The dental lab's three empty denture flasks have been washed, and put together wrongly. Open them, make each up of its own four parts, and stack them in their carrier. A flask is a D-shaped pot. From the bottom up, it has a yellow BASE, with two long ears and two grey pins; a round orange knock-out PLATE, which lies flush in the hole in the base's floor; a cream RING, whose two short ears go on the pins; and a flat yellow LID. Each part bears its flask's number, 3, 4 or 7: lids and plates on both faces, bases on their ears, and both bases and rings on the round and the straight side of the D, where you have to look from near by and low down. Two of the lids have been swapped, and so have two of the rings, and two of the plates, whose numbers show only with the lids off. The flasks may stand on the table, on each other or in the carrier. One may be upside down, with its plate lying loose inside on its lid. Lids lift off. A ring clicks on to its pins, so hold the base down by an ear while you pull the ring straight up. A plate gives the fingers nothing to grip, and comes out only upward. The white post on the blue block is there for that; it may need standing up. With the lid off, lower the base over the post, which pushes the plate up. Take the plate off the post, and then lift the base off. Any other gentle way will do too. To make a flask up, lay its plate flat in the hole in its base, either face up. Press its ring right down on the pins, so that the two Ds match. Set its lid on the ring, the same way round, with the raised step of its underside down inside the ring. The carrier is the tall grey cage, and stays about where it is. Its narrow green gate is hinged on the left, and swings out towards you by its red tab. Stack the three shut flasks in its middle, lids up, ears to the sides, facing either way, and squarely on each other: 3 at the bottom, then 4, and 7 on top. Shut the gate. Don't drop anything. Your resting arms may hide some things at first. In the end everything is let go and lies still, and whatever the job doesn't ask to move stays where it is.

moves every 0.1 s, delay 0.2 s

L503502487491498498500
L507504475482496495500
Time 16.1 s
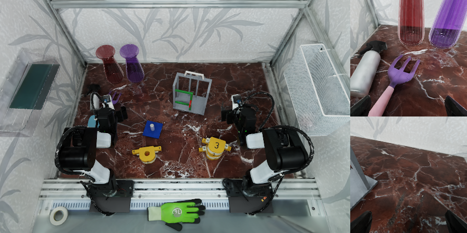C562 R572726387488538592597487519094 L424728385482540590598501520095

L519500458474495493500
L532498447470495492500
L540506433463496492500
L540516423456495492500
L537521417452494494500
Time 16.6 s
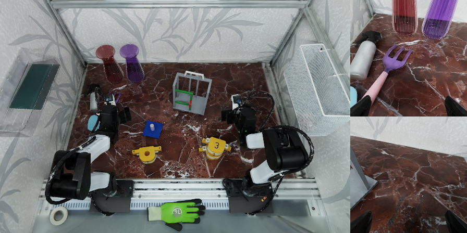C562 R572726387488538592597487519094 L436721375487558580598497518095

L536519414451494495500
L535515413452495497500
L535512414453495497500
L534510419456496498500
L532506423459497498500
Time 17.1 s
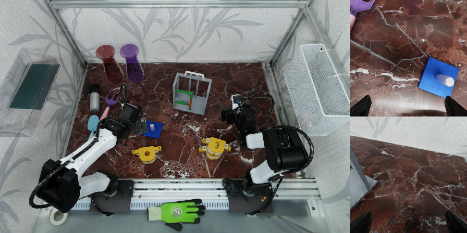C562 R572726387488538591597487519094 L458723351498591542599496515095

L524504437466497500500
L518501449472497500500
L507500465481497501500
L500499477488497502500
L496498485492497502500
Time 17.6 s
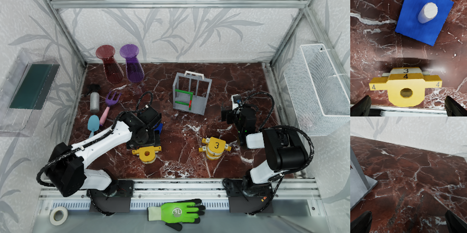C562 R572726387488538591597487519094 L471724332502600507599497514095

L495498489494498503500
L495498491495498503500
L495498492496498503500
L496499493497499502500
L497499495
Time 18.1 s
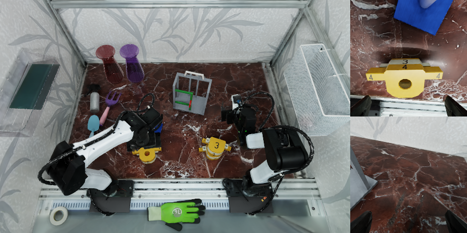C562 R572726387488538591597487519094 L471724330502600502599498516095

L498500497
hold
hold
hold
hold
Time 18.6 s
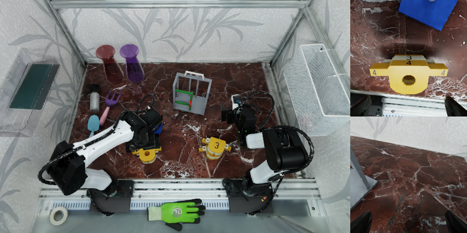C562 R572726387488538591597487519094 L470724328500600500599500517095

L504504496501500499500
L508508491502499498500
L507519491
L503528494
L500532499
L501532502502499499500
L502528502
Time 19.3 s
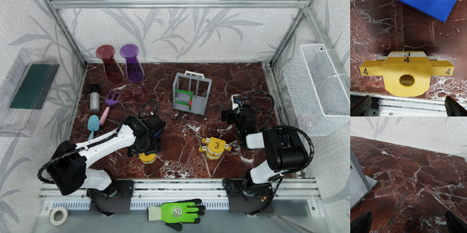C562 R572726387488538591597487519094 L471731325500600500599500517095

L502524502501500500500
L501515502
L501510503
L500507502
L498506500
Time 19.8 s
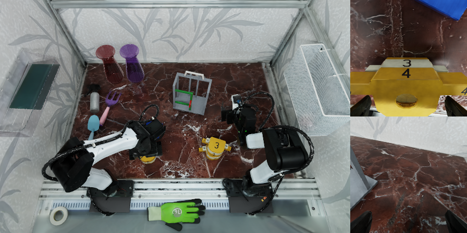C562 R572726387488538591597487519094 L472737325500600500599500517095

L497506499
L497506499
L497505499
L498503500
L499502501
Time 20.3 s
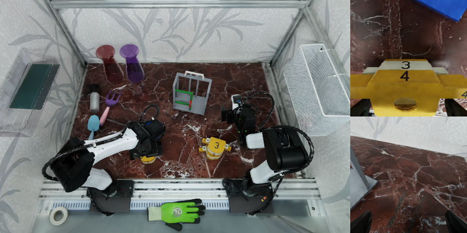C562 R572726387488538591597487519094 L471738325500600500599499517095

hold
hold
hold
hold
R489497490500491503500 L499500500500500500469
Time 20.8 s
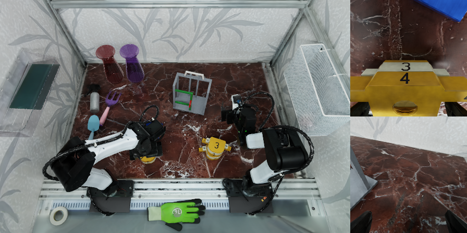C562 R572726387488538591597487519094 L471739325500600501599499517095

R478494480499482506500 L499500500500500500469
R464481463501471510500 L499499500500500500484
R457466453504463513500 L500499500500500500492
R450456444507457516500 L500499500500500500492
R447456438506453518500 L500499500500500500492
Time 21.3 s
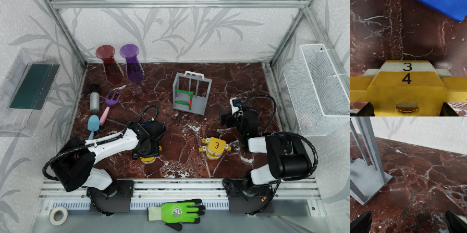C562 R565722378466536587592495538094 L471739325500600501599500517072

R444459434504451518500 L498488497499500500490
R445459431503450519500 L496477494497500501490
R445457428503449519500 L506457498498498493490
R447455427503449518500 L518440504500497485490
R451460432505454515500 L531438510503493470490
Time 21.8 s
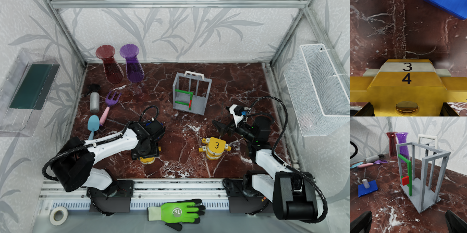C562 R547703357420513558559505581094 L470736324498600499598502517072

R455465438507458513500 L536444511503490460490
R459475455506469509500 L539451509501490454490
R462479470505479506500 L545452510502492449490
R469481483505489504500 L552449513503497446490
R476480495505496504500 L555442516506500442490
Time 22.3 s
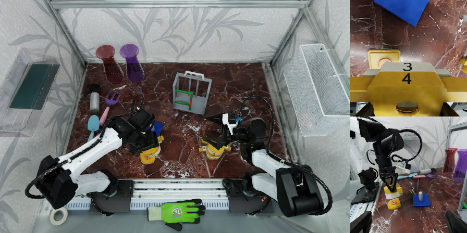C562 R529694336401499511511510599094 L478718328537593506588463530072

R486485505504501503500 L558432519510506440490
R493489508502503502500 L559424519513510439490
R498490508502504502500 L558419517517516441490
R499489507503503502500 L556415515520520442490
R499490506503502502500 L550421511521523449490
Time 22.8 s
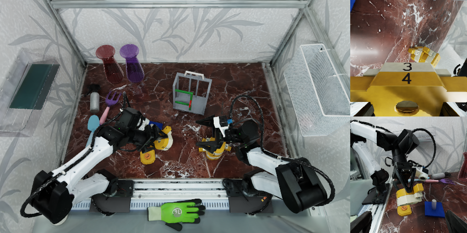C562 R523692333400497505505507600094 L492707333581558510552421533072

R499490505503502502500 L543427507522524455490
R499491504502502502500 L533435503522521463490
R499494503 L524442498521518470490
R500497501 L514448494520514477490
R500498500 L509455491518511483490
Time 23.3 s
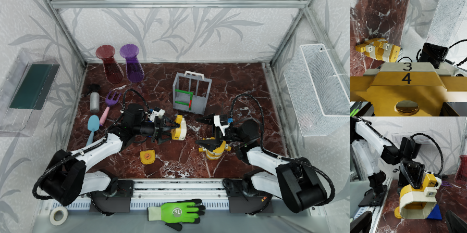C562 R522690335400495507507505600094 L506697339598521501521405523072

L505463491516509487490
L504469492514508489490
L503472492513507490490
L503473493512506491490
L502476494511505492490
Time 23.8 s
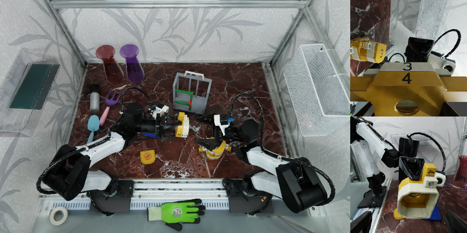C562 R522690335400495508507506600094 L507692339599513497513402516072

L502480496510504494490
L501483499508502495490
L501486501507501496490
L501489502505500497490
L501491502504499498490
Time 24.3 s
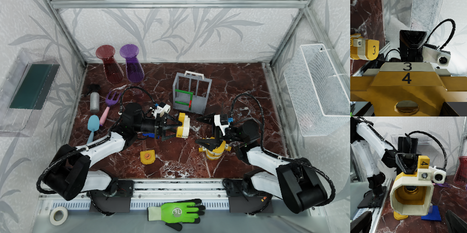C562 R522690335400495508507505600094 L508689337599508492509401510072

L500494502503499499490
L500497502
L500499502
L500501502
L500502502
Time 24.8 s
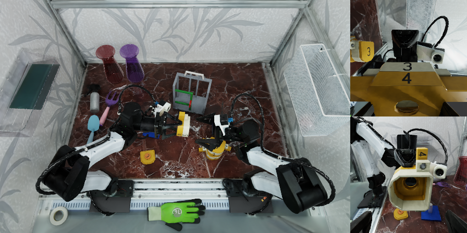C562 R522690335400495508507505600094 L508686337599506492507400506072

L500502502
L500502502
L500502501
L500503501
L500502501
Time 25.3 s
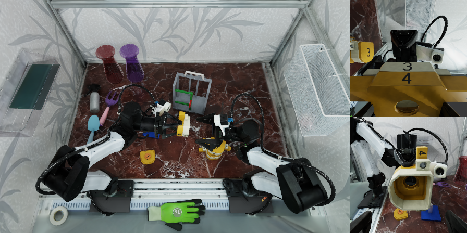C562 R522690335400495508507505600094 L508686337599506492507400505072

L500502501
L500502500
hold
hold
hold
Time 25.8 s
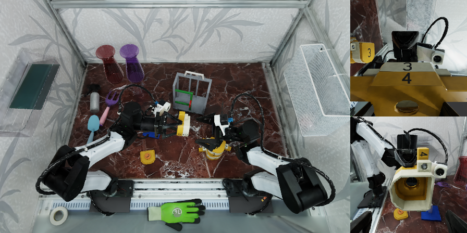C562 R522690335400495508507505600094 L508686337600507493507400505072

R495499503501500499500
R490497506502501499500
R485495508
R484494511502503500500
R483497511500503499500
R482499511500503499500
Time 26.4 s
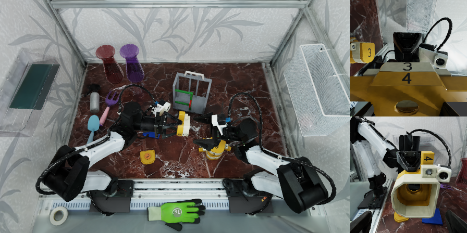C562 R518688335400494505505503600094 L508686337600507493507400506072

R481499510500503499500
R481500510500503499500
R483501509
R484500508500503500500
R490500508
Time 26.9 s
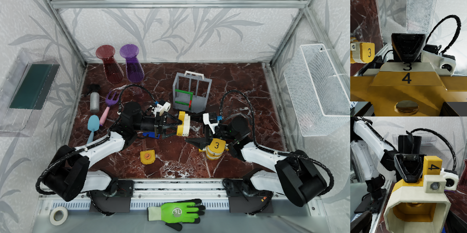C562 R511687335400495505505503600094 L508686337600507493507400506072

R494499508
R498497508
R499497506
R499498505
R499498505
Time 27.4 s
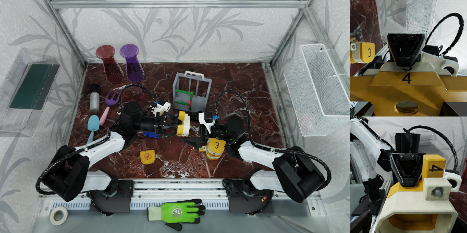C562 R509688336400496507506505600094 L508686337600507493507400506072

R499498504
R499497503
R500498501
hold
hold
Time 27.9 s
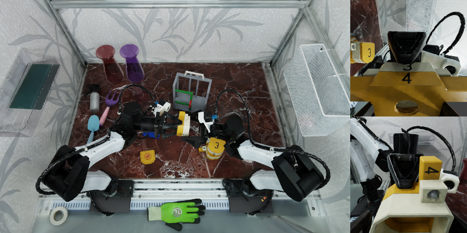C562 R508688337400495508507504600094 L508686337600507493507400506072

R500500500500499500464
R500500500499499500464
R500500500499499500482
R500500499499499500491
R500500499500499500491
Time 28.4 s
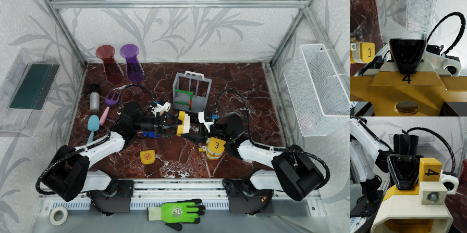C562 R508688337400495508507503600068 L508686337600507493507400506072

R500500499500499500491
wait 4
L500500500499500500523
L500500500499500500523
L500501500499500500516
R500495499 L500504500
R500494499 L500504500
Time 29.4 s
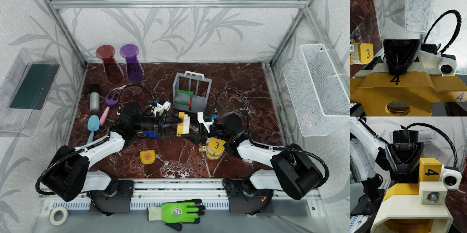C562 R508689337400497506506505600068 L508685337600506493506400504094

R501494500 L500504500
R501495501 L489505499498501501500
R501495500 L479506499498502502500
R500495500 L468505500
R501496500 L460505501499501502500
R501497500 L464506500498500502500
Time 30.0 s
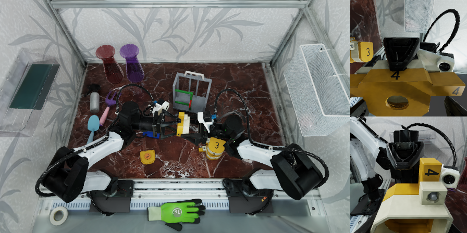C562 R508689337400496506506504600068 L504684338600506493506400504094

R501497500 L471509498497501502500
R500498500 L483511495495502502500
L491512495495502502500
L496512495496502502500
L497511496496501502500
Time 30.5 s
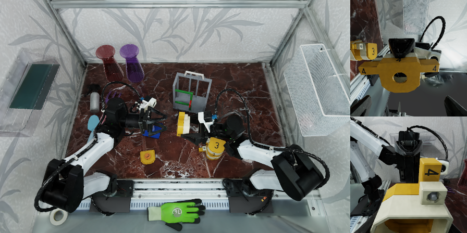C562 R508688337400496506506503600068 L494683339600506494506400503094

L497510497497500502500
L497509498497500501500
L497508499
L498505500
hold
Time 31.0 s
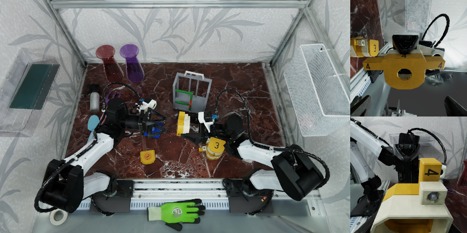C562 R508688337400495507507503600068 L493685338600507493507400505094

hold
hold
R499517502499503490490 L489514501508498506500
R498534504498505481490 L478527501516496512500
R497547503498507471490 L459530508518491520500
R495554500497507463490 L446529514518488525500
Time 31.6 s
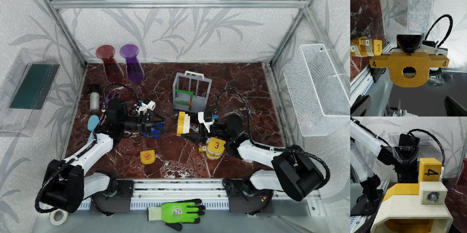C562 R508690338400500509509503600068 L490689339599511496511401501094

R496559498498504456490 L433534518516483530500
R498564496498502451490 L425543517512481533500
R502566495499498448490 L431545510508483531500
R505569493499494447490 L441541506506487528500
R509568491499490446490 L459528504505492522500
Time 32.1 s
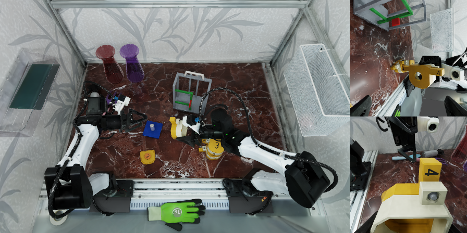C562 R504704339411543516515495599068 L464699350588539528543410489094

R512563489500486447490 L471520503504494516500
R513555488501481449490 L485513500501498510500
R514549488500478451490 L493509499500499506500
R515545487499477453490 L497506497498500504500
R516542486498476454490 L499505497498500502500
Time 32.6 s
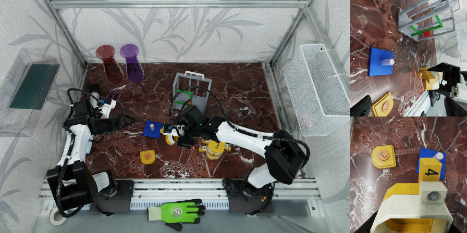C562 R501723340449586509494486599068 L453706351577552538560421488094

R517537485497478458490 L499504497
R517533485496480462490 L500503497
R520525485495485470490 L500503498
R522519484494489475490 L500502498
R524511484494493482490 L500501499
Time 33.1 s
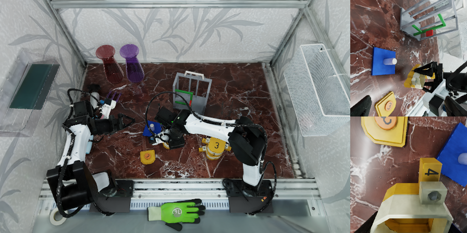C562 R497735341486599506466489593068 L453706351576553538561422488094

R523507485493495486490
R521506485493497488490
R519505485493497489490
R518505485493498490490
R518506484493498490490
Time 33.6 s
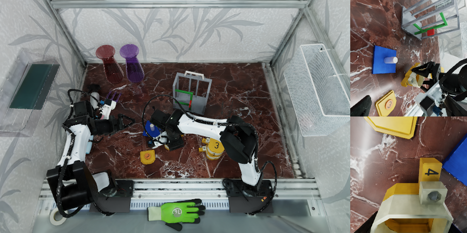C562 R499736340493600506462491592068 L453707351576554537561422489094

R517507485493498491490
R515505487494498492490
R512503491495499494490
R508500493496500496490
R505499496
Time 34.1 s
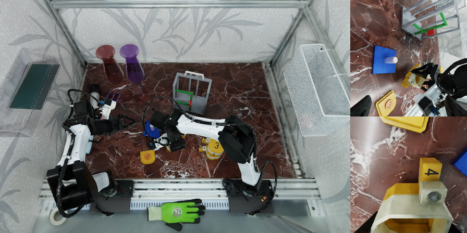C562 R502738338500600503459497591068 L453707351576554537561422489094

R502500497
R501501498
hold
hold
hold
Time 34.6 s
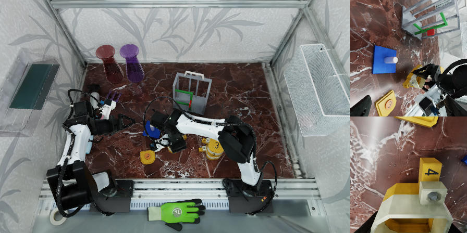C562 R503737337502600500459500591068 L453707351576554537561422489094

hold
R500508502501501501490
R499516504501501502490
R499522503
R501526501499501500490
R502523500
R502518500
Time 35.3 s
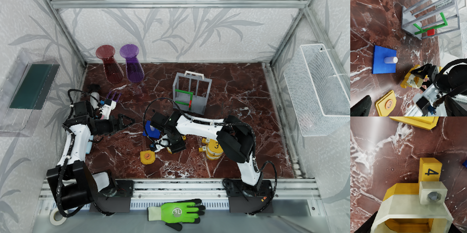C562 R502742337501600500459500591068 L453707351576554537561422489094

R503511500
R503509500
R504509499
R504509499
R504509499
R504509499
R504508499500501500520
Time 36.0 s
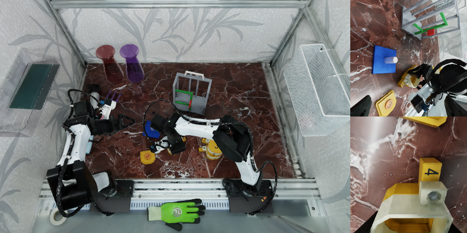C562 R502744337501600500459500591068 L453707351576554537561422489094

R504508499500501499520
R504507500500501499515
R503503500
R503502500
R503502499
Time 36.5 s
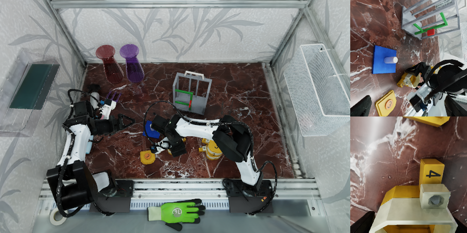C562 R502746337500600501459499591087 L453707351576554537561422489094

R506490497498501497500
R510478495497501496500
R512457495498503496500
R510437497499505498500
R516418498501511501500
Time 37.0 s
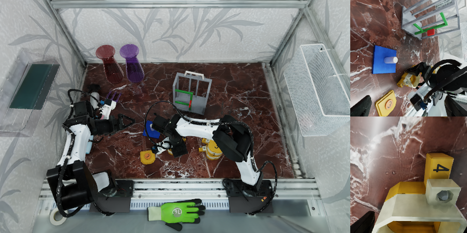C562 R505745336505600498461504592087 L453707351576554537561422489094

R525408498502516503500
R547419494502523502500
R563434490501529501500
R578461486499533499500
R586483483498535498500
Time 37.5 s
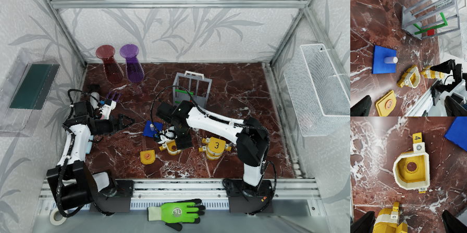C562 R514716337499600501481499598087 L453707351576554537561422489094

R582502483498533498500
R572510486499530499500
R550510491500522500500
R533509495502516501500
R514504499503508501500
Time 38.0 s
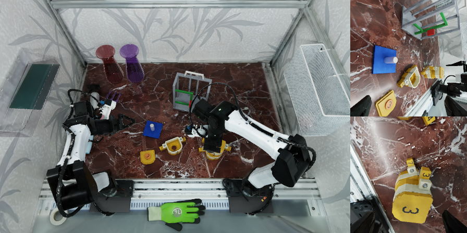C562 R547716331503600497524503597087 L453707351576554537561422489094

R504500501503504502500
R499495503503501502500
R499495503503500502500
R499495502503500501500
R499495501
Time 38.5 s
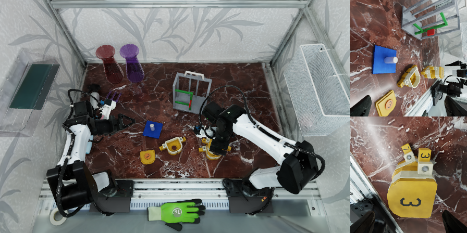C562 R550718330503600497530502595087 L453707351576554537561422489094

R500495501
R500496501
R500497501
hold
hold
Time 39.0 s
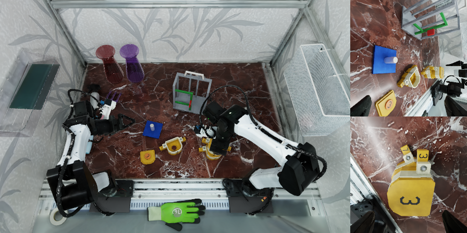C562 R550717330501600498531501595087 L453707351576554537561422489094

hold
R498508503
R497516505501500501500
R497519504
R500521501499500499500
R499514500
R499510500
R500508500
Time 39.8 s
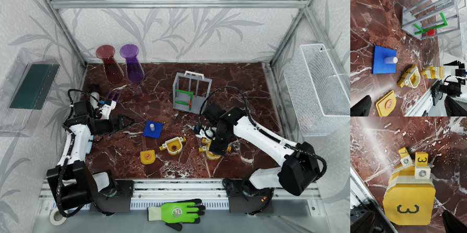C562 R550721331500600500531500595087 L453707351576554537561422489094

R501507499
R501507498
R502506498
R501504499
hold
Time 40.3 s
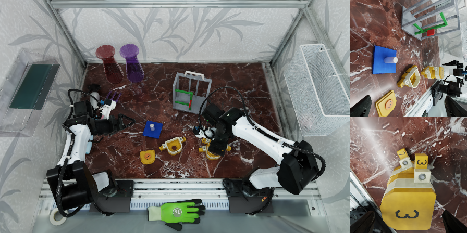C562 R550723331501600499531500595087 L453707351576554537561422489094

hold
hold
hold
R500500499499500500472
R500500499499500500472
R500500499499500500485
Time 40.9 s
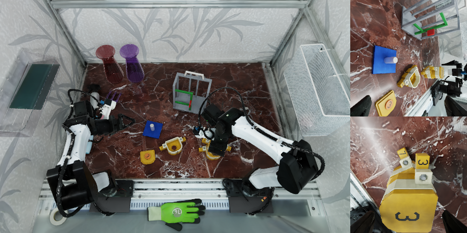C562 R550723331501600499531500595075 L453707351576554537561422489094

R500500500500500500494
R500500500500500500494
R500500500500500500494
R500500500500500500504 L508503500497496504500
L516505501494492507500
L535505496496493514500
L547508491498493519500
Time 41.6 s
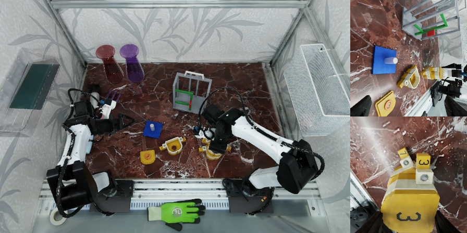C562 R550723331501600499531501595066 L455706351575556537562423490094

R502488498499502500500 L559509487500495522500
R504477497498505499500 L561510489502493524500
R518471497499515499500 L561511492502492526500
R531469499501525500500 L561506498505491527500
R547478497501535501500 L561501503508490527500
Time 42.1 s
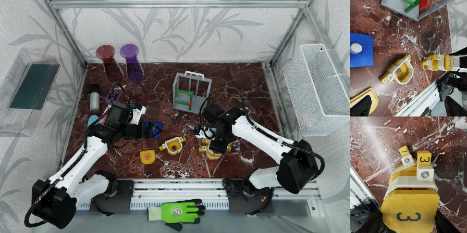C562 R550720331502600497534502594066 L486708338563574525578440480094

R554483494501540501500 L560501501509491527500
R557491493501542501500 L558505498509492528500
R557497491500542500500 L556508495508494529500
R557500494500543500500 L554515493508496529500
R557502497502543500500 L552520492508497529500
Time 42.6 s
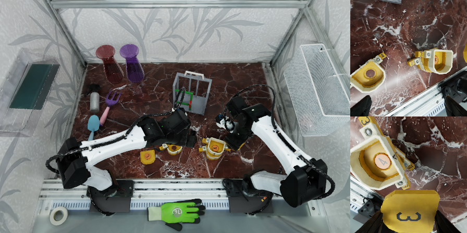C562 R572715331501600498578501563066 L522707332541588525590466472094

R553510497502541500500 L542525494508498527500
R548516496502537500500 L534527495507498525500
R534516498502527500500 L516522499507498520500
R525513501503519500500 L504517502506497516500
R513507504503510499500 L490510505506497513500
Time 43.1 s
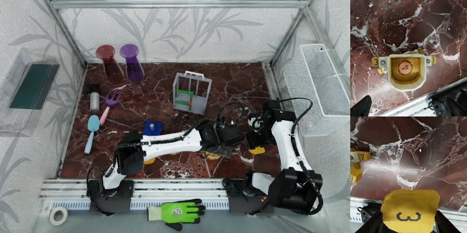C562 R593721328499600495599502511066 L550715327522594528594488467094

R506503505503505499500 L487506507506497510500
R502499505503502499500 L485506507506497509500
R501498504503501500500 L487507506505498508500
R501498503 L489506506505498507500
R501498503 L490506506505498506500
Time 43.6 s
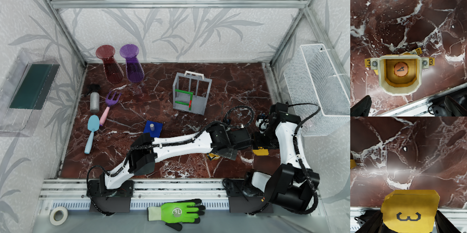C562 R596723328499600496600501504066 L550716326516594529594493468094

R501498502 L492506505504498505500
R500498502 L494505504503499504500
R500498501 L496504502502499503500
L498502501
hold
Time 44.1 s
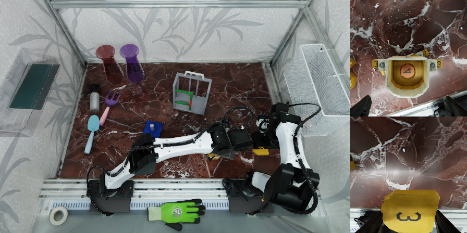C562 R596723329499600497600501503066 L548717328511594533595499469094

hold
hold
L501498500
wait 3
L504508503500501498500
L507517507500501497500
L506529510
L505537511499501499500
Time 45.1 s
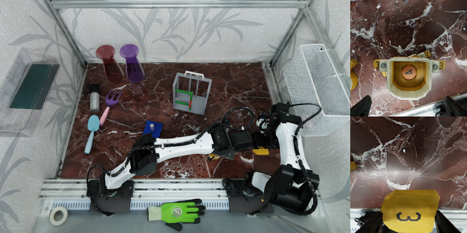C562 R596722329499600498600501503066 L549719328511594533595500470094

L505534511
L504530511499501500500
L503520508
L502512504
L501507502
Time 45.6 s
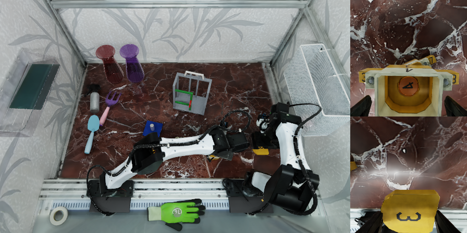C562 R596722329499600498600501503066 L550729331511594534596500470094

L499507502
L498507502
L498507502
L498506501499502501469
L499504501499501500469
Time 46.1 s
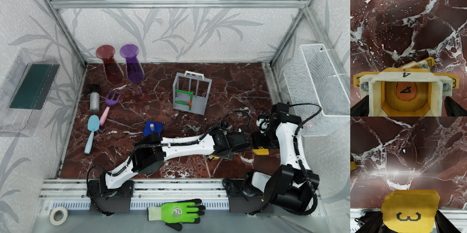C562 R596722329499600498600501503066 L550730331511594534595500470094

L500502500499501500484
L500501499499500500492
L500501499499500500492
L500501499499500500492
L498490499
L497479499499499501490
L490468503499494499490
L486457508500490496490
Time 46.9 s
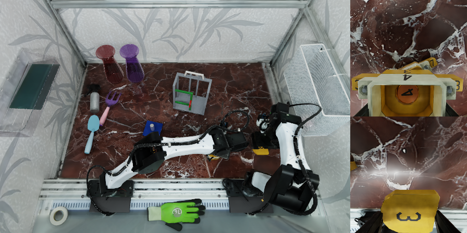C562 R596722329499600498600501503066 L550730331511594532595500469072

L462462518502481495490
L440462526503474495490
L422463531504470495490
L420464534506468494490
L423468535507468493490
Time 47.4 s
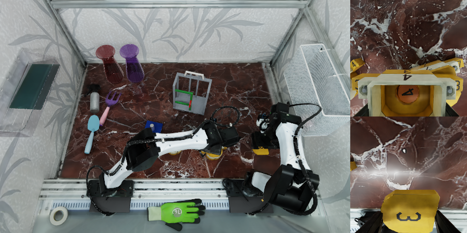C562 R596722329499600498600501503066 L531728336499596529599504487072

L426471534508468494490
L427474535509468494490
L426475536510469495490
L430477535510471496490
L434478534511472497490
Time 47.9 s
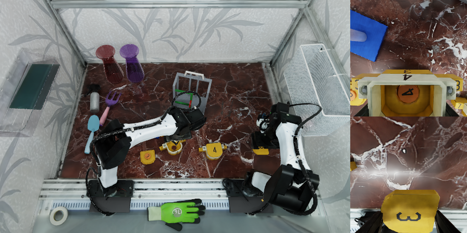C562 R596722329499600498600501503066 L498726348489596525596504527072

L451487526510479498490
L464496518508485499490
L482494511508492499490
L494489508508495499490
L501482509509497498490
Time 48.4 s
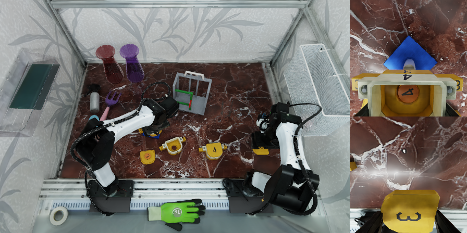C562 R596722329499600498600501503066 L476728355482596522586505551072

L500482507508497499490
L499482507508497499490
L499482506508497499490
L499483506507498500490
L499486505506499500490
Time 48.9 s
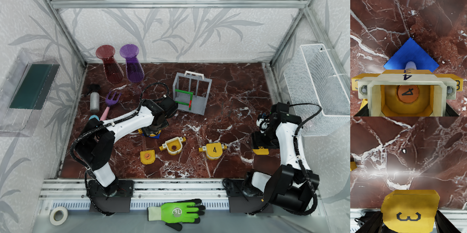C562 R596722329499600498600501503066 L477727356483595525585502553072

L500492503503500501490
L501496501
L501498501
L501498501
hold
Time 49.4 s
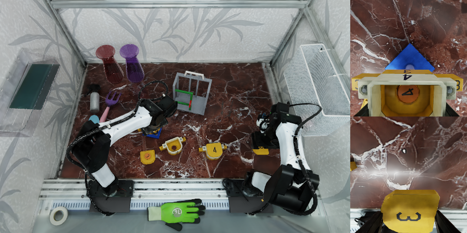C562 R596722329499600498600501503066 L476724357482594529584499554072

hold
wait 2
L499502506501500501490
L497502513502501502490
L497507515
L497512514501500502490
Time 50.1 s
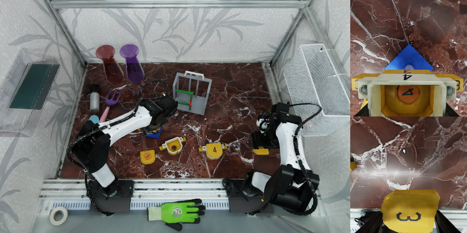C562 R596722329499600498600501503066 L476723358482594530584499554072

L496518510
L497520507499500503490
L498517504
L497515502
L496514501
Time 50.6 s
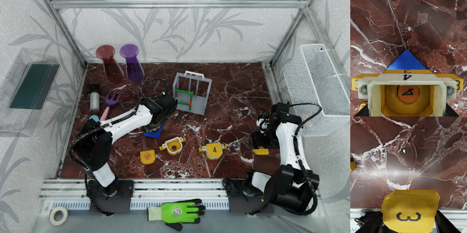C562 R596722329499600498600501503066 L476725361481593532584499554072

L496513500
L496513500498501502490
L495513500498501502490
L495512499
L496508499
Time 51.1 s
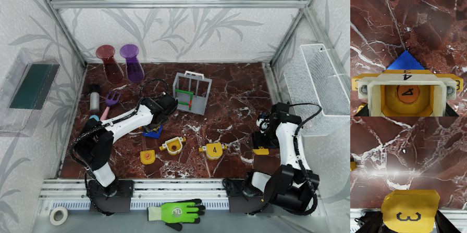C562 R596722329499600498600501503066 L476726361481593532585499553072

L499503500
hold
hold
hold
hold
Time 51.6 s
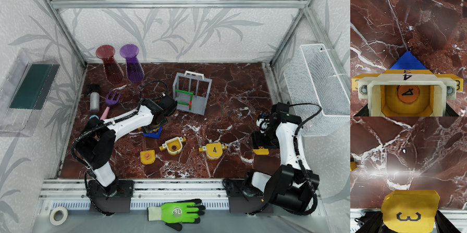C562 R596722329499600498600501503066 L475728361480593531585501553072

L499500501
L498500502
L498500502
hold
hold
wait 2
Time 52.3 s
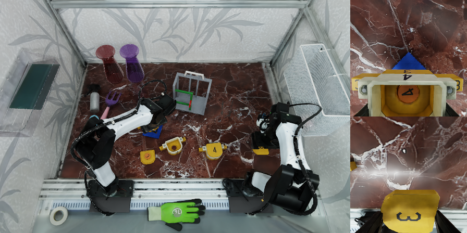C562 R596722329499600498600501503066 L474728362479593531585501553072

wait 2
L503500499
L504501499501500501490
L504502499
L503503500
L503503501
L502504501
L501505500
L500506500
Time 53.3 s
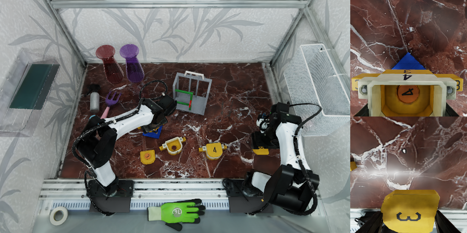C562 R596722329499600498600501503066 L475730362479593530585502553072

L500505500
L500504500
L501504500
L500504500
L501503500
hold
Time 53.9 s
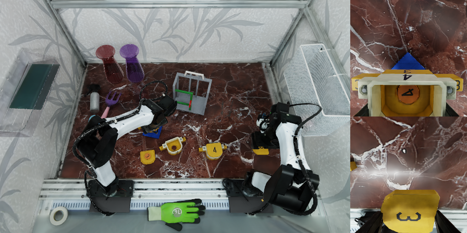C562 R596722329499600498600501503066 L475731362479593530585502553072

hold
hold
hold
hold
hold
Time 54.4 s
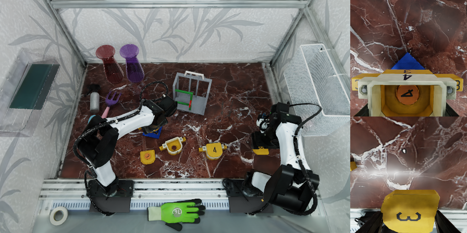C562 R596722329499600498600501503066 L475731362479593531585502553072

L501507501
L502515502501500499490
L502521501
L501523501
L501519500500500499490
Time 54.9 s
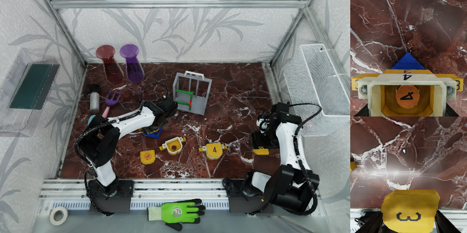C562 R596722329499600498600501503066 L475735362478592531584502554072

L501515500
L501508500
L501503500
hold
hold
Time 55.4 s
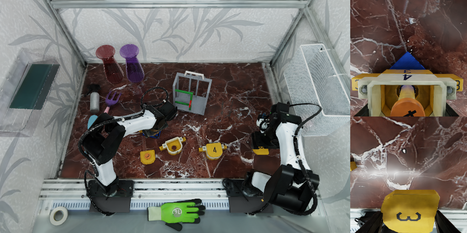C562 R596722329499600498600501503066 L475740362478592532584501554072

hold
hold
R490501501500495500500 L500501499499500500521
R480501502500490500500 L500501499499500500521
R462502503500480500500 L500502498498500500515
R450504503500473500500 L499502497
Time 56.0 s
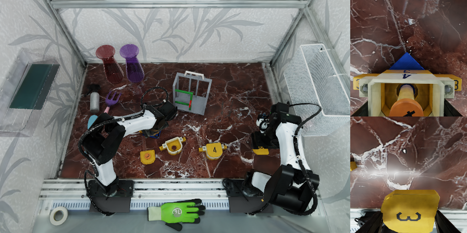C562 R594722330499600499600501508066 L475740363479592533584500554091

R439505502499465500500 L499502496
R435507501499462500500 L500502497
R432508503499460499500 L501491491496501501500
R432507507500460500500 L501481484495501502500
R430504511502459500500 L506462481496506498500
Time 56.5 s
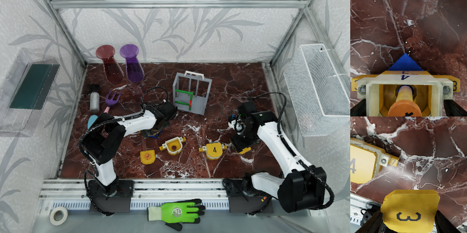C562 R570723329501600497582501558066 L475741362478592532584501554092

R429503512503458501500 L510445480497511494500
R428504510502456501500 L485443475499514485500
R429505509502455501500 L459450471499516480500
R430505508501455500500 L437473464498514478500
R430505507501454500500 L434489465498512478500
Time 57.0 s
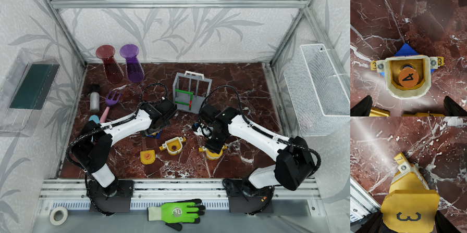C562 R542724332502600498536501593066 L471724355491594533589492546092

R430505506501455500500 L454500472498511482500
R431506505501455500500 L470501480499510484500
R439506504500461500500 L492499489500510489500
R447506503500467499500 L504499493501510492500
R465507501499476498500 L508498496501509495500
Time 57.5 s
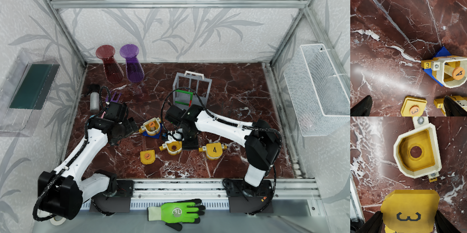C562 R512725335500600500481500598066 L446722346509594532584476548092

R478507498499483497500 L508498497502507496500
R492507496499489496500 L506498498502506497500
R499507495498494496500 L505498498502505498500
R501507496499496497500 L504498499502503498500
R501507496499497497500 L503498500
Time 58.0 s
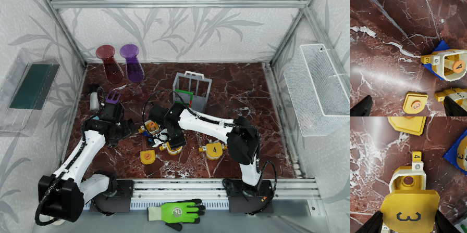C562 R502725337499600501461499592066 L448722344514594531587473542092

R500507497499498497500
R500507497499498497500
R500506497
R500504498 L500500502
L500500502
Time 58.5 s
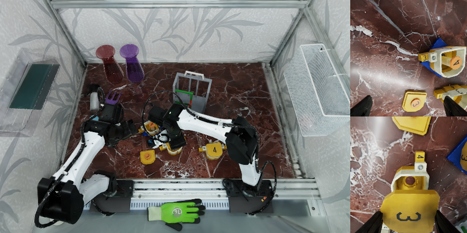C562 R502726336502600500460501591066 L448721344516594532587472540092

hold
hold
hold
hold
hold
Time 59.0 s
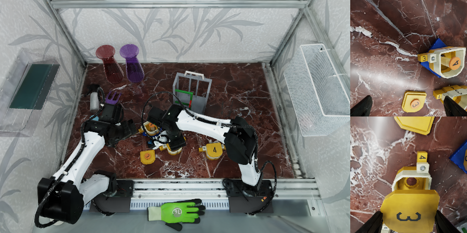C562 R502726336502600500459501591066 L448721344516593532587471540092

hold
R500509504500501502500
R500517508499502503500
R501522507499502502500
R503524503
R502518501
R501511500
R500506501
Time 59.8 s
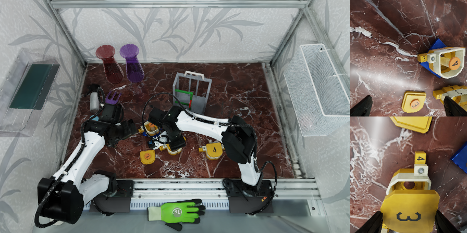C562 R502732337502600500460501591066 L448721345516593532587471540092

R501506500
R502506499
R502505499
R501502499
hold
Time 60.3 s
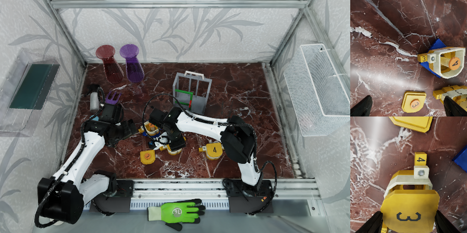C562 R502733337501600500460501592066 L448721345516593532587471540092

hold
hold
hold
hold
R500500499500499499500
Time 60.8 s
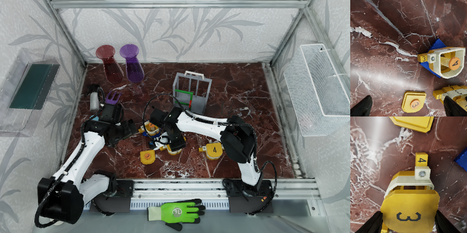C562 R502734337501600499460501592066 L448721345516593532587471540092

R500501498500498499500
R500501498
R500501498
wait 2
R500503499
R500506500
R501509500
R501511500
R500509500
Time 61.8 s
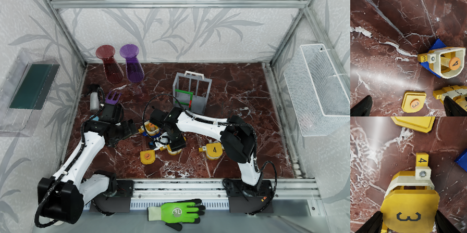C562 R502734337501600499459501591066 L448721345516593532587471540092

R499506501
R498503502
R499503501
R499503501
R499503501
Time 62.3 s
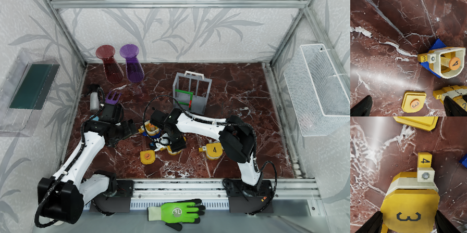C562 R502736337501600499459502591066 L448721345516593532587471540092

R500502501
hold
hold
hold
R500501500500500500520
R500501500500500500520
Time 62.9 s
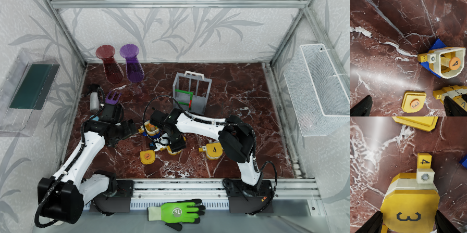C562 R502736337501600499459502591066 L448721345516593532587471540092

R500501500500500500513
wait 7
R500491499498499501500
R498482497497497503500
R497467499494496513500
R494451501492496524500
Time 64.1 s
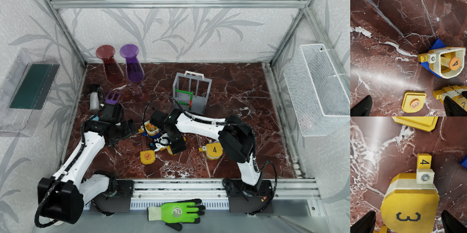C562 R503736336502600498458503591085 L448721345516593532587471540092

R499450505489497536500 L509500501504499498500
R504456505487497543500 L519500503508497495500
R506473504485497544500 L537502500515500492500
R502483504485496545500 L548500499520501490500
R498493504487496542500 L559501495524505488460
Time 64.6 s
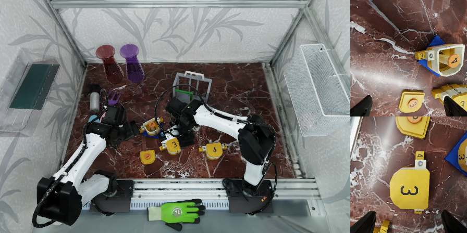C562 R509726339470594484460503591085 L454723343519592535587467538092

R496497503490497539500 L565502493525507486460
R493497502494497533500 L559502495523506487460
R492498502495498527500 L552499498521504488460
R489493502498497520500 L537493505517500490460
R490492502499498513500 L527491508514498491477
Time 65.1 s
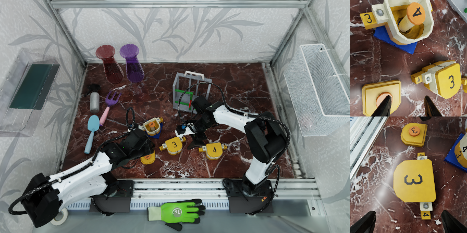C562 R514732340439573471461505592085 L478731332537581546588453511024

R491489501500498509500 L515489511510497493495
R493490500500498507500 L509489511508496495500
R494491499499499506500 L505491509506497496500
R495491500499499505500 L503493507505498498500
R496493500499500504500 L502494505504498498500
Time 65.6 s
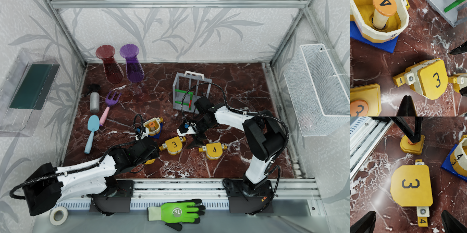C562 R512732340433568469460502592085 L484731333541574553585448507000

R497495500 L501494505503498499500
R498496501 L501495504503499499500
R499497501 L501497503
R500498501 L501497502
hold
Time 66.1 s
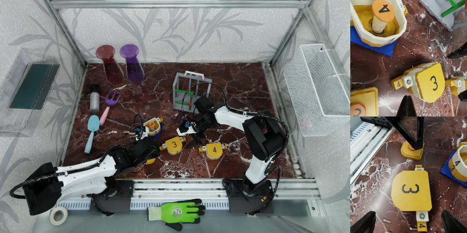C562 R511731340431565468459501591085 L484729334541572556584447507000

hold
hold
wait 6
R490506501502500501500 L505505503500501498500
R479514500502501501500 L510510508501501497500
R472523495 L510521508
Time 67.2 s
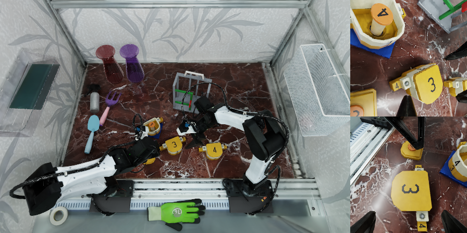C562 R511731340431565469460501592085 L484729334542571557584446507000

R470533487500499499500 L510526507500501499500
R478537486498499497500 L506523505
R484534490499500496500 L507514505500501498500
R491524496500501497500 L507504505501501496500
R496517498501501497500 L506500504501501497500
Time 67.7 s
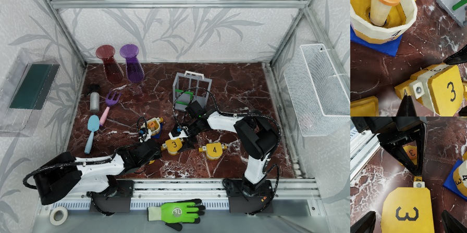C562 R501737337430564468458500591085 L485740335540573555585448507000

R500515498500501497500 L503499502
R502515497500501496500 L501501501
R503516496499500496500 L500502500
R503516496499500496500 L500502500
R502514496499500497500 L500505500
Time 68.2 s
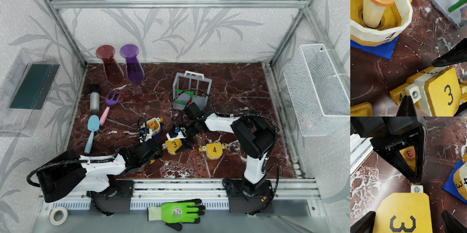C562 R499738337429564469459498591085 L487739336542571557584446506000

R502509497 L500508500
R501504499 L498511498498500501500
L497510498498500502500
L496509497498500502500
L493512495497500504500
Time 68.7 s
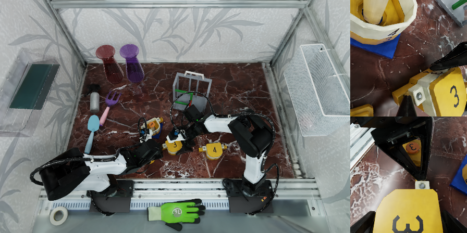C562 R500741336431565469459500591085 L487741336542571556584446506000

L493512494497500504500
L492511494496500504500
L492511494496500505500
L492512494496500505500
L492512494496500505500
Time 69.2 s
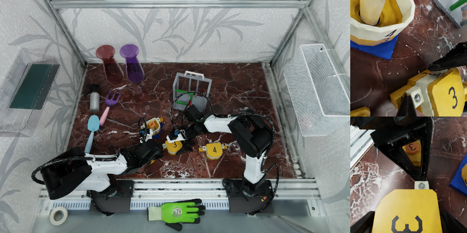C562 R500741336431565469459500591085 L487741336543571556583445505000

L492511494496500505500
L492511494496500505500
L492511494496500505500
L492511494496500505500
R500499499500500500473 L482522486492501510500
R500499500500500500473 L472534477488502515500
R500499500500500500486 L463542470485502519500
R500499500500500500491 L453551463481502524500
R500499500500500500491 L447555459479502527500
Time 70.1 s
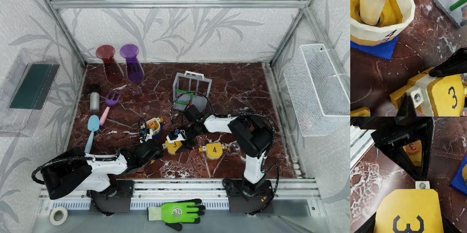C562 R500741336431565469459500591068 L487741336543571556583445505000

R500499500500500500491 L441559454477502529500
L439560452476503530500
L437561450476503531500
R497494501500499502490 L437561451476503531500
R494488501501499504490 L437561451476503531500
R492482502501498506490 L437561451476503531500
R490477503502498508490 L437561451476503531500
R490474503502498508490 L437561451476503531500
R490471503502498508490 L437561451476503531500
R490469503502498508490 L437561451476503531500
R490467503502498508490 L437561451476503531500
R491467503502498507490 L437561451476502531500
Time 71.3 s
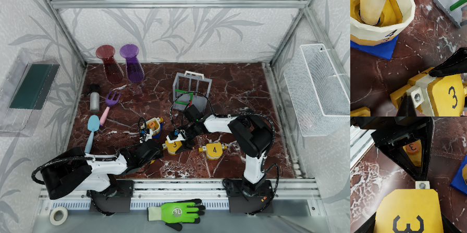C562 R500741336431566469459501591068 L487741336543571556583445505000

R492466503502498506490 L437561451476502531500
R494467502502499505490 L437561451476502531500
R496468501502499504490 L437561451476502531500
R497468500502499504490 L437561451476502531500
R498469500501499503490 L436561451476502531500
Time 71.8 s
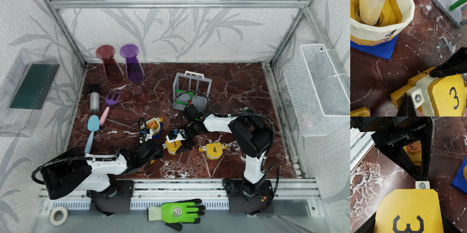C562 R500741336433567468459502591068 L487741336543570556583445505000

R497466500501499504490 L436561451476502531500
R496464501501499505490 L435561452476502532500
R495463501502499506490 L446552462481501526500
R494463502502498507490 L458542472486500521500
R494468501502498507490 L469530481490499516500
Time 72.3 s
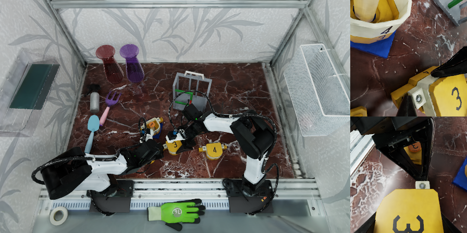C562 R501738335435569468460504591068 L488741336545571555583444504000

R493475502502498507490 L480520490494499511500
R493478502502498507490 L484514493496499508500
R492477503502498508490 L490508497498498506500
R492477504503498508490 L489505496497498507500
R492478504503498508490 L488501495497498507500
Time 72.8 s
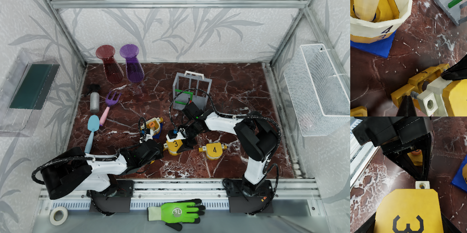C562 R502736334436570468460505591068 L488741336545570555583444504000

R493484503502499506490 L487485492498498506500
R496492501501499504490 L488468491500498503500
L493462494502498500500
L501461499504498497500
R500502501 L501476501502498498500
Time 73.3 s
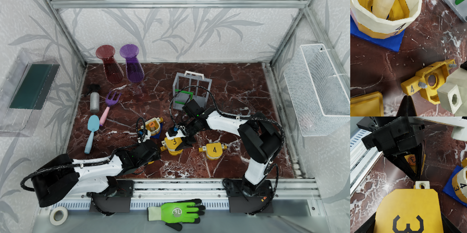C562 R500730335432566468458501591068 L484736333542573553585448505000

R500502501 L500486503501497499500
R500502501 L503487505502497498500
R501502500 L506484507503497496500
R501503500 L508481508504498494500
R501503500 L509481509505498494500
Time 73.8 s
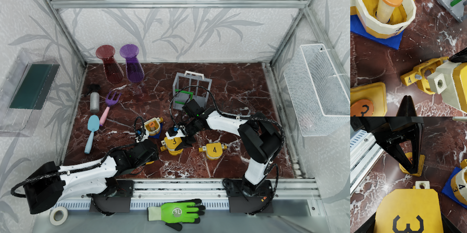C562 R499730336431565468458499591068 L482735331539576552587451506000

R501503499 L508483508505498494500
R501503499 L506488506503498496500
R501503499 L504492504502499497500
R501503499 L504494502502500498500
R501503499 L502497501
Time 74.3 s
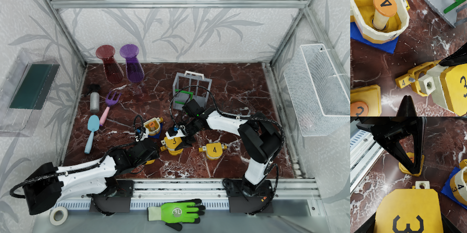C562 R499730336431565469458499591068 L484731333541573555585448506000

R501502499
R501502499
R501502499
R501502499
R501502499
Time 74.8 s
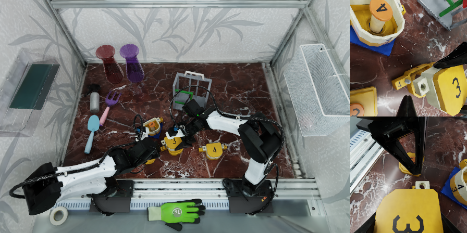C562 R499730336431565469458499591068 L484730333542572556584446506000

R501502499
R501502499
R501502499
R501502499
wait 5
R509501510499507499490 L489503500496503507500
R517501520498514499490 L478504500492505514500
R532499534499524499490 L465496508487504519500
R540493545501530500490 L458487515484503520500
R546488554505534501490 L456483518482501520500
R548487559507535502490 L456488514479501520500
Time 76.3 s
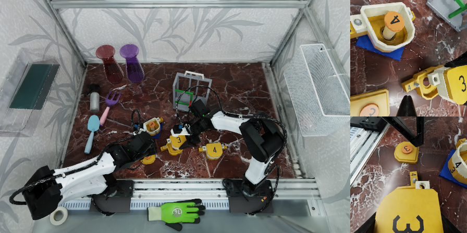C562 R509734341429567478476507597068 L476726339532579552589457510000

R544498553507531501490 L466496504480502516500
R539508546506527500490 L474500498483502512500
R527511534505520500490 L485504490488503508500
R518510526505514500490 L491505489491503505500
R507504520505508500490 L495504491493502502500
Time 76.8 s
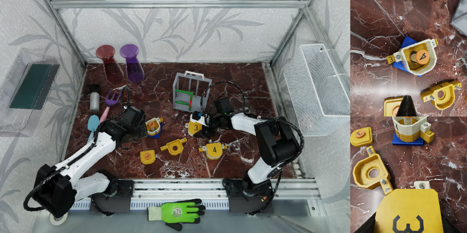C562 R528737358427568508515505599068 L465720347516590540595474519000

R502500515505505500490 L497502494495501501500
R501497512505504500490 L498501496495500501500
R501496511504503500490 L498501496496500501500
R501497510504503500490 L498501497497500500500
R501496510504502500490 L498501497
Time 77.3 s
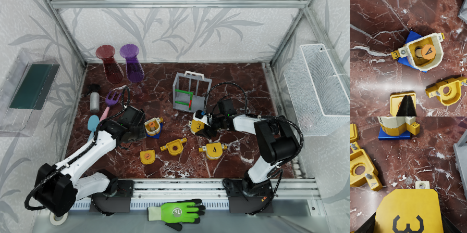C562 R529739360427567512520504598068 L464721345515592537596477518000

R501496509503502500490
R500497506
R500497504
R499497503
R499497502
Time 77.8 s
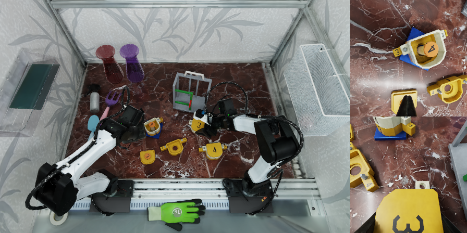C562 R530739361427567515522502598068 L463721344515593534596477519000

R499497502
R499497502
R499498502
R499498502
R499498502
R499498501
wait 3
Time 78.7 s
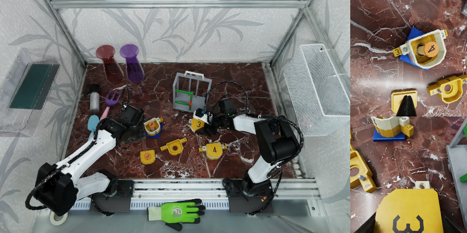C562 R529738362427567515522502598068 L463721344515593534596477519000

R499507500501500500490 L505501507491499504500
R498514501 L510503513482498508500
R499521500 L521505531475497510500
R501527497 L526512539471496512500
R502526493 L520517530475495510540
R502523492 L513521517479496509540
R502517493 L500517495484496507533
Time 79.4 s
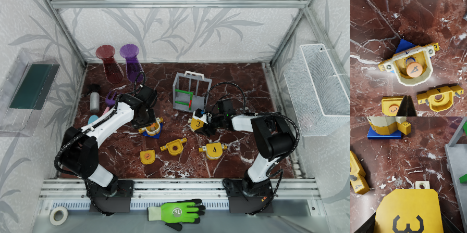C562 R529743364427566516522500598068 L475722363506599514597491523015

R502512494 L494512488488497505509
R502510494 L493507486491497504500
R502510493497500499490 L494506488493497503500
R503510492496500499490 L495506490494497502500
R503510491496500499490 L496506491495497502500
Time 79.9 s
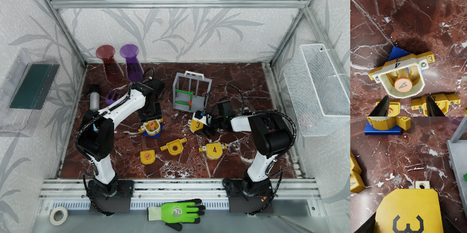C562 R529744364427566518522498598068 L475725364502600505597497524048

R502509492497500499520 L496506493495498502500
R501507493498499499520 L497506494496498502500
R501504497499500499515 L498505496497499501500
R502504496 L499502498
R502504496
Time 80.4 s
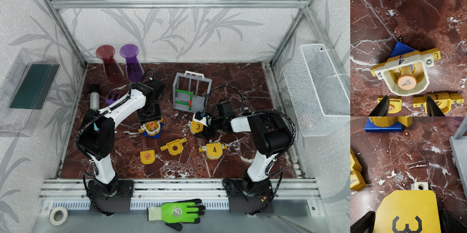C562 R529746363427566517522499598086 L475726362500600500596500527048

R501504496
R501504497
R501503497
R501503498
R501502498
R506498497499499499500
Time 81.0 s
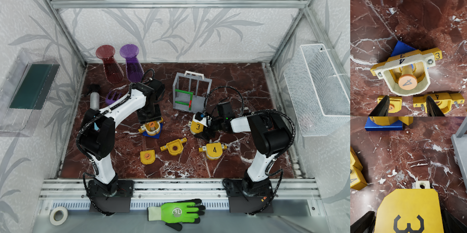C562 R529746362427566516522500598087 L474726362500600500596500527048

R511494495
R514490493499498499500
R515485492
R520477492
R523469493502498502500
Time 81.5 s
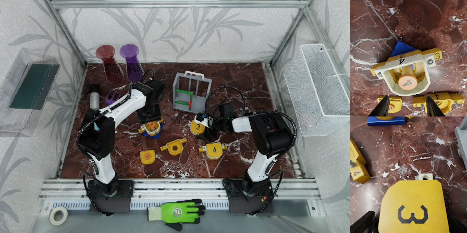C562 R533746361429569514522503597087 L474726362500600500596500527048

R522469495502498503500
R517471496502498503500
R507479497502497503500
R501483500503497503500
R498484503504497503500
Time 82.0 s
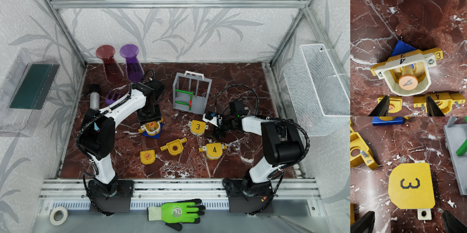C562 R542740358429569515524504597087 L474727362500600500596500527048

R497484505504498503500
R497484506505498503500
R497483508505499503500
R498485507505499503500
R499491505503499502500
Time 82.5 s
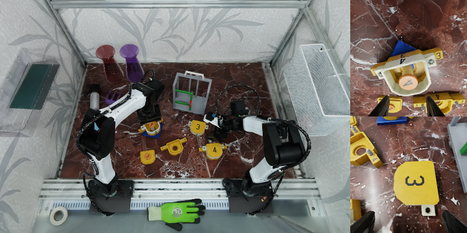C562 R542738358429569514522504597087 L474727362500600500596500527048

R499497501
hold
hold
hold
hold
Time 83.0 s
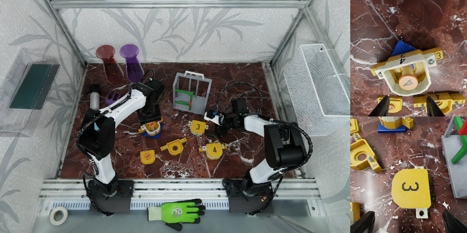C562 R541736359427567515522501598087 L474727362500600500596500527048

L501511502
L501521504502500500500
L501523503
L502521504501500500500
L503513506
L502509505
L501506503
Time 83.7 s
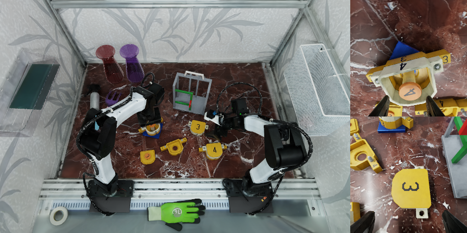C562 R541736359427567515522501598087 L474732362501600501596499527048

L500506502
L500505502
L500505501
L500504501
L500503501
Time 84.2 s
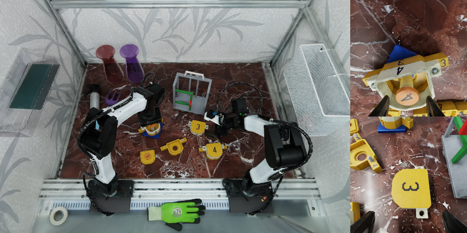C562 R541736359427567515522501598087 L475733362501600501596499527048

hold
hold
hold
hold
R504496490498497496500 L500499501501501501476
R507492480497494492500 L500499501500500501476
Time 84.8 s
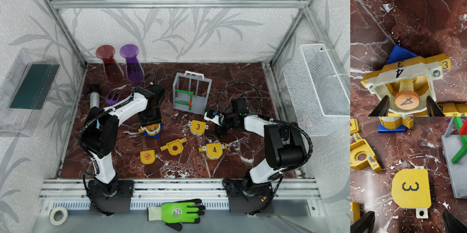C562 R541736359427567515522501598087 L475734362500600500596499527048

R513479469498490485500 L500499501500500500487
R518468462500488480500 L500499500500500500495
R523471451501484474500 L500499500500500500495
R527483440499482469500 L500499500500500500495
R529506434495482468500 L499488499500500501505
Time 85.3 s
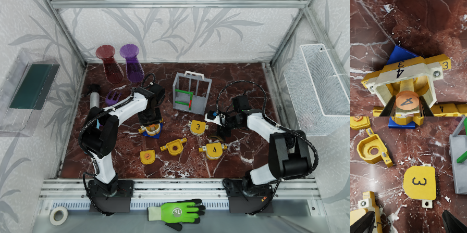C562 R544725353436576510511496599087 L474734362500600501596500527029

R530520436494483469500 L499477498
R526525449494487475500 L500472499
R523527459495490480500 L500471499
R518520473496495487500 L498479497
R513512484498497491500 L497485495
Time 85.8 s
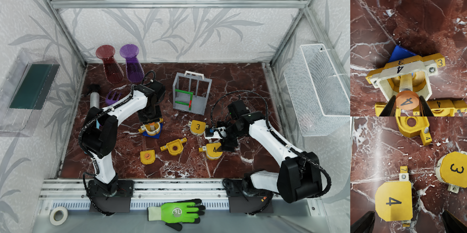C562 R551727334460592498490498599087 L475729364499600501596500527029

R510506491499498495500 L497490495
R507505492499499496500 L499490496
R506504491499499497500 L500490498
R506504492499499497500 L500490498
R505504492 L500491499
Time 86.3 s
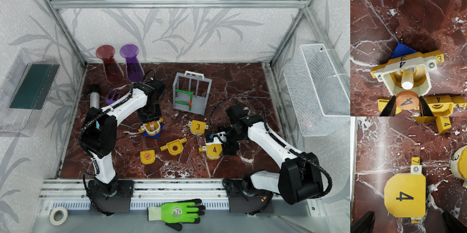C562 R553730332465594496488499599087 L474728363498600499596502527029

R504503494 L500491500502500498500
R502502496 L501494501
L501497501
hold
hold
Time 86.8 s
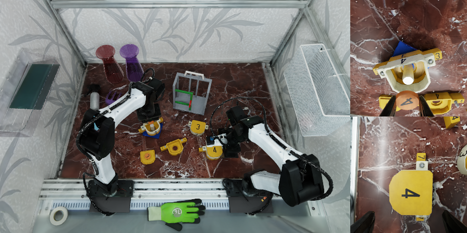C562 R554730330468594495487501599087 L474725363499600501596500527029

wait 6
R493509505501502501500
R487518510503503502500
R484529509502503501500
R484534508501503501500
R487530507
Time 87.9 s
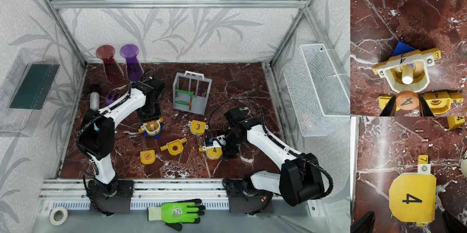C562 R552735329467594495486501599087 L474725362500600501596500527029

R489524507502502501500
R492513509503502501500
R494506509502502501500
R497502509502503500500
R498502507
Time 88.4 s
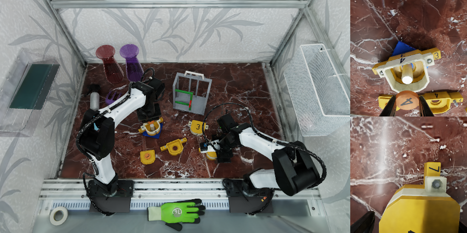C562 R549744329467594494485501599087 L474725362500600500596500527029

R499502505
R499502504
R499501504500501500471
R499500503500501500471
R499499502500500500485
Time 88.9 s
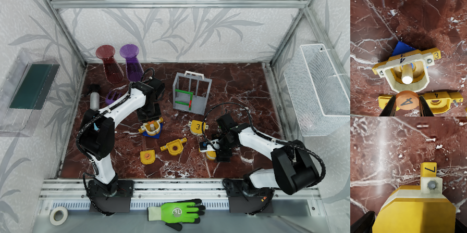C562 R549744329468595495487501599074 L474725362500600500596500527029

R499499501500500500491
R499499501500500500491
R499499502500500500491
R501489498498501500490
R503478493496501499490
R506459508499508500490
R507442526502514502490
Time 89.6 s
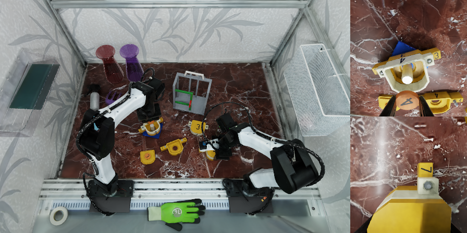C562 R549744329470595493488504599068 L474725362500600500596500527029

R514445553505525504490
R522457570505534503490
R529479576503538502490
R530493578501539502490
R527506571502534502490
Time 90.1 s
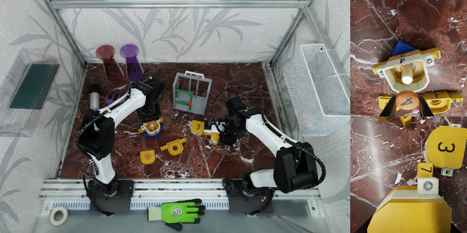C562 R556729349469595505521502598068 L474725362500600500596500527029

R523510568506529502490
R515509553507521502490
R510506542508514502490
R504496530508508502490
R501489524509504502490
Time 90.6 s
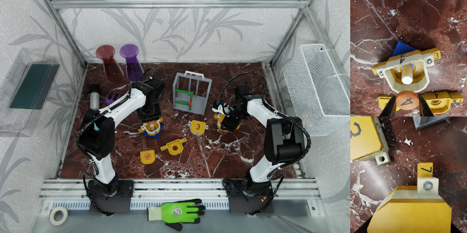C562 R565738366475596509554506584068 L474725363500600500596500527029

R499485520509502502490
R499485518508501502490
R499485517508501502490
R499485516508500502490
R499487514507500502490
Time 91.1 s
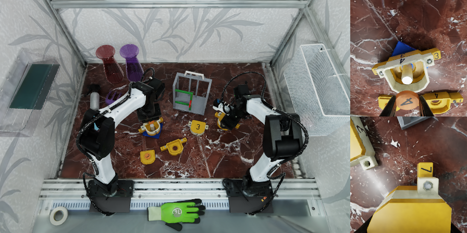C562 R565739369475596512557505582068 L474725363500600500596500527029

R500490510505500502490
R499492505504500502490
R498493502503499502490
R497494501
R497496500
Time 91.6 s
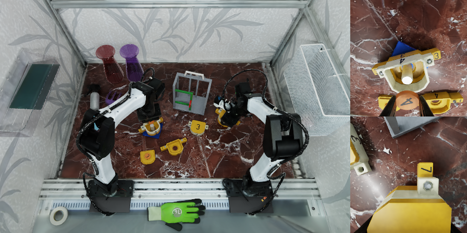C562 R566737372475595517558501582068 L474725363500600500596500527029

R498499499
hold
hold
hold
hold
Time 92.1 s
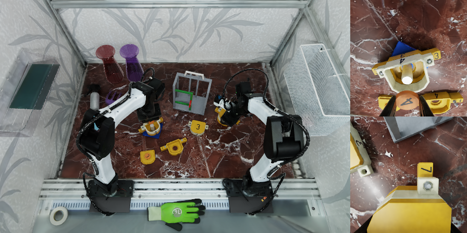C562 R565736373473595518557501582068 L474725363500600500596500527029

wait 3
R500501499
R500501499
R501501499
R501501499
R500501499
R500509499 L509500491500507500500
R499517500501500499490 L519500483500514500500
R499524499 L533500471501524500500
R499527499499500499490 L543500461501530500500
R500524500 L548504454501533500500
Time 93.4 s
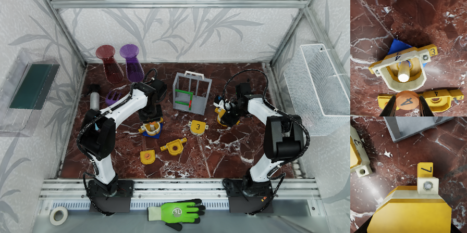C562 R565738372473594519557500582068 L480725359500600501599500516029

R500523501 L549505452502534499500
R500519500 L541513458501530499500
R500515499497500498490 L534521464501525500500
R500512499497500498490 L520524475500517501500
R500511499497500498490 L511526483499511502500
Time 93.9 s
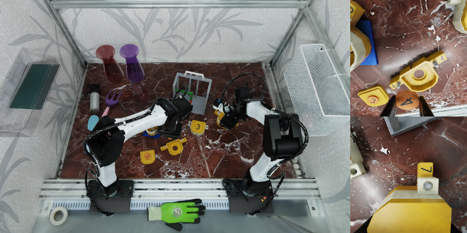C562 R565743372473594520557499582068 L501728340502600502596499472029

R501511499497500498490 L503518492499506501500
R501511499497500498490 L500510497
R501509499497500499520 L498505498
R501505500499500499520 L497504497
R501504500499500499514 L496504496
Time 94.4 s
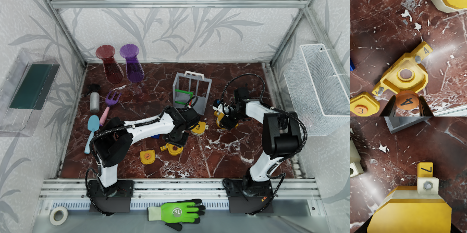C562 R565744372473594519557500582072 L505733337501600501593499463029

R501505497 L496503497
R501505495497500499500 L498501499
R502503495
R502502496
R502501496
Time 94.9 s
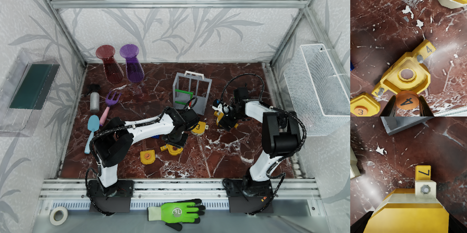C562 R565745373473594519557500582086 L504735337500600500593500463029

R502501497
R501501498
R505491492498500499500
R509482487496499499500
R514464485498498499500
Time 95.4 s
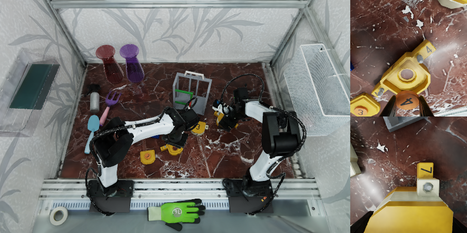C562 R565745372474595517557501582086 L504735336500600500593500463029

R517446487501497500500
R528442493503499500500
R535448496503500501500
R530466494500501501500
R521479491
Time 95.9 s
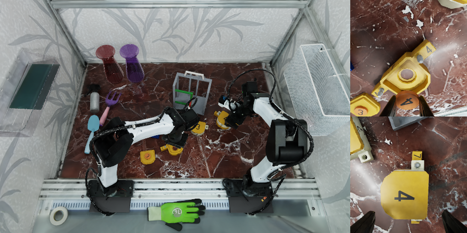C562 R574729371476595519557498582086 L504735336500600500593500463029

R506488491498498503500
R499491493500498503500
R496493495501499503500
R497493497501499503500
R497493498502499503500
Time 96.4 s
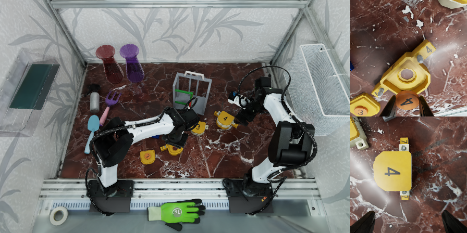C562 R580725370476596517557500582086 L504735336500600500593500463029

R497493499502500503500
R498493500502500502500
R498495500
R499498500
hold
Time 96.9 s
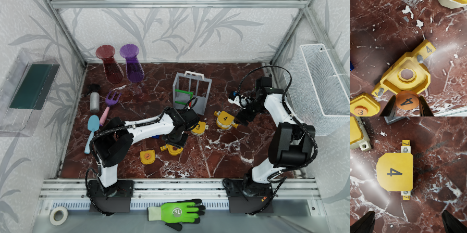C562 R580723370474595518557500582086 L504735336500600500593500463029

hold
hold
L501506501501499500500
L501513502
L501520502
L501524503
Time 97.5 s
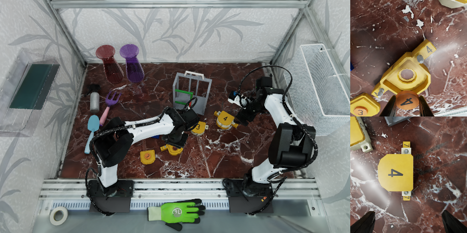C562 R579723370474595518557500582086 L503736336500600500593500463029

L501523503
L501522502
L502517502
L502514502
L501512502
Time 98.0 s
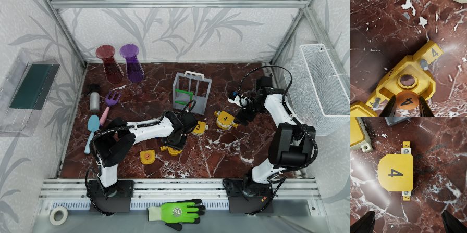C562 R579723370474595518557500582086 L503740336502600501593499463029

L500511502
L499511501499499503500
L499511501499499503500
L499509501
L500504502
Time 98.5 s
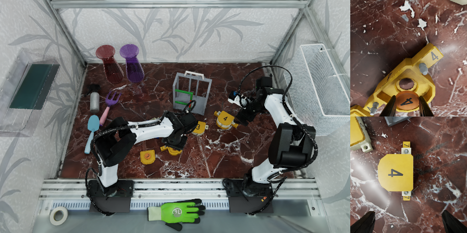C562 R579723370474595518557500582086 L503742336501600501593499463029

L501500502
L501499502
hold
hold
hold
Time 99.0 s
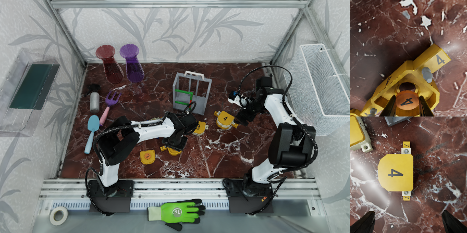C562 R579723370474595518557500582086 L503743336500600501593500463029

hold
L501501501
L502503502
L502505501
L502506501
L501504501
L500503500
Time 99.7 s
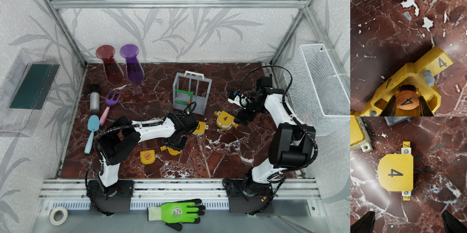C562 R579723370474595518557500582086 L503745337500600501593500463029

hold
L499502499
L499502499
L498502499
L498502499499500501514
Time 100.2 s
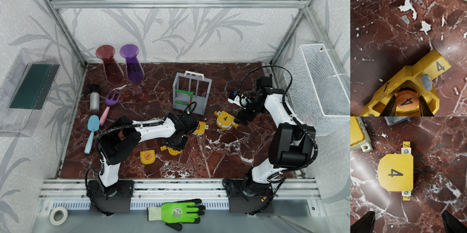C562 R579723370474595518557500582086 L504745337501600502593500463029

L498502499
L499502498499500501496
L499501498499500500490
hold
hold
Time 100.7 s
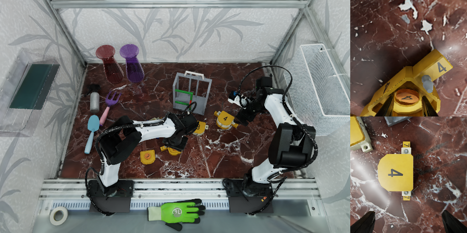C562 R579723370474595518557500582086 L504745337500600501593500463031

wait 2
L499495499
L498491500
L499491500
L499491501
L500491501
L500491501
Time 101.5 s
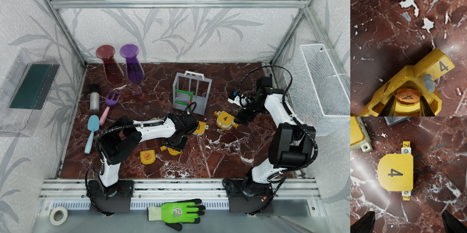C562 R579723370474595518557500582086 L503745337500600501593501463032

L500491501500500500481
L500491501500500499481
L500491502500500499489
L500493502
L503493503
L504494503
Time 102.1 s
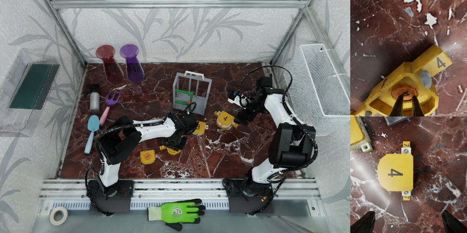C562 R579723370474595518557500582086 L502745336498600499593501464012

L504500502
L503507501
L501511500
L499514499500500501500
L498514498
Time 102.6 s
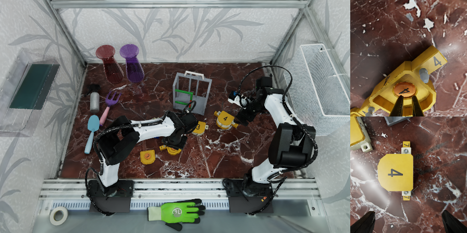C562 R579723370474595518557500582086 L503743337500600501593500464012

L497514497
L496513497
L496514497
L496513496
L496513496
L496512497
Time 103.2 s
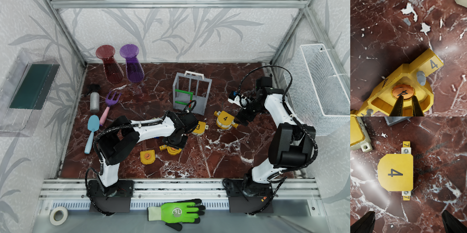C562 R579723370474595518557500582086 L504743337501600501593499464012

L497510498
L498507499
L499504499
L499504499
L498504499
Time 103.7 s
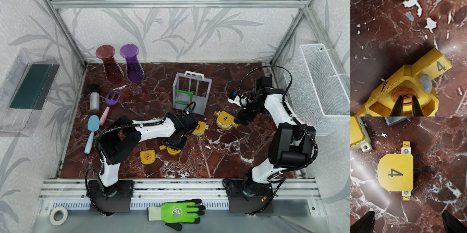C562 R579723370474595518557500582086 L503745337500600500593500464012

L498504499
L495493498499501502500
L492481496498503503500
L494460501500510501500
L495440507503517498500
L487426524510528490500
L474421536515536484500
L452441544518538483500
L440466544519540485500
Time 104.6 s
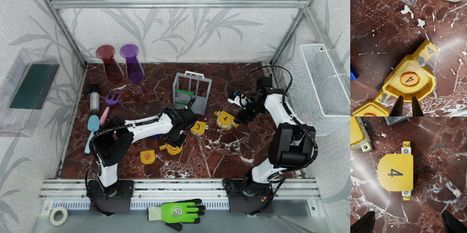C562 R579723370474595518557500582086 L499730342505600505585498447012

L444492537517536488540
L457502535516533488540
L478502529514527487540
L490499524513521488539
L503490517511515489529
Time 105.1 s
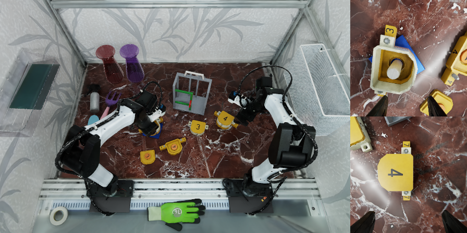C562 R579723370474595518557500582086 L470730354517598513565499424061

L509486512510511491510
L512483509508508492500
L510484507506505493500
L509484506506504494500
L508484505505503494500
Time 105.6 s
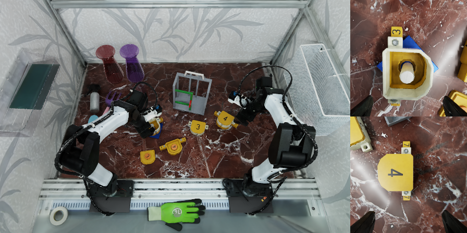C562 R579723370474595518557500582086 L469732357523596516556500417090

L507485505505502495500
L505488504504501496500
L503493504502500498500
L501497503
L501499502
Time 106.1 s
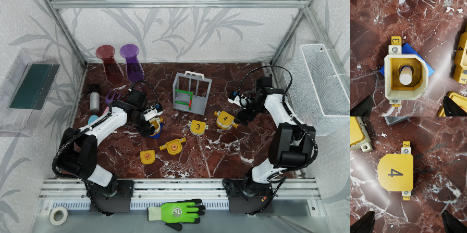C562 R579723370474595518557500582086 L471728358528594519554501416090

L500499502
L501499502
L500499502
hold
hold
L499502499
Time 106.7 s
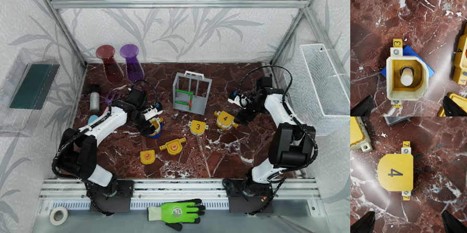C562 R580723370474595518557500582086 L471728359529594520554501416090

L499502499
L499502499
hold
L499502499
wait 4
L504510504501500500500
L509518508502501499500
L512530509501501499500
L512537507
L511534503500500500500
L509526502
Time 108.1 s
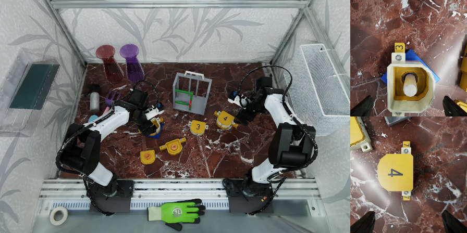C562 R580723370474595518557500582086 L473735361528594519554500416090

L507513503
L504507503
L502504501
L501504499
L501505497
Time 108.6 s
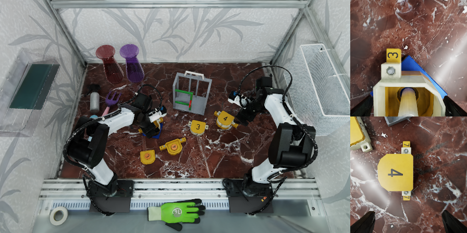C562 R580723370474595518557500582086 L475740362529594520554501416090

L500505496
L500505497499501501469
L500503498499501501469
L500501499499500500484
L500501500500500501492
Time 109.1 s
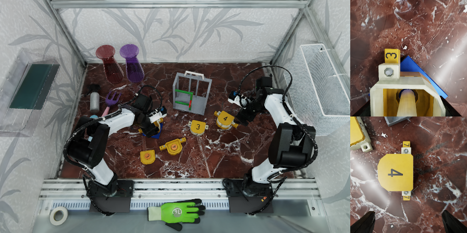C562 R580723370474595518557500582086 L475741361529594519554501416068

L500501500500500501492
L500501500500500501492
L499494498499500501490
L498487497
L498480497
L498473497
L499466498
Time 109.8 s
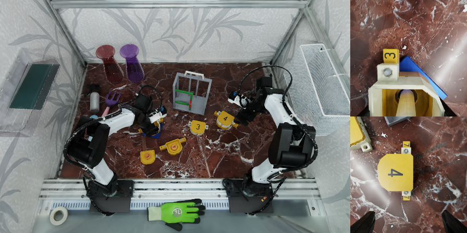C562 R580723370474595518557500582086 L475741361528594518554500416068

L500461500
L501458500501500499490
L501458500
L501456502
L502453503503499498490
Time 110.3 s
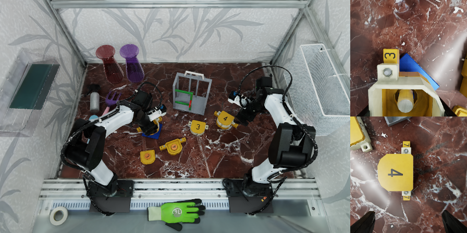C562 R580723370474595518557500582086 L474734360526595515554499416068

L512453500504499497490
L521455498505499497490
L545464487504503497490
L563472480504506497490
L576478474503508496490
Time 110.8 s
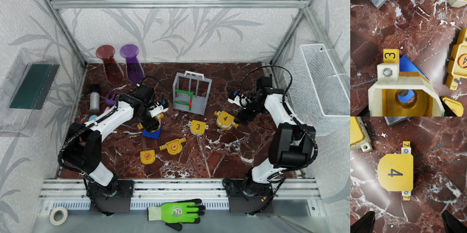C562 R580723370474595518557500582086 L480724359526595515553499415068

L579484474502508497490
L579488477502507497490
L580486480503507497490
L583490481504507495490
L585495483504508493490
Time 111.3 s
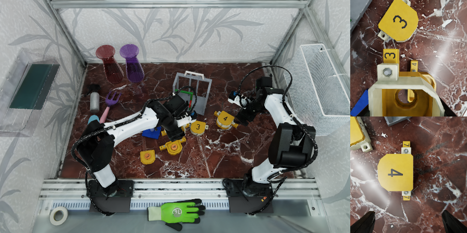C562 R580723370474595518557500582086 L512723345528595510537499407068

L565514487503506494490
L547529493503503496490
L526527500503500497490
L516519506503499496490
L511504508503499495490
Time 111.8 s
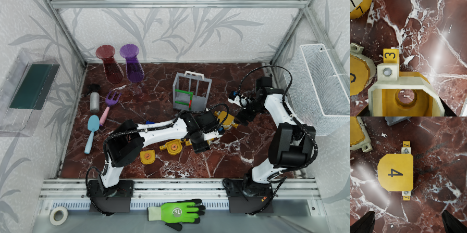C562 R580723370474595518557500582086 L535734335529596506526498403068

L510494508503499494490
L510489508503499494490
L509490507503499495490
L507490506503500496490
L506490506503500496490
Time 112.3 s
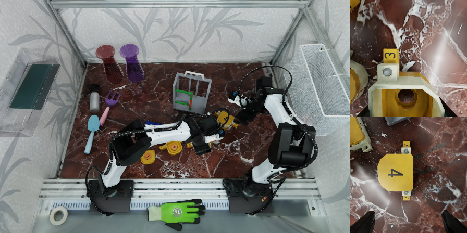C562 R580723370474595518557500582086 L536738336529595508527499404068

L506491506502500496490
L505491505502500497490
L503492504
L502492503
L502493503
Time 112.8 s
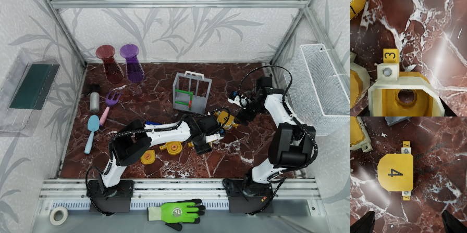C562 R580723370474595518557500582086 L537737336531595509527500404068

L502493503
L502493502
L502493502
L503493501
L503494501
L503494501
L502495501
L501497500
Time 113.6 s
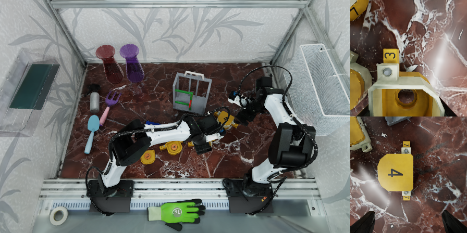C562 R580723370474595518557500582086 L537737337532594509527501404068

hold
hold
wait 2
R492504503501502501500 L501508500500500499490
R483508506501503501500 L502516500501499498490
R473516505500502501500 L501522500
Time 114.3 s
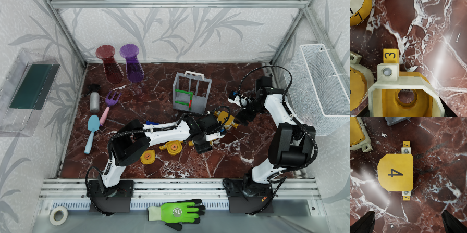C562 R580723370474595518557500582086 L538735337533594510527501404068

R466522503500500501500 L497529497
R472521502 L495529496
R481516503500501500500 L496528497
R492508505 L497524497
R497505505 L497522497498500503490
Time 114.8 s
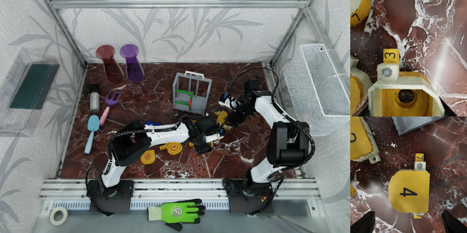C562 R569729369472595516556502583086 L539739338536592512527502404068

R499503503 L495521496497500503490
R499503502 L494522495497500504490
R499503501 L494522496497499504490
R499503501 L493522496497499504490
R499503500 L493522496497499504521
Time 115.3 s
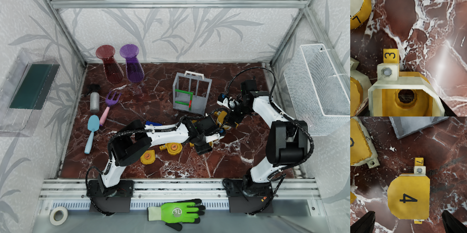C562 R568730370473595517557501582086 L539739338538592512527502404068

R499503500 L494518496498500504521
R500502500 L496511497498499503515
L495509497498500503500
L494508496498499503500
L494506497498500503500
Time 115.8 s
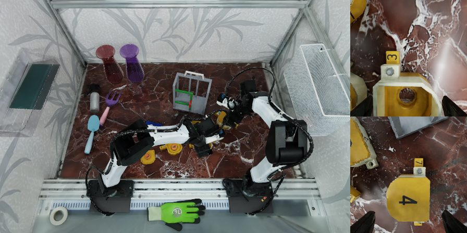C562 R568730371473595517557501582086 L539743338537592512527502404088

L495504497
L497503498
L497502498
L498501498
L492489498499499502500
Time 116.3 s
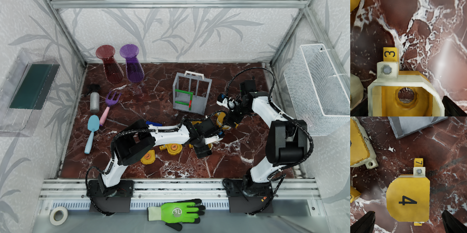C562 R568731371473595518557501582086 L538744337535593511527501404088

L486479497498498502500
L481458495497494499500
L479436496497489494500
L469425492494480487500
L459426488490472483500
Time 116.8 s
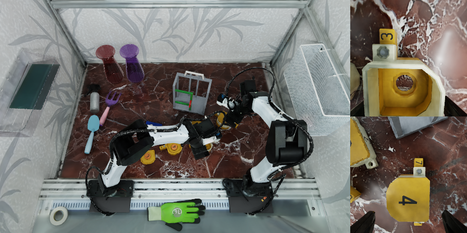C562 R568731371473595517557501582086 L532740336530595509532499405088

L440453480485466483500
L430475475481462484500
L430490474481463484500
L439491478484466483500
L460486487491473483500
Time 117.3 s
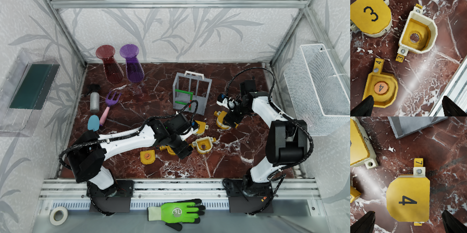C562 R568731371473595517557501582086 L506725327540591509566478428088

L475485493495480484500
L492487498498489488500
L501491501499495492500
L506491502500498494500
L506491502501499495500
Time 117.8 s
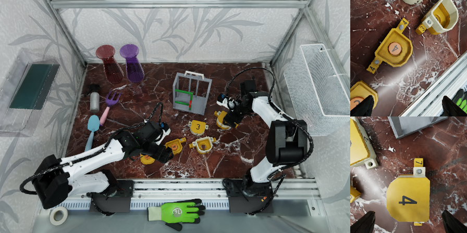C562 R568731371473595517557501582086 L492723323548587512578464450088

L506492503502500495500
L506492503503500495500
L505492503503500496500
L503493503502500497500
L502496501
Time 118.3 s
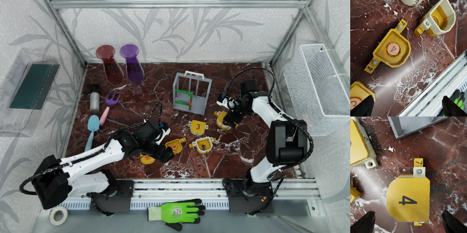C562 R568731371473595517557501582086 L493722323550585513578462450088

L501498501
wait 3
R496508502
R493516505
R493518505
R494516506
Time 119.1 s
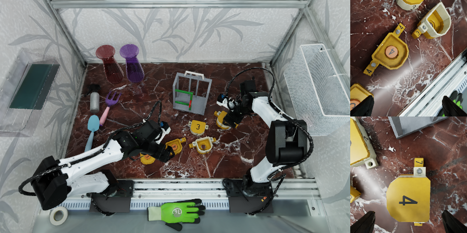C562 R567732370473595517557502582086 L493721324552585513577461450088

R497507507
R498502508503501500500
R498500507
R498500505
R499501504
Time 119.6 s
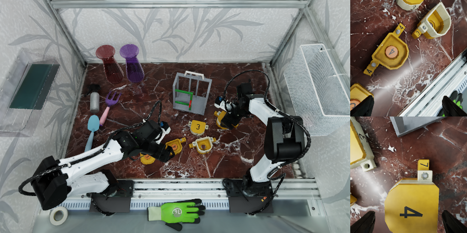C562 R566736371473595516557502582086 L493721324552585514577461450088

R499501504
R499501503
R499500502
hold
hold
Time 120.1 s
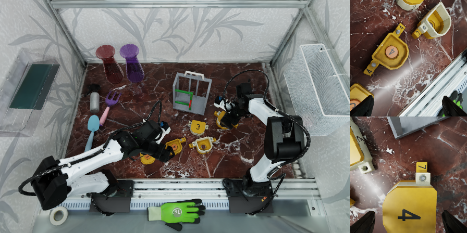C562 R566736372473595517557501582086 L493721324552585514577461450088

hold
R500500500500500500473 L498503502498500510500
R500500500500500500473 L495506505495500521500
R500500500500500500485 L505508516493500532500
R500500500500500500494 L511512523492500539500
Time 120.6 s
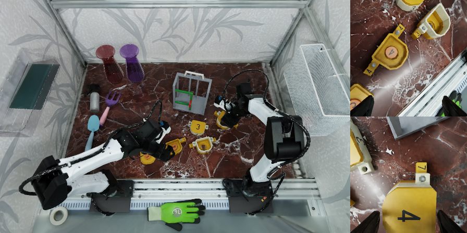C562 R566736372473595517557501582066 L495719326548587512579463451088

R500500500500500500494 L511529522492501539460
R500500500500500500494 L503545516492501537460
R500489499500500500504 L489547504493501531460
R501479497499500500500 L483540498494501524460
R500472498 L483522494497501515461
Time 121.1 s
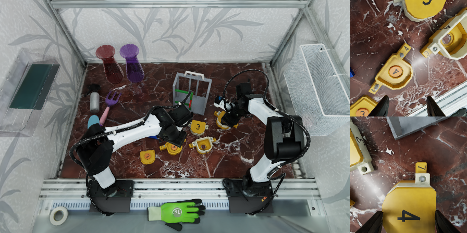C562 R566736372473595517557501582066 L506728337514599503588489453039

R500466502502500500500 L487511495499501510482
R500470504503500501500 L489508496500501508500
R499476504504500501500 L490507495499501508500
R499481503504500501500 L490508495499501507500
R499483503504500501500 L490508494499501507500
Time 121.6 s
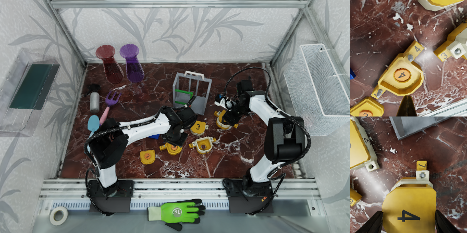C562 R566732371474595514557503582066 L504732337507600502588495453000

R499483504504500501500 L491508495499501507500
R499483505504500501500 L492507496499500505500
R499485505504500501500 L494505497499500504500
R499489505504500501500 L497502499
R499496502 L498502499
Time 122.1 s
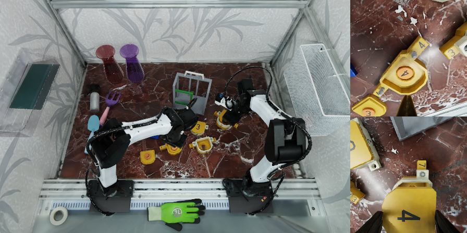C562 R566729371474595516557502582066 L502734336501600501588500452000

hold
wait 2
L502506505500500499500
L503512511
L503519514
L504522514
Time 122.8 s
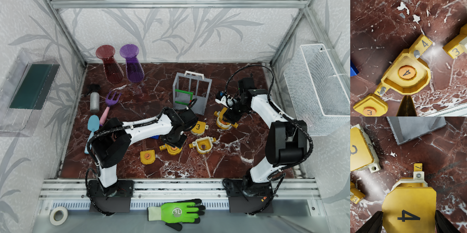C562 R566727372474595518557501582066 L502735336499600500588501452000

L503518512501500497500
L502515508
L503509506
L503505505
L503502505
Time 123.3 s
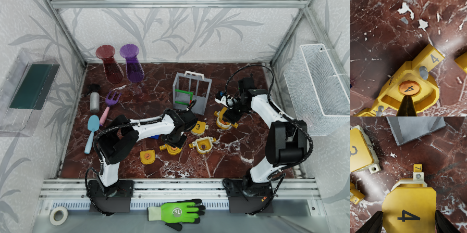C562 R566727372473595518557500582066 L502742338499600500588501452000

R501502499 L502502504
R501502499 L501502503
R500502499 L501502503
R500502499 L501504503
R500502499 L501507502
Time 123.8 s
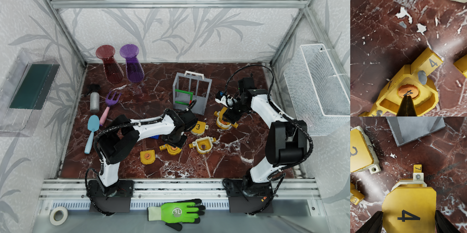C562 R566727372473595518557500582066 L502742339500600501588500452000

R501502499 L502509499
R500502499 L501510496
L501509495
L500508495499500500500
L501505496
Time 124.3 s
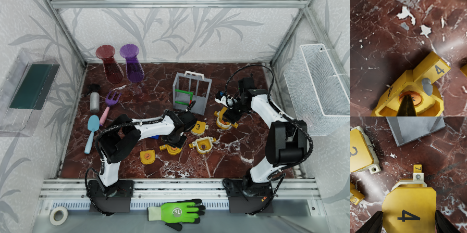C562 R566727372473594518557500582066 L502746339500600501588500452000

L501503497
L501503496
L500503496
L500503497
L500503497
L500503497
L500503497
L499503498
L498494497499500502500
L496485496499499502500
L498473494
L500461492500499500500
L504458493
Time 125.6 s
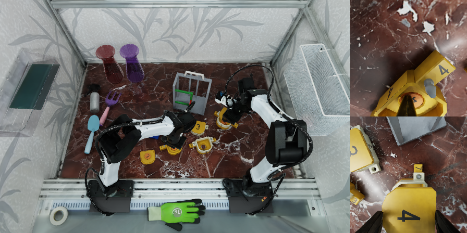C562 R566728372473595518557501582066 L500746338498600499588502452000

L506458495503500495500
L505466498503500495500
L504474500503500496500
L504479501502499497500
L505480501502499497500
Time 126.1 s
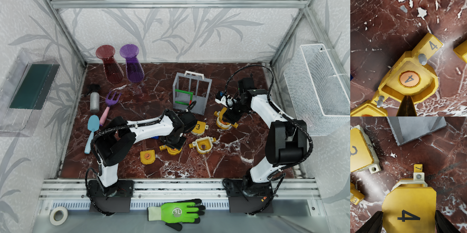C562 R566728372473595518557501582066 L500739336497600499588502452000

L505480502502499497500
L506480502503500496500
L506482502503500496500
L504487501502500497500
L502494501
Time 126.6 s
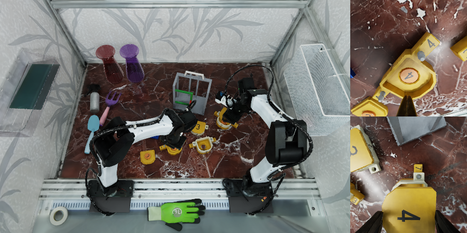C562 R566728372473595518557501582066 L501736336499600500588501452000

hold
L499502500
L499502500
L500502500
hold
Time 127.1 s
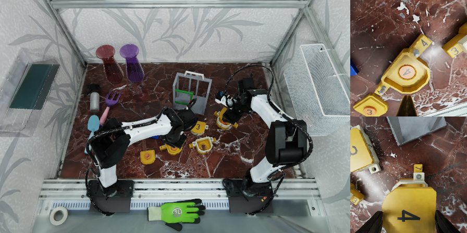C562 R566728372473595518557501582066 L502734336500600501588500452000

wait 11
R493500490500490499500 L499497501499493494500
R486500480500480499500 L498492502498486489500
R473499462500468499500 L490482501498479481500
R463496449500461500500 L484470503499473475500
R456491439501455501500 L483464504501473472500
R454488436501453502500 L486465504502475473500
R458489440501457502500 L493475503501482479500
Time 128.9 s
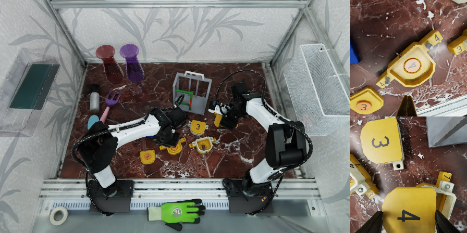C562 R556730359470595506525501597066 L495728335518598501595482475000

R463492445500462501500 L496484502500487484500
R474493458499472501500 L501491502500493490500
R483494469499480501500 L502495501501497493500
R493494482499489501500 L503495501502499495500
R499494489499494501500 L502495502502499496500
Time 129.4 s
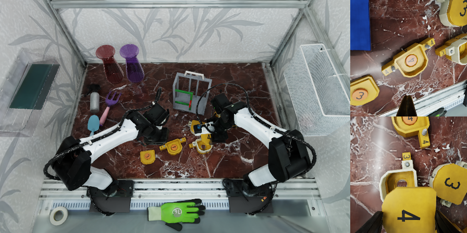C562 R540728341469595493478500597066 L492723336534594505594467491000

R502494492 L502495502502499496500
R502494492 L502495502502499497500
R501494493 L501496502502500497500
R501494493 L500497502
R501495494
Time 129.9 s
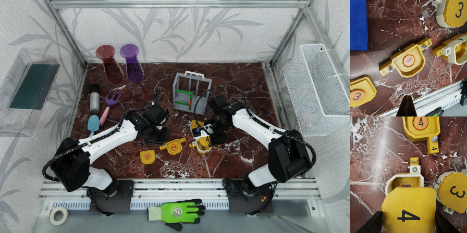C562 R540728340469595491474500597066 L492722336537593506593464491000

R501496496
R500498498
hold
hold
hold
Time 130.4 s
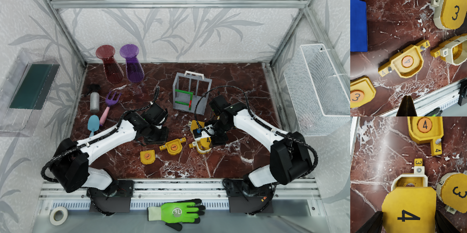C562 R541727338469594490473501596066 L492721336538592507593463492000

hold
R493503501501501500500
R487506501502501499500
R488513501
R494519502
R500523503500502498500
R502522503499502497500
R501517504500502498500
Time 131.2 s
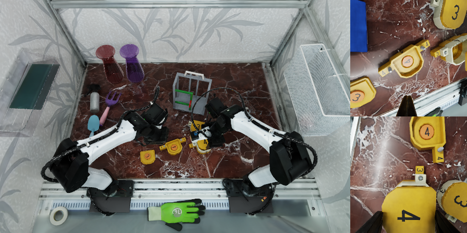C562 R538730337468594490471501596066 L492721336538592507592463491000

R501511505
R501508505
R501506505
R501506503
R501506503
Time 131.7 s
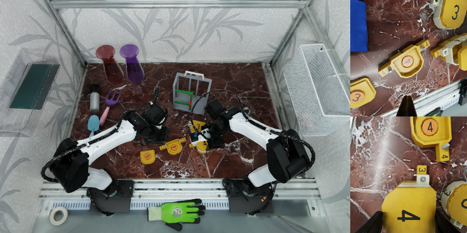C562 R537732337468594490471501596066 L492721336538592507592463491000

R502506502
R502505502
R502503501
hold
hold
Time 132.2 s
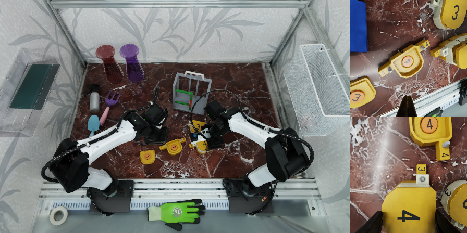C562 R538734337469595490472501596066 L492721336538592507592463491000

hold
hold
R501501501
R502502503498500499500
R502502503
R501500503
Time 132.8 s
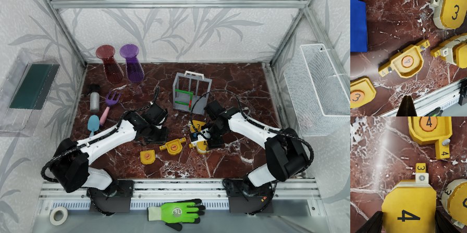C562 R538734338470595490473502596066 L492721336538592507592463491000

R499496504
R498494504
R498497504
R498500505502499502500
R498502504
R499505503
R499505501
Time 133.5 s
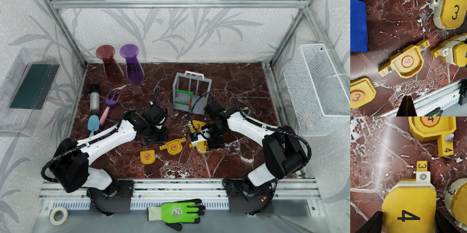C562 R538735338470595489474503596066 L492721336538592507592463491000

R500505499
R500503500
R500503500
R500503500
R500503500
R501503500
R501502500
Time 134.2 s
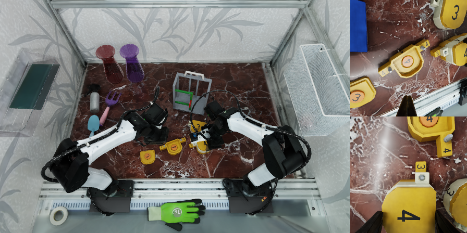C562 R538736338470595489473502596066 L492721336538592507592463491000

hold
hold
hold
R501502500500500499520
R501502500500500499520
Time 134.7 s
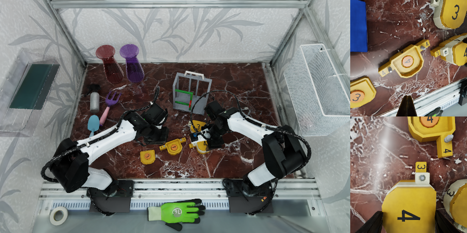C562 R538736338469595489473502596066 L492721336538592507593463491000

R500500500500500499513
hold
R501498499
R501498499
R501498498
R500498498
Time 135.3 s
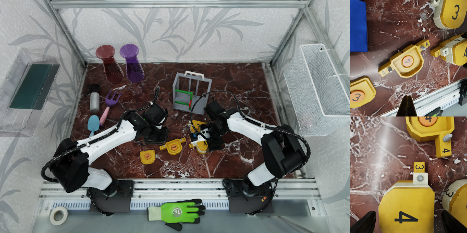C562 R538737339469595490473501596085 L492721336538592507593463491000

R500498499
hold
R502488498499498501500 L517500505499493492500
R504478495498495502500 L533499511499486484500
R505462502500495510500 L552505513498481477500
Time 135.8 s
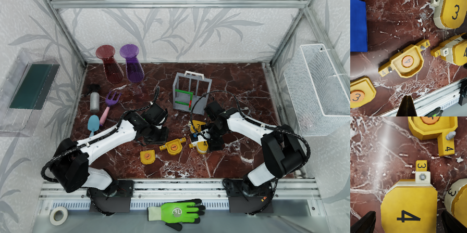C562 R539737338471595489473503596085 L492722336538592507592463492000

R506450509502496519500 L565509515497479471500
R509469508499499523500 L567514512497481472500
R511492503496500523500 L564513511498483472500
R506511495493499518500 L553504511500487477500
R500518491493498513500 L543498511501490481500
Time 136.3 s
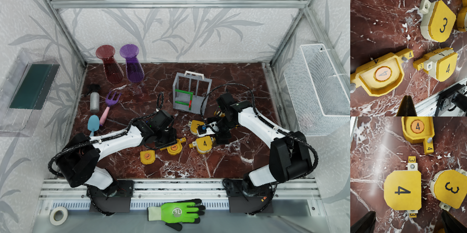C562 R544726343456589491475498597085 L508730338555582513581443514000

R494512494496497510500 L530491511502494486500
R492504497499497508500 L520491509503496490500
R493500499501498506500 L513494505502498493500
R494501498500498505500 L509497503501499496500
R495501498500499504500 L508498502501499497500
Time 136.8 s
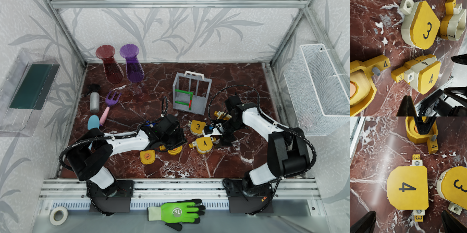C562 R546730341449585485474501597085 L517730340565574518571433519000

R495501497499499504500 L507498501
R496501498499499503500 L507499501
R497500499 L504499501
L502500501
hold
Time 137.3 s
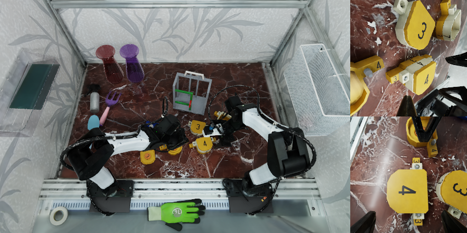C562 R545730341447583485473500596085 L518730340567572518569431519000

hold
hold
hold
R494508500500501500500 L505506500500500500500
R486515500501502500500 L510512501501499499500
R481524497 L512520499
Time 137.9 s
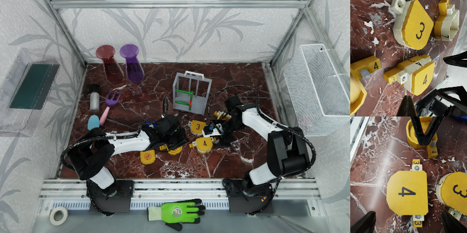C562 R544731341446583485473500596085 L519730340567572518569430519000

R478527496501501500500 L512524498501499499500
R482523500501501500500 L507520500
R486518503 L504515502501499499500
R491509506502502501500 L502505504
R495503506502502500500 L502500504
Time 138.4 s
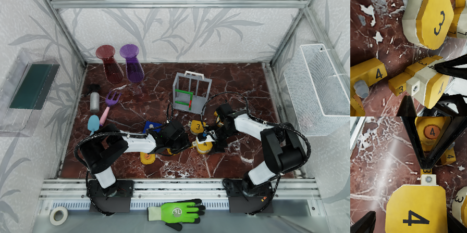C562 R538741336447583482471502596085 L522740338566573517570432520000

R497500506 L501498503
R498499504 L500500502
R499499504
R499499503
R499499503 L499504501
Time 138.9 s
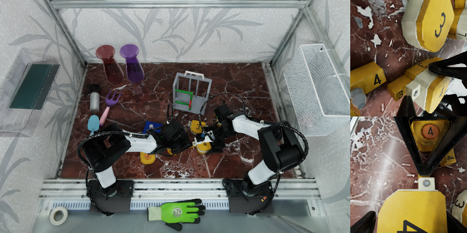C562 R537742337446583483471501596085 L523740339567572518569430519000

R499499503 L499507501
R500499503 L498510500499500502500
R500499503 L496510499
R500499503 L495509498499499503500
R500499503 L493511497498499504500
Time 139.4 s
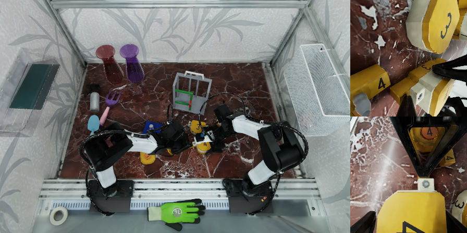C562 R537742337446583483472502596085 L523742339567572518569430520000

R500499503 L493511497498499504500
L493511497498500504500
L493511497498500504500
L493511497498500504500
L493511497498500505500
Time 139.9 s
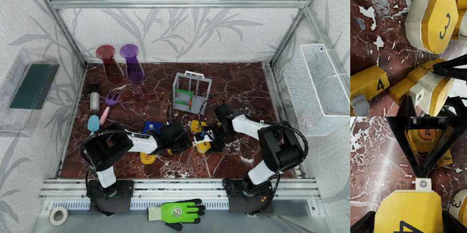C562 R537742338446583484472501596085 L523742339568571519568430519000

L492511497498500505500
L493511496498500505500
L493510496498500505500
R500500499500500500473 L480525490494499511500
R500500500500500500473 L467539484490498518500
R500500499500500500486 L456550478487498523500
R500500500500500500491 L446561471485498528500
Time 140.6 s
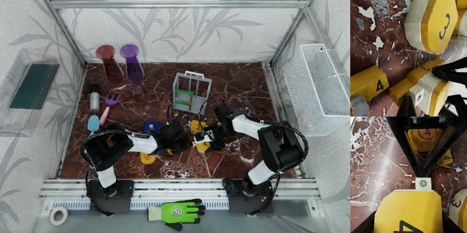C562 R537742338447583484472501596068 L523742339568571519568430519000

R500500500500500500491 L439567466483498531500
R500500500500500500491 L432573461481498534500
L430573461480497535500
L427573459480497536500
R498497501501500502490 L427573459480498536500
R496493501501500503490 L427573459480498536500
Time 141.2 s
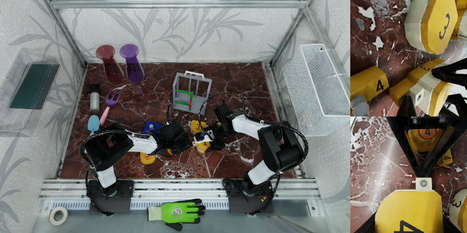C562 R537742338447583484472501596068 L523742339568571519568429519000

R494489502501500505490 L427573459480498536500
R493485503502499506490 L427573459480498536500
R493483503502499506490 L427573459480498536500
R492480503502499506490 L427573459480498537500
R493478503502500506490 L427573459480498537500
R493476503502500506490 L427573459480498537500
R494475503502500505490 L427573459480498537500
R494474502502500505490 L427573459480497537500
R496473502502500504490 L427573459480497537500
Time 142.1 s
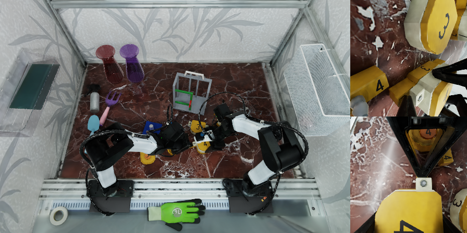C562 R537741338448583483472502596068 L523742339568571519568429519000

R497474500502500504490 L427573459480497537500
R499476500501500503490 L426573459480497537500
R501481498500500501490 L426573459480497537500
R501484497 L426573459480497537500
R500483498 L426573459480497537500
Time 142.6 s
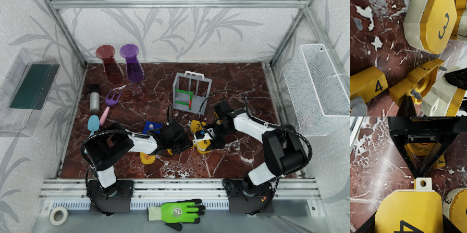C562 R537736338448584484472501596068 L523742339568570519568429519000

R499482500 L440561467483498530500
R498483501502500503490 L455550475487498524500
R498486501502500503490 L468536482491499517500
R499488500502500503490 L480525488494499512500
R498489500502500503490 L486518491495500509500
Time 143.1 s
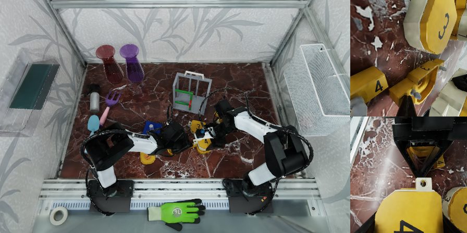C562 R537734338449584483472503596068 L523742339569570519568429519000

R498489501502500503490 L493509496497500505500
R498490501502500503490 L493503497497500505500
R498492501501500503490 L493498497498500505500
R498494500 L489482497498500504500
R497496500 L485467497499500502500
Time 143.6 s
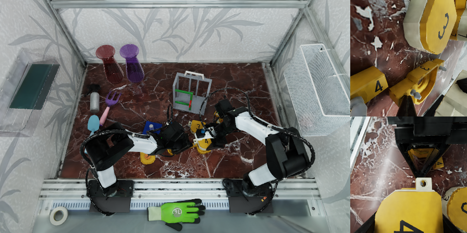C562 R537732338448584484472501596068 L523742339568571519568429519000

R497497499 L487461497
R497498500 L493458502503500497500
R498498500 L500467503503501496500
L504473505504501495500
L507476507504501494500
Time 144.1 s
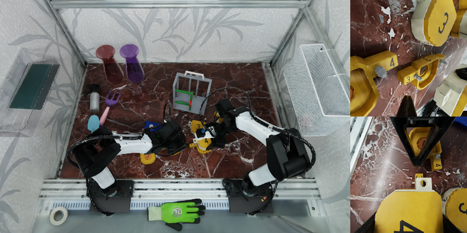C562 R537731337447583484472501596068 L517736336563576516572435523000

L509474508505501493500
L510473509505501493500
L511473508505501492500
L511475508505501493500
L509481506504501494500
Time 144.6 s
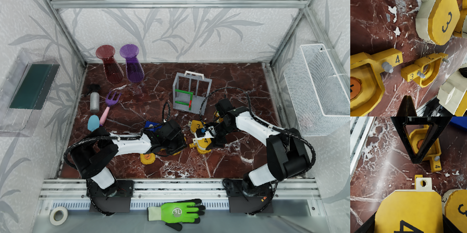C562 R536731337446583484472501596068 L517735337563576517573435523000

L506490504503500496500
L503496502
L502498501
hold
hold
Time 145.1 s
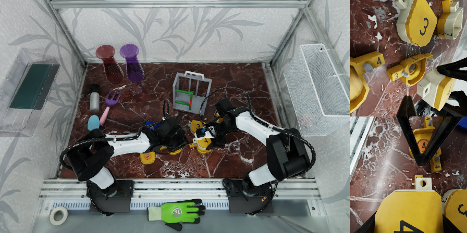C562 R536731337446583484472501596068 L519730338566572519569431520000

hold
L499501499
L499502498
L498502498
L498502498
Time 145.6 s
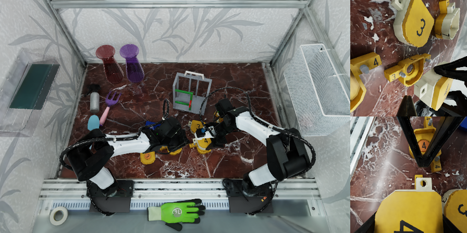C562 R536731337446583484472501596068 L519730339567571520569430519000

L498503498
L498503498
L499503499
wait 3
L489500499499503502500
L478500499500506503500
L457496504500507503500
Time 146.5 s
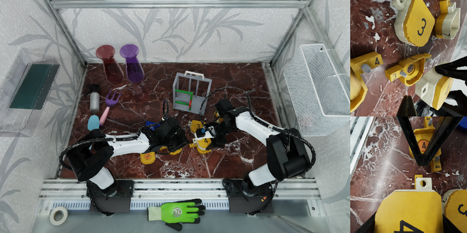C562 R536731337446583484472501596068 L519730338567571520569430519000

L442492506500508504500
R488500501499501499490 L431489510500507503500
R475500502499502499490 L427487510499507503500
R455501502499499499490 L433490507497506502500
R442504501499497499490 L442493502496505502500
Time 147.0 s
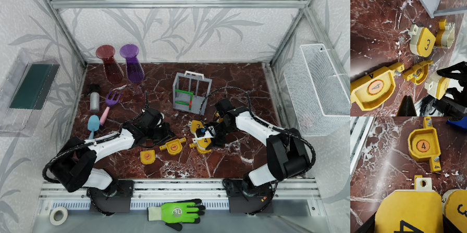C562 R534730337446583483472501596068 L496723348566571524569430518000

R437507503500496498490 L463495497495506501500
R438508504501497498490 L477492497497506499500
R451508506502499498490 L492491496498506499500
R463509507502500498490 L499493495499506498500
R481509507502502498490 L502494495499505499500
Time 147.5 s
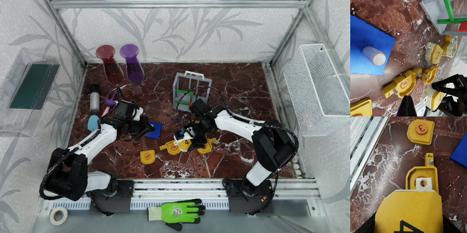C562 R510730334449582476460502592068 L478722351564573523570432522000

R491509508501503498490 L502494497499504499500
R497508507502503498490 L502493498500503499500
R498508507502502498490 L502493499
R498508507502502498490 L501495500
R498508507502502498490 L501497500
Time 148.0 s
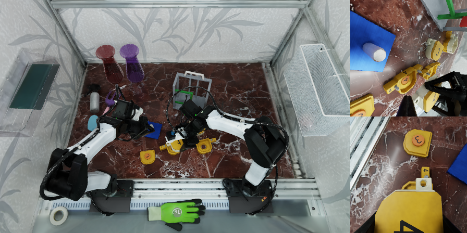C562 R506730335449582476460502592068 L478722350565573520570432520000

R498506506
R499503505
R499501503
hold
hold
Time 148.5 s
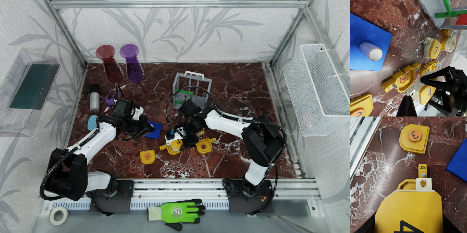C562 R505732336450584478462501592068 L478721350566573519570431519000

hold
hold
R493499499
R485499500
R484504499
R487509498
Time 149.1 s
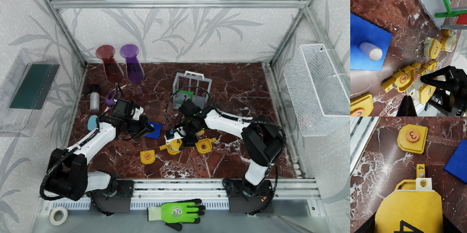C562 R504732337450584478462501592068 L478721350566573519570431519000

R495513497
R499514498
R501510497
R503509496
R504508494
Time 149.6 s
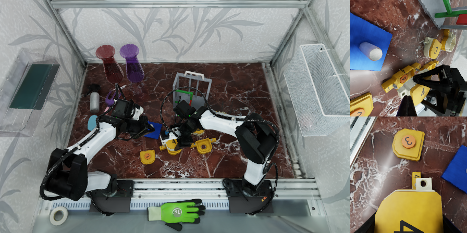C562 R500734338449584479462500592068 L478721350566573519570431519000

R504508494
R505508494498499498490
R505508493498499497490
R505507494498499498490
R503504495
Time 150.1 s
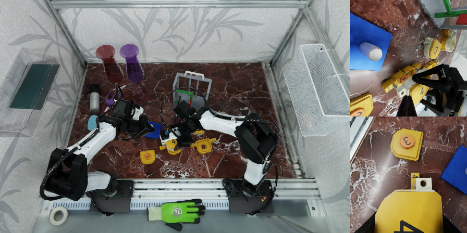C562 R500735337449584479462500592068 L478721350566573519570431519000

R502502497
hold
hold
R501500499500500499490
R501500498500501499490
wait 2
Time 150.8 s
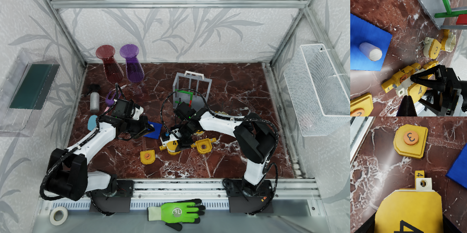C562 R500737336451584478461502592068 L478721350566572519570431519000

hold
hold
R500502502
R499505502
R499508502
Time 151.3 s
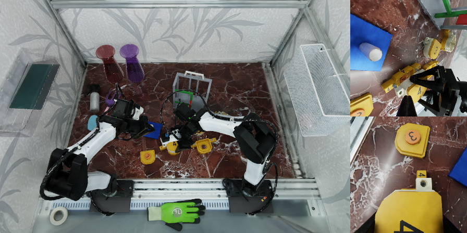C562 R501737336452585478462503592068 L478721350566572519570431519000

R498510503
R499513502
R500514502500500499490
R502514500
R504513499499500497490
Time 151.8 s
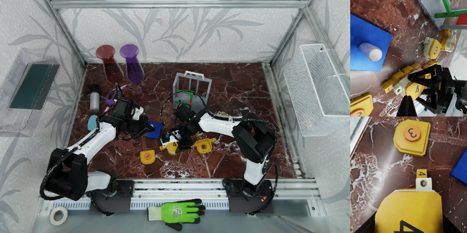C562 R501740336451584478462502592068 L478721350566572519570431519000

R504512499499500497490
R504511499498500497490
R504511498498500497490
R504510498499500497490
R504508499
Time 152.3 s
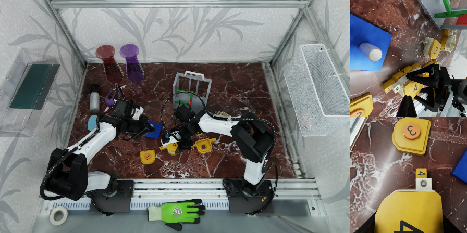C562 R501741336451585478462502592068 L478721350566572519570431519000

R504507499
R504507499
R504507499
R504507499
R504507499
R512515497498501494490
R521523495497502490490
R527530492496502487490
R532536489495502483490
R535538487495503481490
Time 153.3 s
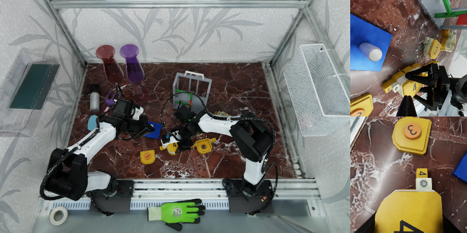C562 R501741336450583477461502592068 L478721350566572519570431519000

R539541485495503479490
R538541485495503478490
R538540486494503478490
R537540487495503479490
R538541485494503478490
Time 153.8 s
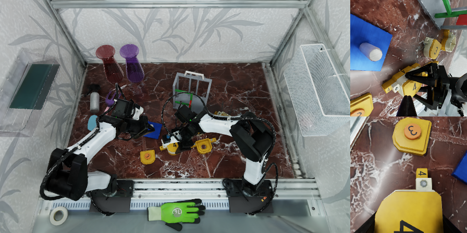C562 R501742336449583477461501592068 L478721350566573519570431519000

R538541485494503478490
R537540486495503479490
R538541486494503478490
R537540486495503479490
R537540486495503479490
R538540486494503478490
R537540487495503479490
R528531490496503484490 L489501500501504501500
R520523492497502488490 L478502500503509501500
R513514496498502493490 L457501509502508501500
R507507498499502496490 L444501513500507500500
R503503500500501498490 L441500515498504499500
R500500501500501499490 L445499512497504497500
R501500501500501499520 L463498503497505496500
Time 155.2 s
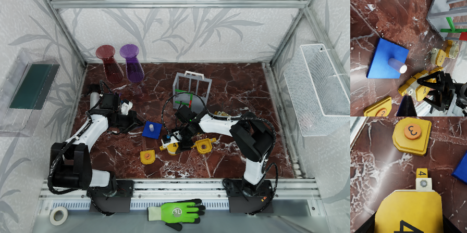C562 R501742336449583478461501592068 L459721360563575523572433520000

R502501501500501499520 L478497498497505496500
R502500500500501499515 L495497491498506496500
R500498500 L503497489498505495500
R499496501 L506498489498504495500
R499495501 L506498491497503495500
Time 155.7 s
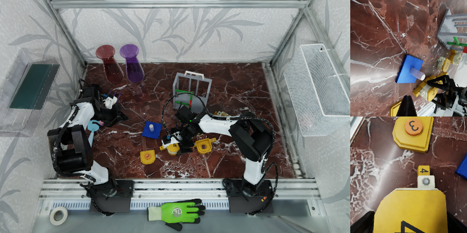C562 R502743336450584477461502592087 L447721364562575522572434520000

R509487501499501497500 L505498492497502496500
R520480500497502494500 L505498492497502496500
R517460502500503490500 L504498493498502496500
R509440506504504487500 L503499496499501497500
R479441495510500481500 L501499498
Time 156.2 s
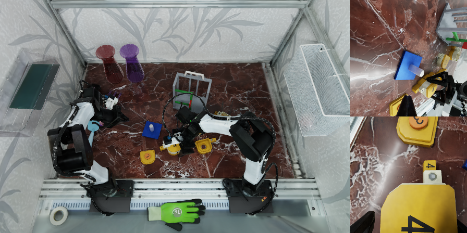C562 R505742335456586475463507593087 L448721362565574519571432519000

R455454481514496474500
R437484467514493469460
R435512468514494466460
R456536480512498469479
R474543490511500474500
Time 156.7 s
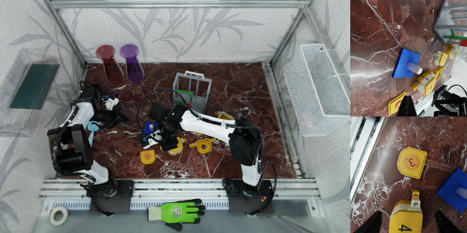C562 R479725327478597489453499588048 L448721362566572519570431519000

R494533499508502481500
R498519505507502488500
R501505505505502494500
R501497504503501497500
R501495503
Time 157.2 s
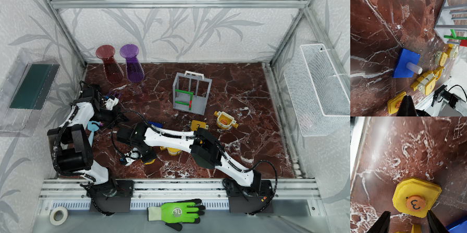C562 R471740324501600498451503587048 L448721362566572519570431519000

R500496502
R500498502
R500498501
R499498501
hold
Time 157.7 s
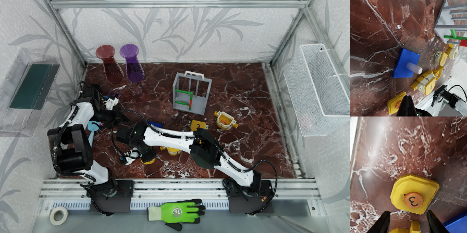C562 R471739324502600499452502588048 L448721362566572519570431519000

hold
hold
hold
hold
hold
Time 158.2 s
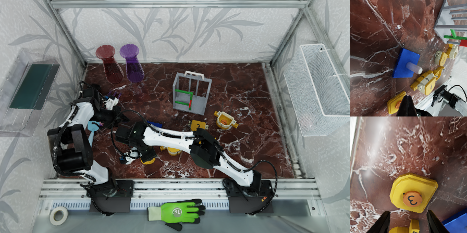C562 R471739324503600499452502588048 L448721362566572519570431519000

R497507503
R495515507501501501500
R496518506
R497518506
R499512504
R500508503
R500505503
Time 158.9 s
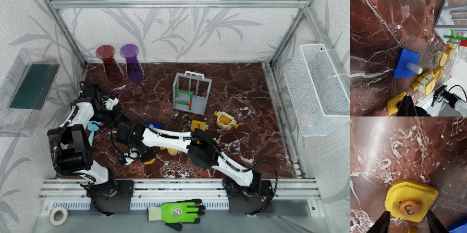C562 R470743325503600500452501588048 L448721362566572519570431519000

R502505502
R502505502
R502505502
R502503502
hold
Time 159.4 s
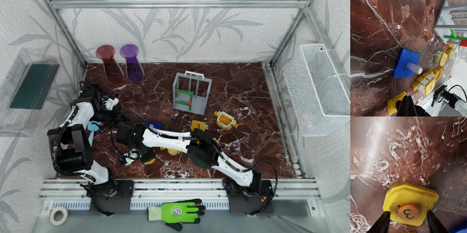C562 R470744325502600500452501588048 L448721362566572519570431519000

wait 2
R500498501
R500498502
R500498503
R501498503
R501498503
R501498502
R501498502
R501498502
R501498502
R501498502
R501498501
hold
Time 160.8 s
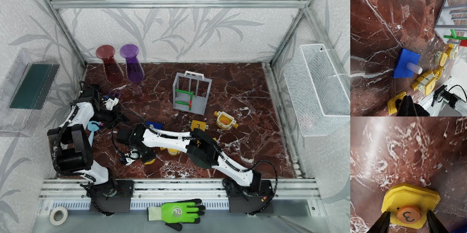C562 R470745325502600500452501588048 L448721362566572519570431519000

hold
hold
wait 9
R500499500499499500475
R500499500499499500475
R499499500500500500487
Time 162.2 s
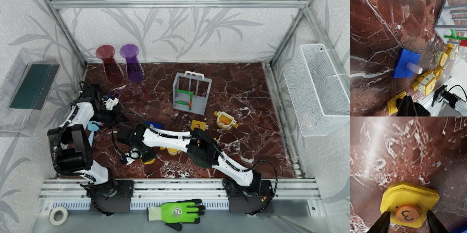C562 R471745326503600500452501588036 L448721362566573519570431519000

R497499500500500501494
R496499500500500501494
R496499500500500501494
R498487499500502501504
R500477499500503500500
R511459501500510501500
R522446504500516502500
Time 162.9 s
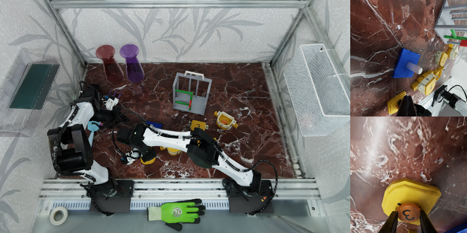C562 R471743326504600500452502588029 L448721362566573519570431519000

R544442508500524502500
R559444512500530503500
R575465513499535501500
R579485513499537500500
R578502513499538501500
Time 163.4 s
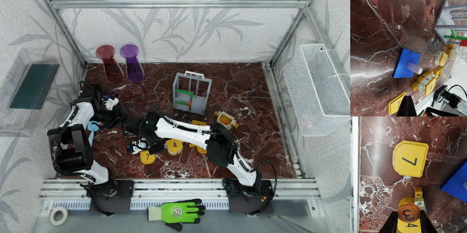C562 R489722329501600500477500597029 L448721362566573519570431519000

R572509515500538503500
R567517517502536504500
R564523518503535505500
R554531514502529504500
R545535512502525503500
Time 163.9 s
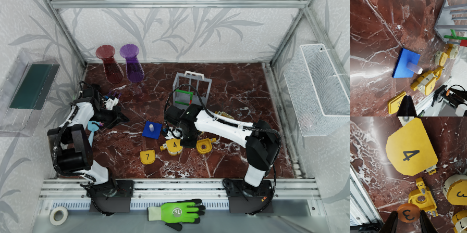C562 R525724334504600498525501597029 L448721362566573519570431519000

R526530510502517503500
R514524508502512503500
R502513507503506503500
R497506506502504503500
R496503504502502503500
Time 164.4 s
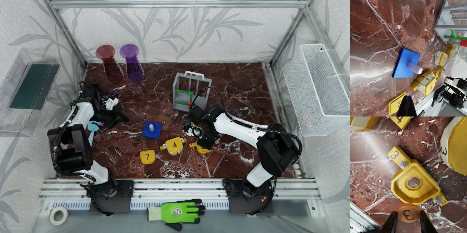C562 R540734335504600496546501589029 L448721362566573519570431519000

R497502503501502502500
R498502502
R498503501
R498503501
R499502500
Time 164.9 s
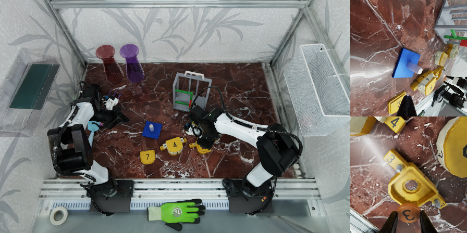C562 R539734336502600498547501588029 L448721362566573519570431519000

hold
hold
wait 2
R499507503501500500500
R498513506
R499520506
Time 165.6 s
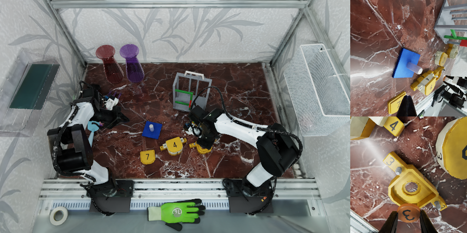C562 R538735337501600498548501588029 L448721362566573519570431519000

R499524505
R500524502
R500520502499499499500
R499512503
R499508503
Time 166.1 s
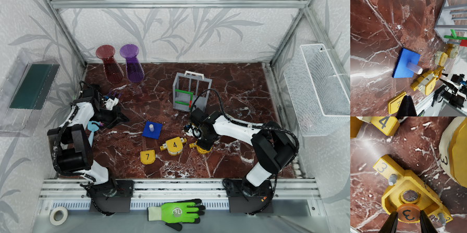C562 R539742337501600498549501587029 L448721362566573519570431519000

R499505501
R500505499
R501505499
R501505499
R501504499
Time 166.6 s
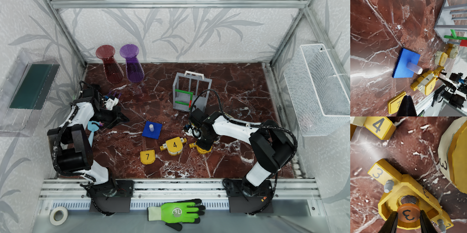C562 R538743338500600499550501587029 L448721362566573519570431519000

R500503499
hold
hold
hold
hold
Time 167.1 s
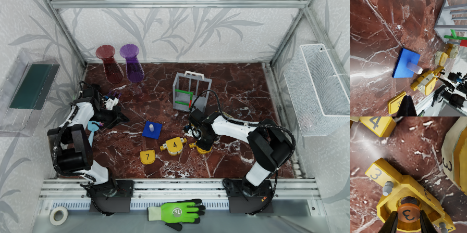C562 R539744338501600498549501587029 L448721362566573519570431519000

R499501500
R498503500
R498505500
R499506499500499500500
R500504499
R500502499
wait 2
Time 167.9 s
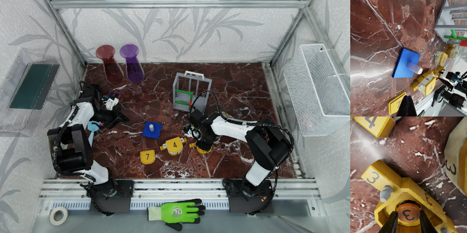C562 R538745338501600498548501587029 L448721362566573519570431519000

hold
hold
R500501499500500500514
hold
R500500500500500500496
R500500500500500500490
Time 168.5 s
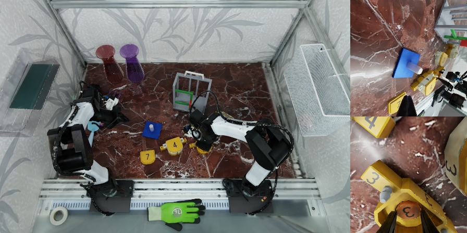C562 R538746338501600498548501588042 L448721362566573519570431519000

R500500500500500500495
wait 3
R499495500
R499491501
R499491501
R499491502
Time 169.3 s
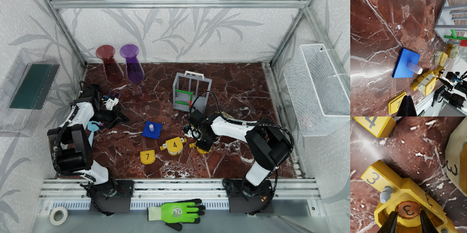C562 R539746337502600498548501588031 L448721362566573519570431519000

R497491503
R496491504
R496491505502500501480
R496491505502500501480
R497493504502500501489
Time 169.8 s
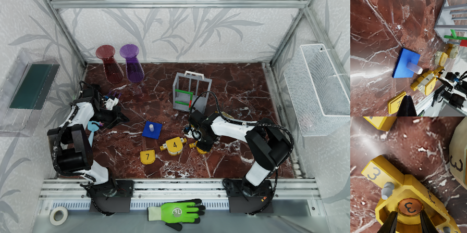C562 R539745337503600497548502588022 L448721362566573519570431519000

R499495502
R500497501
R500497501
R499502502
R499506502
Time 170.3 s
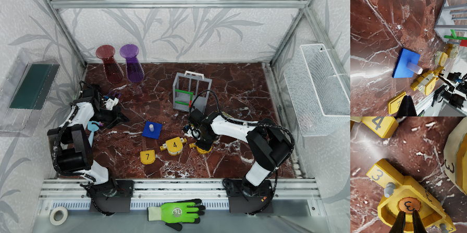C562 R538744338502600497548501588012 L448721362566573519570431519000

R501510500
R502513499500501499500
R503512497
R504512496
R505511496
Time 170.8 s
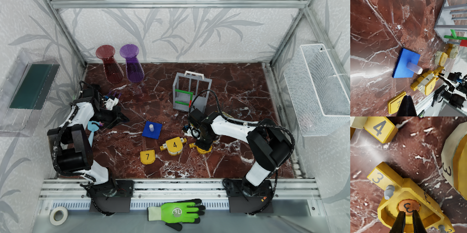C562 R537744338500600499548501588012 L448721362566573519570431519000

R505511496
R505511496
R505511496
R505510496
R503507498
R501503500
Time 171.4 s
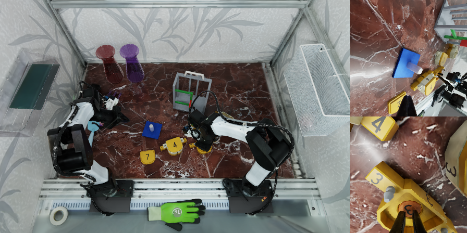C562 R538746337502600498548501588012 L448721362566573519570431519000

R501502500
R501502500
R502502499
R502502499
R505491496498499498500
R507479493497498497500
R503458502498492499500
R498439512501487501500
R485438542504482505500
R481449562505479505500
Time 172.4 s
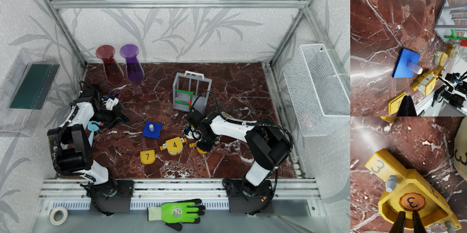C562 R539740337505600495544503590012 L448721362566573519570431519000

R486479561502481502500
R491506548499482499500
R497514524497486498540
R497509515499489499540
R496496511501493502540
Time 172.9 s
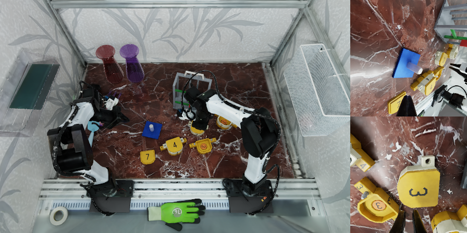C562 R533735359503600497528502596030 L448721362566573519570431519000

R494490511503495503539
R495488510503497503529
R495489509503498503510
R496489508502498503500
R496489508502498503500
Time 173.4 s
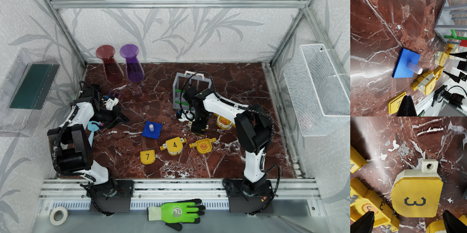C562 R533737360504600497523502597088 L448721362566573519570431519000

R497491506502499502500
R499495501
R500497498
R500497498
R500497498
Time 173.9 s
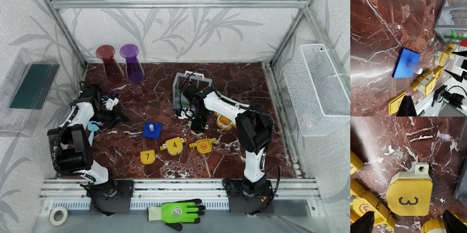C562 R532735362502600499522500598088 L448721362566573519570431519000

R499498499
R499497499
R499498499
R499498500
R499498500
R499498500
R499498500
R499498500
R499498500
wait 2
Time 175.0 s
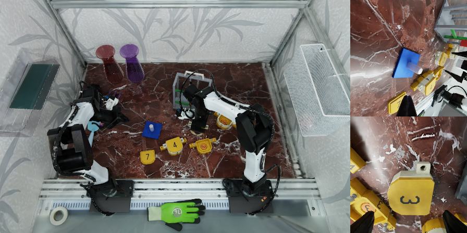C562 R532735362502600498522501598088 L448721362566573519570431519000

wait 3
R498508503501500501500
R497515506
R497527505
R499538501
R502542497497499498500
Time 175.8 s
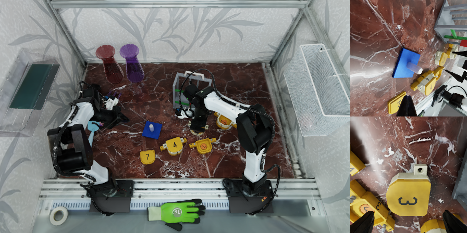C562 R531735363500600502522499598088 L448721362566573519570431519000

R502539496496499497500
R501529498497499498500
R502521498
R503517497
R503516496497499498500
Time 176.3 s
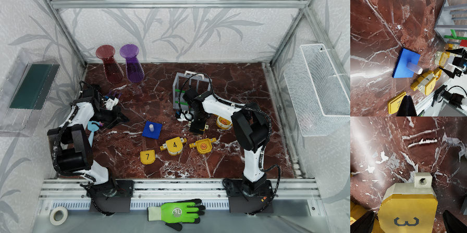C562 R531743363500600501522499598088 L448721362566573519570431519000

R503516495497499498500
R504516495497499498500
R504515495497500498470
R503510497498500498470
R501504499499500499484
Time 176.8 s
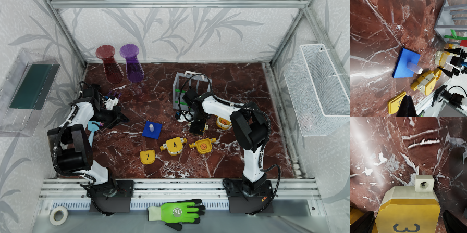C562 R531746362501600499522501598075 L448721362566573519570431519000

R500502500500500500491
R500502500500500500491
R500502500500500500491
R502493497498499499490
R504484494497497498490
R503467490498491499490
R502450486500486500490
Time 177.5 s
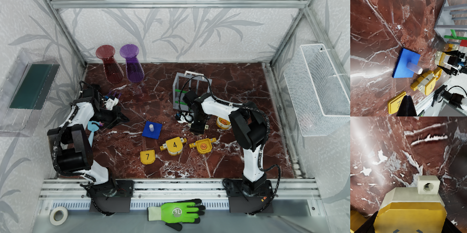C562 R532746362502600499521501598068 L448721362566573519570431519000

R504447473503478502490
R507447461505472504490
R510461450504469503490
R515477446501470500490
R513488457500476499490
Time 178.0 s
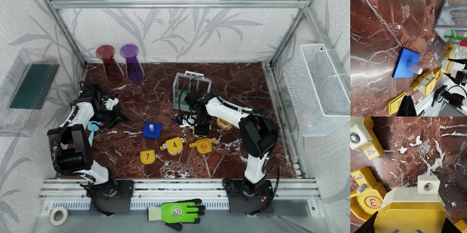C562 R535734351501600499497501600068 L448721362566573519570431519000

R511491467501481500490
R505488483502489502490
R501487493503494502490
R498487500503497502490
R498488500503498502490
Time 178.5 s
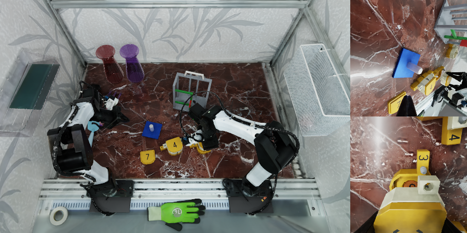C562 R539734338504600497475504597068 L448721362566573519570431520000

R498488501503498502490
R498488501503499502490
R498489501503499502490
R499492501
R500495501
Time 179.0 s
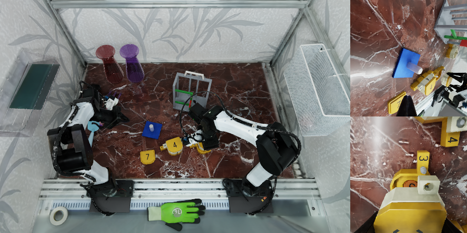C562 R539732338502600498473502596068 L448721362566573519570431520000

R500498501
R499498502
R499498502
R499499502
R499499502
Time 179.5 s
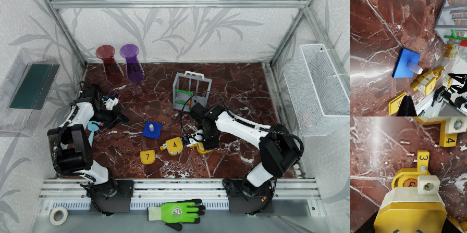C562 R539731338502600499473502596068 L448721362566573519570431520000

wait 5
R499507502
R499513503500499502490
R500517502
R502520499499499500490
R503518496
R502514497497500499490
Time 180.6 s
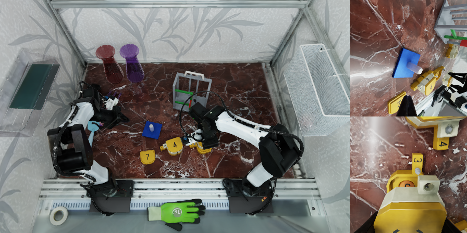C562 R538732339500600502472498596068 L448721362566573519570431520000

R503512497497501499490
R504512496497500498490
R504512496497500498490
R504512496497500498490
R504511496497500499490
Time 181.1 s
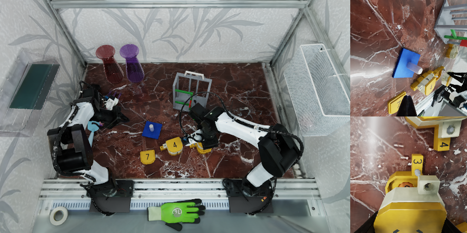C562 R538733339500600502471498596068 L448721362566573519570431520000

R502507497
R501502499
R499500500
hold
hold
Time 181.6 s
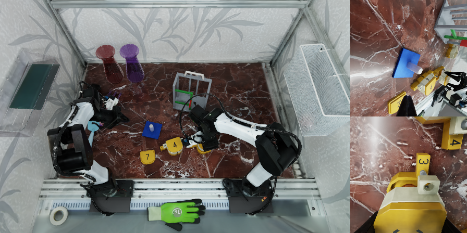C562 R539736339501600500471500596068 L448721362566573519570431520000

hold
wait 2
R501501499499501499490
R501502498499502499490
R500502498
hold
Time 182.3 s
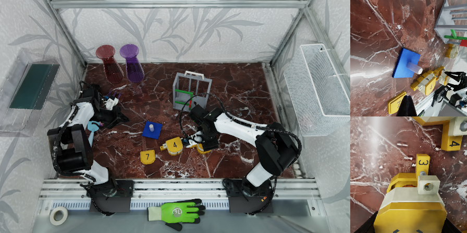C562 R538736338501600499471501596068 L448721362566573519570431520000

hold
hold
R500504500
R500507500
R499509500
R499510501
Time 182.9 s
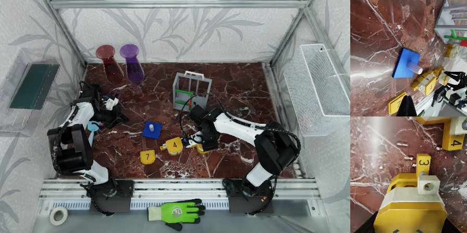C562 R538737338501600499472502596068 L448721362566573519570431520000

R499510501
R499510501
R501510499
R503510497499500499490
R503509497
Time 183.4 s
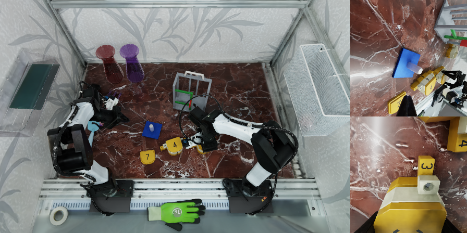C562 R538740338501600499472502596068 L448721362566573519570431520000

R502505498
R502505498
R502505498
R502505498
R502505498
R502505498
R502505498
R504508495497500497490
R506512491496500496490
R508515488495500494490
R510518486494500493490
R511518486494500494490
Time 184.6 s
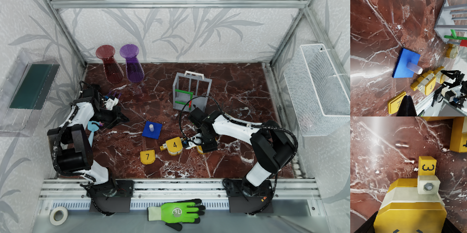C562 R539741338501600499472501596068 L448721362566573519570431520000

R511518487494500494490
R511518487494500494490
R512518487494501494490
R512518487494501494490
R511518487494500494490
R512518487494500494490
R511518487494500494490
R512518487494500494490
R512517487494501494490
R508513491496501496490
R504508495498501498490
R502505498499500499490
R500501500500500500490
R500502500500500500520 L506494502500498503500
R499502499500500500520 L512488504499497506500
R499502499500500500515 L524476509504498511500
L535463516511500516500
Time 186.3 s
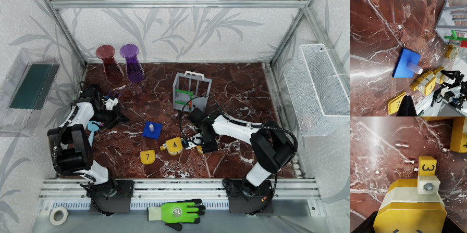C562 R538741338501600499473501596086 L449721362565574518570433523000

L547456525518501520540
L554456531523502522540
R504490497499502498500 L560468532524502524530
R507478496498504497500 L562479533524501525507
R509457497503511500500 L563487535524500525500
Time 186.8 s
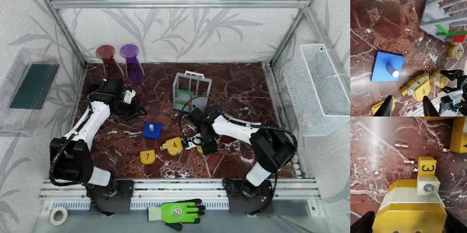C562 R539741338502600499473501596087 L472708365550583524586448502043

R507437502510518504500 L563493538525500525500
R517439497520528507500 L564497538525500525500
R529451490525535507500 L565498537526500524500
R540474480526539506500 L559500534524500520500
R545490477525542505500 L551503530522500517500
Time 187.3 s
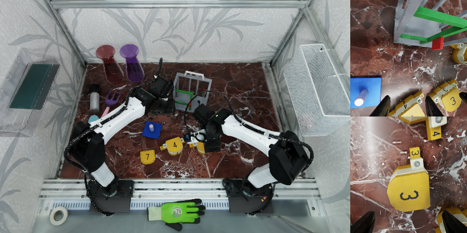C562 R542724336495599513496487599087 L503709371527588538596479481046

R540495483525539505500 L534501525517498512500
R535495489525535506500 L525498522515498508500
R526493496522526505500 L512493518511498505500
R521493499518520503500 L506490514509498502500
R514492505513514502500 L504489512507498501500
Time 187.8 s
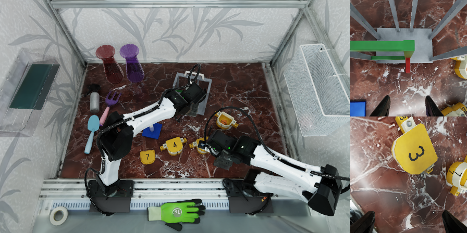C562 R555724323499592539532464588087 L519714377514585550597498476046

R509493507509510501500 L503491510506499500500
R506493508507507501500 L504491509506499500500
R504493508506504500500 L504493508505499500500
R504494507506503500500 L504493507505499500500
R503494507506503500500 L505495505504500500500
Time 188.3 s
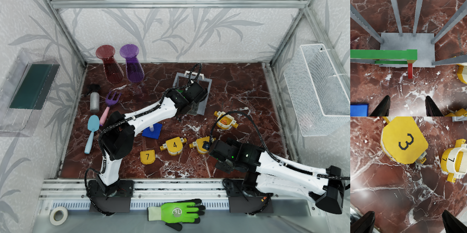C562 R558723323502590545540459582087 L518713378513584553597500478046

R502494506505502500500 L503498502
R502496504503501500500 L502500501
R501497502
hold
hold
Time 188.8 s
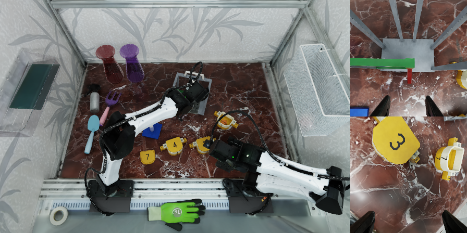C562 R559722324503587549542455578087 L520712380512582556598500478046

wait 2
L501505504
L502511509500501499500
L503517513
L504520513
L502523514
L501524514
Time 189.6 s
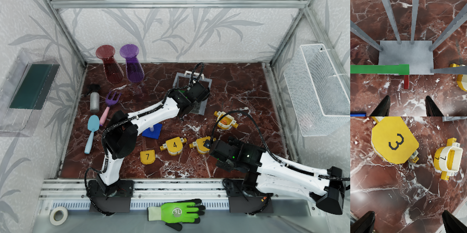C562 R559722325503587549542454578087 L522715382513581557597501476046

L501522512
L501520510
L500514506
L499509502
L498506500
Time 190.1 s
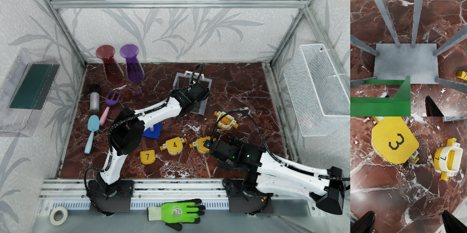C562 R559722325503587549542454579087 L522722387513581557597501476046

L498505499
L497506499497500499500
L497506499497500499500
L497506499497500500495
L497505498498500500495
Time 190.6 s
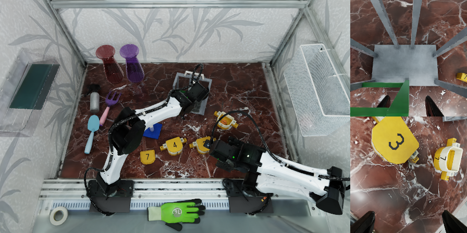C562 R559722325503587549542454579087 L523722387514581557597500476046

L498505497498500501495
L498504497499500501495
L499502499499500501495
L499502499499500501495
L499501499500500500495
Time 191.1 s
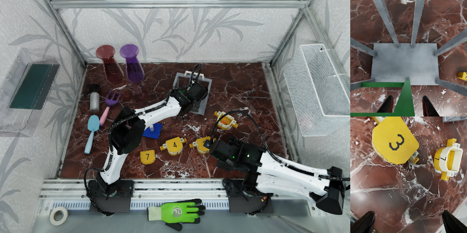C562 R559722324503587549542455579087 L522723387514582556597499476037

L499501499500500500495
L499501499500500500495
L500498500500500500495
L501498501500500500495
L501498501500500500495
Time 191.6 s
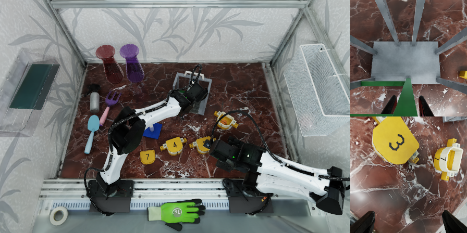C562 R559722324503587549542455579087 L522724387514582555597500476027

L501498501500500500495
L501498501500500500495
L501498501500500500495
L501497501501500500495
L501498501501500499495
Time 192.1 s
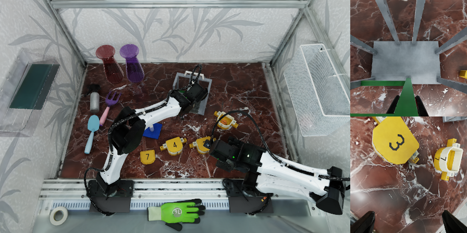C562 R559722324503587549542455579087 L522724387514582555597500476018

L500498501501500500495
L500499501500500500495
L501499500500500500495
L500499501500500500495
L500499500501500500495
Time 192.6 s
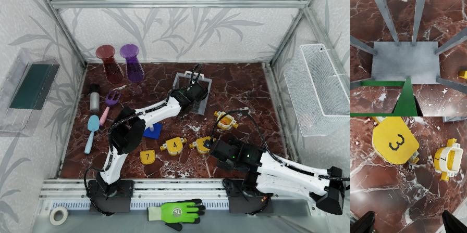C562 R559722324503587549542455579087 L522724387514582555597500476008

L500499500501500500495
L500499500501500500495
L500500500500500500508
hold
hold
hold
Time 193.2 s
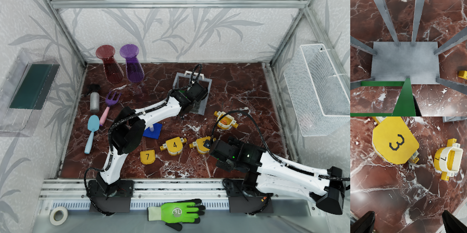C562 R559722324503587549542455579087 L522724387514582555597500476008

L501499498501507500500
L503498495502514501500
L499499489502523501500
L497499484502530501500
L493499481502535501500
L491499480502537502500
L488500480502538502500
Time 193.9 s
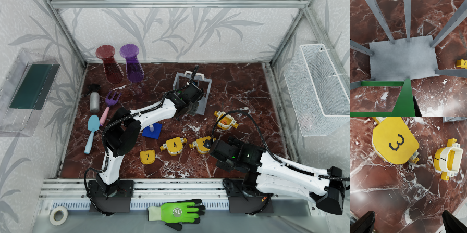C562 R559722324503587549542455579087 L520724383525582552590500457008

L486500480502539502500
L484501480502540502500
L482501480502540502500
L481501481502541502500
L480501481502541502500
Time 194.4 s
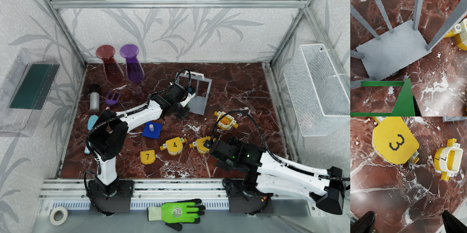C562 R559722324503587549542455579087 L513724377543582538566500425008

L478502482502541502500
L477502481502541501500
L476502482502541501500
L475502483501541501500
L475502486500540502500
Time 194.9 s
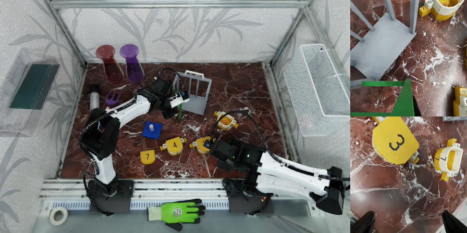C562 R559722324503587549542455579087 L503724374554582518529502404008

L475502487499540501500
L476501490499538501500
L477501492498536500500
L480501495498531500500
L483500498498526499500
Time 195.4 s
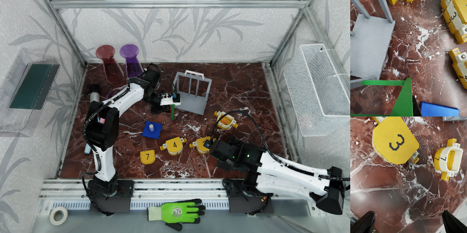C562 R559722324503587549542455579087 L494724375555583494487502401008

L487500498498519499500
L491500498498514499500
L494500496498509498500
L497500495498505498500
L498500496499503498500
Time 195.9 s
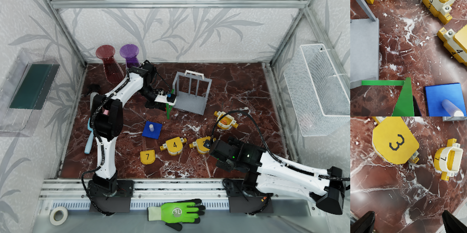C562 R559722324503587549542455579087 L489724377552583482466501406008

L499500496498503498500
L499500496498503498500
L499500495498502498500
L500500495
L500500495
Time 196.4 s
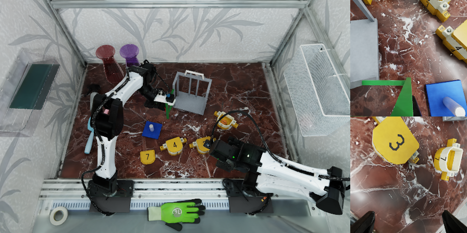C562 R559722324503587549542455579087 L489724378552583481464502407008

L500500495
L500500495
L501500495
L501501495
L501500495
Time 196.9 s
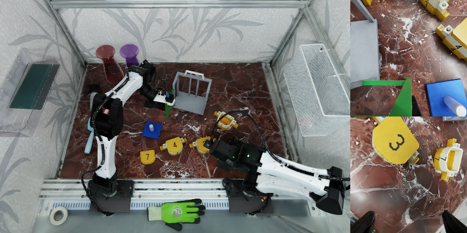C562 R559722324503587549542455579087 L489724378552583481463503407008

L500500495
L500501496
L500500496
L500501497
L500501497
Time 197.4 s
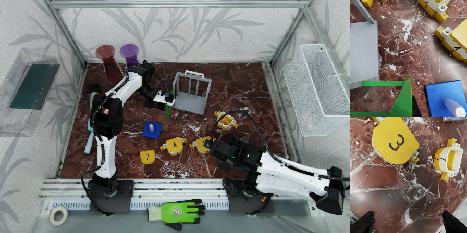C562 R559722324503587549542455579087 L489724377554582481463502407008

L500500497
L499500497
L499500497
L499500498
L499501498
L498500499
L498501499
R494500502503508509500 L498501499499500502518
R489500504507515517500 L498500499499500502518
R483503505511522528500 L499500501501500501511
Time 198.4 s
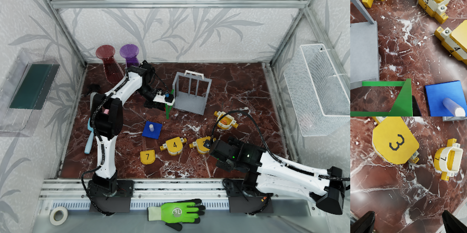C562 R559722324503587549543455578087 L489724376554582479463500407015

R481506506514526534500 L501500507504500500500
R479509506515529538506 L501500507503500500500
R476507507516530542506 L501500507503500500500
R474507507517530543500 L494492506503500501500
R475507507517529543500 L487484506502501502500
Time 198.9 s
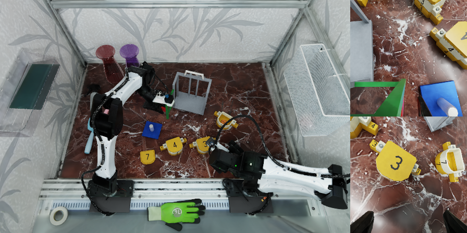C562 R550724324484577561574468559092 L488724375553582477463498407026

R479506507516526537500 L471475507502498506500
R483505507516523532500 L456469507502496510500
R488501507513518525500 L438478497502492518500
R493499507511514519500 L426483484501490524500
R498497507508510514500 L423485475502489527500
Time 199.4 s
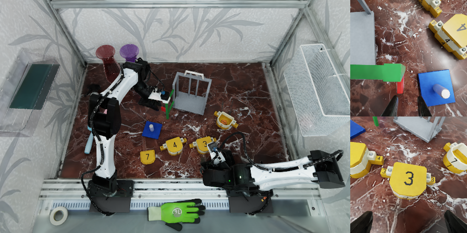C562 R542731323477560576593489536092 L477719377546587479468494405026

R501496506507507510500 L422486474502489527500
R504498505506504505500 L431489479503489525500
R506500504505503502500 L440492483502490522500
R507501504504502500500 L457494489502493516500
R508501504504502500500 L470494493503495512500
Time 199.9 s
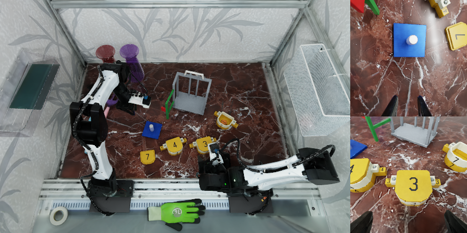C562 R539729324476554580596500529092 L450716367519597482484485402026

R506501503504501499500 L483493496503497507500
R503499502 L491492498504498504500
R501498501 L495492501504498502500
L496492501504498501500
L497492501504498500500
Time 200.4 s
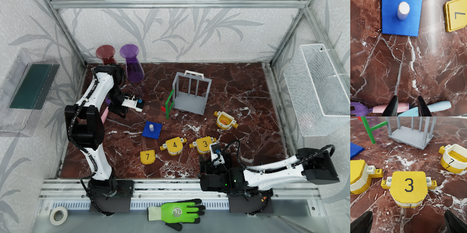C562 R541730325477551583596499528092 L443717365510598482488483402026

L498492501504498500500
L498493502503498500500
L499496502
L500499502
L500500502
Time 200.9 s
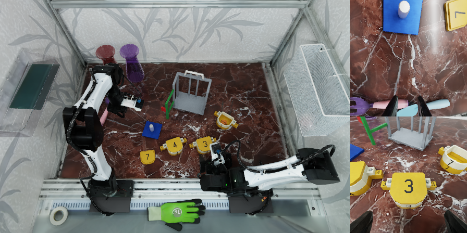C562 R541730325477551583596499527092 L442715365510598484489485402026

L500500502
L500500502
L500500502
L500500502
L500500502
L500500502
L500500502
L501500502
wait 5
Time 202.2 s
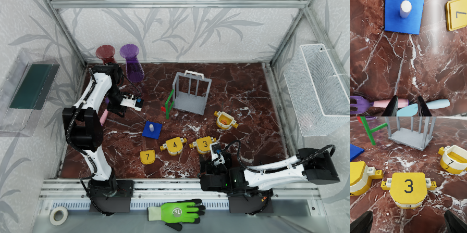C562 R541730325477551583596499528092 L442714365510598485490486401026

hold
R492511497499497500500
R485521493500494499500
R483524506500495501500
R482521520500498505500
R483515532500501509500
R478511534500500510500
R477509528500498509500
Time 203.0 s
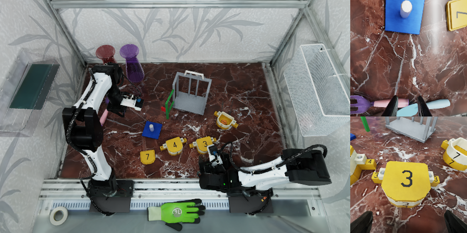C562 R543740329481553583596492527092 L442714366510598485490486401026

R478506524500498509500
R481499515501497509500
R484495509502497508500
R486492504502497507500
R489494503501498506500
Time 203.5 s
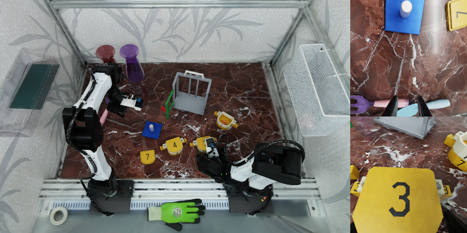C562 R540746337481553582596494526093 L442714366510598485490486401026

R492497502500499504500
R493498502500499504500
R495498502500500503470
R497498501500500502470
R498498501500500502484
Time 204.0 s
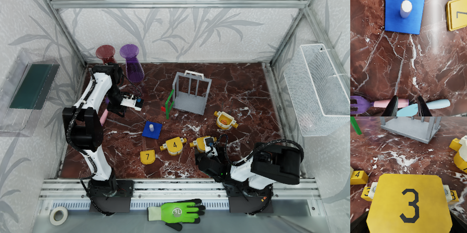C562 R538745338478552582596498528079 L442715366510598485490486401026

R497498501500500502491
R497498501500500502491
R498499500500500502491
R503492499499501498490
R509486497497501494490
R502461505499506498490
R493439516502511504490
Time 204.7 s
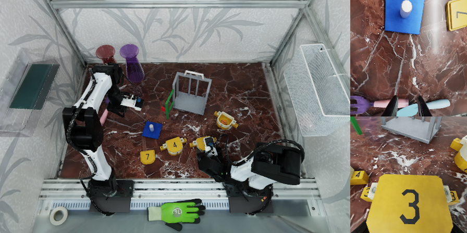C562 R538744337477555581596497529072 L442715366510598485490486401026

R479438537503522505490
R473449552503530503490
R468472563503535498490
R466485567505536497490
R472494559507529497490
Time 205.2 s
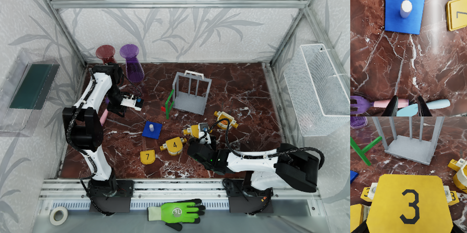C562 R525728350493558581600501508072 L442715366510598485490486401026

R477497551509524497490
R495496543510517496490
R507495541510514496490
R515488536511511497490
R513482534511509498490
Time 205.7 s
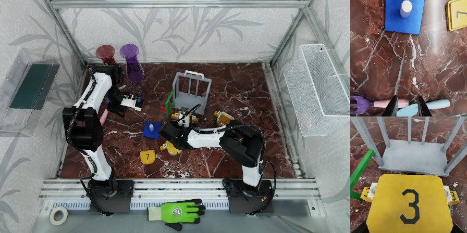C562 R514737368514561578599498484072 L442715366510598485490486401026

R504477524512506499490
R499476517511504499490
R497476512511503499490
R498477510510504499490
R499478510510504499490
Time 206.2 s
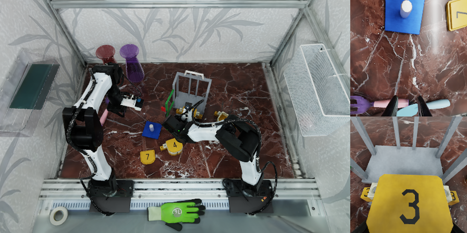C562 R518738375518560578598498479072 L442715366510598485490486401026

R500478510510504498490
R501480508509504498490
R503484506508504497490
R504489504506503497490
R504493502504502498490
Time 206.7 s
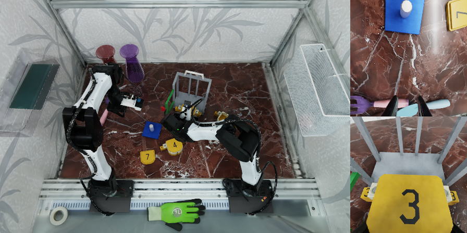C562 R517734377519556581598499478072 L442715366510598485490486401026

R503496501503502499490
R502498500
hold
hold
hold
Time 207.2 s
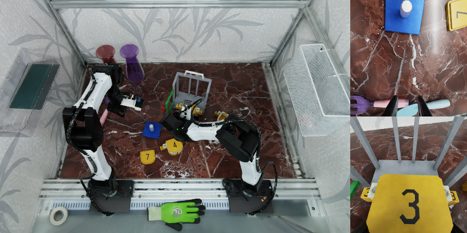C562 R518732378522552583597498476072 L442715366510598485490486401026

hold
R498502501499499499490
R496502503498499499490
R494502505
R493503507498500498490
R496504505497500498490
R500505502497499497490
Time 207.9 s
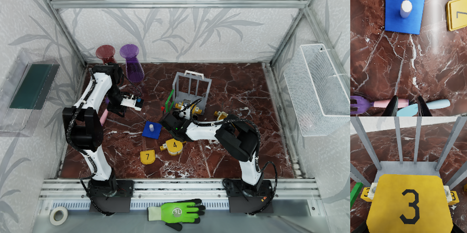C562 R516732379521551583597499476072 L442715366510598485490486401026

R503504500497499497490
R503504499497499497490
R503504499497500498490
R503504499497500498490
R502504499498499498490
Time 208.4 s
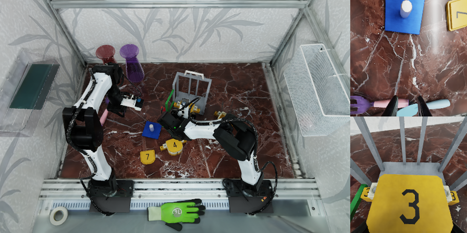C562 R515732380521552583597498476072 L442715366510598485490486401026

R500503500
R499502500
R499502500
R499502500
R499502500
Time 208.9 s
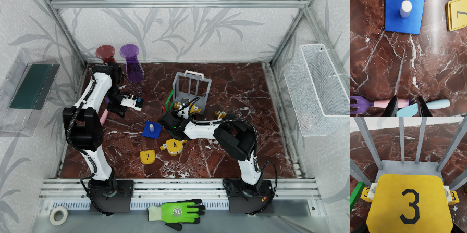C562 R515732379522552582597496477072 L442715366510598485490486401026

R499502500
R499502500
hold
R500502505
R501503511
R503504515
R504504517
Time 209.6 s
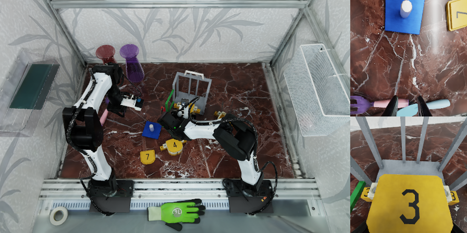C562 R515733380521553582597496478072 L442715366510598485490486401026

R502501518
R500499519
R499499521
R499498523501498503490
R499497524501498503490
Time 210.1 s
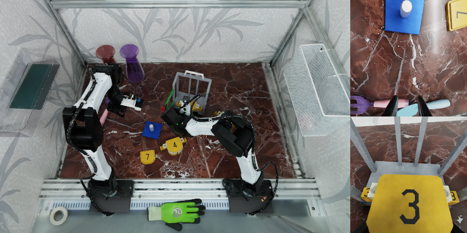C562 R518736386523553581597493477072 L442715366510598485490486401026

R499497525501499503490
R499496527502499503490
R498496527502499503490
R499497525503499503490
R499498524503499504490
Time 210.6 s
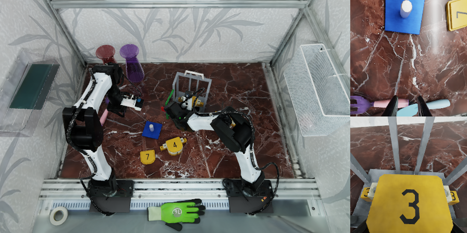C562 R521738394524554581597493476072 L442715366510598485490486401026

R497501518503499504490
R496504512502499504490
R493500508503499504490
R494499506502499503490
R495498505501499503490
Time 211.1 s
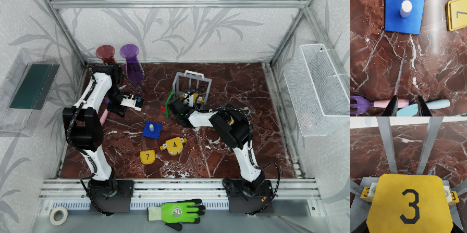C562 R522741399523554581597494476072 L442715366510598485490486401026

R496498504
R496498504
R496498504
R496497504
R497497503
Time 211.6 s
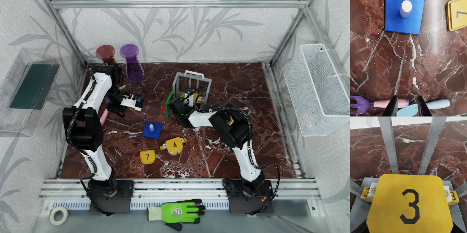C562 R522741400522554581597495476072 L442715366510598485490486401026

R498497502
R498497501
R499497501
R499497501
R499497501
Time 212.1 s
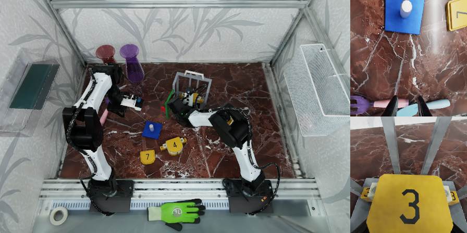C562 R521741400522554581597496477072 L442715366510598485490486401026

R500498501
R500498501
hold
hold
hold
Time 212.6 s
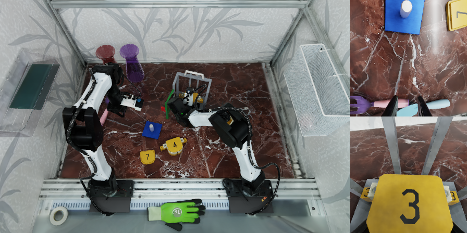C562 R521741401521554582597497477072 L442715366510598485490486401026

R501499501
R502500502
R502500502
hold
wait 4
R500503499
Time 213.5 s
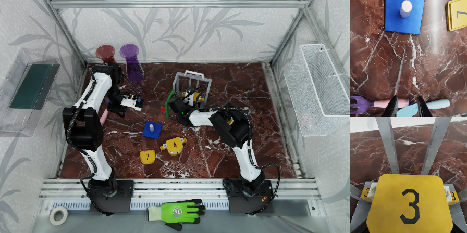C562 R522740401521554582597497476072 L442715366510598485490486401026

R500505498
R500507498
R501509497499500499490
R501509497
R502510497
R502509497
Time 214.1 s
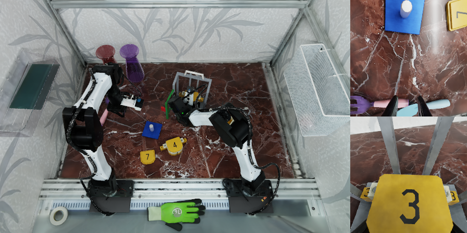C562 R521740402521553582597498477072 L442715366510598485490486401026

R502508497
R501508497
R501507497
R502507497498500498515
R502505497499500499515
R502504497499500499511
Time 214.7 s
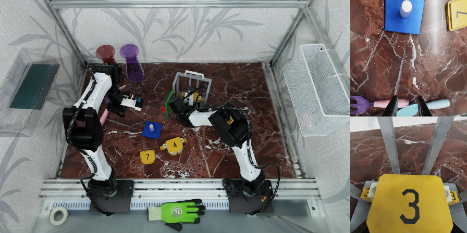C562 R521741402521553582597497477075 L442715366510598485490486401026

R503507495496499497500
R504509494495499497500
R504509494495499497500
R501505489496499497500
R498500484497499498500
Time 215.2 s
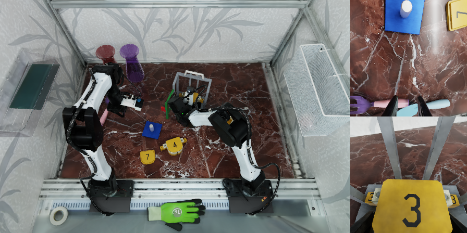C562 R521740402521552583597499476086 L442715366510598485490486401026

R498496481498500499500
R498491478499502501500
R497486469
R497481462500503501500
R493475452500501500500
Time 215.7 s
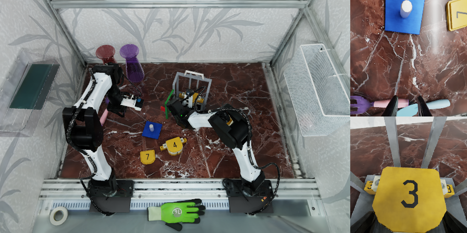C562 R520740397522554581597496477086 L442715366510598485490486401026

R488471447500499499500
R489466438501492499500
R492462431501487500500
R496472421501482500500
R493480418502478501500
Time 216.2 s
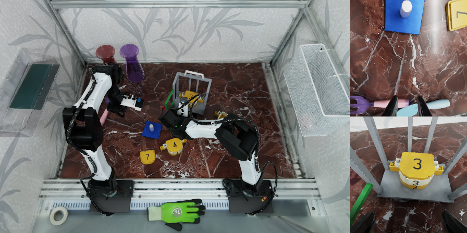C562 R513729374513554583599497487086 L442715366510598485490486401026

R491495415501476501508
R489502416501475502508
R488509425502476502500
R489513431502478503500
R493515451501485502500
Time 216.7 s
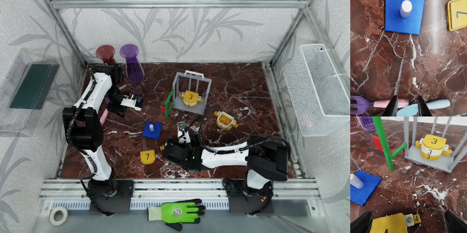C562 R508725338481553583597497524093 L442715366510598485490486401026

R496513466501490502500
R498505485501496503500
R502503495501500503500
R503501500
R503501500
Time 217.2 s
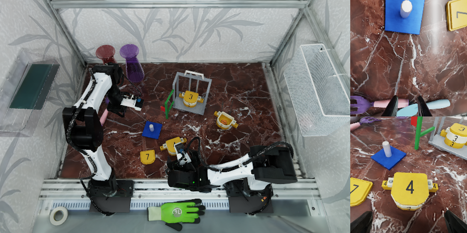C562 R506729324467553579592497540093 L442715366510598485490486401026

R503502500
R504502500
R503502500
R502501500
hold
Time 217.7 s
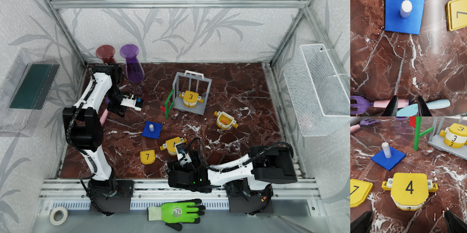C562 R506730324468552579592498539093 L442715366510598485490486401026

hold
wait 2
R497510496
R493519493
R491526505
R490527520500501500500
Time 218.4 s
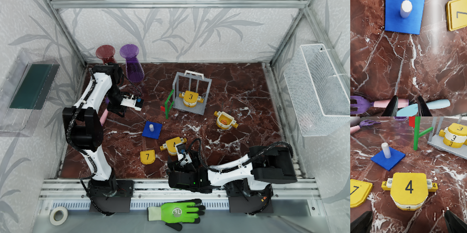C562 R505731323467551579592499539093 L442715366510598485490486401026

R489522530500502502500
R486521534
R485518527499499502500
R486516521498498502500
R487509511498497502500
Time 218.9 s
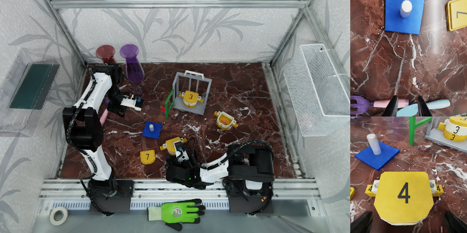C562 R505742334473551582594497533093 L442715366510598485490486401026

R488504504498496502500
R489501500498496501500
R491502500498497500500
R492502500498497500500
R492502500498497500500
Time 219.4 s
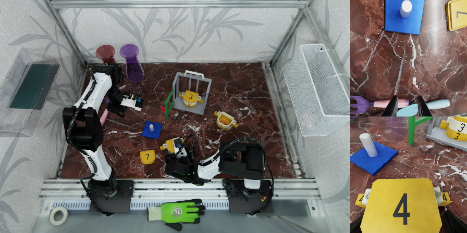C562 R503743336472550582594498533093 L442715366510598485490486401026

R493502500498498500469
R495501501499498500469
R497501500499499500484
R499501500500500500491
R499501500500500500491
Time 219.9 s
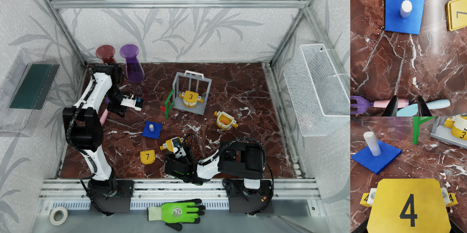C562 R501744336470551580593499536072 L442715366510598485490486401026

R499501500500500500491
R504494500499500498490
R508487499499501496490
R512471508498507497490
R516456517499513500490
R523450540501525502490
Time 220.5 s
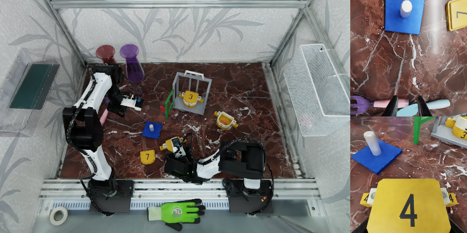C562 R502743336472555579593496536072 L442715366510598485490486401026

R526447558505535505490
R528450567507539504490
R532453568508540502490
R530461561508534498490
R527465555509529496490
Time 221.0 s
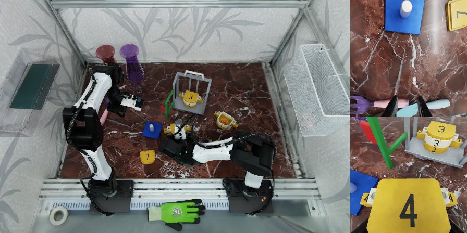C562 R507730356498559581600500502072 L442715366510598485490486401026

R524472546509520496490
R522478540510514497490
R520481531510510498490
R514480526511508499490
R506477518511505500490
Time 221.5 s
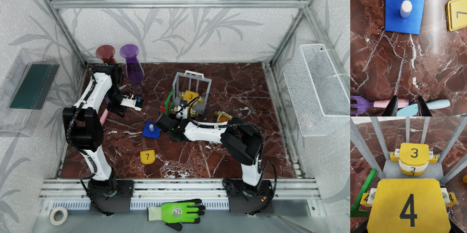C562 R514729374520560578598496479072 L442715366510598485490486401026

R500473513512504501490
R499472510512504502490
R499472510512504502490
R500472510511504502490
R500473509511504502490
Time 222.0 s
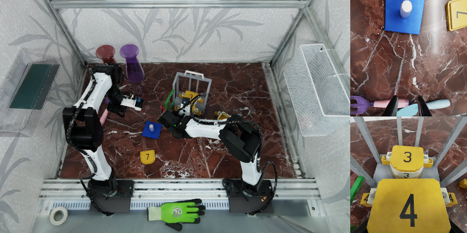C562 R516730376521560577597494478072 L442715366510598485490486401026

R501474508511504501490
R503477507510504501490
R505481505508504500490
R504484503506503500490
R503487502504502500490
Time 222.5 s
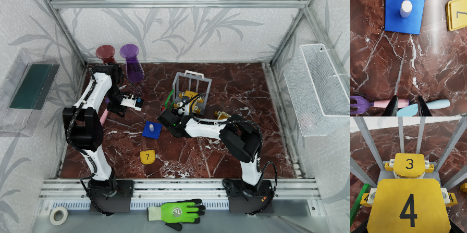C562 R515727378522555581597497476072 L442715366510598485490486401026

R502490501
R500494500
hold
R500502499
R500503498
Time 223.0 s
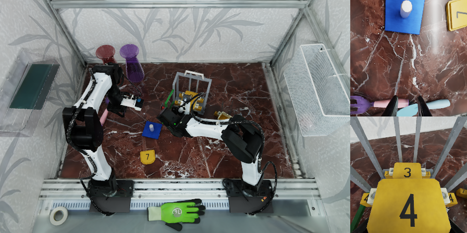C562 R516723379523551583596498474072 L442715366510598485490486401026

R500503498
R500503498
R500503499
R500503499
R500503499
R500503499
R500503499
R500503499
R500502499
R499501503
R499499507499499499490
R500498512
R500498516
R501500519
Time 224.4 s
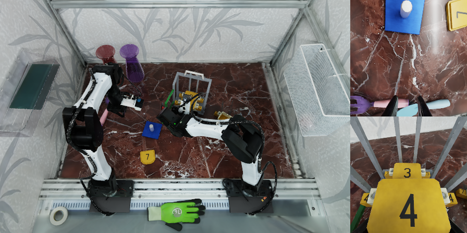C562 R516722380524551583597497474072 L442715366510598485490486401026

R502503521
R501505521
R499506522
R498507523
R497509525500497501490
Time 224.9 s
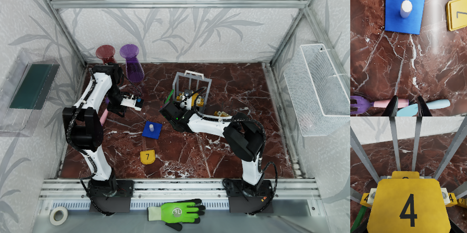C562 R519720385525551582596496473072 L442715366510598485490486401026

R498511526500497501490
R498511527499497501490
R498510529
R497509530500498502490
R497509529501499503490
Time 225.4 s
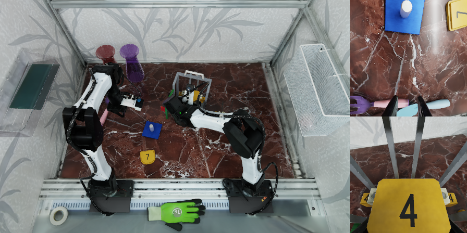C562 R522721393525551582596495473072 L442715366510598485490486401026

R497511527501499504490
R494515520500499503490
R491518514500499503490
R489516510500498503490
R491513509500498503490
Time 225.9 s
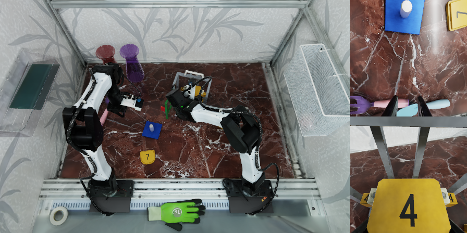C562 R523723400527551582596495471072 L442715366510598485490486401026

R491509508500498503490
R491507508501498504490
R492507508501498503490
R492508508501498503490
R493507506500498503490
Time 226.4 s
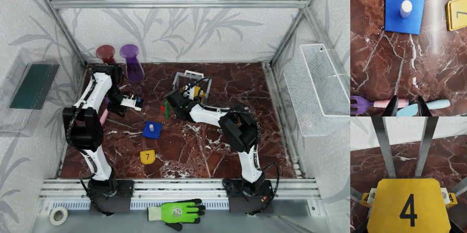C562 R522724400527551582596496472072 L442715366510598485490486401026

R496504505
R498500503
R500498503
R500498501
hold
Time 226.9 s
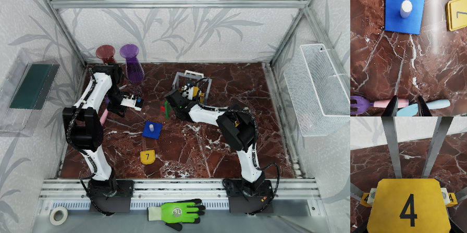C562 R521726402524552582596498473072 L442715366510598485490486401026

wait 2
R503501500
R505501502
R506502502500501499490
R507503501
R505503500
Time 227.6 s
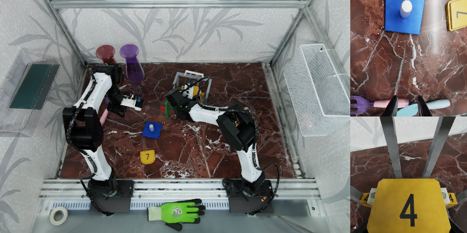C562 R521726403524552582596498473072 L442715366510598485490486401026

R504504499
R503504498
R503504498
R504505497
R504504497
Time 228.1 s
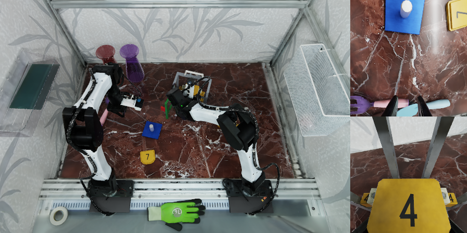C562 R521726403524551583596499473072 L442715366510598485490486401026

R504504497
R504505497
R503504498
R502502499
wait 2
R502502500
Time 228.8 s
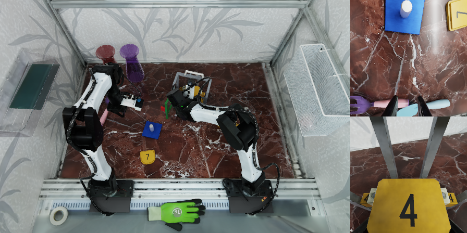C562 R522727403524551582596498473072 L442715366510598485490486401026

R502503500499500499490
R502505499
R501506499
R500506499
R499505499
R499504500
R499503500
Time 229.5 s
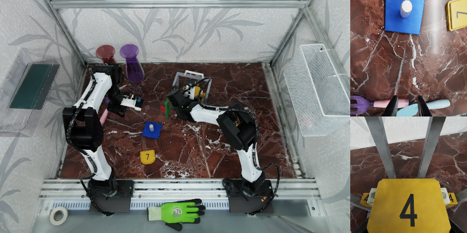C562 R523728403525552582596497473072 L442715366510598485490486401026

R499503500
R499504499
R499503500499500499515
R500503499499500499515
R500503499499500499512
R500507497496499499500
R499508496496498498500
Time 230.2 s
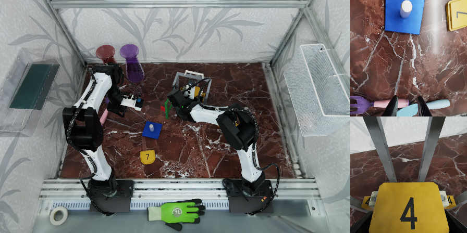C562 R523726404525549583596499471086 L442715366510598485490486401026

R499508496496498498500
R499507497496498499500
R500507497496498499500
R499506498497498499500
R498504499
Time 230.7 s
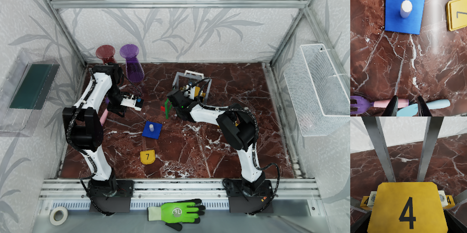C562 R523727403526550582596498472086 L442715366510598485490486401026

R496500494
R495496488
R496492484500501501500
R496488482501502502500
R497482473502504503500
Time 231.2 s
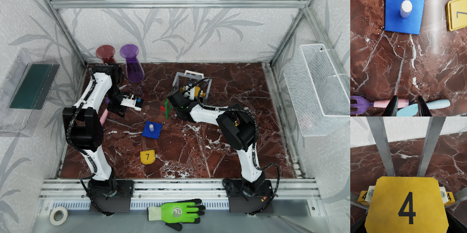C562 R522729401525553581596495473086 L442715366510598485490486401026

R498475466503505503500
R491470455502503504500
R485469448501500504500
R499477446494495510500 L505505495502495504500
R517485446487492516500 L510510490504489508500
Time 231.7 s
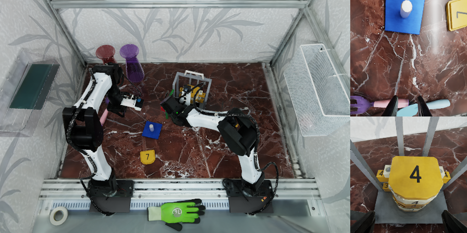C562 R515724388521555581597498476086 L442715366510598485490486401026

R535492446480489524500 L520517474506485513500
R538493447475486531500 L528517465509483517500
R535496449475485534500 L534520456511482519540
R530498449475484534500 L536524454513481520540
R521501457480486528500 L536528452513482521540
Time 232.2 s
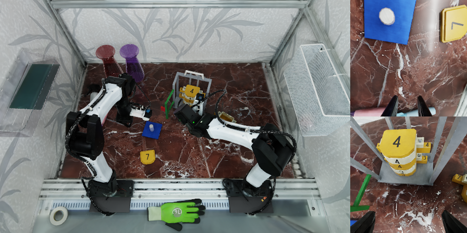C562 R527718367494574567597521486086 L452723351497599485501485401046

R515503464483487522500 L536529453513484521523
R504504475489490514500 L532525461512486518513
R498505483493492508500 L527523466511488515500
R495504489496494504500 L517519478508490512500
R497502493498496502500 L509515486507492509500
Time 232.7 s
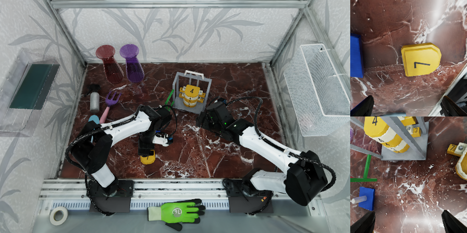C562 R536717357468580551589544487086 L470734328474596492509494401088

R499502494 L502508496506494506500
R500501496 L499504501505496504500
R501501497 L497503503504497503500
L497502502503499502500
L497502502503499502500
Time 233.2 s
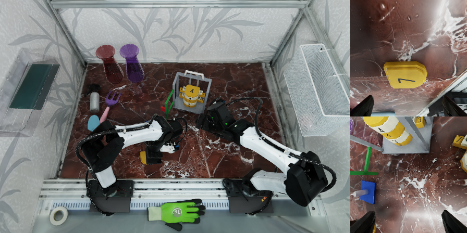C562 R535718355465581548589544489086 L473737324468595493516498401088

L497502502503500502500
L497502501
L498501501
hold
hold
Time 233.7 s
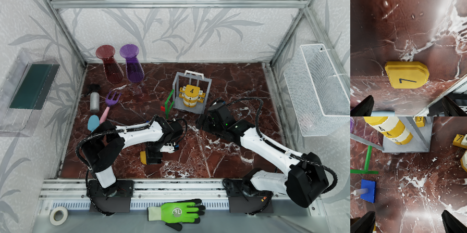C562 R535718355465580548589545490086 L472738325467594495517501401088

hold
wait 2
R502501480497493505500 L500508500500499499500
R505503460493485510500 L500516501500498498500
R515502441491481517500 L496523500
R521500432490480520500 L494526499499498499500
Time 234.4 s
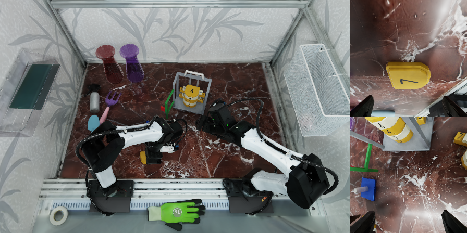C562 R536718350460580545587548493086 L472739325467594496517502401088

R518500437489482519500 L495521499
R510500445489483517500 L497515501
R497491459491483516500 L501508503
R490483468493483516500 L502504503
R486462477497484521500 L502502503
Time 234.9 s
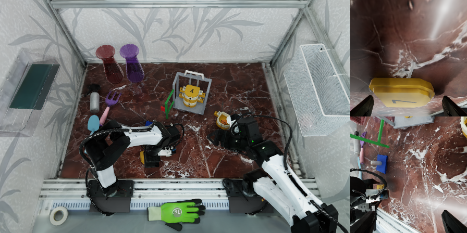C562 R545715333436569535574567502086 L469747323466594495518501402088

R487443485501486527500
R488428496504490529507
R488425501505492530507
R478448498504491522500 L500500499499501500472
R469472495503490515500 L500500499499501501472
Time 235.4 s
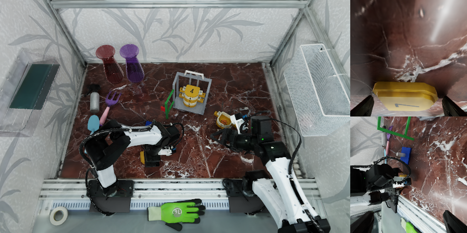C562 R543698331417548530553584510092 L469747324467594495519502402088

R468488494501490509500 L500500500499501501485
R475498498500494506500 L500500500499501501494
R488498505500499503500 L500500500499501501495
R495497507 L500500500500500500495
R498497506 L502490498499500499504
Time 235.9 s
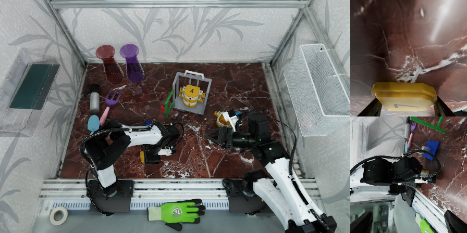C562 R534693328409537521541590518092 L469747324467594495518501402066

R498498503 L503479497498500498500
R498498502 L514467500500498487500
R498498502 L525457503502495475500
R499499502 L534453506505492463500
L540455508505491456500
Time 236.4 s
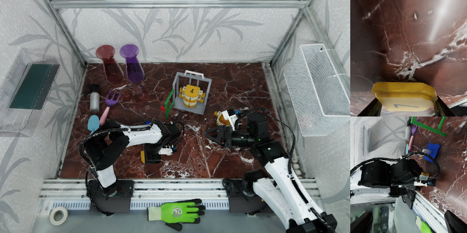C562 R534693330409536522540590517092 L472742324474596494519499402066

R500498501 L544461508505493453500
R500497500 L547465507505495451500
R500497500 L551463508506498448500
R500497500 L556457511508500445500
R500498500 L559449514511504443500
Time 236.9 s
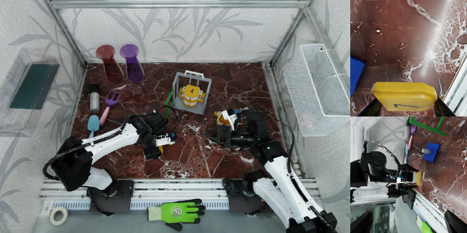C562 R533693330409537522540590516092 L482729327525597500529492405066

R500497500 L560443516514507442500
R500497500 L560438516516510442500
R500498500 L558432515519512441500
R500498500 L557427513522516442500
L554422510525519443500
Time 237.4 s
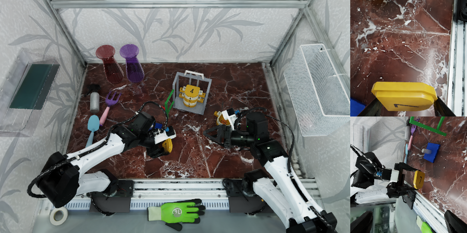C562 R533693330409536522540590516092 L497721330573568505520486403066

L552423508527523446500
L548426504528524449500
L542432501528524454500
L536436498528523458500
L527442496525519465500
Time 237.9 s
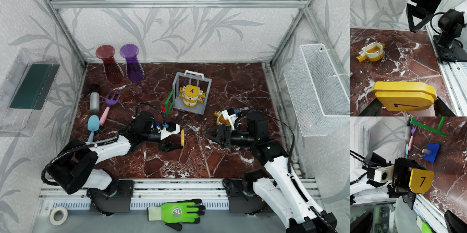C562 R533693330409536522540590517092 L513711335596527498499497400066

L521443495523515470500
L512444494520510476500
L506451493517507481500
L503461493513505486500
L502469494510504489500
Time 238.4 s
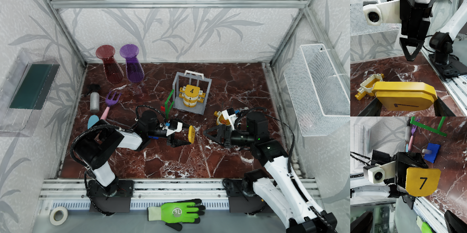C562 R533693330409536522540590517092 L520705336599505488487513402066

L502472494509504491500
L502474495508504492500
L502476496507503492500
L501480497506502493500
L500485498505500495500
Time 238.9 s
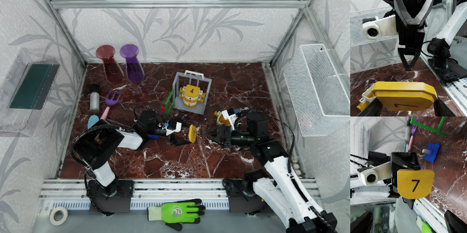C562 R533693330409536522540590517092 L520701335599501484485517403066

L500490499504500497500
L500493501
L500496501
hold
hold
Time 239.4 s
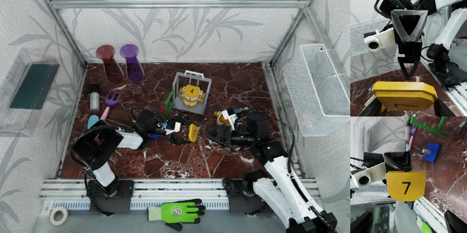C562 R533693330409536522540590517092 L521697334599497483484522404066

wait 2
L500502501
L500502501
L500502501
L500502500
hold
L500502500
L499502500
hold
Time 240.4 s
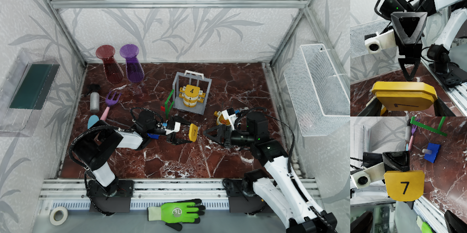C562 R533693330409536522540590517092 L521697334599497483484523404066

hold
hold
hold
R494498504501501501500
R489497509502502502500
R483499511502503502500
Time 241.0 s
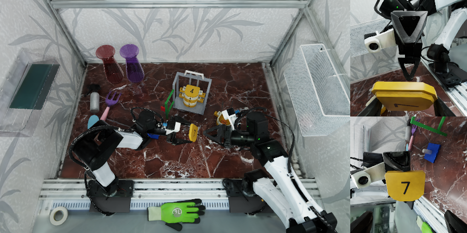C562 R533692330409536522540590517092 L521697334599497483484523404066

R481504514502504502500
R479511514500505501500
R479515514499505500500
R481515513499505500500
R484513512499505500500
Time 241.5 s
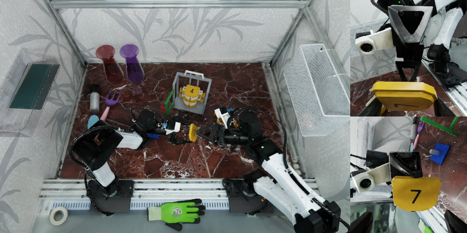C562 R524692331408534519537590521092 L521697334599497483484523404066

R491511510499505499500
R497506508500505500500
R501505507500505500500
R501506505500504500500
R501507504499503499500
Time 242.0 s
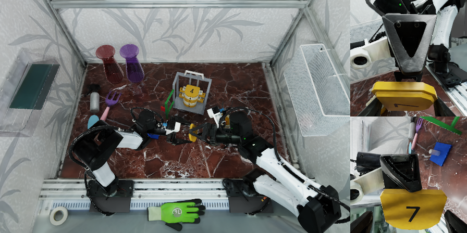C562 R520695333408534520538590520092 L521697334599497483484523404066

R502508503499503499500
R501508502499502499500
R501506501
R500502501
hold
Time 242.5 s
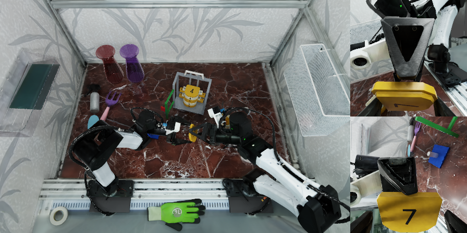C562 R520697334409535522539590518092 L520697334599497483484523404066

hold
R500500500500500500471
R500500500499500500471
R500500500500500500484
R500501499499500500494
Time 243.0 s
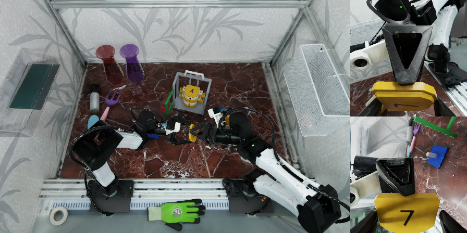C562 R520696334409534522539590519070 L521697334599497483484522404066

R500501500499500500494
R500501500499500500494
R500501500499500500504
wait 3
L501499500500500500523
L501499500500500500523
L501500500500500500514
R501496500
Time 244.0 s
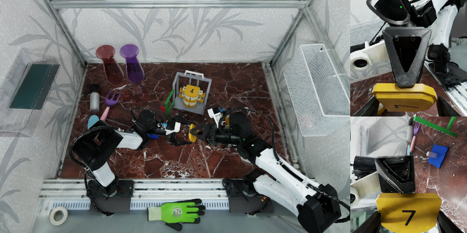C562 R520698334409536521539590516070 L520697334599497483485523404088

R500495500 L500502501
R500495499 L500502501
R500495499 L490503502
R500495500 L481503502499502501500
R500497500 L469503504
R499498500 L461503505499501501500
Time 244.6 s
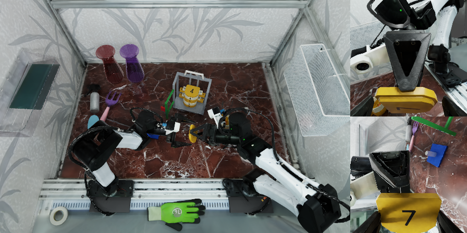C562 R520697334409535522539591517070 L519697335599497484485523404088

R499498500 L465502502
R499498500 L472502499499502500500
R509509505498502493500 L484502496499503500500
R519519510494505485500 L491503494498503501500
R533526522487510476500 L496502494498502501500
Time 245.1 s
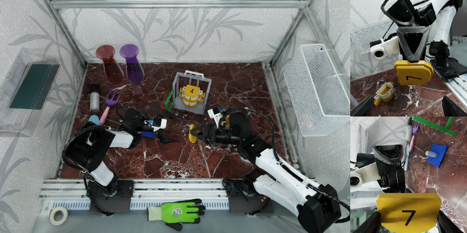C562 R521698334409536521540590517070 L507697338599497486487525404088

R543529532483515470500 L497503496497501501500
R552533537478518466500 L497503497497501501500
R558539535474519463500 L498504497497501501500
R561543532471520461500 L498503498
R563543530470520460500 L499502499
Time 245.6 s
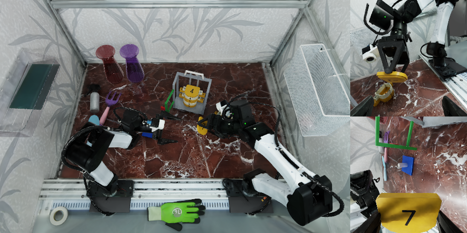C562 R535706349431567528567573491070 L506697337599497484485524404088

R563541528471520460500
R564538527471520460500
R559533523474518463500
R554529520476516467500
R542521509480513474500
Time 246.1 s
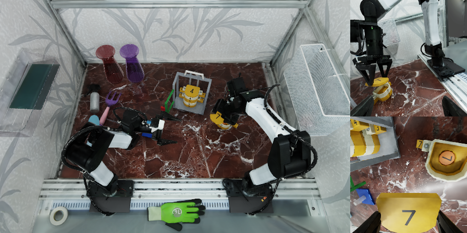C562 R554720368474595514585530456070 L506697337599497484485523404088

R533515501484510480500
R523508491488507487500
R517504486490505491500
R513503486491504493500
R511503487492503494500
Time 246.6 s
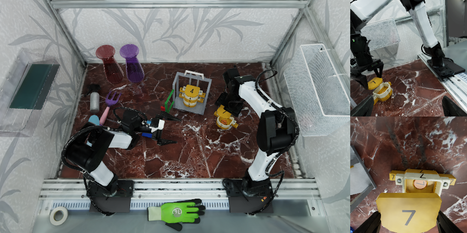C562 R563725375493600505584509446070 L506697337599497484485523404088

R510503488492503495500
R510504489492503495500
R508504490493503496500
R506503491495502497500
R503501493497501498500
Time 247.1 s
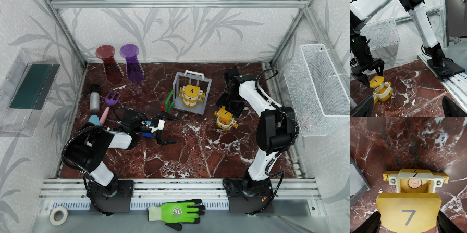C562 R564725374497600501583503444070 L506697337599497484485523404088

R502500496
R501500498
hold
hold
hold
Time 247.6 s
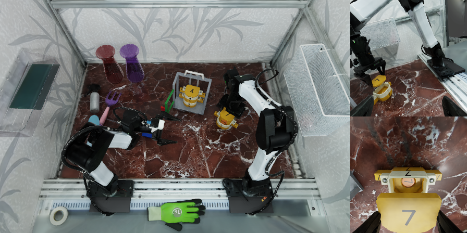C562 R566726372499600498582500443070 L506697337599497484485523404088

R497509501
R495519502501499501500
R496525501
R497528498499499500500
R497520499
R497512501
R498507501
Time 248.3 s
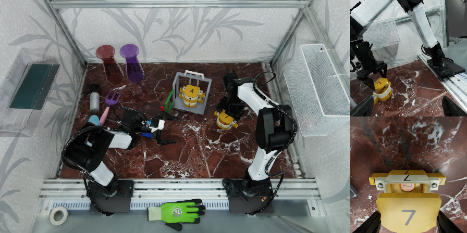C562 R566732372499600498582500443070 L506697337599497484485523404088

R498506500
R498505499
R499504499
R499503499
R499502498
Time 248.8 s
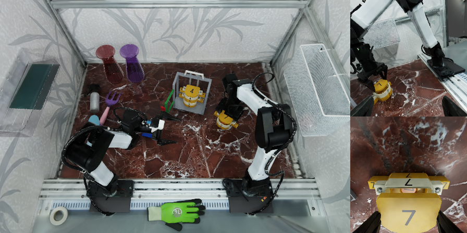C562 R565733372499600499582501443070 L506697337599497484485523404088

R499504499
R499506500
R499508500
R500509499
R500506500
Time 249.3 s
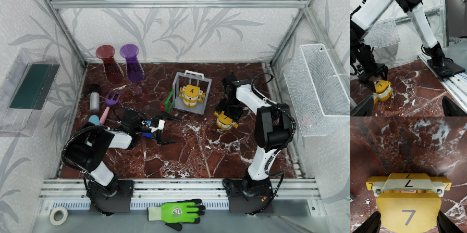C562 R565735372499600498582500443070 L506697337599497484485523404088

R500503501
hold
hold
hold
hold
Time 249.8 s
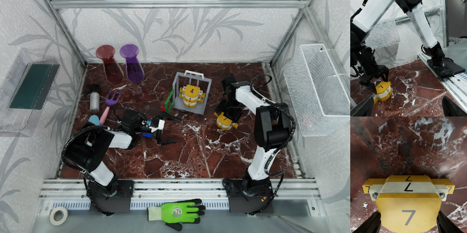C562 R565736372499600498582500443070 L506697337599497484485523404088

R500500500499500501520 L492506505496495503500
R500500500499500501520 L485513509491491507500
R500500500499500501513 L470517514486483510500
L460515517484478512500
L450514520483473513500
L446516523481471514500
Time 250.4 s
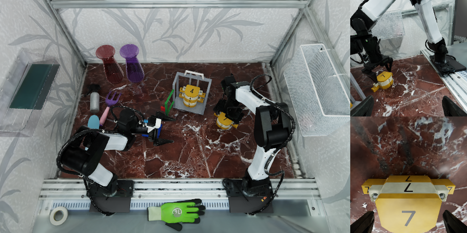C562 R565737372499600498582500443089 L497701340600503498498512401088

R502487502502502498500 L450518520480473513500
R505476504503504496500 L457520516480477512500
R503460504515506489500 L471518509483484509500
R501447502527506482500 L480511507488489507500
R496452493537506476500 L490503504494494504500
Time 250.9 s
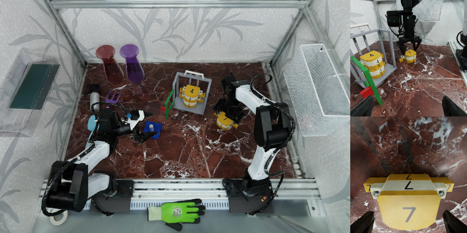C562 R565734373501600499581499442089 L478704349593519531533496406088

R495463489543506473500 L495496503498497502500
R498481489545509472500 L499493502
R499488494547510472500 L500491502
R498496498546509474500 L500490502503500501500
R497500499545506477500 L500490502503500501500
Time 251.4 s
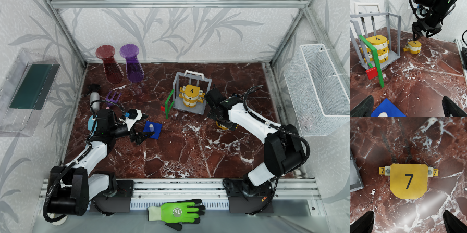C562 R559726362530587539584496446089 L476707349591525534538489408088

R500502501538505482500 L500491502503500500500
R502505502530504485500 L500495501
R504497506522505492500
R505490508517505496500
R505487507513504499500
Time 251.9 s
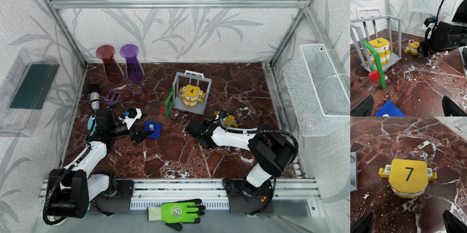C562 R556733359547560565584492446089 L476705350591524535538491408088

R505489505510503499500
R505491503508502499500
R505492502507502499500
R505494501505501499500
R503495501504501499500
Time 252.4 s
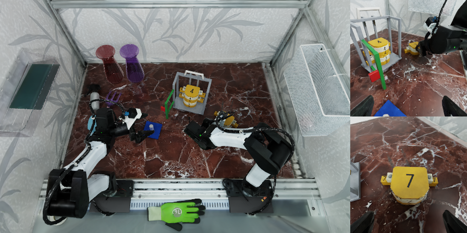C562 R557731361549555568583497444089 L476705350591524535538491408088

R501496501
R500496501
R499498500
hold
hold
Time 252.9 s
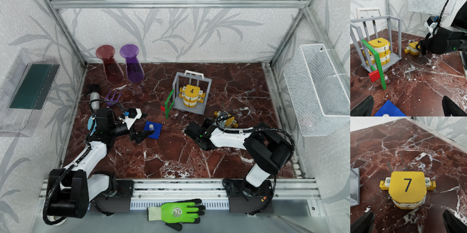C562 R558730361550551570582498443089 L476705350591524535538491408088

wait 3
R495510502499498500500
R489521503499496500500
R498528512499496499500
R509532520498497498500
R518529526498499499500
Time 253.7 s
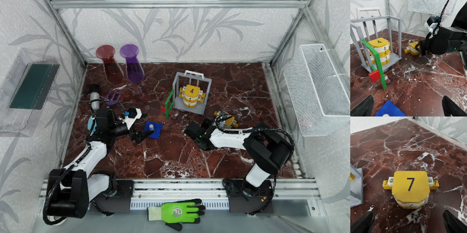C562 R556733362548551571583499445089 L476705350591524535538491408088

R520526531499500501500
R513524527499499502500
R509522522499498502500
R501516515499497503500
R497512509498497503500
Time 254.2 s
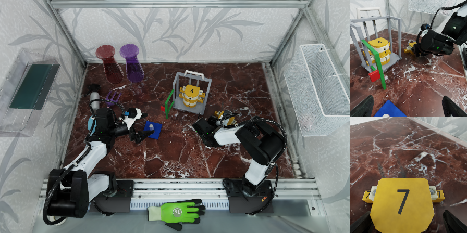C562 R566741370552550569581497441089 L476705350591524535538491408088

R496509505498497502500
R497510502497498501500
R498510501497498501500
R498511501497498501500
R499509501497499501473
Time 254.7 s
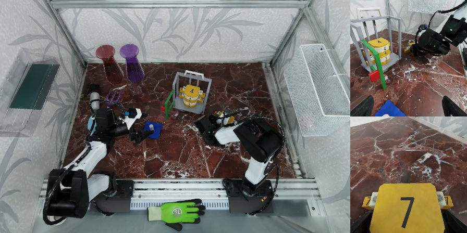C562 R566742372551550570582499442089 L476705350591524535538491408088

R499506500498499501473
R500503500499500501486
R500502500499500501491
R500502500499500501491
R499502500499500501491
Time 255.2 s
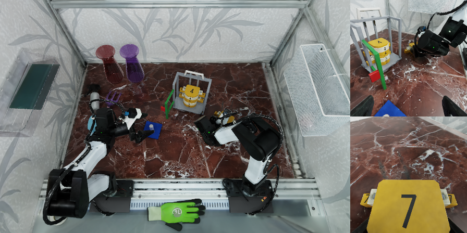C562 R565743372550551570582498443072 L476705350591524535538492408088

R502493496497500499490
R505485493495501498490
R502465487496501498490
R499445483
R490426477502500498490
R479410475508499499490
R463411476510495500490
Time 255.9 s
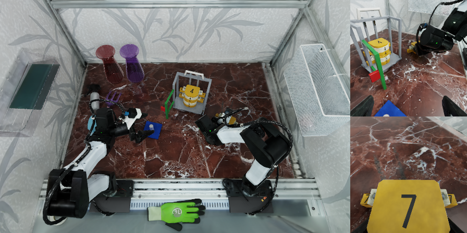C562 R565736366548559565583493445072 L476705350591524535538492408088

R456417477510493498490
R446438483508490494490
R439452490508488493490
R433467503509486492490
R430472514510485492490
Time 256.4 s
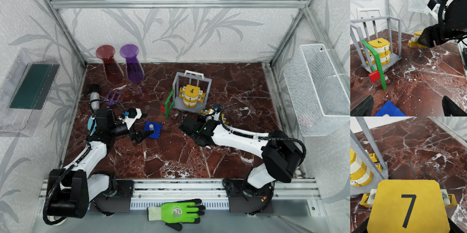C562 R539714358532561572592498460072 L476705350591524535538492408088

R441471534512489496490
R449467550513492500490
R471468554513496502490
R488471553513500502490
R499474541512501502490
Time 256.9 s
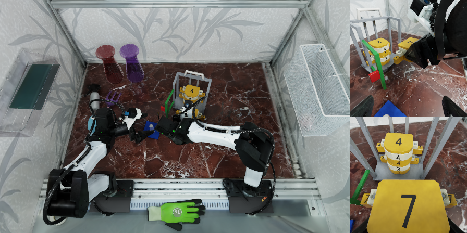C562 R516716367523560576597494476072 L476705350591524535538492408088

R499474532512502502490
R495471522512501503490
R494470515512501503490
R493469511512502504490
R494469509511502504490
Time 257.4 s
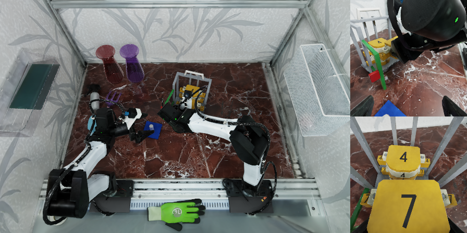C562 R518717377523560577597492476072 L476705350591524535538492408088

R495470508511503504490
R495470508511503503490
R496470508511503503490
R499474508510503502490
R503480505509503501490
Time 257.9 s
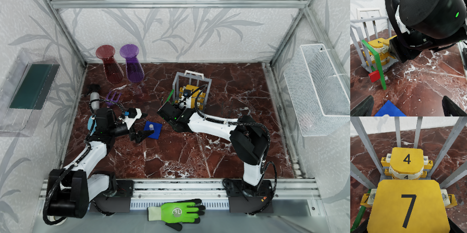C562 R516715378521559578597496477072 L476705350591524535538492408088

R504485502506503499490
R504488500504502499490
R503491499
R502494499
R502496499
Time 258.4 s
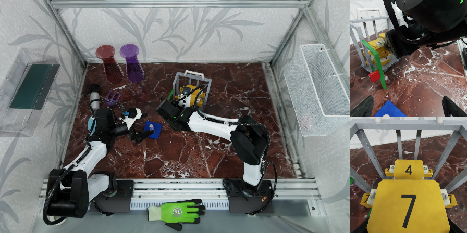C562 R516711380523553582597497474072 L476705350591524535538492408088

R501499499
hold
R500502499
hold
hold
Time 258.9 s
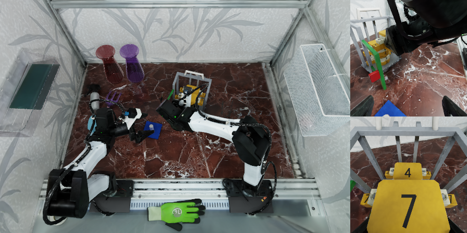C562 R517710380524552582596497474072 L476705350591524535538492408088

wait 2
R498499504500499500490
R498498508501498499490
R499498512
R500499515
R501501518
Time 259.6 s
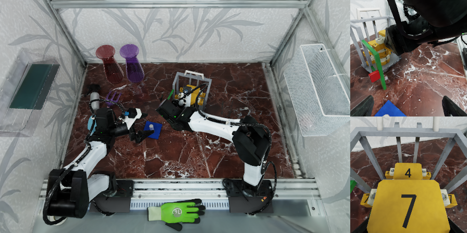C562 R516709380523552582597496475072 L476705350591524535538492408088

R502503520
R501505520
R499508519
R497511518499497502490
R496514519498497502490
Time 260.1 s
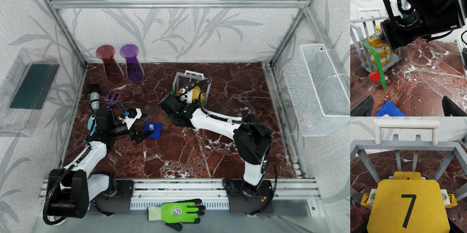C562 R519707386525550583596496474072 L476705350591524535538492408088

R496517519498497502490
R496520519497497501490
R495521519497497501490
R494522519497497501490
R494520519497497502490
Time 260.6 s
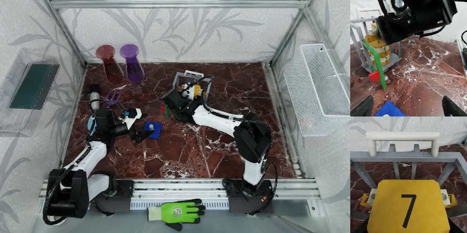C562 R521707391525549583596496473072 L476705350591524535538492408088

R495518520498497502490
R496517521498497503490
R496516521498498503490
R495516521498498503490
R495515521498498503490
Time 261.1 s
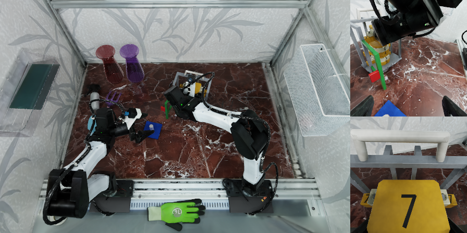C562 R523709396526549583596495472072 L476705350591524535538492408088

R495515520498498503490
R495515519498498503490
R494515516498498503490
R493515513498497503490
R494515512499497503490
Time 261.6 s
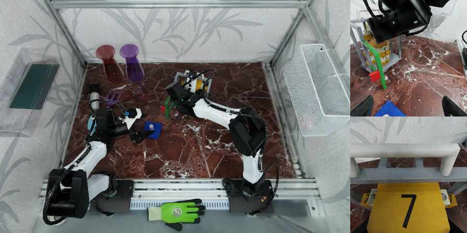C562 R523709400528550582596495471072 L476705350591524535538492408088

R494515512499497503490
R494515512499498503490
R494515512499498503490
R495513510499498503490
R496507504499498502490
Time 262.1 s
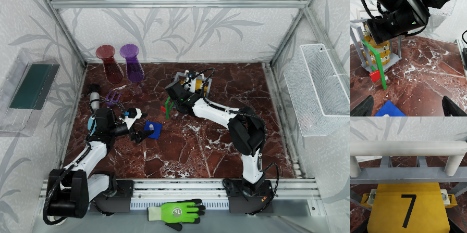C562 R523711402527550582596496471072 L476705350591524535538492408088

R494501499
R495499498
R498499498
R500499498
R500499498
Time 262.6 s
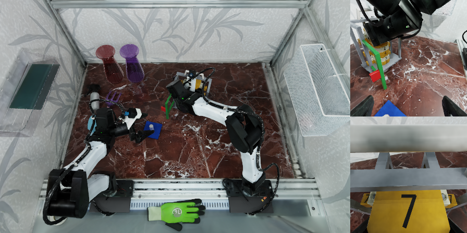C562 R523713404525551582596497472072 L476705350591524535538492408088

R500499498
R500499498
R500499498
hold
hold
R502499499
R502499499
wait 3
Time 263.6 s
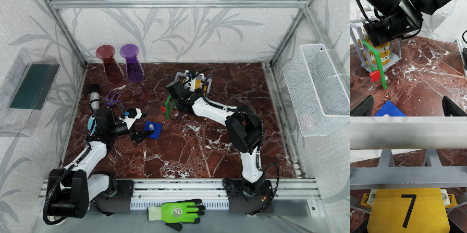C562 R522713404525552582596497473072 L476705350591524535538492408088

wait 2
R500501499
R500503499
R500505499500500501490
R500508498
R500508498
R500507498
R500505499
R499504499
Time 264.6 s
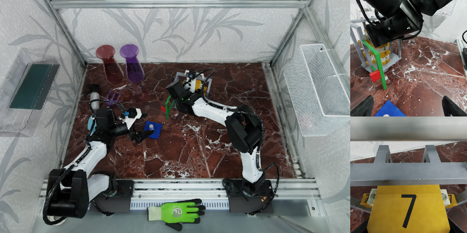C562 R523714403525552582596497472072 L476705350591524535538492408088

R499504499
R499505499
R500504499499499500515
R500504499499499499515
R500504499498499499512
R501509497496499497500
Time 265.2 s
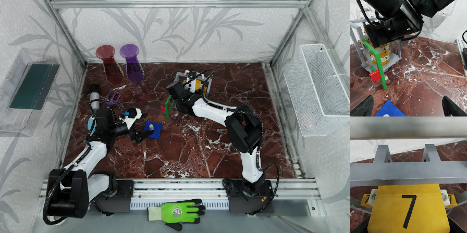C562 R522713404524550583596500472085 L476705350591524535538492408088

R502513496495499496500
R502513496495499496500
R502512496495499497500
R501511497496499497500
R500509498497499498500
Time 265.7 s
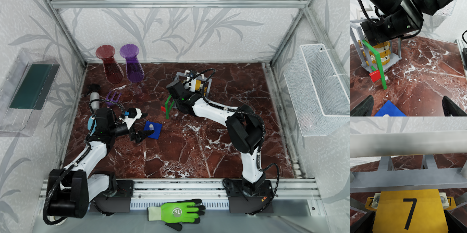C562 R523713404525550583596500472086 L476705350591524535538492408088

R499508499
R497504494
R495501489
R495498485499500500500
R497494484
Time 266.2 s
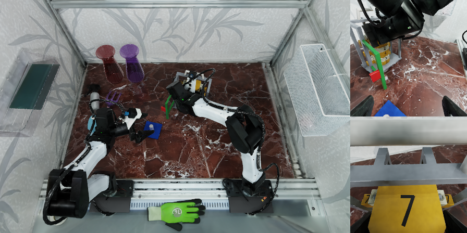C562 R522714402525551582596497473086 L476705350591524535538492408088

R500488479501503502500
R501481474502505503500
R496472465503504503500
R492466458504503503500
R507469453504502502500 L501504515496492506500
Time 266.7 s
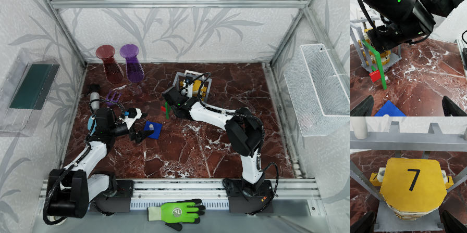C562 R518714393524554580597496474086 L476705350591524535538492408088

R524473451504502501500 L503509529491484511500
R554484453503504500500 L508508547489476517500
R570490458503505500500 L512511557486472521500
R577495461504505500500 L511513560485470523460
R574496463504504501500 L507515559486470523460
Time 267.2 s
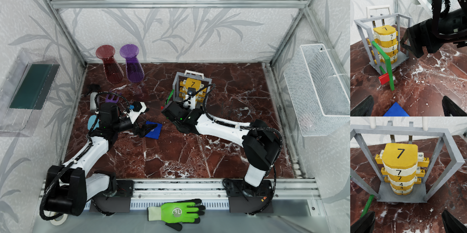C562 R527708372522555581597495478086 L481703360582535545550492414088

R563494470505504502500 L503516551488472521460
R553494475505503502500 L501516544489475519460
R537494484504503502500 L499522533491480516461
R527497489503502501500 L499527526492484514482
R514497496 L496526514493489511500
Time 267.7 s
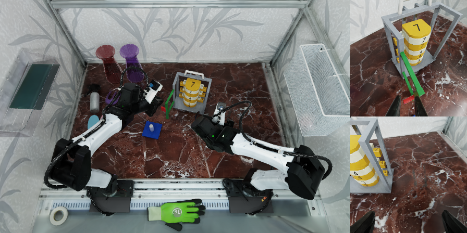C562 R552708358523553582597498474086 L488702381559555559572497431000

R509499498 L495520507495492508500
R505498501 L495511502497495505500
R505498501 L497507502499496503500
R505498501 L499506501499497503500
R504498501 L499506501499498502500
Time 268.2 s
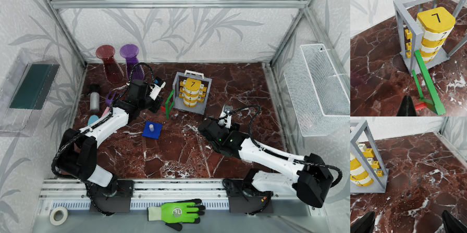C562 R555708357523552582597498474086 L487707384550562560577499437000

R503498501 L500505501
R502498501 L499505501
R502498500 L500504501
R501498500 L500501500
hold
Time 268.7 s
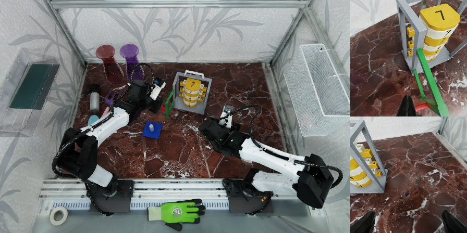C562 R556708357524552582596498474086 L486709384548564561579500438000

hold
hold
hold
L506501498
L511502497500499500500
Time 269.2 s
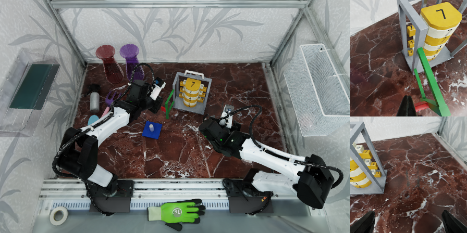C562 R556707357524552582596498473086 L486709384547564561579500438000

L516504496499496499500
L517504496499493499500
L520502496500489499500
L523499496501486498500
L529497498501485498500
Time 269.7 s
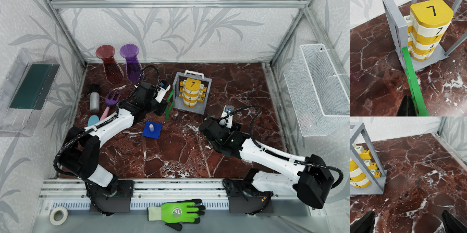C562 R556707357524552582596498473086 L493711381545566560581499441000

L532497500501484497500
L532497506501484498500
L530498510501483498500
L527497516502484498500
L525496519502485498500
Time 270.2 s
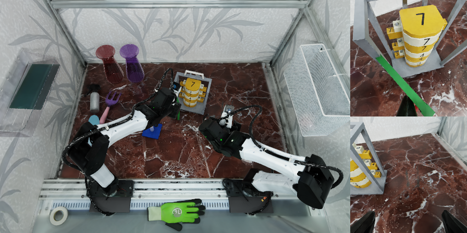C562 R556707357524552582596498473086 L506711380534566567589500455000

L519496520502487498500
L513495519502488498500
L508495517502490499500
L505495516502491499500
L504495516503492499500
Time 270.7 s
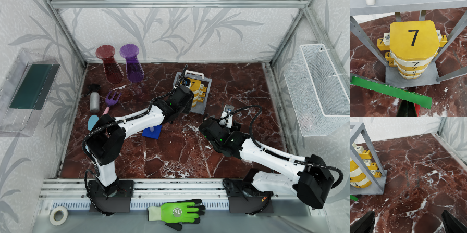C562 R556707357524552582596498473086 L515712386525566570594500467000

L503495515503492499500
L502494516503492499500
L501494517503492499500
L499494513503494499500
L498494510504495499500
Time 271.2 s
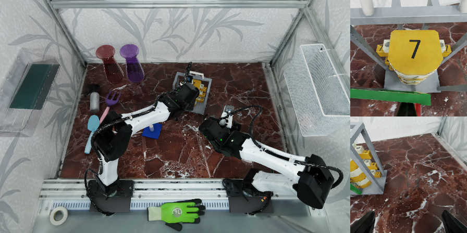C562 R556707357524552582596498473086 L518712390520567572596500473000

L497494508504497499500
L497494508504497499500
L497494508504497499500
L497494507504497499500
L498494507504497499500
L499495506503498499500
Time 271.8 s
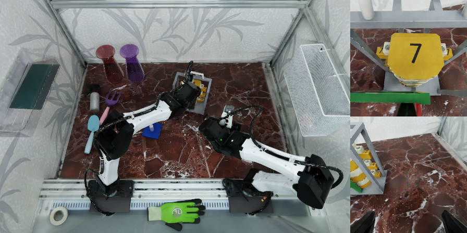C562 R556707357524552582596498473086 L518712391519567572597500474000

L500495505503498498500
L501496504
L501496504
L501496504
L501496504
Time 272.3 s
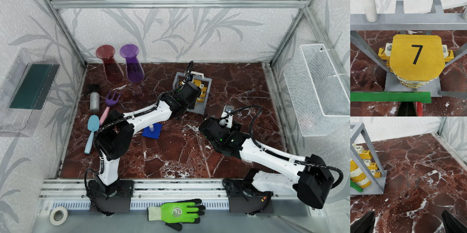C562 R556707357524552582596498473086 L518711391518566573597500476000

L501496504
L497496492501499499500
L493495480500499500500
L490482467
L486469454499501500500
L489468453497503501540
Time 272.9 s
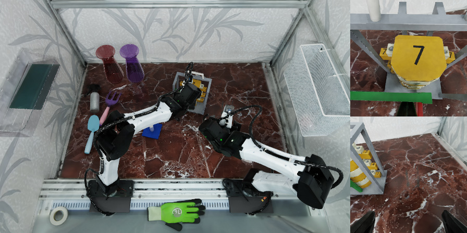C562 R556707357524552582596498473086 L516710390516563576598500479000

L488479457495504503540
L486503469492503507540
L486520476489503510521
L486527479489503511513
L488525479489503510500
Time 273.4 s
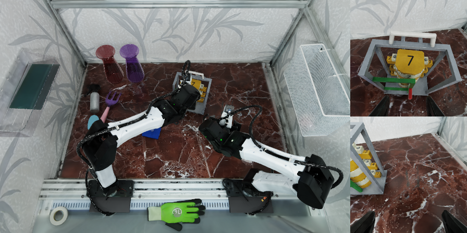C562 R556707357524552582596498473086 L517694383521555581597493479058

L488524480490503510500
L489523480490503509500
L490520482491503509500
L492514485492503507500
L494508489494503504500
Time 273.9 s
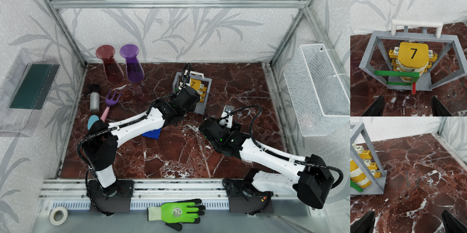C562 R556707357524552582596498473086 L515699380519560578598497479060

L495505492496502503500
L497504495497501502500
L498504498
L500503500
hold
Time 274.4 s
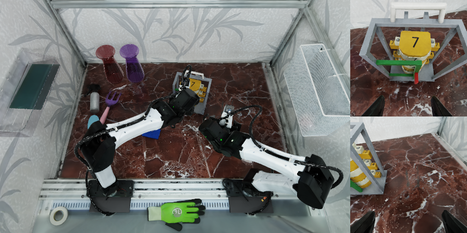C562 R556707357524552582596498473086 L513700377518564574597499477060

L501500502
L501499502
L501500502
L501500502
L501500502
L501500502
L501500502
L501500502
L501499502
L501499501
L502500501
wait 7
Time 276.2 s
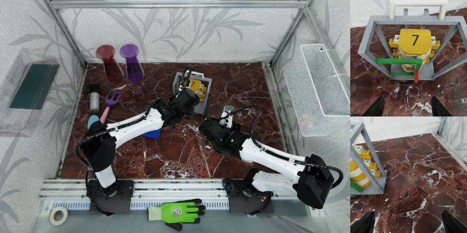C562 R556707357524552582596498473086 L514701377518565574597499477060

hold
hold
hold
hold
hold
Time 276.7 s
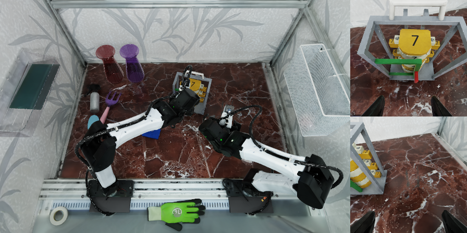C562 R556707357524552582596498473086 L514701377518564574597499477060

done
